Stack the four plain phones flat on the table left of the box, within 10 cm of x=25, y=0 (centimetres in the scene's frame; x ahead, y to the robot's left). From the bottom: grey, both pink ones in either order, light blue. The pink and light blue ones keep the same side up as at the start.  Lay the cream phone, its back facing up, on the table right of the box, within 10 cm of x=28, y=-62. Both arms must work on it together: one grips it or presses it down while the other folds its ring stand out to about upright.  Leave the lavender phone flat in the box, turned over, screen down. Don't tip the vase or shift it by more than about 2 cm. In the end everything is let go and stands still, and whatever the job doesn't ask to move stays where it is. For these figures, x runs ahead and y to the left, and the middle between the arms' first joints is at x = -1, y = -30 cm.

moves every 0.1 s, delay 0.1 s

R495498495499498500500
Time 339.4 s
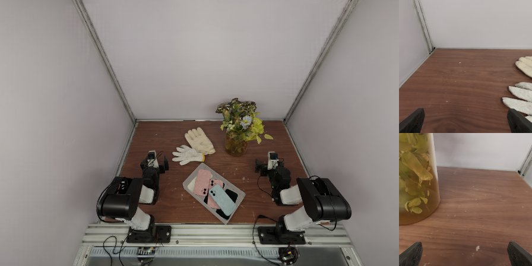C550 R590704373500531595600496501094 L434695376487519597599506512095

R490496491498496501500
R480493482496493501500
R472491476494491501500
R466495471491489502500
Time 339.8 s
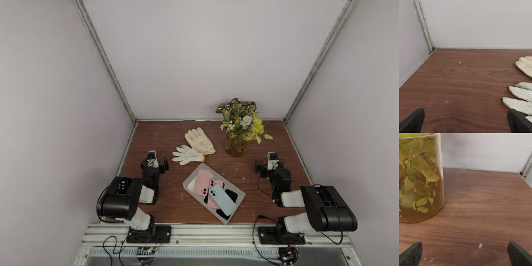C550 R586701370497530595600496505094 L434695376487519597599506512095

R467503468488489502500
R469512466484489502500
R469517465482489501500
R469517465482489501500
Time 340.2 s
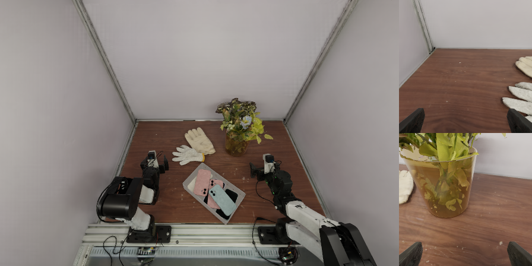C550 R575695362483532593598497518094 L434695376487519597599506512095

R469513466484490501500
R470508469486490501500
R472503470487491501500
R473502471488492501500
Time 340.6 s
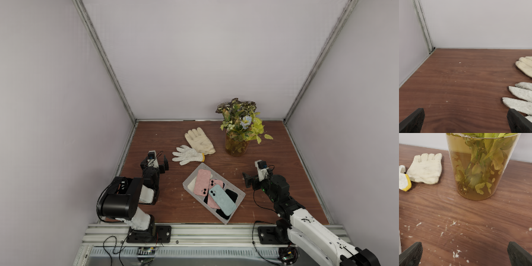C550 R563697351468543585594502534094 L434695376487519597599506512095

R473500471489493501500
R473502471490493501500
R474501472491494502500
R475499474492494502500
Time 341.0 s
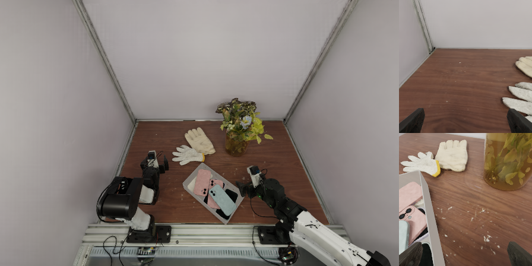C550 R551699340457551574588507547094 L434695376487519597599506512095

R474497475492494503500
R474496476493494503500
R472498476493494503500
R483497486495498502500
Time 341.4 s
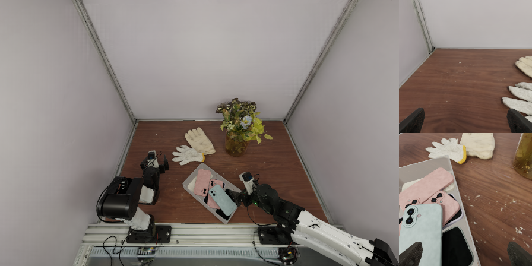C550 R541701329447557563581512557094 L434695376487519597599506512095

R484496489496499503500
R484494492497500504500
R481493489498498504500
R485490495499499504500
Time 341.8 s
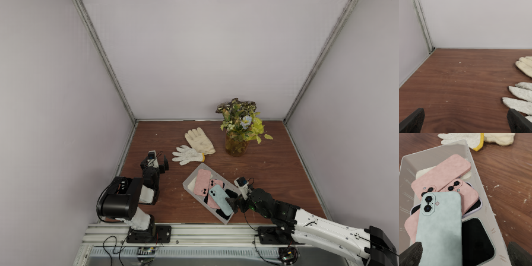C550 R536704323444562555577516561094 L434695376487519597599506512095

R486486499500500506500
R485485500501500506500
R484485498501499506500
R485486498501499506500
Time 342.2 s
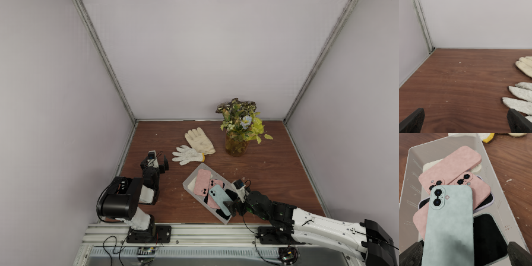C550 R533706320442564551575518563094 L434695376487519597599506512095

R486485500501500506500
R486484500501500506500
R486485500501500505500
R486485500501500506500
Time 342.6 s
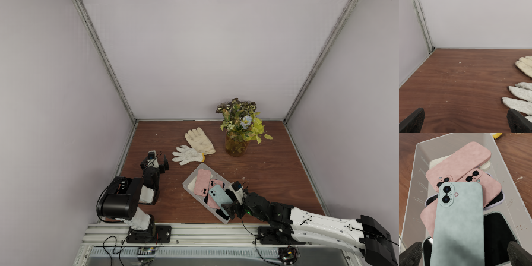C550 R531707317440564548573519565094 L434695376487519597599506512095

R489485502502501506500
R491484504502502505500
R493484505503502505500
R494485506503502504500
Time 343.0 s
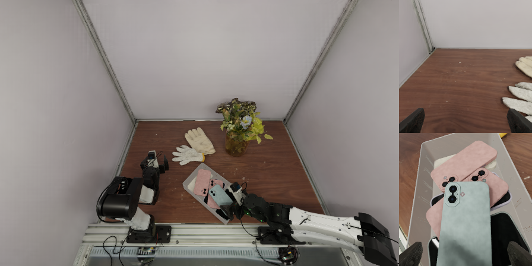C550 R529707316439564547572521566094 L434695376487519597599506512095

R494485505503502504500
R494485505503502504500
R494487505502501504500
R496491504501501503500
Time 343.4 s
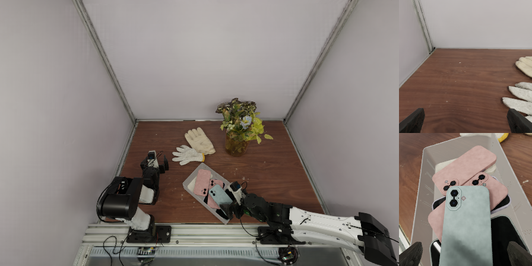C550 R528704317438562548573521566094 L434695376487519597599506512095

R499496502
hold
hold
hold
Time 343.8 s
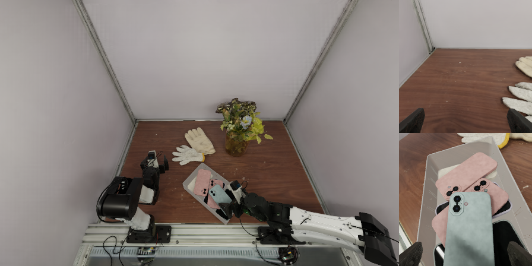C550 R528703317437561549572522566094 L434695376487519597599506512095

hold
R499506500499500497500
R498510501498500495500
R495519503495500489500
R492525504494501486500
R492525504494501487500
R496523503495501489500
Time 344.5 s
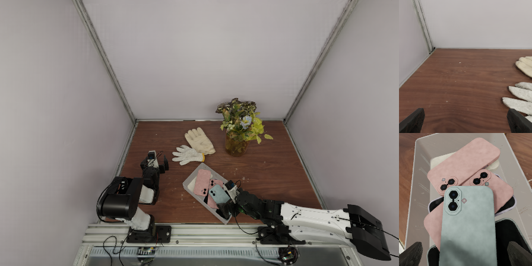C550 R525709318446571545575516564094 L434695376487519597599506512095

R499516502497500493500
R500515501498500494500
R502513500498500495500
R504511498498500496500
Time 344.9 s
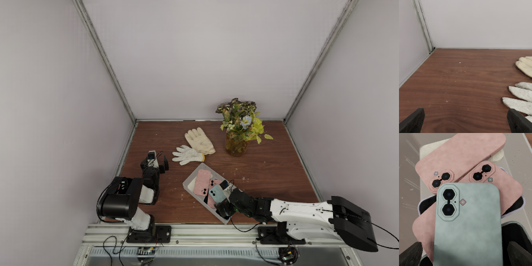C550 R523713320451575544576513564094 L434695376487519597599506512095

R506510497498500496500
R506508497498500497500
R506508497498500497500
R506508497498500497500
R506507497498500497466
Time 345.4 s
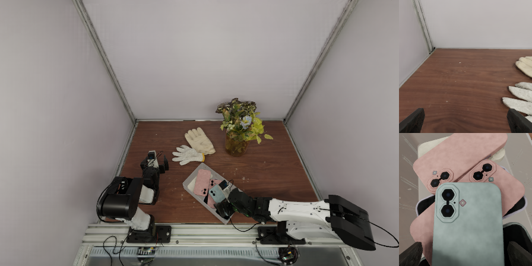C550 R523714320452576544576512563094 L434695376487519597599506512095

R506507497498500497466
R505506497499500498482
R504506497499500498487
R504506497499500498487
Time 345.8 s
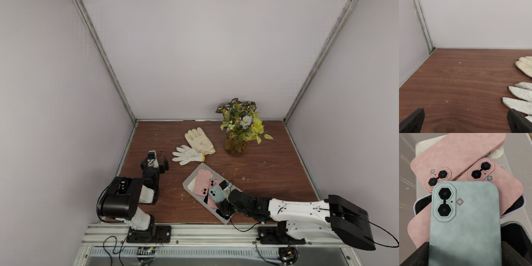C550 R524714320452576544577512563075 L434695376487519597599506512095

R504506497499499498487
R504505497
R504505497
R504505497
R504505497
R502499499500500500490
R500492500501500502490
R498478503502500505490 L506499496497501500500
R496465505504500507490 L512499492494501499500
R494452506504500507490 L523497485488502499500
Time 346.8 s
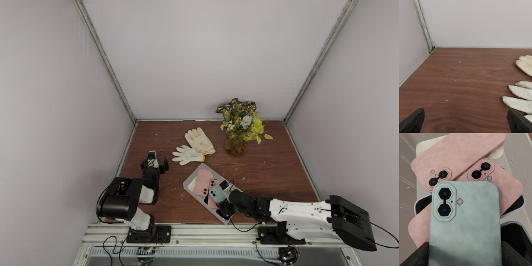C550 R524714319452576543577512563075 L435695376488520597599506511095

R491442507505500507490 L529499479482502498500
R497438510504500506490 L531506476476501498500
R505440511504501506490 L529513473472500499500
R518453514504502504490 L527522470468499501500
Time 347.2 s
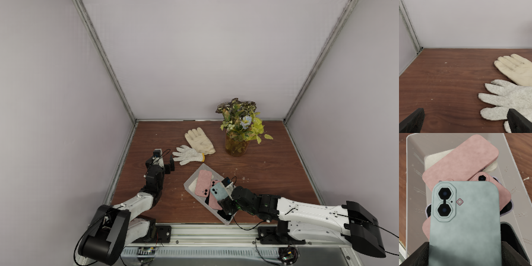C550 R526704320452576543577513562075 L448687371496527596600503503095

R526466514504502502490 L525524467467498502500
R530475514504501501490 L523520466468498502500
R530477514504500501490 L522515465470498502500
R530479513504499501490 L521512465472498502500
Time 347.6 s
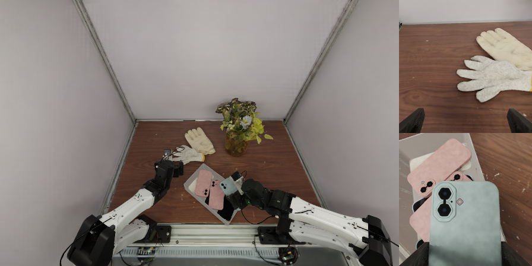C550 R538699323458579545582512556075 L461689364502552586600502496095

R530482512504498501490 L522511465473498502500
R530483512504497501490 L522513465473497503500
R530484512505496500490 L522512465474497503500
R529485511505496500490 L523510466476498502500
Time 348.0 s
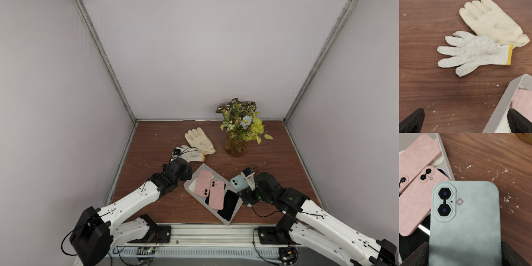C550 R552699327464581545586511550075 L473691356505571570600500492095

R528485511505495499490 L523509466476498502500
R528484512506494499490 L525509466477499501500
R528482514507493499490 L527509466477500501500
R528479516509492499490 L527510465477500501500
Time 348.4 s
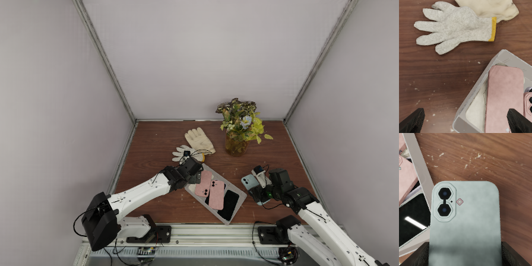C550 R566701328470585543589510544075 L484693348507584554599499490095

R527476518510492499490 L528510466477500501500
R527475520510491498490 L529511466477500500500
R528475522510491497490 L528511466478500500500
R530476523511491497490 L528512466478501501500
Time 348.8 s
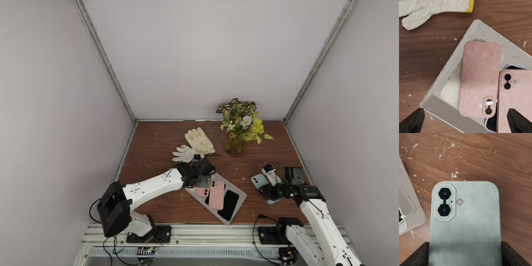C550 R579702330474588541591509539075 L496696340509593536599495487095

R532477523511492496490 L528512466479501501500
R520477520512491497490 L517508475484500501500
R518477520512491496490 L515508476485500502500
R518478520511492496490 L513507478486500502500
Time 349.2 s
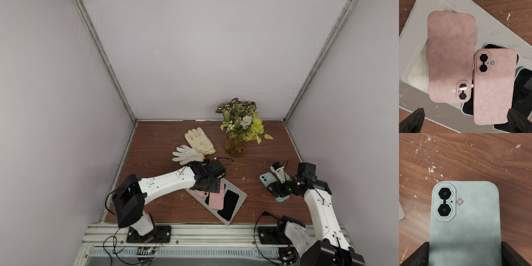C550 R589702332476589538592509539075 L506700333512597519598491485095

R522477521511495496490 L516508479487500502500
R516477520511495496490 L509506482490500502500
R513478519511495497490 L505505484491500503500
R512478519511495497490 L504503486492500503500
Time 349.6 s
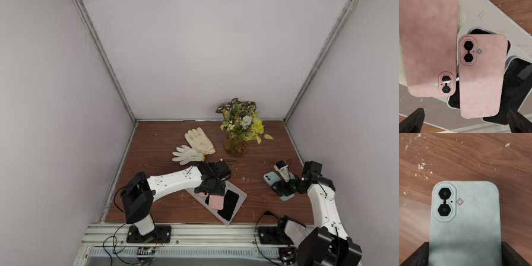C550 R595702333477590538592507539075 L512703329513599510598488485095

R514479518510496497490 L506504487492500503500
R512479518510496497490 L504504487492500503500
R511479518510496497490 L502504488493500503500
R511479518510496497490 L502503489493500503500
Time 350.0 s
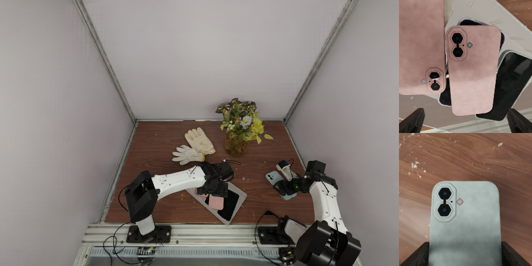C550 R598702334478590538592506539075 L515704327514599505598487485095

R511480518510496497490 L502503489494500504500
R511480518510497497490 L502503489494500504500
R509479517510497497490 L499502490495500504500
R506479517511496498490 L496502492496499504500
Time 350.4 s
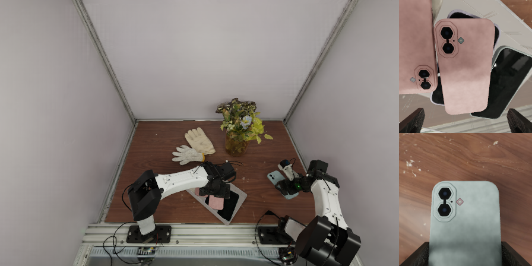C550 R600702335479590537592506539075 L518705325515599501598486485095

R505479517511496497490 L495501494496499504500
R504479516510496498490 L494501495497499504500
R504480516510497498490 L494501495497499504500
R504480516510497498490 L494501495497499504500
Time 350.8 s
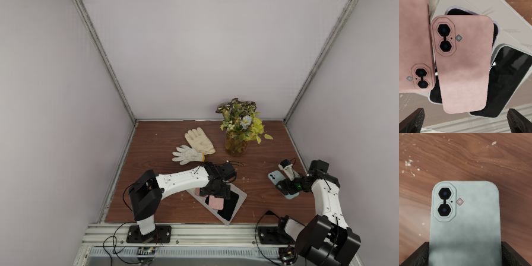C550 R601702335479590538592505540075 L518705324515599500598485485095

R503483514509497498490 L495500496497500504500
R502488510507498499490 L496500497498500503500
R501493506504499499490 L497500498
R501496503 L498500498
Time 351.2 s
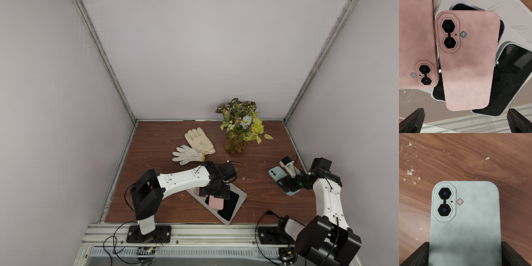C550 R602698338478587543591501542075 L517705324512599498598488486095

R501498502
hold
hold
hold
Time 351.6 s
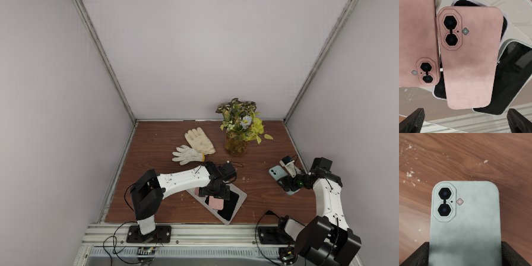C550 R602697339479587545591500543075 L517705323511599498598489486095

hold
L505504496500499500500
L510508491499498501500
L510508492
L508506497
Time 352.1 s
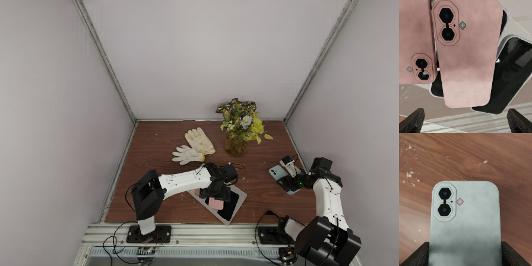C550 R602697339479587545591500543075 L518706321510599497599490486095

L505501502
L504498504
L504498504
L504499504
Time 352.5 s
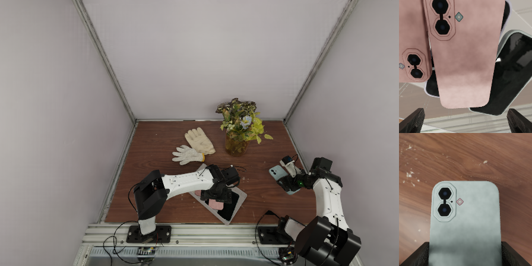C550 R602697339479587545591500543075 L518708320509600496599491487095

L503505503500500501500
L501511502499500503500
L500521501497500506500
L498527500496500509500
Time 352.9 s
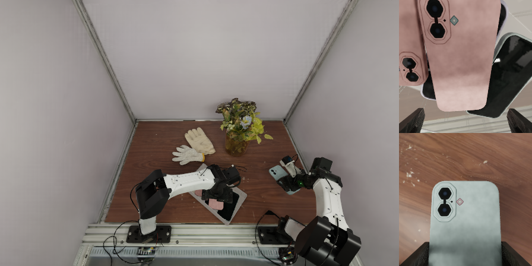C550 R602697339479587545591500543075 L519709320508600496599492487095

L499525500497500507500
L498520500498500505500
L498514500499500503500
L498514500
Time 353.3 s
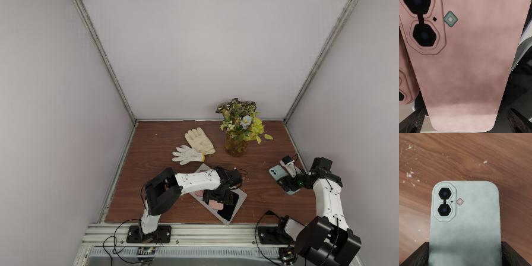C550 R602697339479587545591500543075 L520717320501600492599498487095

L497512499
L496509499
L494507498
L494507498
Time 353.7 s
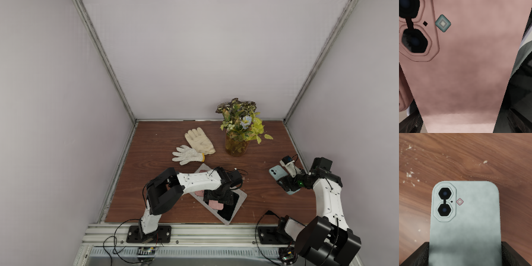C550 R602697339479587545591500542075 L520718321501600492599498487095

L495507498
L494507498
L494507498499500503465
L494507499499500503465
L498506499499500501482
L500506499499500500486
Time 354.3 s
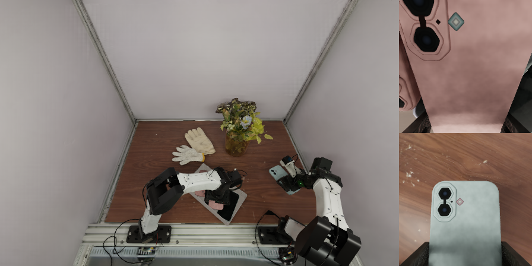C550 R602697339479587545591500542075 L519719321498600493599501487074

L500506499499500500486
L500505498499500500486
L500502498
L501499498500500498490
L502491497501500496490
L503483497502500494490
L504475497503500492490
L506468497504500490490
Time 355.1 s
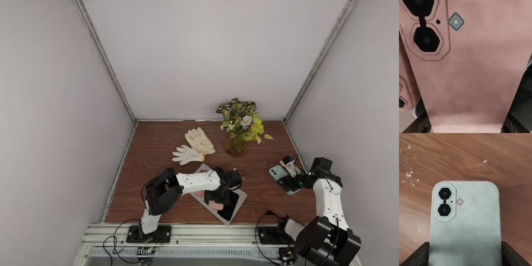C550 R602697339479587545591500542075 L519718321500600494599499488074

L506469498503500491490
L505472499503500492490
L503479501502500495490
L501482501502500496490
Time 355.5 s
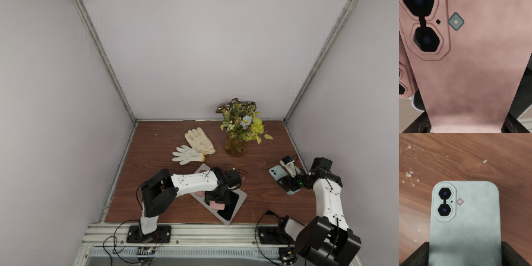C550 R602697339479587545591500542075 L520715320505600494599494488074

L501482501502500496490
L501482501502500496490
L500484501502500497490
L500489500
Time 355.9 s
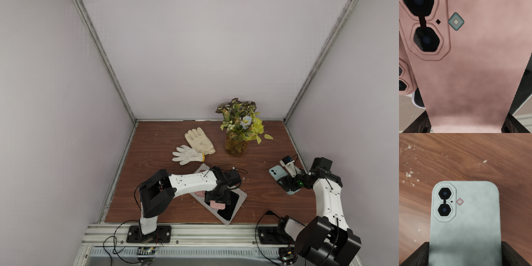C550 R602697339479587545591500542075 L520712320508600495599491488074

L499495500
hold
hold
L502499501
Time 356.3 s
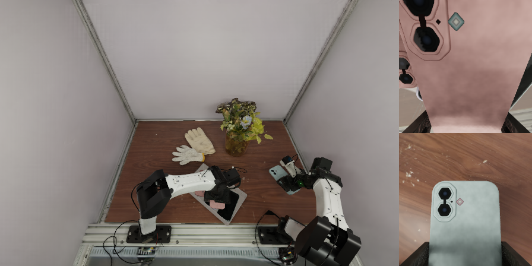C550 R602697339479587545591500542075 L520710320508600495599491488074

L502499501
L502499502
L502499502
L502499501
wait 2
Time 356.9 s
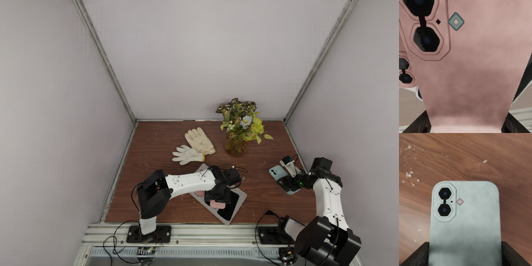C550 R602697339479587545591500542075 L520710320509599495599491488074

hold
L496501504
L492501507500501502490
L483501514500502504490
L474501520499504505490
L468501525499505506490
L465501525499506507490
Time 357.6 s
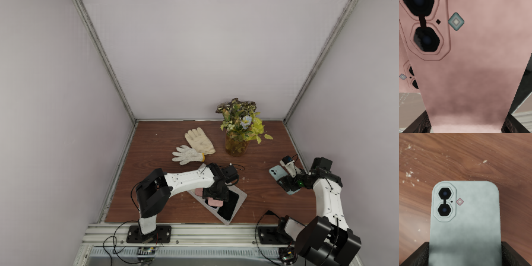C550 R602697339479587545591500542075 L517710324507600495599493487074

L465502522498507507490
L464504521498507507490
L465509520498507506490
L466515520499506505490
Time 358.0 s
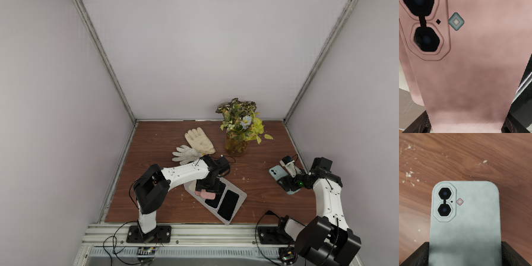C550 R602697339479587545591500542075 L508710332501600494599498485074

L475515512499505504490
L484511505499504502490
L493507500499504501490
L495507499
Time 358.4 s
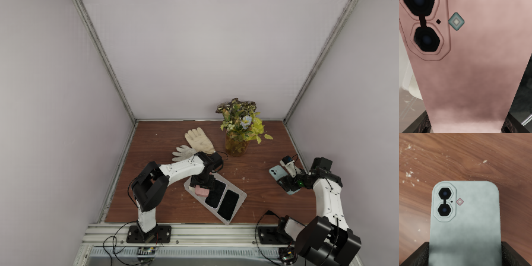C550 R602697339479587545591500542075 L501712336498600494598500482074

L495512497
L495517497
L496515497499501501514
L497511499499500501512
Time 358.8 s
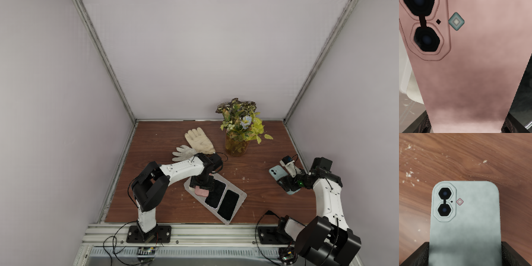C550 R602697339479587545591500542075 L501714336498600493598500480075

L498508499499500501509
L496508498
L496508497
L495508497
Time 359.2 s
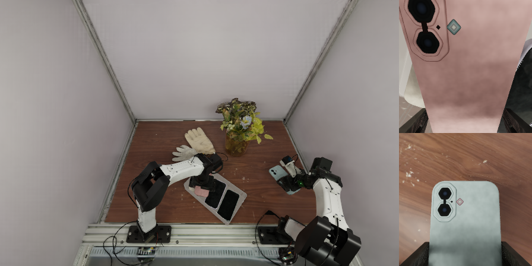C550 R602697339479587545591500542075 L501715337499600495598500480085

L496501497500500500500
L497493497501501498500
L508481497505503494500
L520469497508506490500
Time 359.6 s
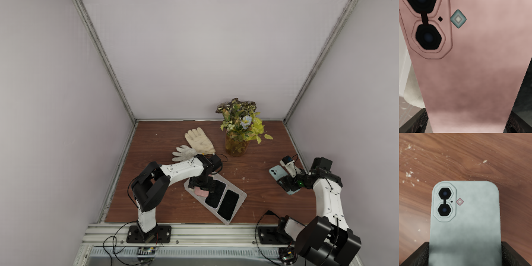C550 R602697339479587545591500542075 L501715336499600494598500480085

L532473495509509491500
L542481493507512493500
L548488494506513494488
L549494496505513496488
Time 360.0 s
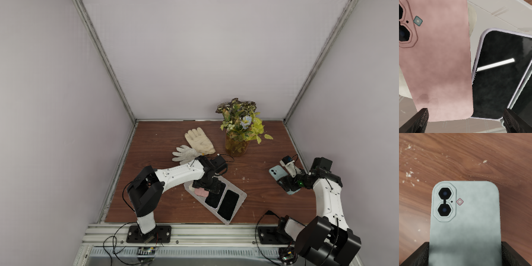C550 R602697339479587545591500542075 L510708333507600501595494470083

L547499495505513497494
L547500495505513497500
L544498495505512497500
L539497497505510497500
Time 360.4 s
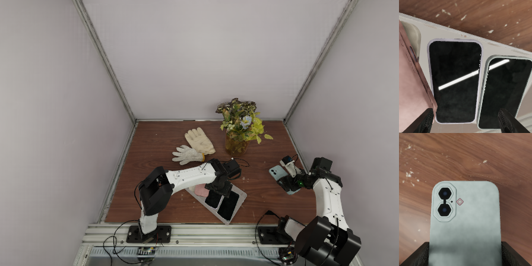C550 R602697339479587545591500542075 L525707330510599505590493457074

L533498498504509498500
L522499499503506499500
L518500499502505499500
L516500499502505499500
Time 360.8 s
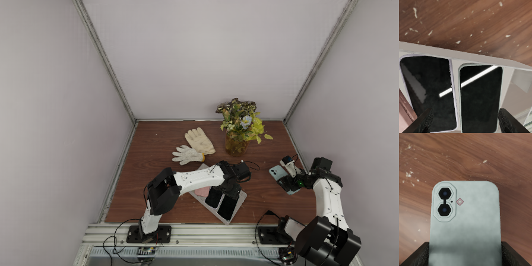C550 R602697339479587545591500542075 L534706328513599507586492449074

L517500499502505499500
L517500499502505499500
L515501499501504500500
L514501499501504500500
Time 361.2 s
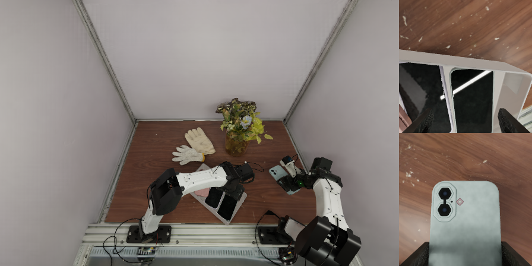C550 R602697339479587545591500542075 L538705328515599508584492446074

L513501498501504500500
L512501497501504500500
L510501498501503500500
L507501499
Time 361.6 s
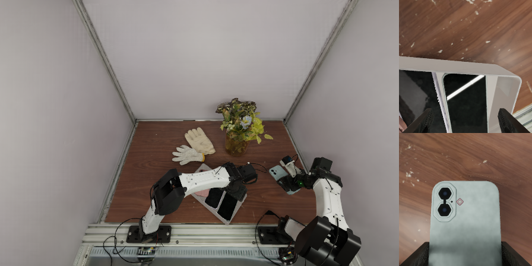C550 R602697339479587545591500542075 L541705327516598509582492443074

L505502500
L504502500
L504502500
L505502500
L504501500
L503500500
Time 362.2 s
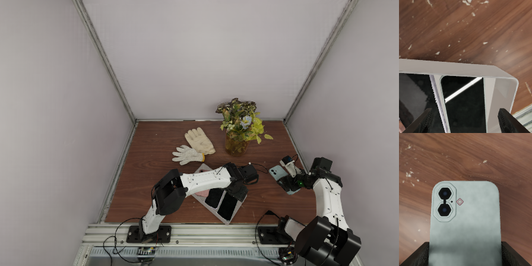C550 R602697339479587545591500542075 L542706327516598509581492442074

hold
hold
hold
hold
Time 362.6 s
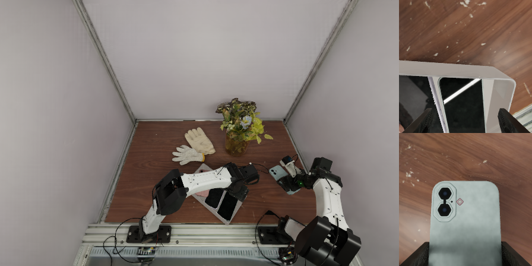C550 R602697339479587545591500542075 L542706327516598509581492442074

L500508500499500502500
L500515500498500504500
L499525500498500506500
L498529499497500507500
L498524499498500506500
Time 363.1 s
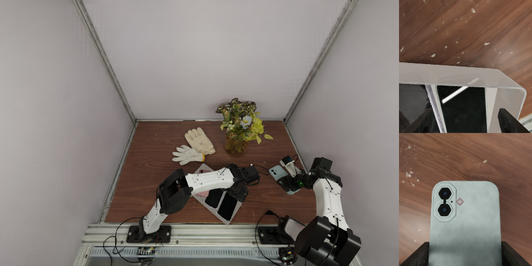C550 R602697339479587545591500542075 L542711327511599507581495442074

L499518499498500504500
L500514500
L501508500
L501509500
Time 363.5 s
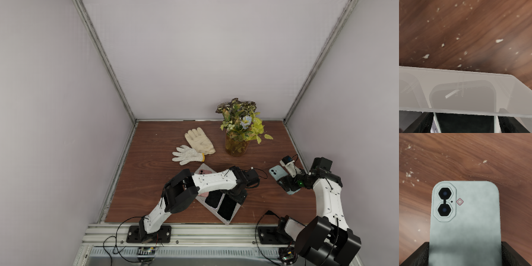C550 R602697339479587545591500542075 L542718327506600505581498442074

L500511500500500500500
L500513500
L498512499
L497510498
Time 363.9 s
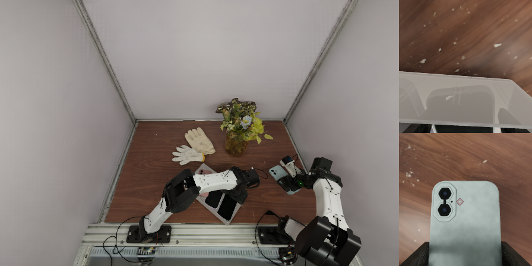C550 R602697339479587545591500542075 L543718327507600506581498442074

L496511498
L495510498
L495510498
L495510498
L495511498499500502509
L494511498498500502509
L495512498498500502516
L497510497497500501511
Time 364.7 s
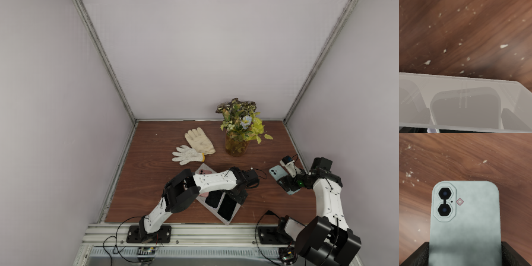C550 R602697339479587545591500542075 L542719328505600508581500441084

L497511495497499501506
L498512493497499501500
L498513493497499501493
L498514493497499501493
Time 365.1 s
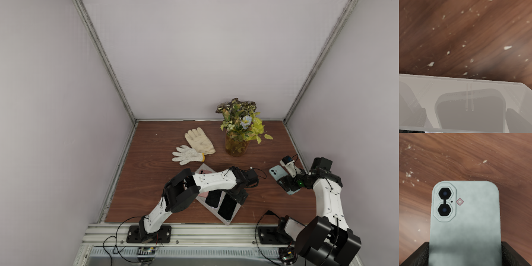C550 R602697339479587545591500542075 L541720329505600508581501441090

L499513493497499501495
L500509494
L499509494497499501500
L498510494497499501500
L498510494497499501500
L499509494497499501500
L498509494497499501500
L498509494497499501500
L498510494497499501500
L498510494497499501500
L498510493497499501476
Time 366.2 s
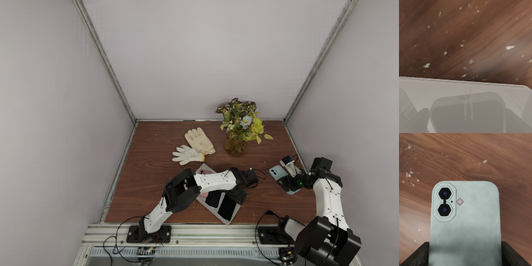C550 R602697339479587545591500542075 L541721329505600508581500441084

L498510494497499501476
L497509495498498502482
L496509495497498502482
L496509495497498502482
L496504495498499501490
L496499496498499500490
L496488497499499498490
L497476498500499495490
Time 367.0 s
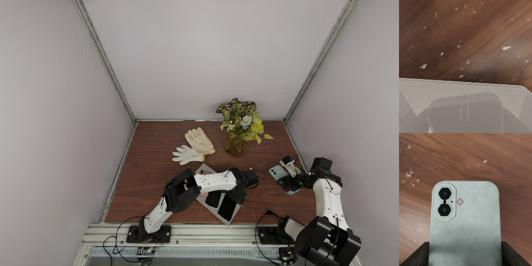C550 R602697339479587545591500542075 L542721328506600507580499441078

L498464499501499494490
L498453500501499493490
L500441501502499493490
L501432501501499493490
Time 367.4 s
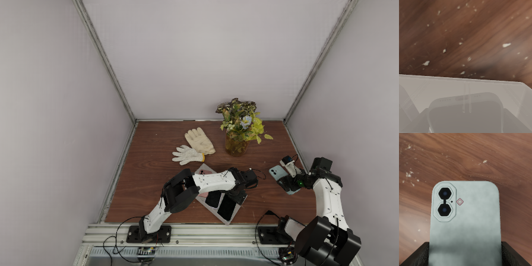C550 R602697339479587545591500542075 L541719328507599508580499441078

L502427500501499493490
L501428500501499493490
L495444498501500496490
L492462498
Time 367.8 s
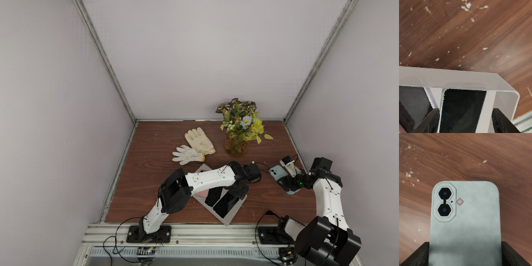C550 R602697339479587545591500542075 L544705329512599509581496441060

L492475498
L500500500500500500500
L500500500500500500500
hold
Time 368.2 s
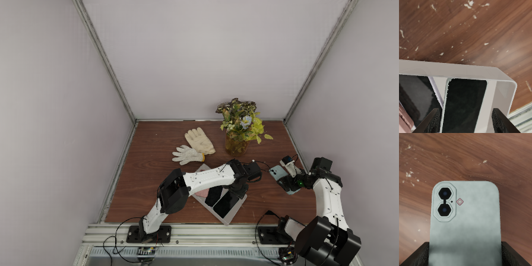C550 R602697339479587545591500542075 L542703328510599508581497441060

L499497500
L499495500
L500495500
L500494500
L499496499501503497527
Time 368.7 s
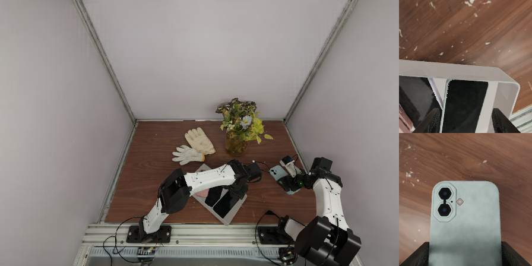C550 R602697339479587545591500542075 L542704328509599508581498441060

L499497497501505495527
L499497495501508492514
L502488495502511488500
L507480496502511485500
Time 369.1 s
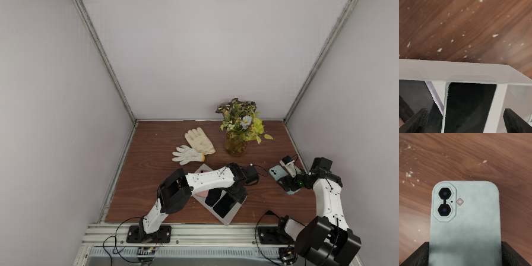C550 R602697339479587545591500542075 L539710327507600507578499438086

L511477499502508486500
L512479501502505489500
L510482501501502492500
L506483501501501494500
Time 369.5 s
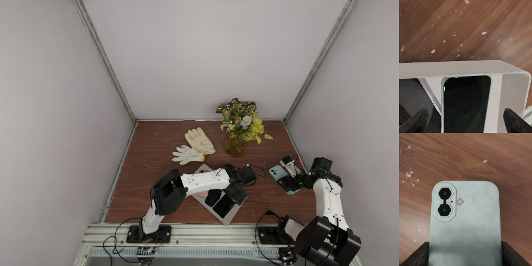C550 R602697339479587545591500542075 L540709326514599507573494432086

L504483501500501494500
L504483501500501494500
L504484500501501495500
L503488500501500496500
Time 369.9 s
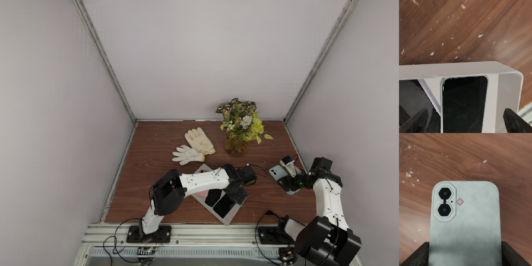C550 R602697339479587545591500542075 L541707326517598507573492432086

L501495500
hold
L500502500
L499502500
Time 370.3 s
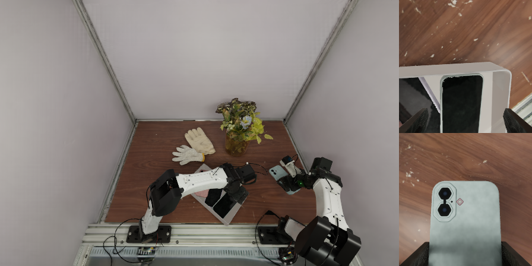C550 R602697339479587545591500542075 L541704326520598508572491431086

hold
L499507499499500502500
L499513499498500503500
L499525499497500506500
L498536498496500509500
L498537499497500509500
L498536499497500509500
L499529500498500507500
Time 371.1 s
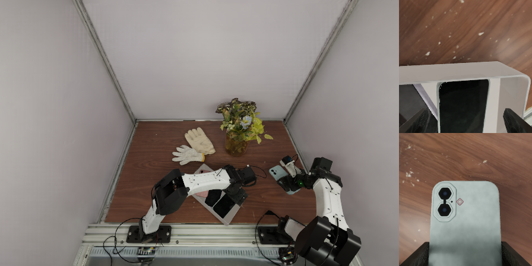C550 R602697339479587545591500542075 L541711325514599505573493432086

L500527500498499506500
L500523500498499505500
L500521500498499504500
L501519500498500504500
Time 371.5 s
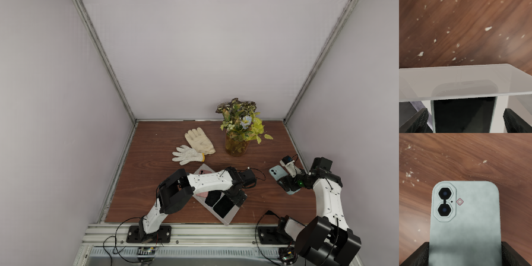C550 R602697339479587545591500542075 L540716325511599504573495432086

L500520500498500504500
L500522500498500505500
L500520501498499504500
L500520500499499504500
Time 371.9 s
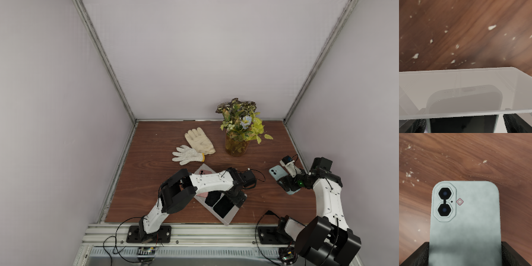C550 R602697339479587545591500542075 L540719325509600503573496432086

L501516500499499503500
L500514500499500503500
L500513501499499503500
L500513501499500503500
L500513500499500503500
L500513500499500503500
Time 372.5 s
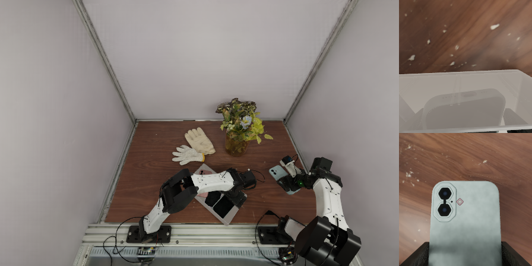C550 R602697339479587545591500542075 L540721325508600503573496432086

L500511500
L500511500
L500511500
L500511500
L500511500
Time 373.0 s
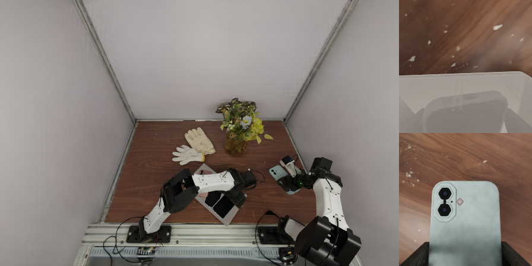C550 R602697339479587545591500542075 L540721325507600503573497432086

L500511500
L500511500
L500511499
L500511499
L500510500499500502473
L500511500499500502473
L500510499498500501485
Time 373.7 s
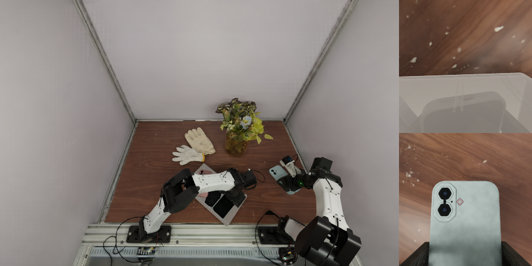C550 R602697339479587545591500542075 L540721326507600504573498432075

L500510498499500501486
L500510498499500501486
L500510498
L500510498
L500510498
L500510499
L500510499
L500510498
L500510498
L500510498
L500507499
L501504500499500500490
L502498501500500498490
L503491502500500496490
L504483502501500494490
L505475501502500492490
L505465501503500491490
L505455502504500489490
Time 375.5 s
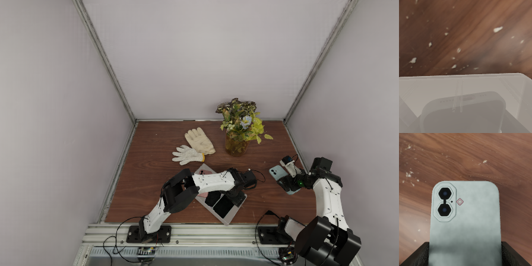C550 R602697339479587545591500542075 L541721326508600504573497432075

L504446502504500489490
L502441501503500491490
L500439500502500494490
L500437500501500495490
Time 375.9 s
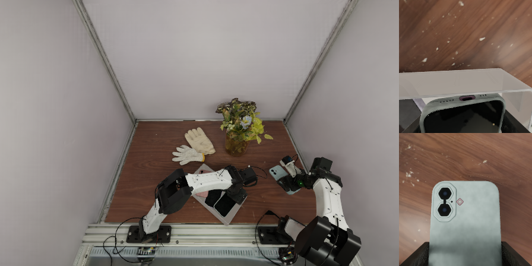C550 R602697339479587545591500542075 L543712326515599506573494432075

L498448500501500496490
L494461498501500497490
L492472498
L493476498
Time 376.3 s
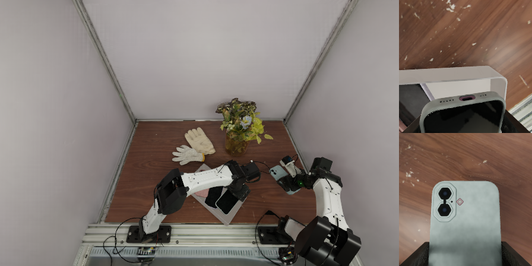C550 R602697339479587545591500542075 L544703327516599506573493432075

L496476499501500496490
L497475500502500496490
L499478500502500496490
L499484501501500497490
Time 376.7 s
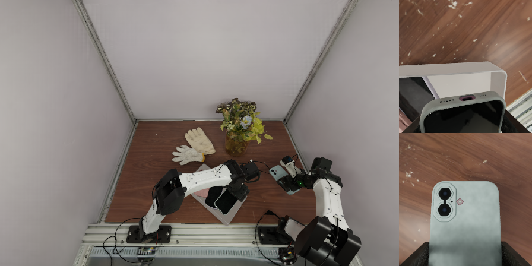C550 R602697339479587545591500542075 L542700326516598507573492432075

L501493501
hold
L501502501
L501502501
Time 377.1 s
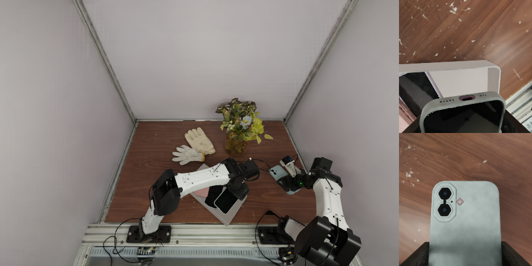C550 R602697339479587545591500542075 L542697326518598507573492432075

L501501501
L501502501
L501502501
L500502501
L500502500
L501502500
L501502500
L501502500
L500503500
L500503500
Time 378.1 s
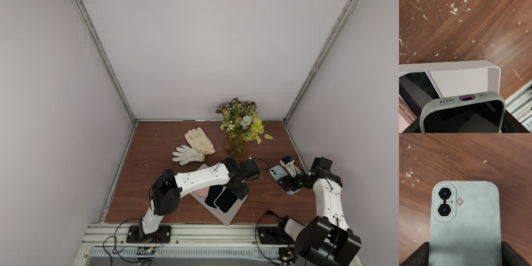C550 R602697339479587545591500542075 L542696326518598507572491432075

L500503500
L500503500
L500503500
L493501500
L486499500
L472497501500498501490
L459491501500495500490
L454484503500490498490
L455481506501486496490
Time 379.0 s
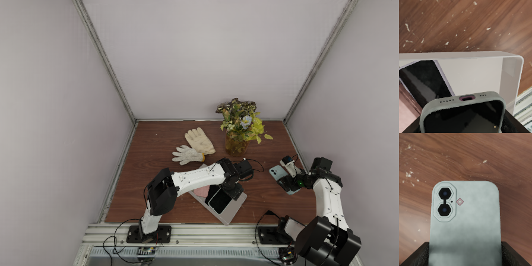C550 R602697339479587545591500542075 L533699327514599506575493434075

L457486508500481496490
L457493508499478498490
L456497508499476499490
L456497508499475499490
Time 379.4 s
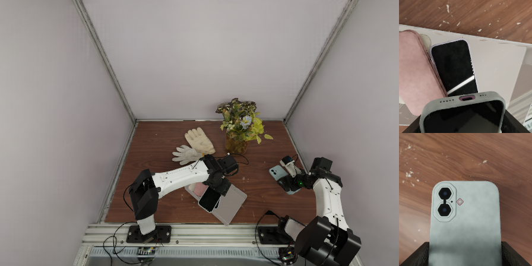C550 R602697339479587545591500542075 L519696330514599508585492448075

L455496508499474499490
L455495508499474499490
L454496507499474499490
L452498506498474500490
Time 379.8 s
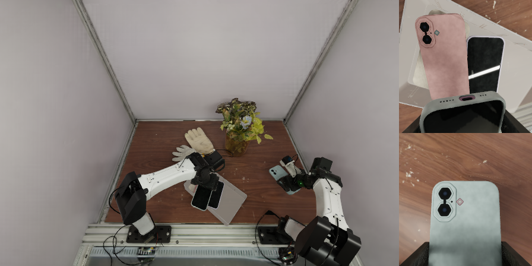C550 R602697339479587545591500542075 L505695334513599509595490471075

L452499506498474500490
L452499505498474501490
L451500503497475501490
L451500502497475502490
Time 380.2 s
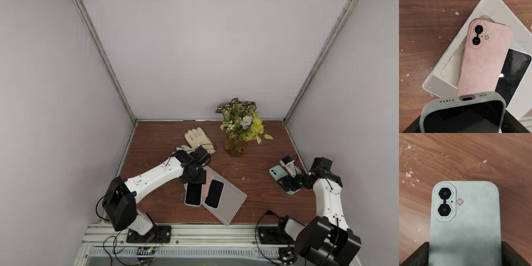C550 R602697339479587545591500542075 L490694339512599511599488497075

L450501502497475502490
L451501501496475502490
L451502500496476502490
L452502500496476502490
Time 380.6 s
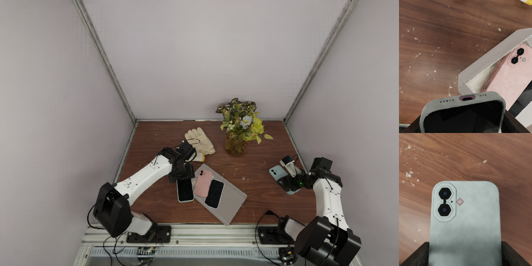C550 R602697339479587545591500542075 L475694343508599512597489523075

L453502499496476501490
L453502498496476501490
L454502498495477501490
L455502497495477501490
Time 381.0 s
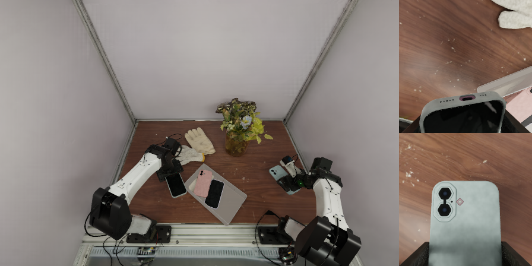C550 R602697339479587545591500542075 L459694347505599512587490548075

L457507497495478501490
L458511497495478501490
L467524496495482501490
L476537495495486501490
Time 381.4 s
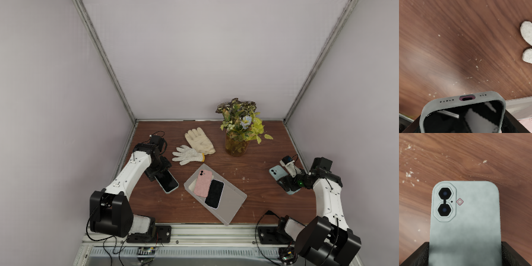C550 R602697339479587545591500542075 L443695349502599510573492568075

L484544496496490501490
L490546498498493500490
L494545501500495500490
L498545502501497500490
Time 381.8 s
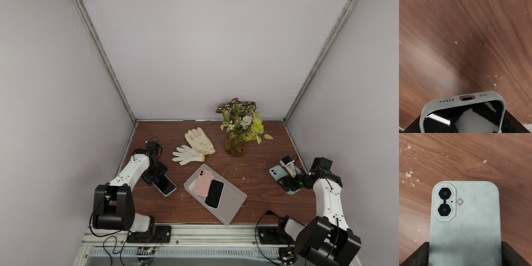C550 R602697339479587545591500542075 L438708348501600505566496575075

L499539502
L499532502502498500490
L499525502502498500490
L499521500
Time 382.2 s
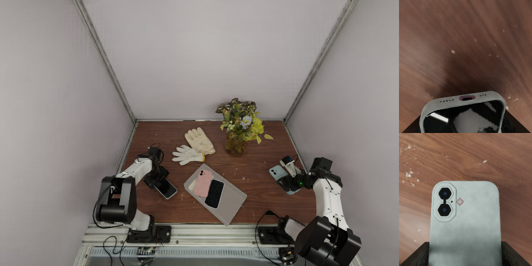C550 R602697339479587545591500542075 L437719348501600506566495575075

L499515497500498500518
L499510495500498500518
L499507494499498500514
L498508490497498501500
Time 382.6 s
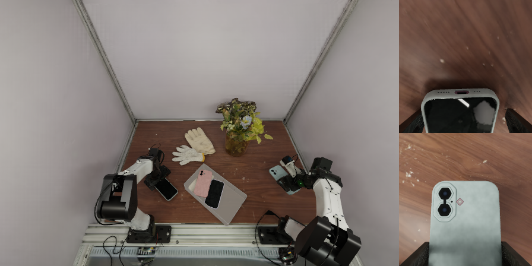C550 R602697339479587545591500542075 L438722350502600509566492575091

L498508489497498501500
L498508489497498501500
L498501489497498501500
L498494489496498501500
L498480490497498501500
L498466491497498501500
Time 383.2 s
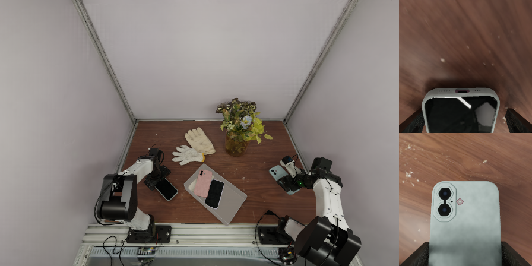C550 R602697339479587545591500542075 L438721350502600508566493575091

L500456492498499501500
L502455488497500501500
L514467482495506501500
L525477478494512502500
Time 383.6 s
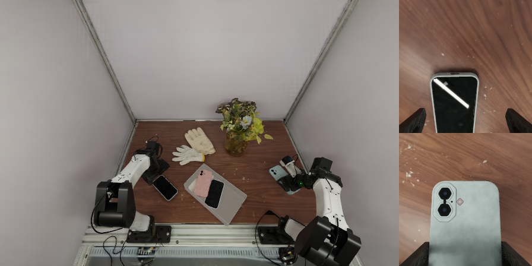C550 R602697339479587545591500542075 L438707353502599512566489574091

L536489478495517502500
L539495481496519502500
L539498485498519502500
L538498489499520501500
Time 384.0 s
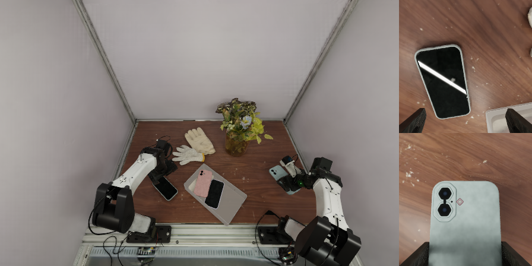C550 R602697339479587545591500542075 L451703349504600509579491560091

L538499491500520501500
L539501492500521502500
L540503492499521502500
L540503494500521502500
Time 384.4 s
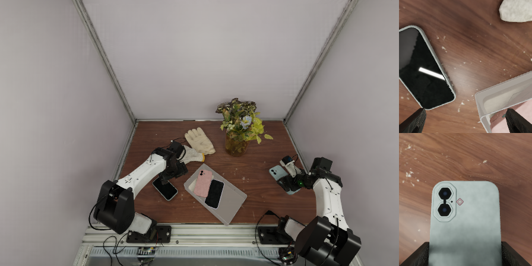C550 R602697339479587545591500542075 L466702347506599509591491541091

L540503496501521501500
L540502496501522501500
L538502496501521501500
L533502496501519501500
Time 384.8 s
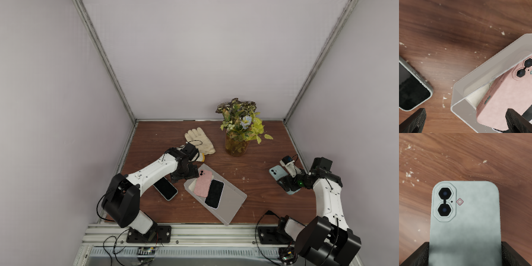C550 R602697339479587545591500542075 L481702346508599508598490518091

L527503496501516501500
L516503496500510502500
L513503497500508502500
L512503497500508502500
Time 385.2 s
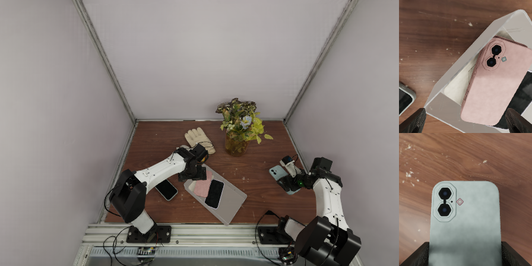C550 R602697339479587545591500542075 L490702345510599508599490503091

L512503496500508502500
L510504496500507502500
L508503496500506502500
L508503497500506502500
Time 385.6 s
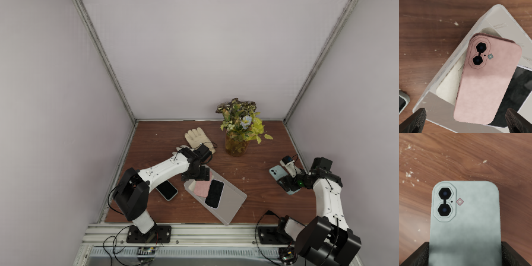C550 R602697339479587545591500542075 L494702345510599508599490496091

L509503497500506502500
L508504497500506502500
L505504497499504502500
L502504497499503502500
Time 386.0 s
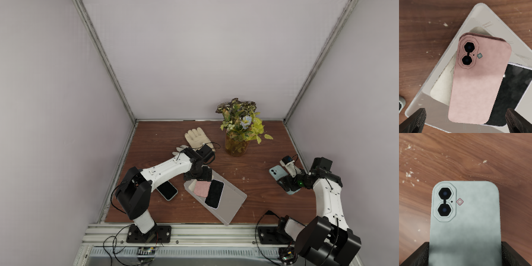C550 R602697339479587545591500542075 L497702345511599508599490491091

L500504497
L499504496
L499504496
L499504496
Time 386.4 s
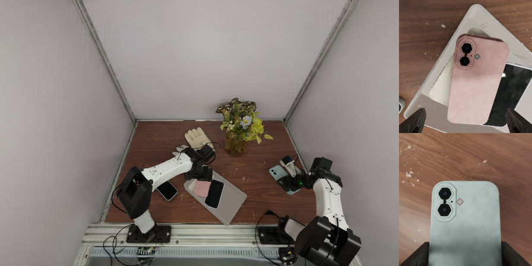C550 R602697339479587545591500542075 L498702345511599508599490490091

L499504496
L498503497
L498502498
L497502498
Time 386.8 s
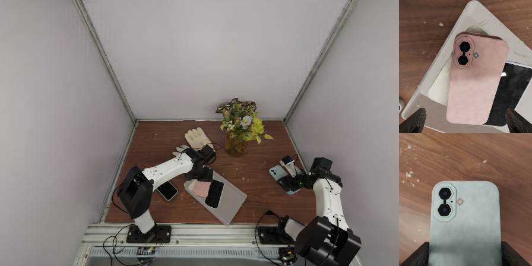C550 R602697339479587545591500542075 L498703344510599507599491489091

L498502499
L498502499
L498501499
L498501499
hold
L503503499501502500500
L506505499501503500500
L508507500501504500500
L509507502501504500500
L509506503501504499500
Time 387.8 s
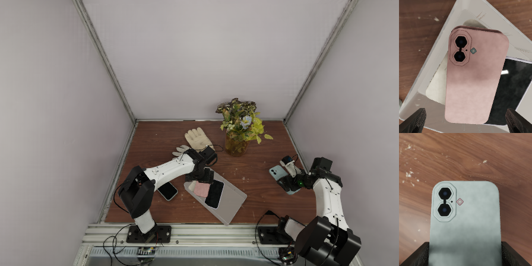C550 R602697339479587545591500542075 L499704343509599506599492486091

L510505503502504499500
L511504504502504498500
L509502504502503498500
L507500505502501498500
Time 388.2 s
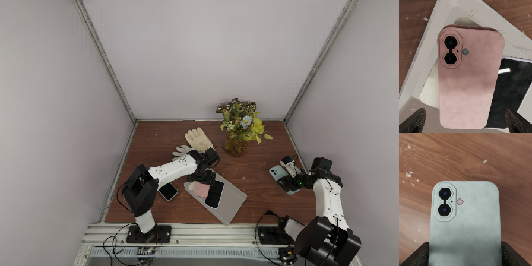C550 R602697339479587545591500542075 L501706342509599505598492482091

L505499505
L505498504
L504498504
L504498504
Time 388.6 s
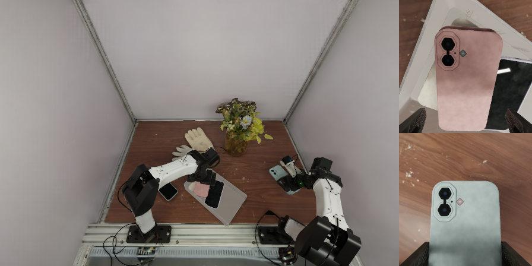C550 R602697339479587545591500542075 L502707343509599506598492481091

L504498504
L503498503
L502499502
L502499502
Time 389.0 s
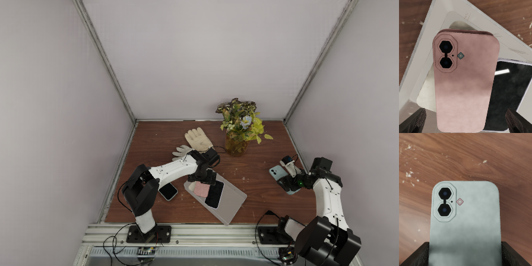C550 R602697339479587545591500542075 L503706343510599506598491481091

hold
L500505501499501502500
L500510500498502503500
L499520500495504506500
L498527499494505507500
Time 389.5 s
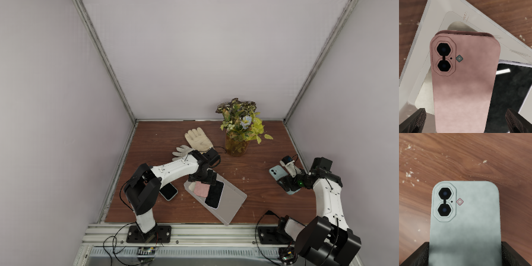C550 R602697339479587545591500542075 L503709343508600505598493481091

L498525499495505506500
L497520499496504505500
L498514500498503502500
L499513500499502502500
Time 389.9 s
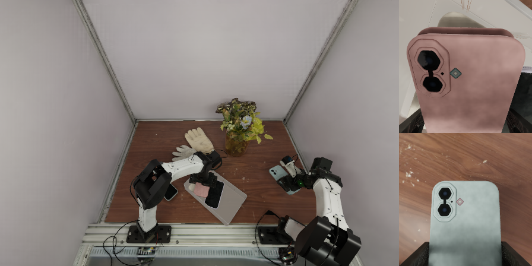C550 R602697339479587545591500542075 L503717343502600499597498477091

L498509500
L497506499
L497506498
L497506498
L497506498
L497506498
L497505498499500501468
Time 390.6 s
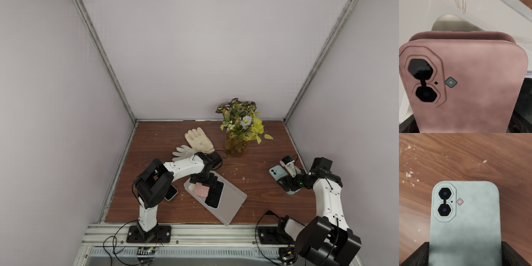C550 R602697339479587545591500542075 L503718343502600499597498476091

L496505498499500502468
L496506498498500502483
L496505498498500502486
L496505498499500502486
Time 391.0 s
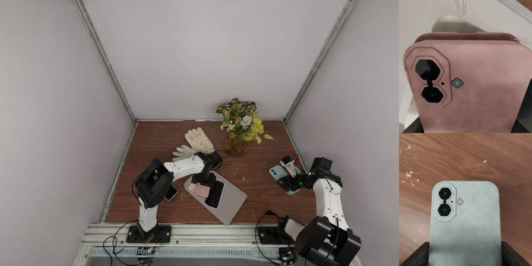C550 R602697339479587545591500542075 L503718344502600500597498476075

L496505498499500502486
L497500497500500500490
L497495497501500499490
L498483496503500496490
L499472495505500494490
L500460495506500493490
L502448497507500492490
L503440499506500493490
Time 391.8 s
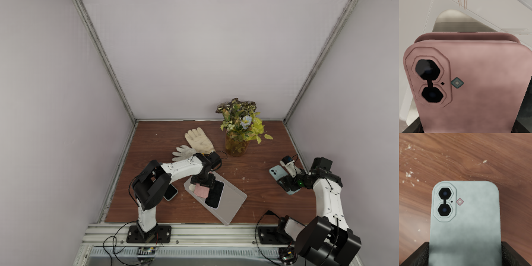C550 R602697339479587545591500542075 L503716342504600501597497475075

L502437500505499494490
L502448501504499495490
L501461500504499495490
L499470498503499496490
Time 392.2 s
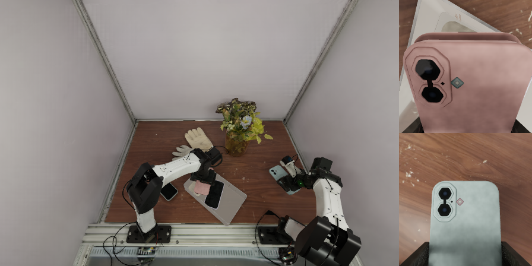C550 R602697339479587545591500542075 L503706343506600503597495475075

L500473499503499496490
L503473501504499495490
L504473502505499494490
L505475503505499494490
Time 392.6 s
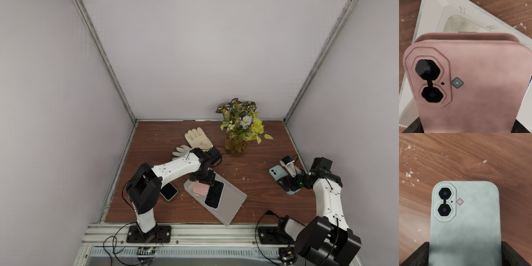C550 R602697339479587545591500542075 L502704342505600502597496475075

L504481502504499495490
L502491502502499497490
hold
L500503500
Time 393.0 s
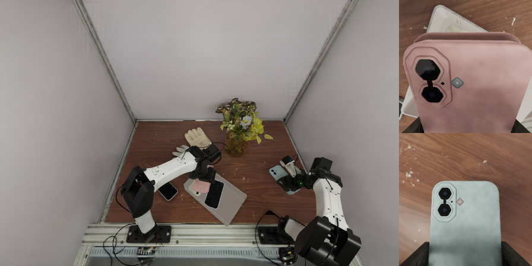C550 R602697339479587545591500542075 L503698342510599507597492475075

L500503500
L500503500
L500503500
L500503499
L499503499
L499503499
L499503499
L500503499
L500503499
L500503499
L500503499
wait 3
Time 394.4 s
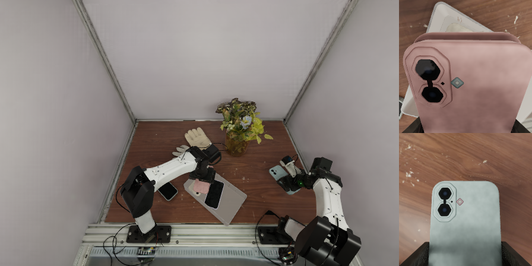C550 R602697339479587545591500542075 L503698342509599506597492475075

hold
L497496500499498500490
L492492500499496501490
R493500499 L478492499498488501490
R486500499500499500490 L465493499498481501490
R473500498500498500490 L454492499498475501490
R465502497 L450491497498473501490
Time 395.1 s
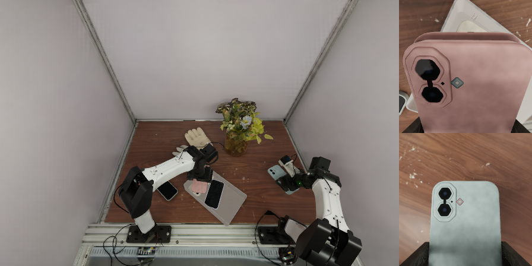C550 R599696339478587545590500544075 L497699342508600505599493487075

R461503497499500500490 L452490497499472501490
R463502499499502500490 L453492496498472501490
R466502501500503500490 L453494495498472502490
R467502502500505499490 L452495495497472502490
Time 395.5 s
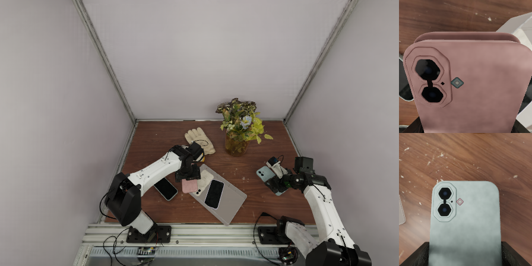C550 R584696338474587542585500552075 L482698343506600505599493515075

R467502503501505499490 L452495494497473502490
R468501505501506499490 L452495494497473502490
R469500507502507499490 L453496492497474502490
R468500509503507499490 L453497491496474502490
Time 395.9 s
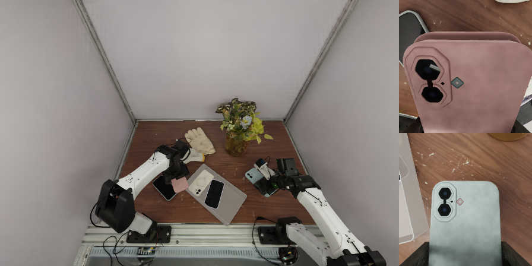C550 R570697336472587539583502556075 L466698343504600504590494544075

R467500510503506499490 L455505491496475502490
R467499511503507499490 L458513491496476502490
R466497513505507500490 L468525491496482502490
R464492515506506501490 L478531495498487502490
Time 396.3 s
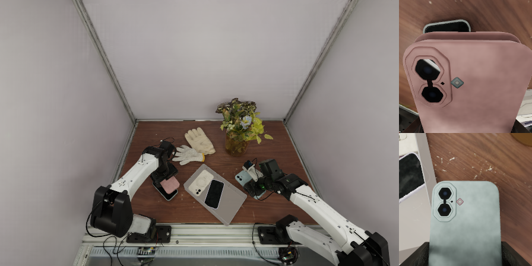C550 R557699333472589535581502559075 L451701342502600500575498566075

R462488517508506502490 L489536499500493501490
R459485519509505502490 L494538503502497501490
R457485518509505503490 L497535504
R457486517508505503490 L497529505
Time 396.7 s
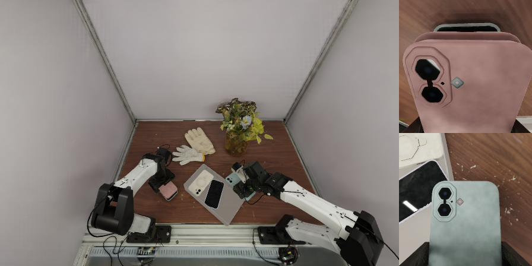C550 R544700332472590534579502561075 L447713339502600498570500572075

R456487516508505503490 L498521506
R456487516508504503490 L498517505
R455487515509504503490 L497511503500499501518
R455488514508504504490 L496506500499499501518
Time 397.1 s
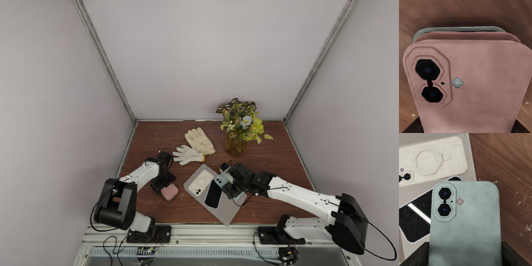C550 R531700332472590533578501563075 L448720341502600501570498572076

R454488513508503504490 L495500498498499502514
R454488513508503504490 L492495494497499504500
R453489513508503504490 L489483494497500504500
R453489512508502504490 L487470494497501504500
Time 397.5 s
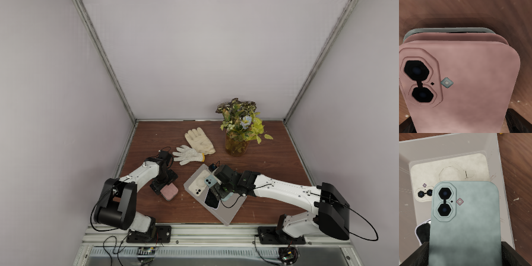C550 R517701331470590533576501565075 L449719342504600502569495572091

R453490511508502503490 L481462493497504504500
R453490510507502503490 L476461490497507504500
R452491509507502503490 L468468485494510504500
R453491509507502503490 L465472482493513504500
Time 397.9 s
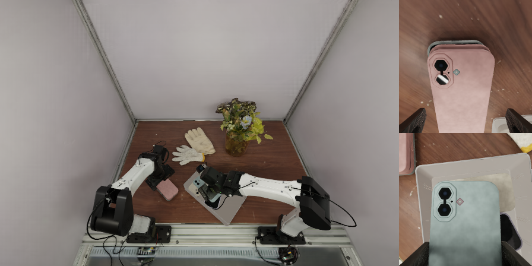C550 R503701330469589533574501568075 L445708344504600506570493571091

R455493508507502503490 L463475482493516504500
R456494507506502502490 L464475483494518503500
R457495506506502502490 L465474484494519503500
R457495506506501501490 L465474485495519502500
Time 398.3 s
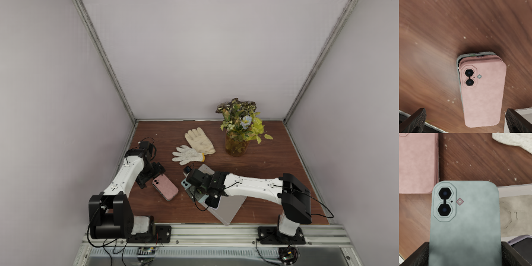C550 R488701329466588533571502570075 L434700343503600504576495565091

R458496505506501501490 L466474485495519502500
R458497505506501501490 L467475484494519502500
R461497505506501500490 L471476485494519501500
R467497505505502500490 L475480485494518501500
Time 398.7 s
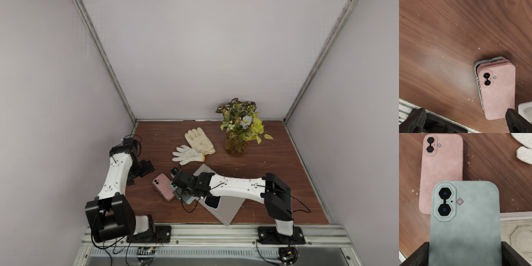C550 R473701328463587532569502573075 L423691342502600505584496555091

R473497506505502500490 L479486486493516500500
R485497507505503499490 L488493487493512500500
R488498507505503499490 L490494488493510500500
R488498507505503499490 L491494490494509500500
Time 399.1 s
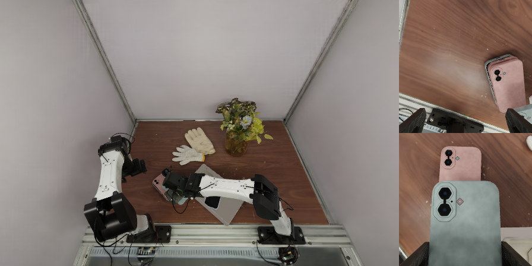C550 R465701327463587531567503574075 L417687341502600504589497545091

R486498507506503500490 L489493491495507500500
R487498507506503500490 L490494492495507500500
R489498507505503500490 L492495491495506499500
R489497508505503500490 L493496492495506499500
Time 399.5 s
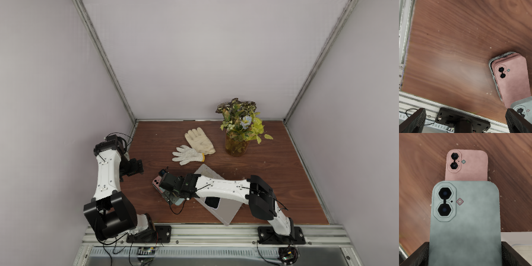C550 R461702326463588531567502574075 L414684340502600503592497540091

R489497509505503501490 L493496492495505499500
R489497508505503501490 L494496492495505499500
R492498507505503500490 L496497493495504499500
R494498507505503500490 L498499493495503499500
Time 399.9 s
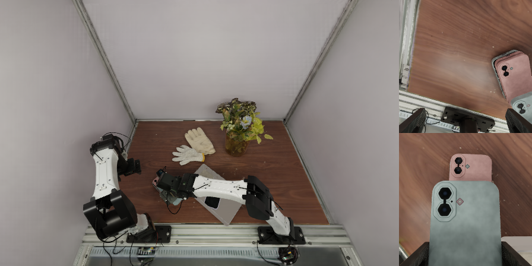C550 R459701327463588531567502574075 L412683340502600503593497537091

R497497507505503500490 L499500493495502499500
R498497508505503500490 L499500493496502500500
R497497509506503501490 L499500494496501500500
R497496509506503501490 L499500494496501500500
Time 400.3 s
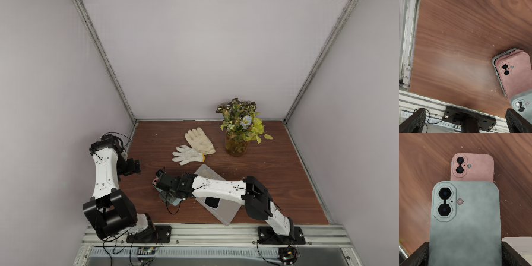C550 R458702326463588531567502575075 L412683340502600502594498535091

R496497508505503501490 L499500495496501500500
R496497506504502502490 L499500496
R496497504502501502490 L500500497
R498498502
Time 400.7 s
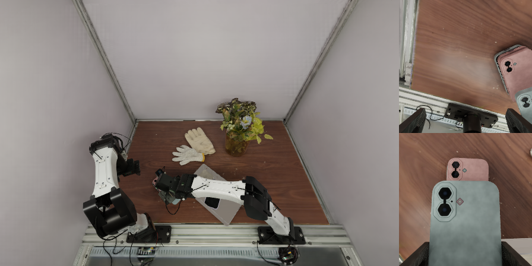C550 R458701328464587535568499573075 L411683339502600499594499535091

hold
hold
hold
hold
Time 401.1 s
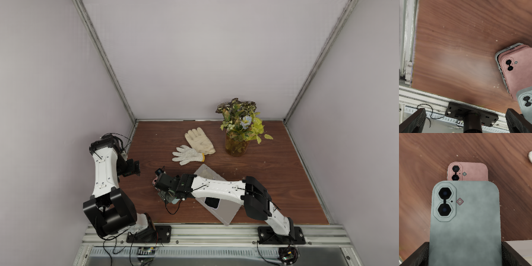C550 R457701328463586536568499573075 L411683338502600498594499534091

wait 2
R496502505500501499490
R491503510
R481505519500502499490
R476508526500503498490
R481518528499503498490
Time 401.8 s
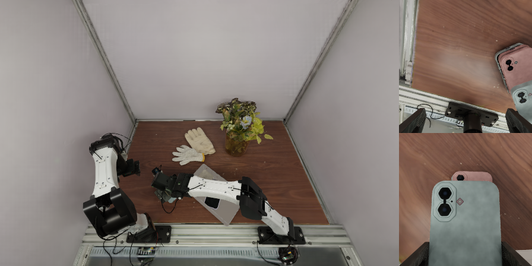C550 R451701331461585536569500573075 L411683338502600498594499534091

R489529525499503496490
R502535514498502494490
R503532506499501496490
R503524501
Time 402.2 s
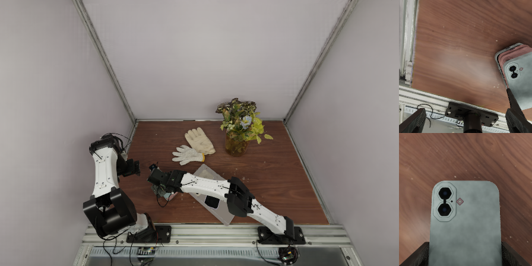C550 R446709338464585537571499570075 L411683338502600498594499534091

R501519501
R500509502500500500521
R503509501500500499521
R505509500499499498515
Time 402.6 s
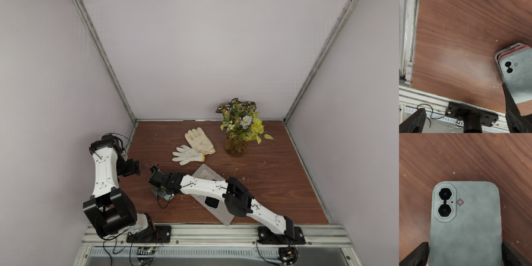C550 R445713338463585538571500570086 L411683338502600498594499534091

R507510499499499496500
R507508499499499496500
R507507499499500496500
R507507499498500496500
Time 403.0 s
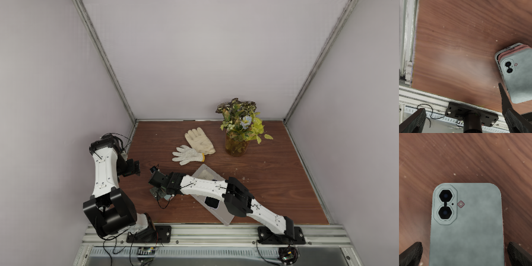C550 R445713338462584538571500570094 L411683338502600498594499534091

R507506499498500496500
R506498499499500497500
R504490500
R504474501
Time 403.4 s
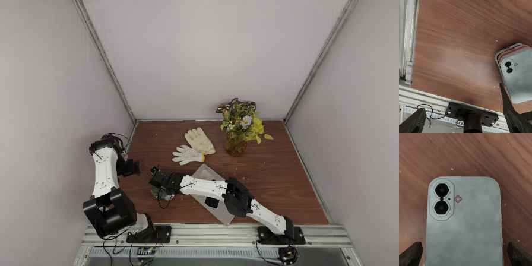C550 R447714338465586537571499570094 L411683338502600498594499534091

R504459502
R514456501
R526457500
R538461498 L506501501501502499500
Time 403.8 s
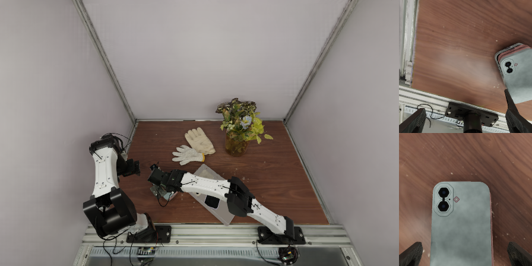C550 R449708338466586537572498570094 L411683338502600498594499534091

R540461499 L513502502501504499500
R537463500501498504500 L526504503502508499500
R533466500502498505500 L537506503502512499500
R532470500504497506500 L543509501502513499500
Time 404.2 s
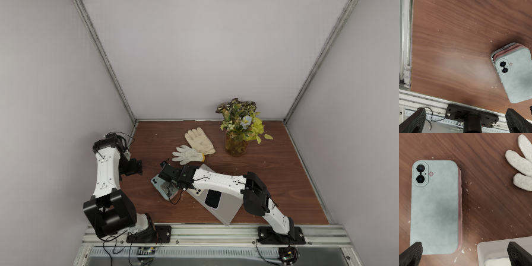C550 R464700338470588537572496569094 L416683340501600500596499528091

R532472500506496506500 L544510501501512498500
R533472502509495506500 L543510502501511498500
R531470505511495507500 L543510503502511498500
R532470508514496507500 L543510502502511498476
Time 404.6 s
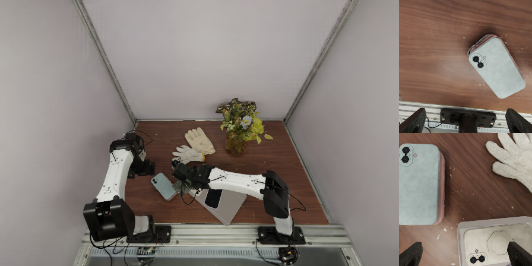C550 R478695337469586540571493570094 L431685341501600501600499510091

R532471511517496507500 L542510502502510498476
R533473512520495506500 L542510503502510497488
R532473514522495506500 L542510503501510497500
R532472515524494507500 L542511503501510498500
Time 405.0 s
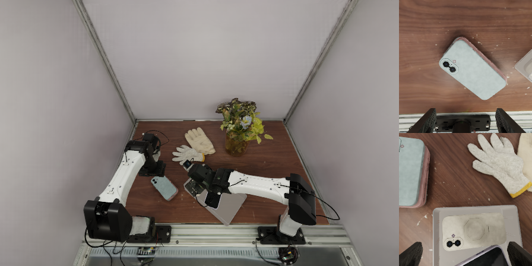C550 R493692338465580549568485572094 L446686343502600505600498493068

R531471516525494507500 L542513503500511498500
R532471517526494507500 L542514503500511499500
R531469517527494507500 L542514504500511499500
R531470516527494507500 L542512505501511499500
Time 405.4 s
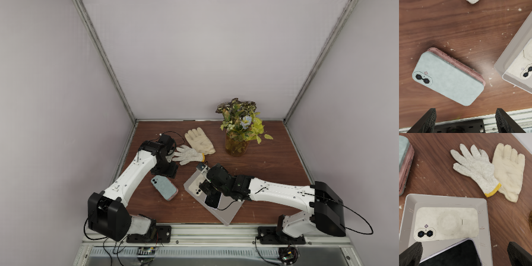C550 R507689341461568562565472571094 L460688343505600506597497477068

R531469515527493507500 L541511506501511499500
R530468514527493507500 L542509508502511498500
R530468513527493507500 L543507510503512498500
R529468511527492507500 L543507509503512498500
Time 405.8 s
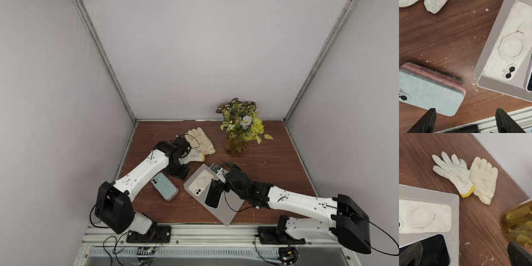C550 R521686345458552574563458566094 L474691344506600505593497463068

R529469510527490507500 L544507509503512499500
R528468509527489506500 L544508509503513499500
R527467507527488506500 L544509509503513499500
R522467504526488505500 L538514507502512499500
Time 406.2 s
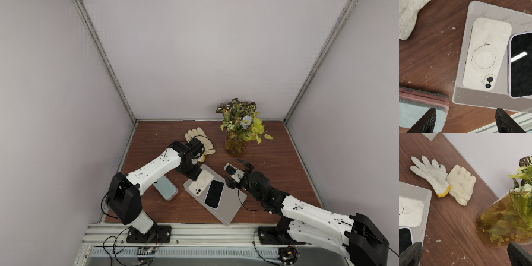C550 R536683350455534583563446556094 L489693345508599507586496449068

R517469501524488505500 L530517506502510499500
R510472498522487504500 L523518505502508500500
R501476496517488503500 L516513505501506500500
R499477495515489503500 L510514504501504500500
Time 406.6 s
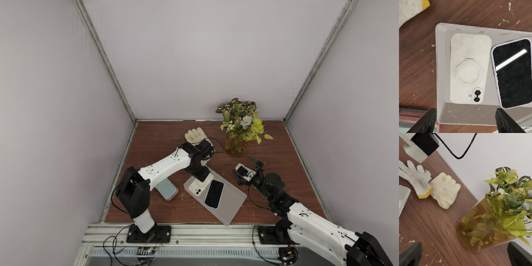C550 R547679353452519586562438548094 L498697346510599507581496441068

R500478495514490503500 L506515504
R504481496513492503500 L504516502
R503483495512493503500 L502519500
R500483494511492502500 L500521498499502502500
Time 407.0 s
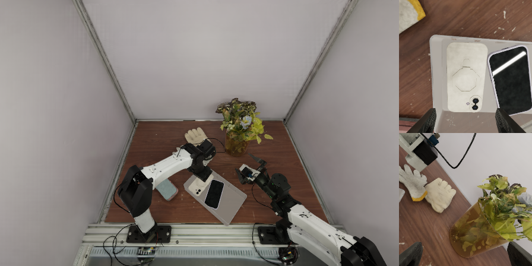C550 R550677353448511585561435546094 L501698347512599509580496440068

R500484495511493502500 L500520498499502502500
R501484496510493502500 L500520497499502502500
R501486495510494502500 L500519497499502502500
R499487495508494502500 L500517497498502502500
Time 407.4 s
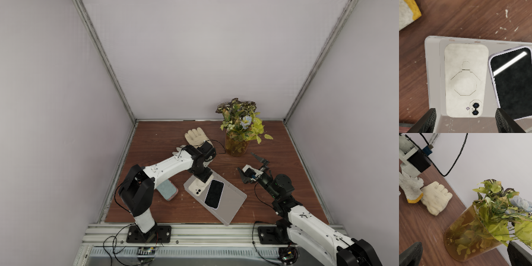C550 R552675354446505584560433543094 L501701347512599510579496439068

R496489494507494501500 L499514498498502502500
R495490495506495501500 L499512497498502502500
R495491495505496501500 L498511497498501502500
R496493496504497501500 L498511497498501502500
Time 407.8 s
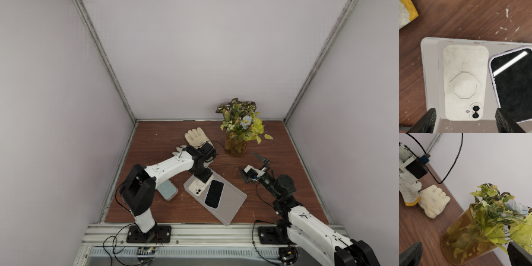C550 R552673353445502583560432542094 L502703348512599510579496439068

R496494496503497501500 L498511496498501502500
R496495497503497500500 L498510496
R497496498 L498506497
R498498498 L500502499
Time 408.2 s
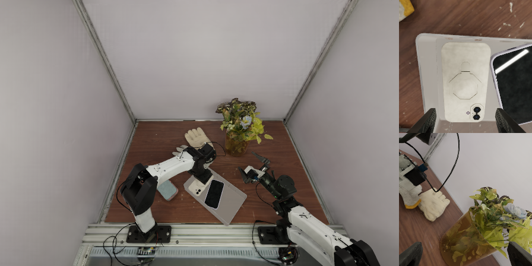C550 R552672353443500582560431541094 L501705347511599508579496438068

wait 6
R501502501
R501502501
hold
hold
L500507499499500502500
L499513499497500504500
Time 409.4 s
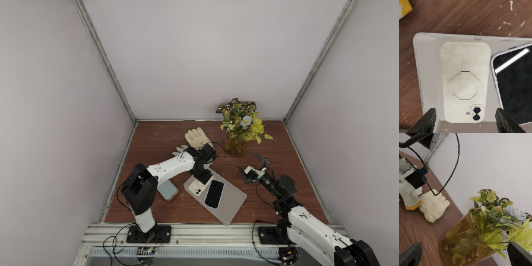C550 R551672352442499582559430541094 L501706347511599508578496438068

L499525499494500506500
L499532499493500508500
L500527501494500506500
L502519502497500503500
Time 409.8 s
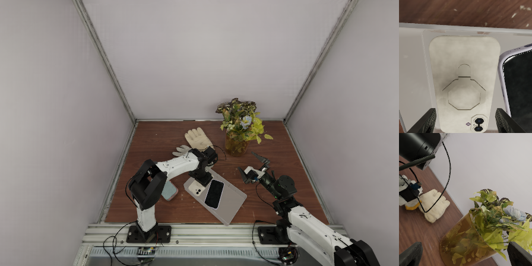C550 R551672352442499581559430541094 L500715345503600500578498438068

L503511504499500501500
L504509505
L504509505
L503509504
L503508504
L503508504
L503508504
L503508504
L503509504500500500475
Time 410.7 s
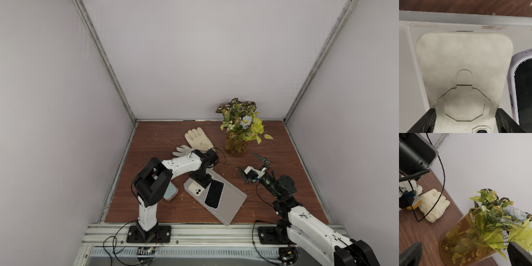C550 R551672353442499582559430541094 L500719345500600497578498438068

L503508504500500500475
L502509503499500500486
L502509502499500500490
L502509503499500500490
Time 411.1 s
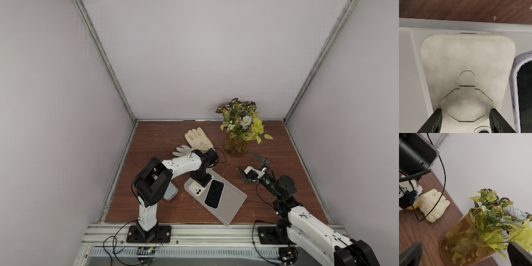C550 R551672353442499582559430541094 L500719346500600498578499438054

L502509503499500500490
L499503499493500506490
L497498496486500511490
L498497497483500513490
L498497498483499513490
L498499498488499509514
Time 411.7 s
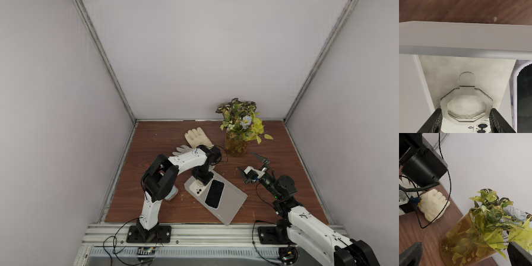C550 R551672353442499582559430541094 L501718346490599488578500437054

L499501498492499505511
L498504498495499502507
L497503496496499501500
L497506496497499501500
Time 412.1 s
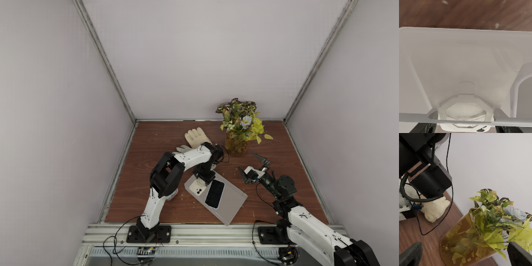C550 R551672353442499582559430541094 L502719347486597482578500437064

L496509496497499501500
L496510496497499501500
L496510496497499501500
L496510496497499501500
L496510496497499501500
L496509496497499501500
L496509496497499501478
L496510496497499501478
L496510496497499502488
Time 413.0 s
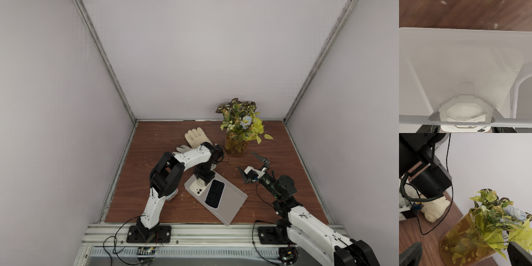C550 R551672353442499582559430541094 L502719347486597482578499437055

L496509496497499502490
L496509496497499502490
L495509497497499502490
L495509497498499502490
L495509497498499502490
L496509496498499502490
L495510497498499502490
L495510497498499502490
L495509497498499502490
L495510497498499502490
L495510497498499502490
L498500501504499497490
L500490505511499492490
L500485506516499487490
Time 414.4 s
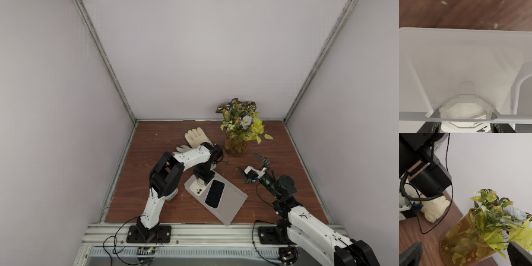C550 R551672353442499582559430541094 L502719347488598483578498437054

L501481506520499484490
L501479506522499482490
L502478506523499482490
L502475506524498481490
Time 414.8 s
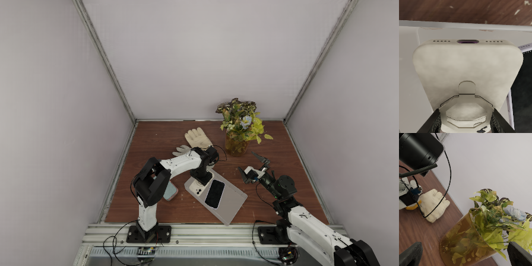C550 R551672353442499582559430541094 L501714346504600500577497436054

L503471507525498481490
L506462510520491482490
L511452514515484483490
L517446520512478483490
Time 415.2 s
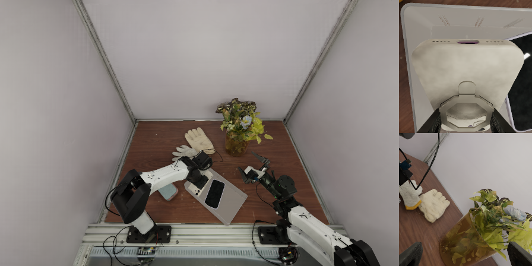C550 R551672353442499582559430541094 L499708343517597516578497438054

L518443519510475482490
L519442520509473482490
L517444519508473481490
L517450519508472482490
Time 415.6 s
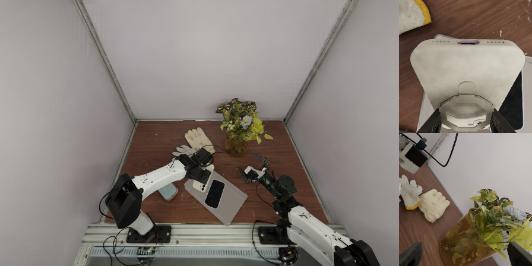C550 R551672353442499582559430541094 L503698347524594525588490455054

L518454519507472482490
L520456520508472482490
L521457522508472481490
L521460523508471481490
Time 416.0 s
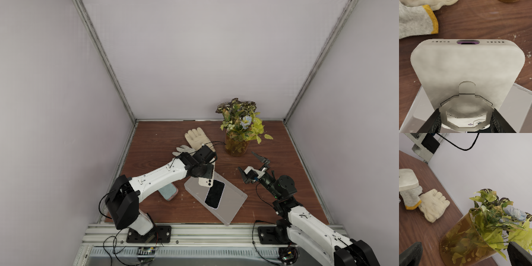C550 R551672353442499582559430541094 L507690350527590533595480476054

L523462525509471481490
L524462526509471480490
L525461527510471480490
L524459528510470480490
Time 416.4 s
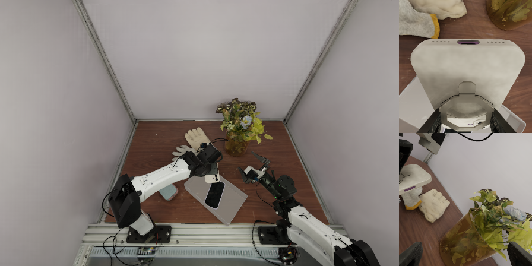C550 R551672353442499582559430541094 L511685353528587541595470499054

L524458528510470479490
L523458528510470479490
L521458527510470480490
L520458527510470480490
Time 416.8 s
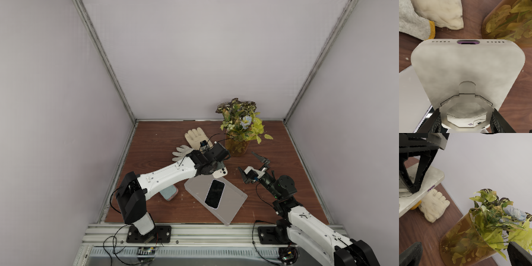C550 R551672353442499582559430541094 L517680357527582551589459520054

L519459525510470480490
L516460523509470481490
L514461523509470482490
L513461523509470482490
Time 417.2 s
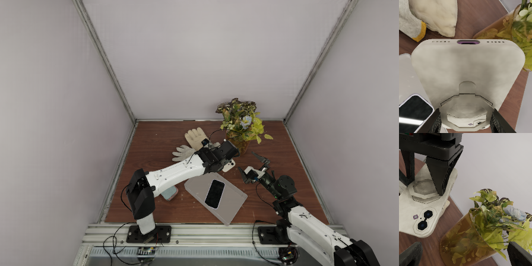C550 R551672353442499582559430541094 L524674362524576560575446539054

L512462522508470482490
L505467517508477486490
L499473513507484490490
L493477509507489494490
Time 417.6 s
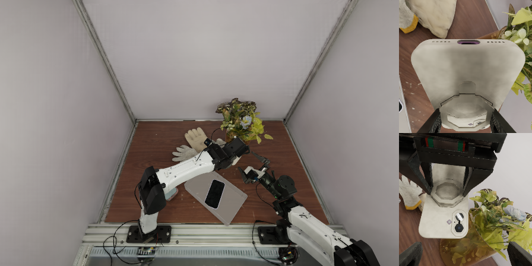C550 R551672353442499582559430541094 L529670365519573566558437552054

L494478509507492495490
L496477509507494495490
L498477509507495496490
L499478508507496496490
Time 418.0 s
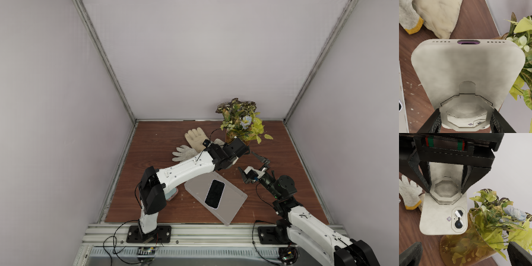C550 R551672353442499582559430541094 L527669365517572568555436554054

L499482506505497497490
L498490503503498498490
L499494501
L500495500
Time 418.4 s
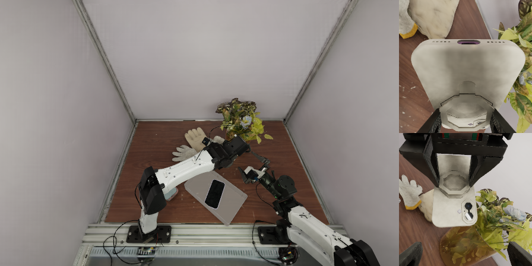C550 R551672353442499582559430541094 L527665367516568571552433553054

L500496500
L501496500
L500496500
L500497499
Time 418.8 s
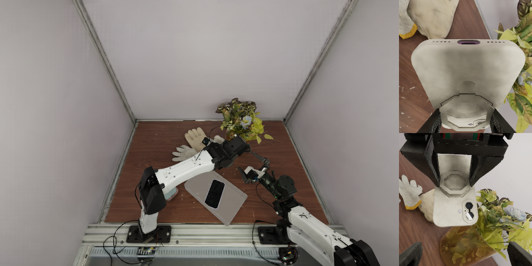C550 R551672353442499582559430541094 L527665367516568572551432553054

L500497499
L500497499
L499498499
hold
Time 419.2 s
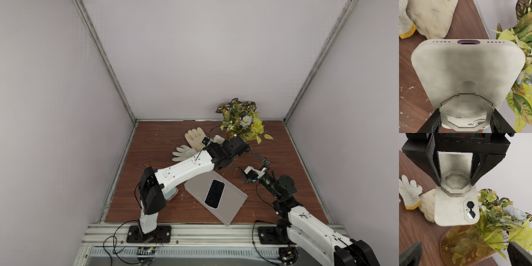C550 R551672353442499582559430541094 L527664367516568572551432553054

hold
hold
L501503500
L501503500
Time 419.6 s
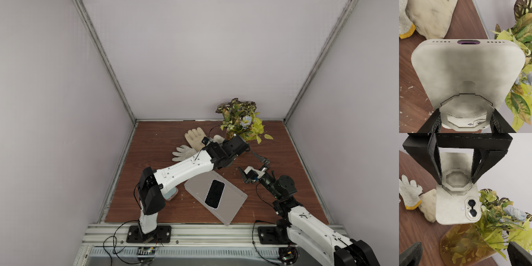C550 R551672353442499582559430541094 L527663367517567572550431552054

L500503500
L501503500
R494500505498499500500 L501503500
R489500509497498499500 L501503500
R481498516496496498500 L501502500
R477490519497495498500 L501503500
R480486517499496499500 L501502500
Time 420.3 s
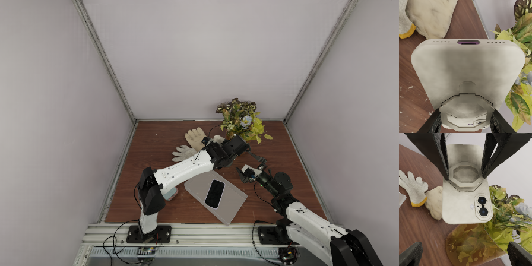C550 R548676355440506580556432547094 L527663367517567572550431552054

R488488510 L501502500
R494490503 L501502499
R497493502 L501502500
R497494502 L501502500
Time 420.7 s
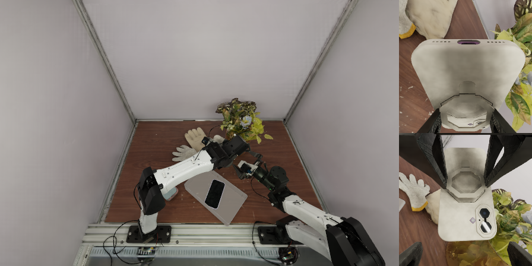C550 R545674358438508578555433550094 L527663367517567572550431552054

R497494502 L500502500
R497494502 L500502500
R494495505500499499500 L500502500
R492498508 L500502500
R491501510498498498500
R493503510
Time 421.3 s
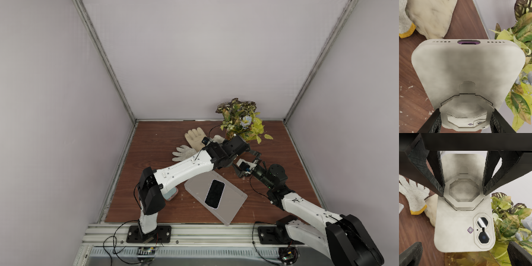C550 R543673360437508577554433551094 L527664367517567572550431552054

R494500509
R494500507500499499500
R495498504
R495497505
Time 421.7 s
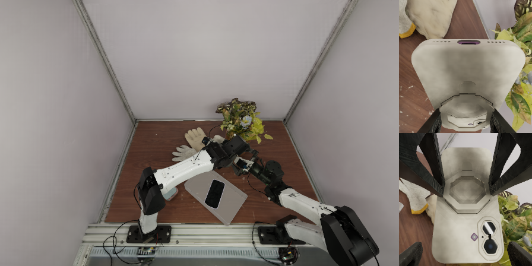C550 R541674363437511577552433553094 L527664367517567572550431552054

R494497506501499499500
R495498506
R497496504
R499497501
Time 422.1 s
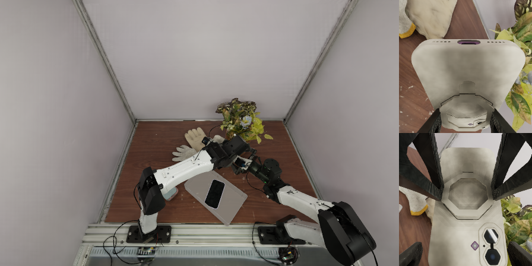C550 R540674364436512576551433554094 L527664367517567572551431552054

R499498500501500500466
R499498500501500500466
R499498500501500500482
R499498500501499500485
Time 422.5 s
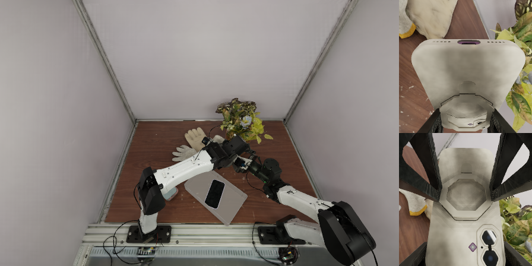C550 R540674365436512576551433553076 L527664367517568572551432552054

R499498500501499500485
R499498500500499500485
hold
hold
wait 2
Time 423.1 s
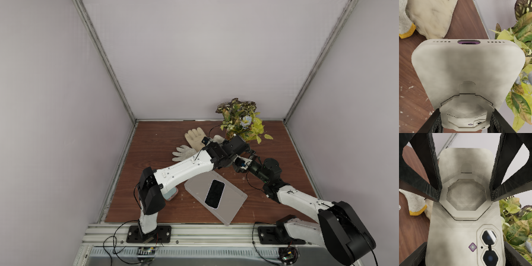C550 R540674365436512576551432553076 L527664367517567572551432552054

L506500497496506496490
L511499493493513493490
L511497489489519489490
R498495499 L509491485486524486490
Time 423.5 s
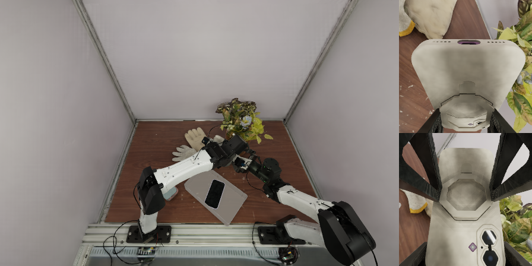C550 R540675365437514577551433554076 L527665368520569569550432553054

R497492498503498502490 L506487482485526484490
R497492498503498502490 L506486481485527484490
R497492498503498502490 L505487480485528484490
R498494499503499502490 L504488480485528484490
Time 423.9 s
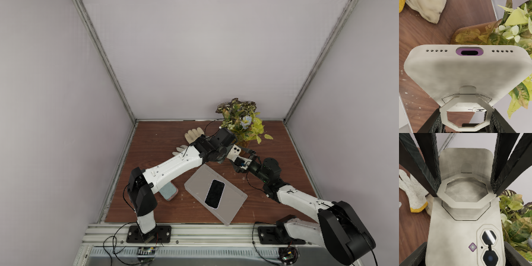C550 R540675365437514577551433554076 L527664367542573554550432554054

R498495499502499502490 L502489480484528483490
R498495498 L501490480484528484490
R499496498 L500490479484527484490
R499496498 L499490479484527484490
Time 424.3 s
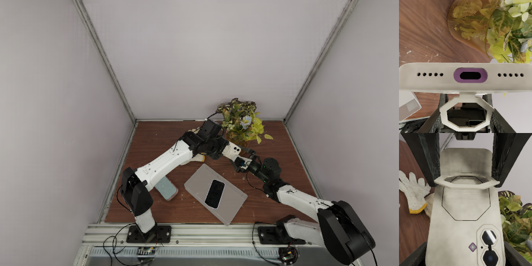C550 R540675365437513577551433553076 L527662366562571532550432554054

R499497498 L497490480484527484490
R499498499 L496491481484527484490
L497493483484527484490
L496494484484527484490
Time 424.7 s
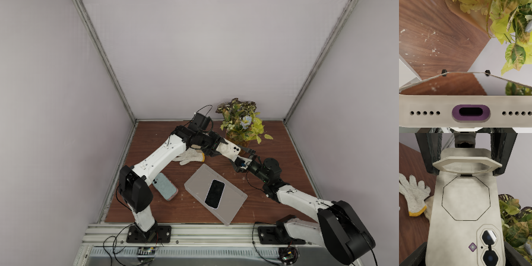C550 R539673365436511576551432553076 L525660364577563509549431554054

R501502500 L496496487486523486490
R501502500 L497497490488520487490
R501502500 L497498492490518489490
L497498493492514491490
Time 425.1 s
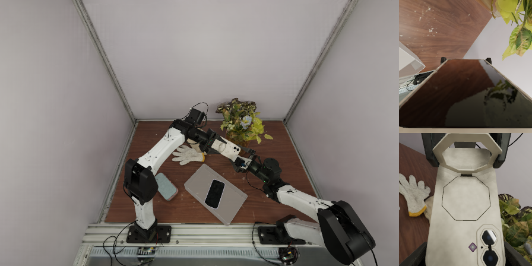C550 R539674365436511576551432553076 L525659364585552488549432554054

L497499495493513492490
L497499496494512492490
L498499496495510494490
L498500496497507496490
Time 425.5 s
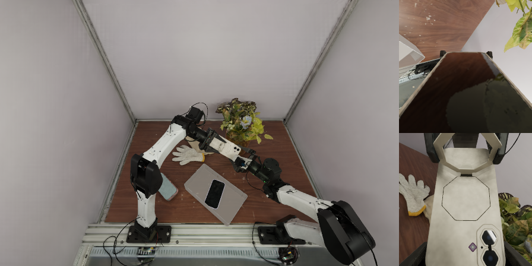C550 R540674365437511577552433553076 L524659364586545476550433554054

L499500496499505497490
L499500496499504498490
L499501496500504498490
L499501496500503498490
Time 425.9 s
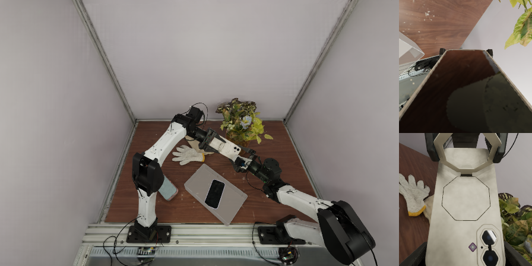C550 R540674365437511577552433553076 L524658364586543474550433554054

L500502496500503498490
L500502497
L500502498
R501502500 L500503500
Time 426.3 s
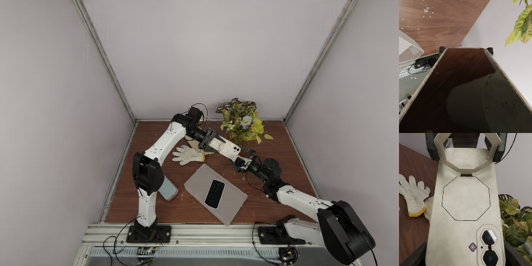C550 R539673365436510576551432553076 L524658364587541472549432554054

R501502500 L500502500
R501502500 L500502500
R501502500 L500502500
L500502500
L500502500
L500502500
L500502500
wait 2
L501501500501500501539
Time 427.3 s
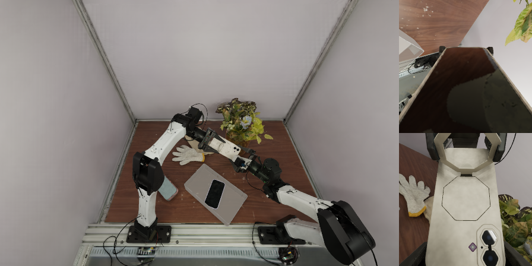C550 R539673365436510576551432552076 L524658364587540471549432554054

L501501500501500501539
R502500501 L501499499497499500523
R502498502504501497490 L500496499492497500500
R502498503504501497490 L499496500492497500500
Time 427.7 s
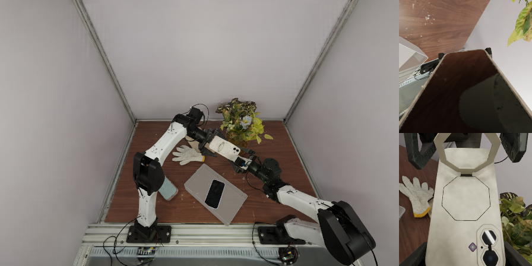C550 R539674364435512575552436556076 L524660364586544472552428547091

R502498503504501497490 L499495500492497500500
R508501501504501497490 L500495499493498499500
R513505499503501498490 L501495498494498499500
R524511494500502499490 L501495498495499499500
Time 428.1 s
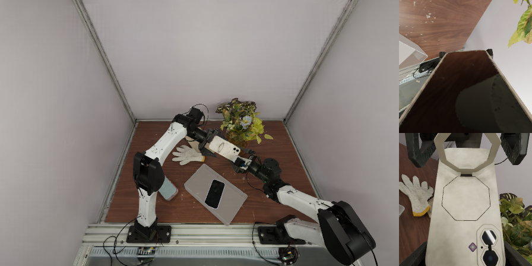C550 R540675364435513575551434555076 L524660364586543472551430550091

R532513491499502500490 L500496499497499499500
R536512489494503501490 L500497499
R535515488489503502490 L500498500
R533519487483504503490
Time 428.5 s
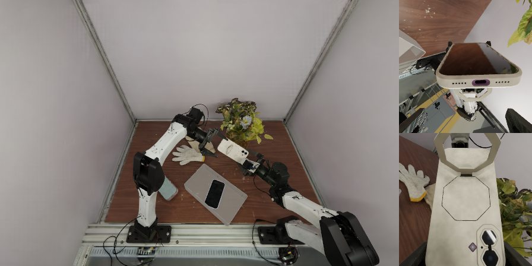C550 R551678362440514579555435553076 L524659363586542471550432554091

R533528485478504503490
R533535484473504504490 L500501496504502502500
R534538484471504504490 L500502492506504505500
R533536483470504505490 L500506485511507510500
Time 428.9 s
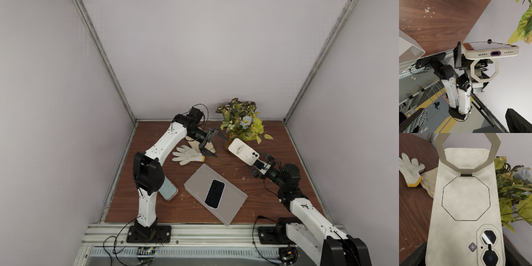C550 R565681359447523582561443556076 L524659363586541471551432553091

R531530483472504505490 L499509480515509515500
R530523483475503505490 L499515475518511519500
R528521482476502506490 L496518475519511521500
R528522480476501506490 L493521475520511522500
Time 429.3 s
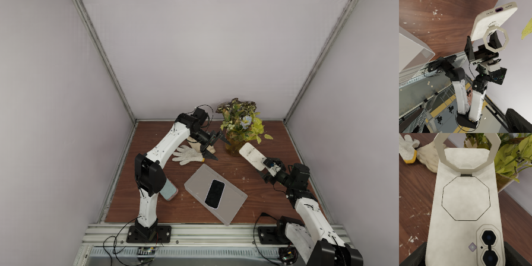C550 R579690356456542580570460559076 L526660357579553469562432540091

R526524479476501507490 L490520477522511521500
R523527478476500508490 L488520477524511520500
R519529477477500508490 L485521476525511520500
R514532476479499509490 L483525477526510519500
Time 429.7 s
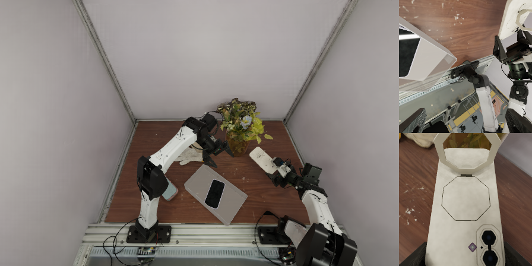C550 R592697353463558573577475559076 L527667348563571470578441521091

R510533476481499509490 L483528480526510518500
R505536476484499508490 L483532485527509516500
R501538478486500508490 L485532491527509514500
R499540479487500507490 L486533494527508512500
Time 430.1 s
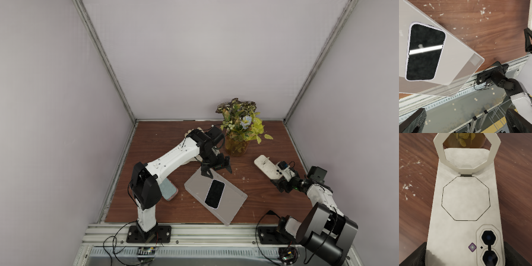C550 R599707347464568563580488559076 L523678337546586477588453502091

R496546477487501507490 L488532496527508511500
R494534481490500506490 L488531496527507510500
R492519487494499505490 L490529497527507509500
R492506493497498505490 L491526500526507508500
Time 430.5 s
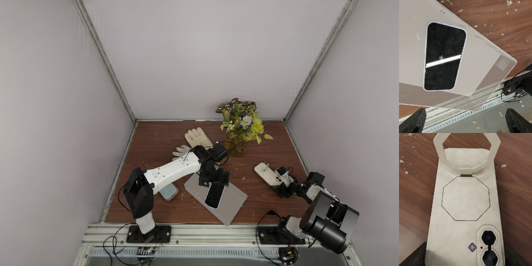C550 R601718343464574557582496557076 L520691329533594488593466485091

R491504493498498506490 L492521503524506506500
R489505491496498507490 L494516506522504505500
R489505491496498507490 L495506510518502503500
R488504491496498507490 L497503510516502502500
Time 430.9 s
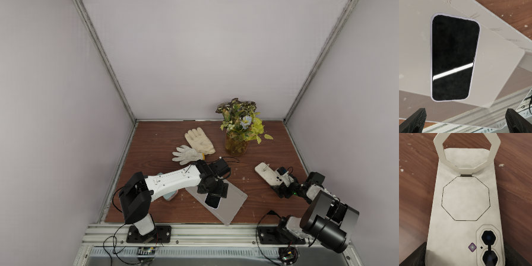C550 R601719343465574558582494557076 L517701325525597500593476474091

R490502492497499506490 L496502509515502502500
R492500495499499505490 L494503505514502503500
R493500497500499504490 L494502504512502503500
R495499498500499503490 L495501506512501502500
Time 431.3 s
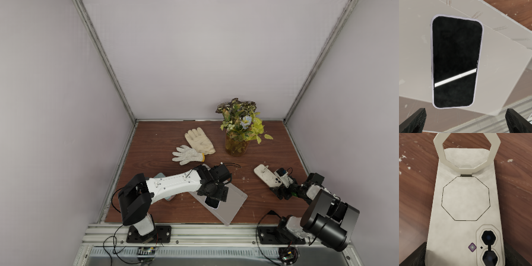C550 R600720341462574555581499558076 L517704324523597506593480470091

R497500499 L495500507511501502500
L495500506511501502500
L495500506511501502500
L495498506510501502500
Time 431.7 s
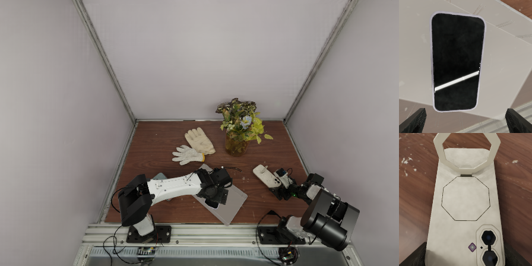C550 R598720341460574555581501559076 L517706323521597510593483467091

L495495508509500501500
L496493509508499500500
L496493509508499500500
L496493508507499501500
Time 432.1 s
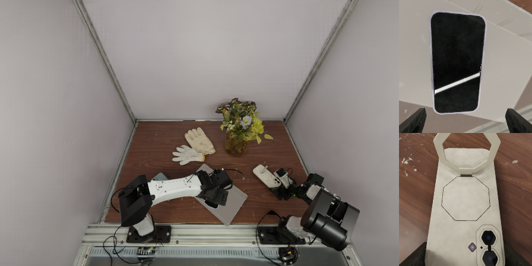C550 R598720341460573555581501559076 L517707323521597512593484466091

L495493508507500501500
L496494506506500501500
L497496504504500501500
L498500502
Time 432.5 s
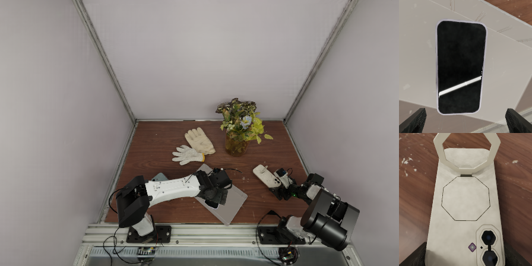C550 R598720341460573555581501559076 L516705324521596517593485466091

L498501501
L499502500
hold
hold
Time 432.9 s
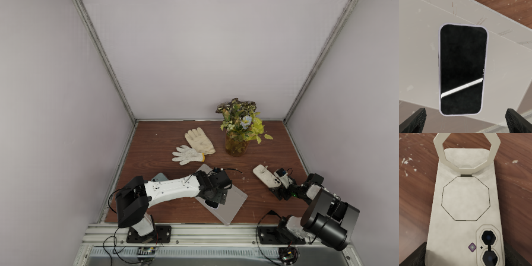C550 R598720341460573555581501559076 L516705325521596518593487466091

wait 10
R500503501 L500506499499500502500
R500507501 L500511499498501504500
R500511501 L500522500497501507500
R499513499 L501530500496502509500
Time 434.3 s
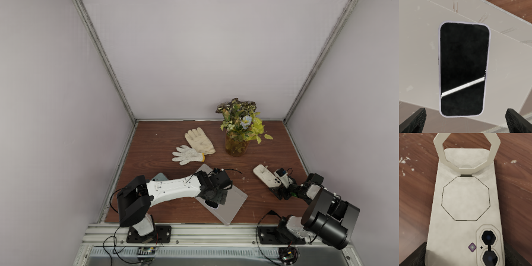C550 R599720342460573555581500559076 L515707325518597517593489465091

R498511498500500501519 L502530501496503509500
R497507497500500501519 L504527502497503508500
R497505497499500500515 L507517503498502504500
R496507493 L508511503499501502500
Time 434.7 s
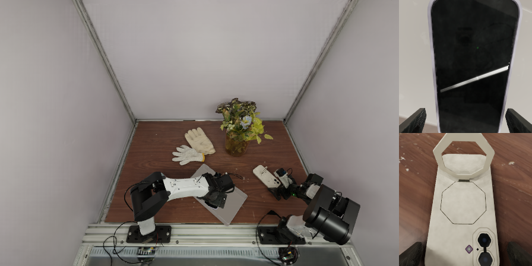C550 R599721343460571557581499559093 L514719324507599512593498463091

R497501491496501500500 L506510502
R497494490496501500500 L505511501499501501500
R499480489496501501500 L504508501
R501468488495501502500 L503507501
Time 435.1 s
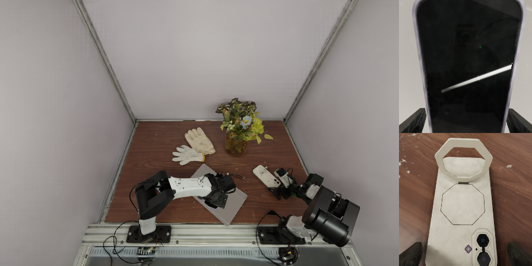C550 R599720343460571558581498559094 L515721325506599512593499462091

R501459490493500505500 L503507500
R496458489491499509500 L503507500
R488461486487499514500 L503507500
R482462484485499518500 L502507500
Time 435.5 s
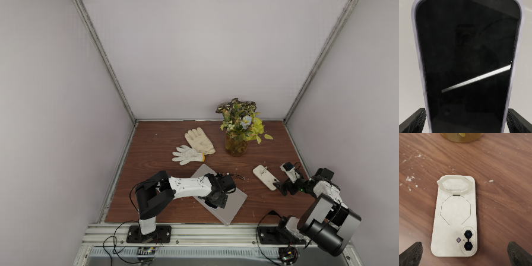C550 R603705344459570559581498558094 L515721325506599512593499462091

R473464483484499520500 L502507500499500501469
R467467483483500522500 L502507500499500501469
R460474483483500522500 L500507500499500502483
R456478485483500521500 L500507500499499502484
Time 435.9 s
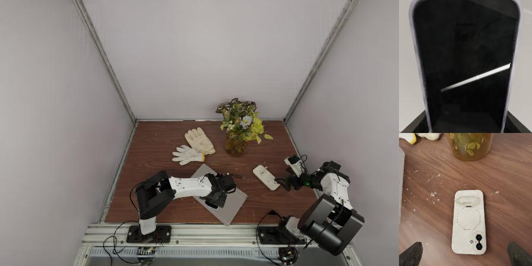C550 R598693343449568553579514559094 L516721325506599512592499462077

R456481487484501519500 L500507500499499502484
R458480488485502517500 L500507500
R461480490486503515500 L501495501501500498490
R462481492487503515500 L501483501502500495490
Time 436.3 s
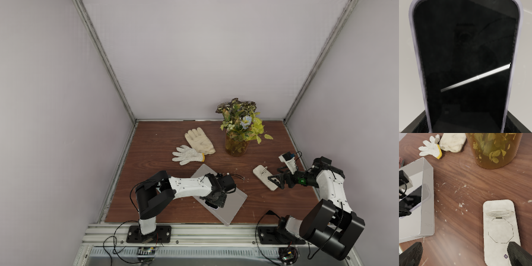C550 R585687341436563544574534559094 L516721325506599512592499462077

R463482493487503515500 L502472502504499491490
R465482494487504515500 L503461502505500488490
R466483496487504514500 L507452504507500485490
R467484498488504514500 L509449505507500483490
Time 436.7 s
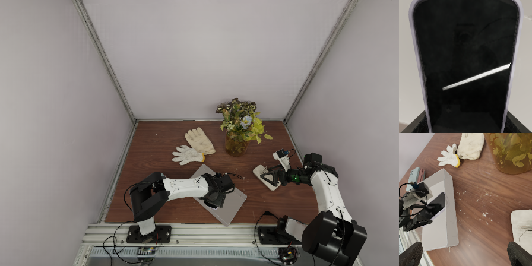C550 R573681340427557538568549555094 L515716324511599513592495462077

R467486499488504513500 L509450505505499481490
R468488500488504513500 L510450505502499478490
R468489501488504513500 L509451507500498475490
R470489503488504513500 L510451510499498472490
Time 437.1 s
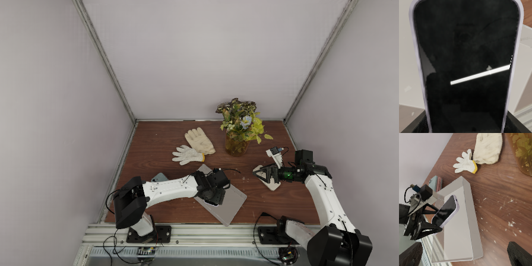C550 R562675339420550533560562551094 L515704324525595516591482462077

R470489506489504513500 L510454510499498469490
R471488507489505513500 L511456511499499467490
R471488509490505512500 L511458511500500466490
R471486511491505512500 L512457512501501465490
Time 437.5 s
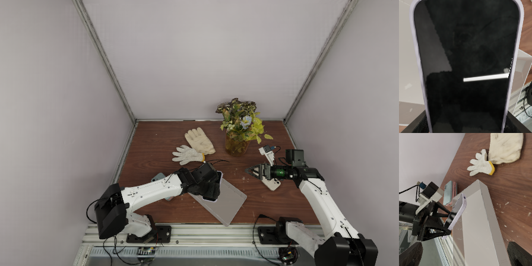C550 R551672339414542528551574544094 L512695326544589513587461469077

R471486513492505512500 L513455512502502464490
R472486514492505512500 L513452513502502463490
R472486516493506512500 L514449513503502462490
R473485518494507512500 L513447513504502461490
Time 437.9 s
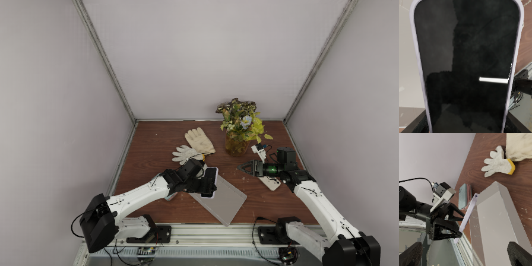C550 R541668340408533523540584537094 L509691329564576512576440476077

R473487521494508511500 L513445512504502461490
R473486523494508511500 L511443512504502461490
R473485524495509512500 L510440512505503461490
R473485523495509512500 L509439511506503460490
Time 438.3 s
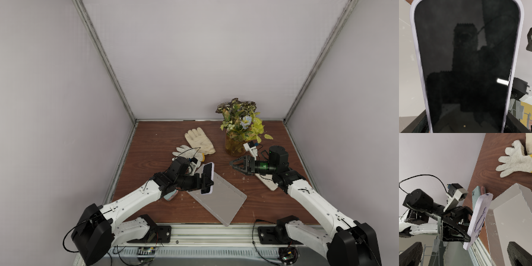C550 R531665342405524519529591529094 L507686332581558512559421483077

R473483522495509513500 L507437510507503460490
R475481522496509513500 L506436509508503462490
R483484520498509510500 L506439507511504469490
R486485519499509509500 L505439505512504471490
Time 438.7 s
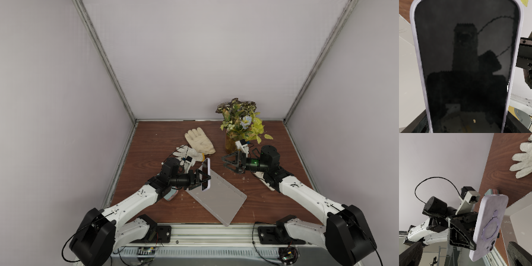C550 R522662345403516518519596521094 L505682336592535514537407491077

R487486517499509509500 L504442504513504473490
R486487516499509509500 L501447504512504475490
R488487515500509508500 L501451503512503477490
R494488514501509506500 L501456502512503482490
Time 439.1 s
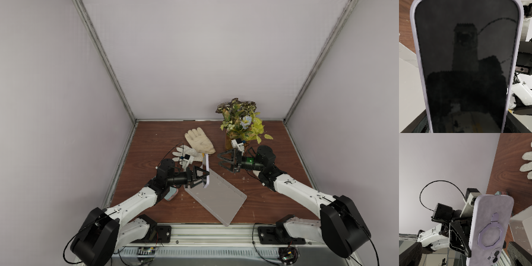C550 R517660347402510518513598517094 L505675337597518515520402492077

R499490513502508504500 L500457500512503483490
R501491512502508503500 L499457502512503483490
R501493511502507502500 L497459502512502482490
R501494511502507502500 L497460502511502482490
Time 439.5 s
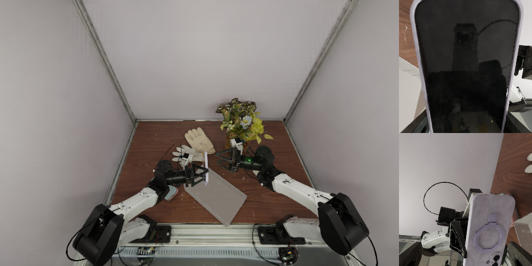C550 R516659347402507519511598516094 L505672339598508516509401493077

R501494511502507502500 L496459500512501482490
R501495510502507502500 L497459499514502485490
R500497507501505501500 L497461498515502488490
R500498504501503501500 L498465497514502490490
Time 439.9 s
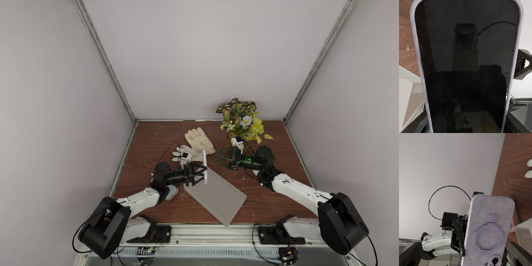C550 R516658349403506523510598517094 L504670340599500517500400495077

R500500502 L499469497513501492490
L499472497513501493490
L499474497512501493490
R500502499 L499475498512501494490
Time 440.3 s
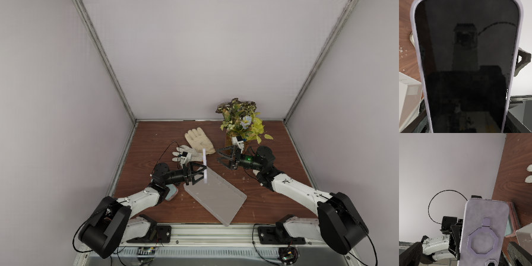C550 R516657351403505526509598518094 L504667340599496516497400493077

R500502499 L499479498510501495490
R500502499 L499483499508500496490
R500502499 L499487500506500497490
R500501499 L499490501504499498490
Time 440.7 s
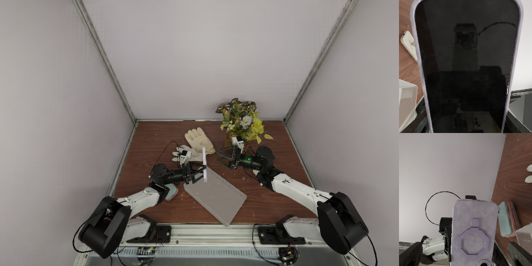C550 R516657351404505526509598518094 L504664339599492514494401486077

R500501499 L500493501
L500495501
L500497501
hold
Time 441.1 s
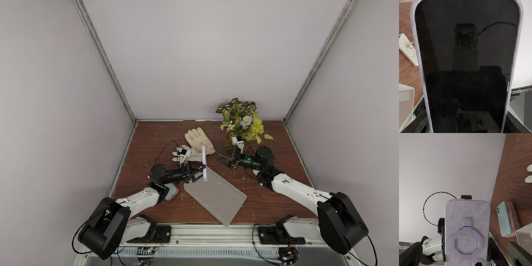C550 R516657351404505526509598518094 L503661338598489514492402483077

L501502501
L501502501
L500502501
L500502501
L500502501
L500502501
L500502501
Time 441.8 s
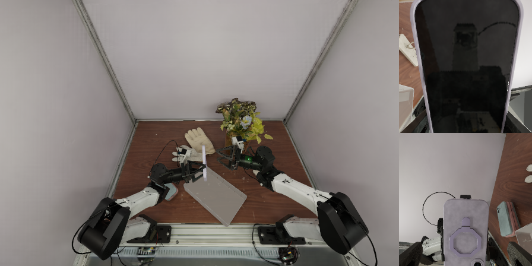C550 R516657351404505526510598518094 L503661339598490514492402483077

hold
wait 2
R494502499499498499500
R487503499498497499500
R478503499497495499500
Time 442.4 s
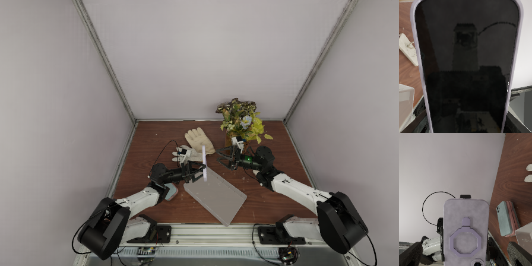C550 R516658350403505525510598517094 L503661339598490514492402483077

R474499500498494499500
R479492502499495500500
R488489503
R495490503
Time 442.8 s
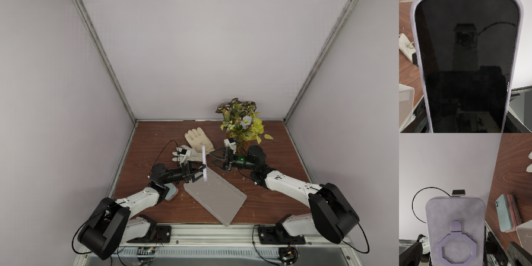C550 R509662350402508519511598514094 L503661339598490514492402483077

R497491502
R497491502
R497491502
R497491502
R493492502
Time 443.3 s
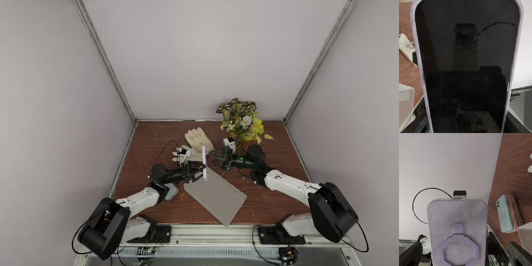C550 R508661350402508518511598514094 L503661339598490514492402483077

R489496501500498501500
R487500502500497500500
R488501503
R490499503501498500500
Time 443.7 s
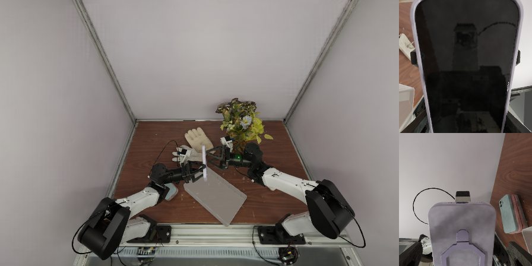C550 R505660350402508516510599514094 L504661339598490514492402483077

R491497501
R494497502
R494498501
R493498502501499500500
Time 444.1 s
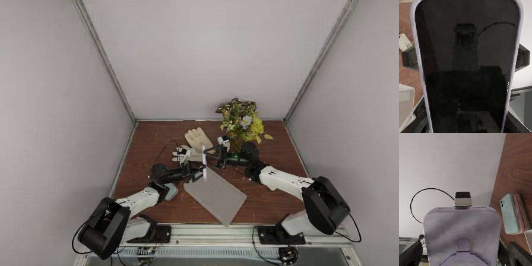C550 R502660351401508514510599514094 L504661339598490514492402483077

R493498503
R496499503
R498500502
R500500501501501500466
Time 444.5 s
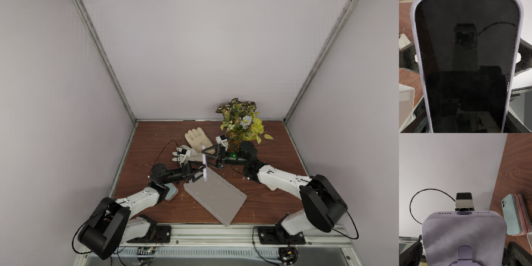C550 R500660351401508512510599514094 L503661339598490514492402483077

R500500501501501500466
R500500501501501500482
R500500501501501500484
R500500501501501500484
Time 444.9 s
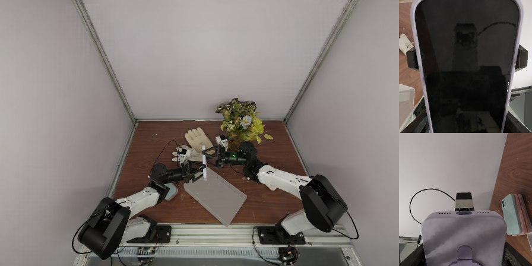C550 R500660351401508512510599514077 L503661339598490514492402483077

R500500501501500500484
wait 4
L500500500500500500516
L500500499500500500516
L500500499500500500512
R500496500 L500503499
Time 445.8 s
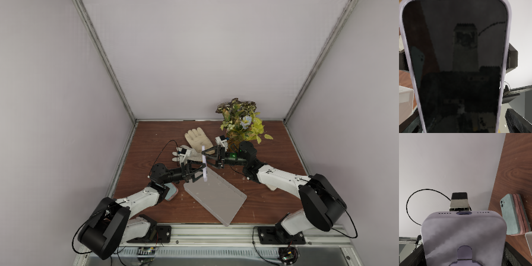C550 R500661351401509512511598514077 L503661339598489514492402482091

R500496500 L500503499
R500496500 L500503499
R500496500 L495503498
R500496500 L489504497
R501500498502500498490 L477505497
R502504497504499494490 L468506495499500501500
R504512493506497487490 L464504497498498500500
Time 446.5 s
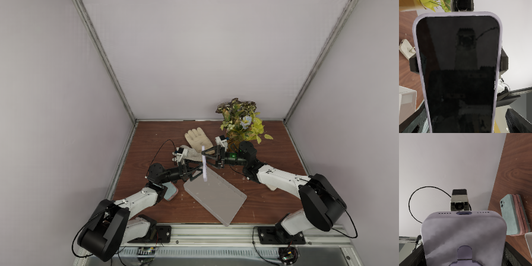C550 R500661351401510512512598515077 L498660341598489518492402481091

R506514490509496483490 L466503498497497501500
R507513488512494480490 L470504504495495501500
R508514485514493479490 L472504509494494501500
R509518484514493477490 L473506514492492501500
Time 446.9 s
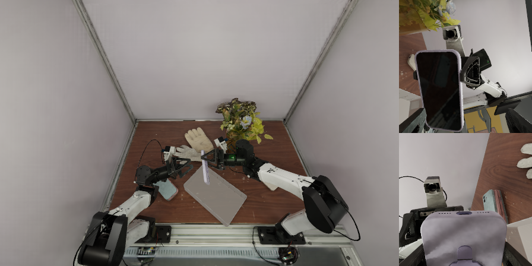C550 R501668350404526510528593522077 L486657344595487528494403475091

R510522483513493476490 L473505517491491500500
R511524483513493476490 L473502518492490500500
R512522484513493476490 L474499520493490499500
R513521485513493476490 L483501513493494499500
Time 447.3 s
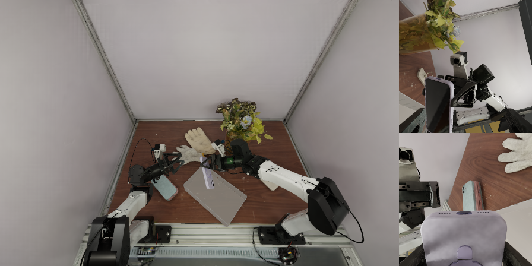C550 R502676346412547508547581536077 L475656351590487542498403476091

R513520486513494476490 L493504506493498499500
R513521487513494476490 L500507501492501499500
R513522487512494476490 L501507500493502499500
R513523488512494476490 L501506500493502499500
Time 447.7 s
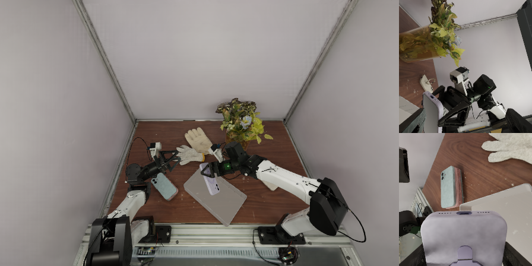C550 R504683341425566509561562550077 L472655353588488546499403476091

R513524490512495476490 L501505500494502499500
R513526491511495475490 L501505500495502500500
R514527492511496474490 L501504499496501500500
R515527492511496474490 L501503499
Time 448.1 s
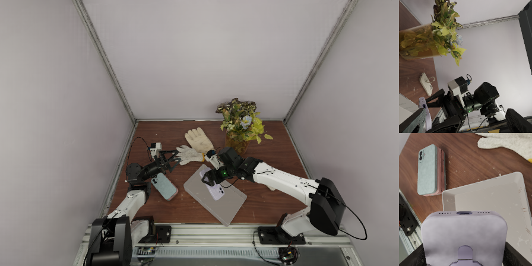C550 R506690337441580514568540562077 L472656353588489546498402480091

R516526493512496474490
R516530494510497474490
R516533496508498474490
R514539498502499476490
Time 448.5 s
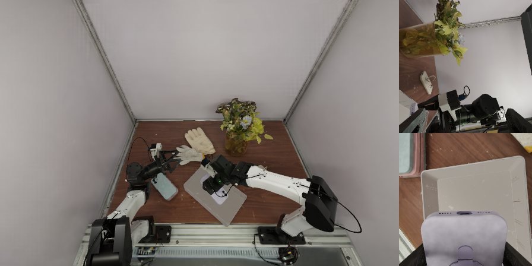C550 R508698333460590520570516570077 L472657353588490546498402482091

R514542500498500478490
R513543501494501480490
R512543500493502482490
R511535498494502486490
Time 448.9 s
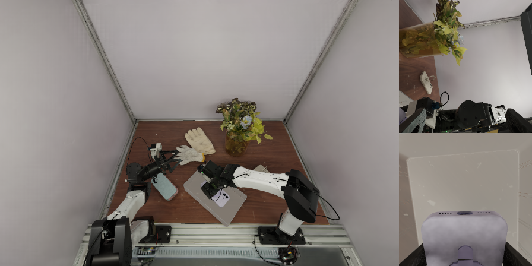C550 R509712333479596517570503571077 L472657353588490546498402482091

R511529497495501489490
R511521496497501493490
R509518497498501495490
R508514497499501496514
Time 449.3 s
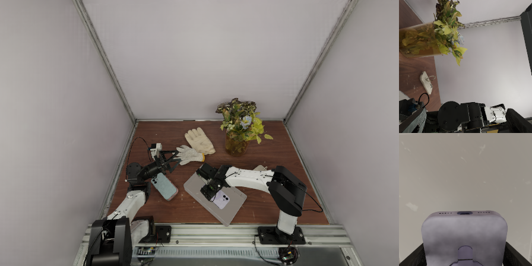C550 R510719333486598514570500571077 L472657353588490546498402482091

R508514497499501496511
R509513497498501496509
R513514494497501494500
R516514493496502493500
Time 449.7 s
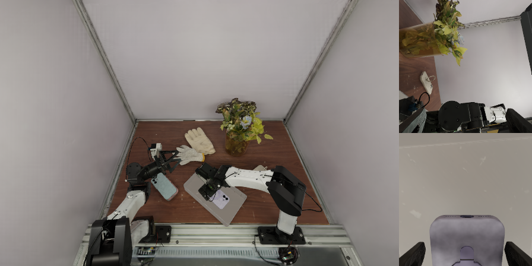C550 R508719335483597516570501571088 L472657353588490546498402482091

R515513493497502493500
R513496493497501494500
R512481494497501495500
R510468494498501496500
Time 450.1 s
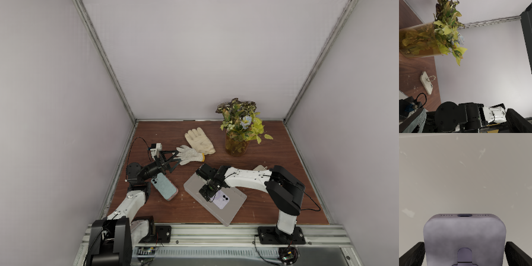C550 R510721334487598514570499571088 L472657353588490546498402482091

R506456497
R504446498
R506442497501501503500
R507456496
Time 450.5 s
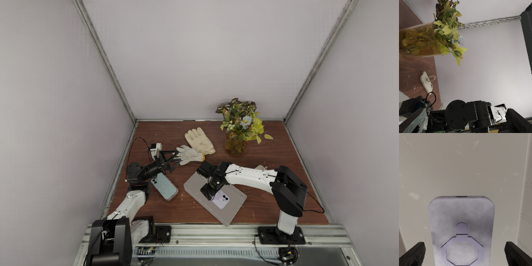C550 R512713333491599512570498571088 L472657353588490546498402482091

R511463493
R513468492
R512467492
R507469495501501503500
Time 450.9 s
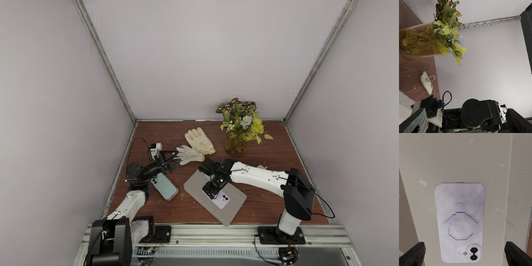C550 R515705331492599512570497571088 L472657353588490546498402482091

R505471496502501504500
R505474497502501504500
R505474497501501504500
R505475497501501503500
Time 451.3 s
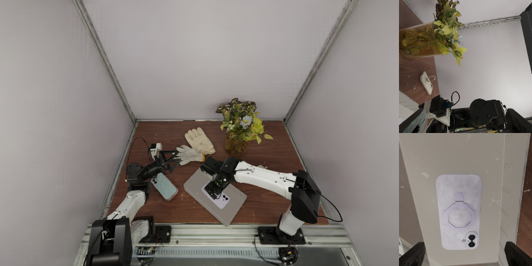C550 R518701329492599512570497571088 L472657353588490546498402481091

R504476497501501503500
R504476498502501504500
R504475498502501504500
R503476498502501505500
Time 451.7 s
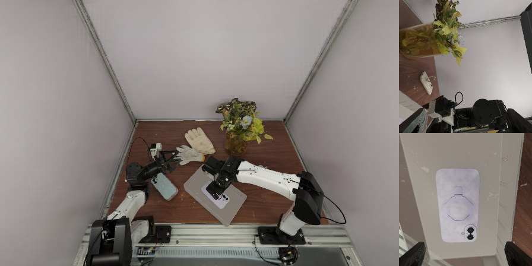C550 R519698328493599511570497571088 L472657353588490546498402481091

R501480499502501504500
R499482500502501504500
R499484501502501504500
R498484502502501504500
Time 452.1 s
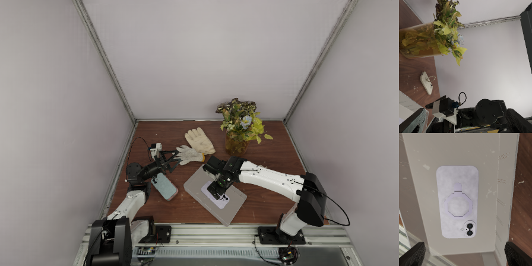C550 R520697327492599511570497571088 L472657353588490546498402481091

R498484502502501504500
R498485501502501504500
R499490501501501503500
R500496500
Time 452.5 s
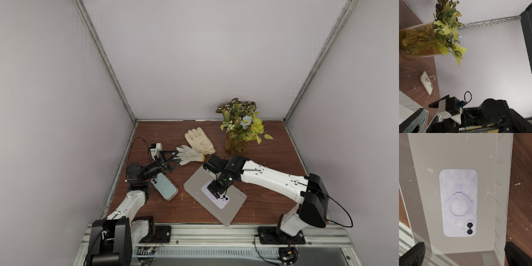C550 R520693328489599513570498571088 L472657353588490546498402481091

hold
hold
hold
hold
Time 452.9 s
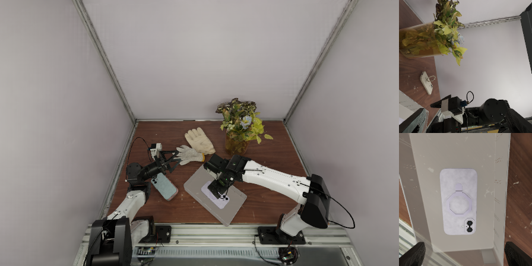C550 R520693328489599513571498571088 L472657353588490546498402481091

hold
hold
hold
hold
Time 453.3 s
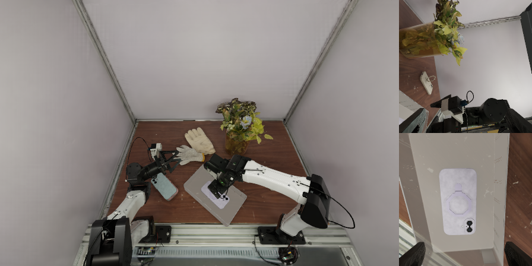C550 R520693328489599513571498570088 L472657353588490546498402481091

hold
hold
hold
hold
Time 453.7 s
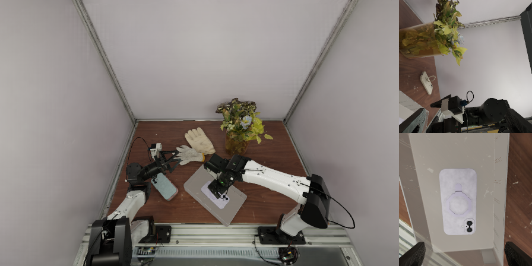C550 R520693328489599513571498570088 L472657353588490546498402481091

hold
hold
hold
hold
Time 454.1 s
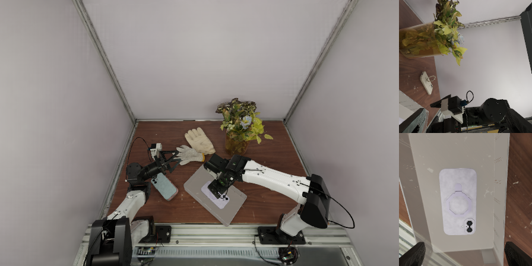C550 R520693328490599513571498570088 L472657353588490546498402481091

done
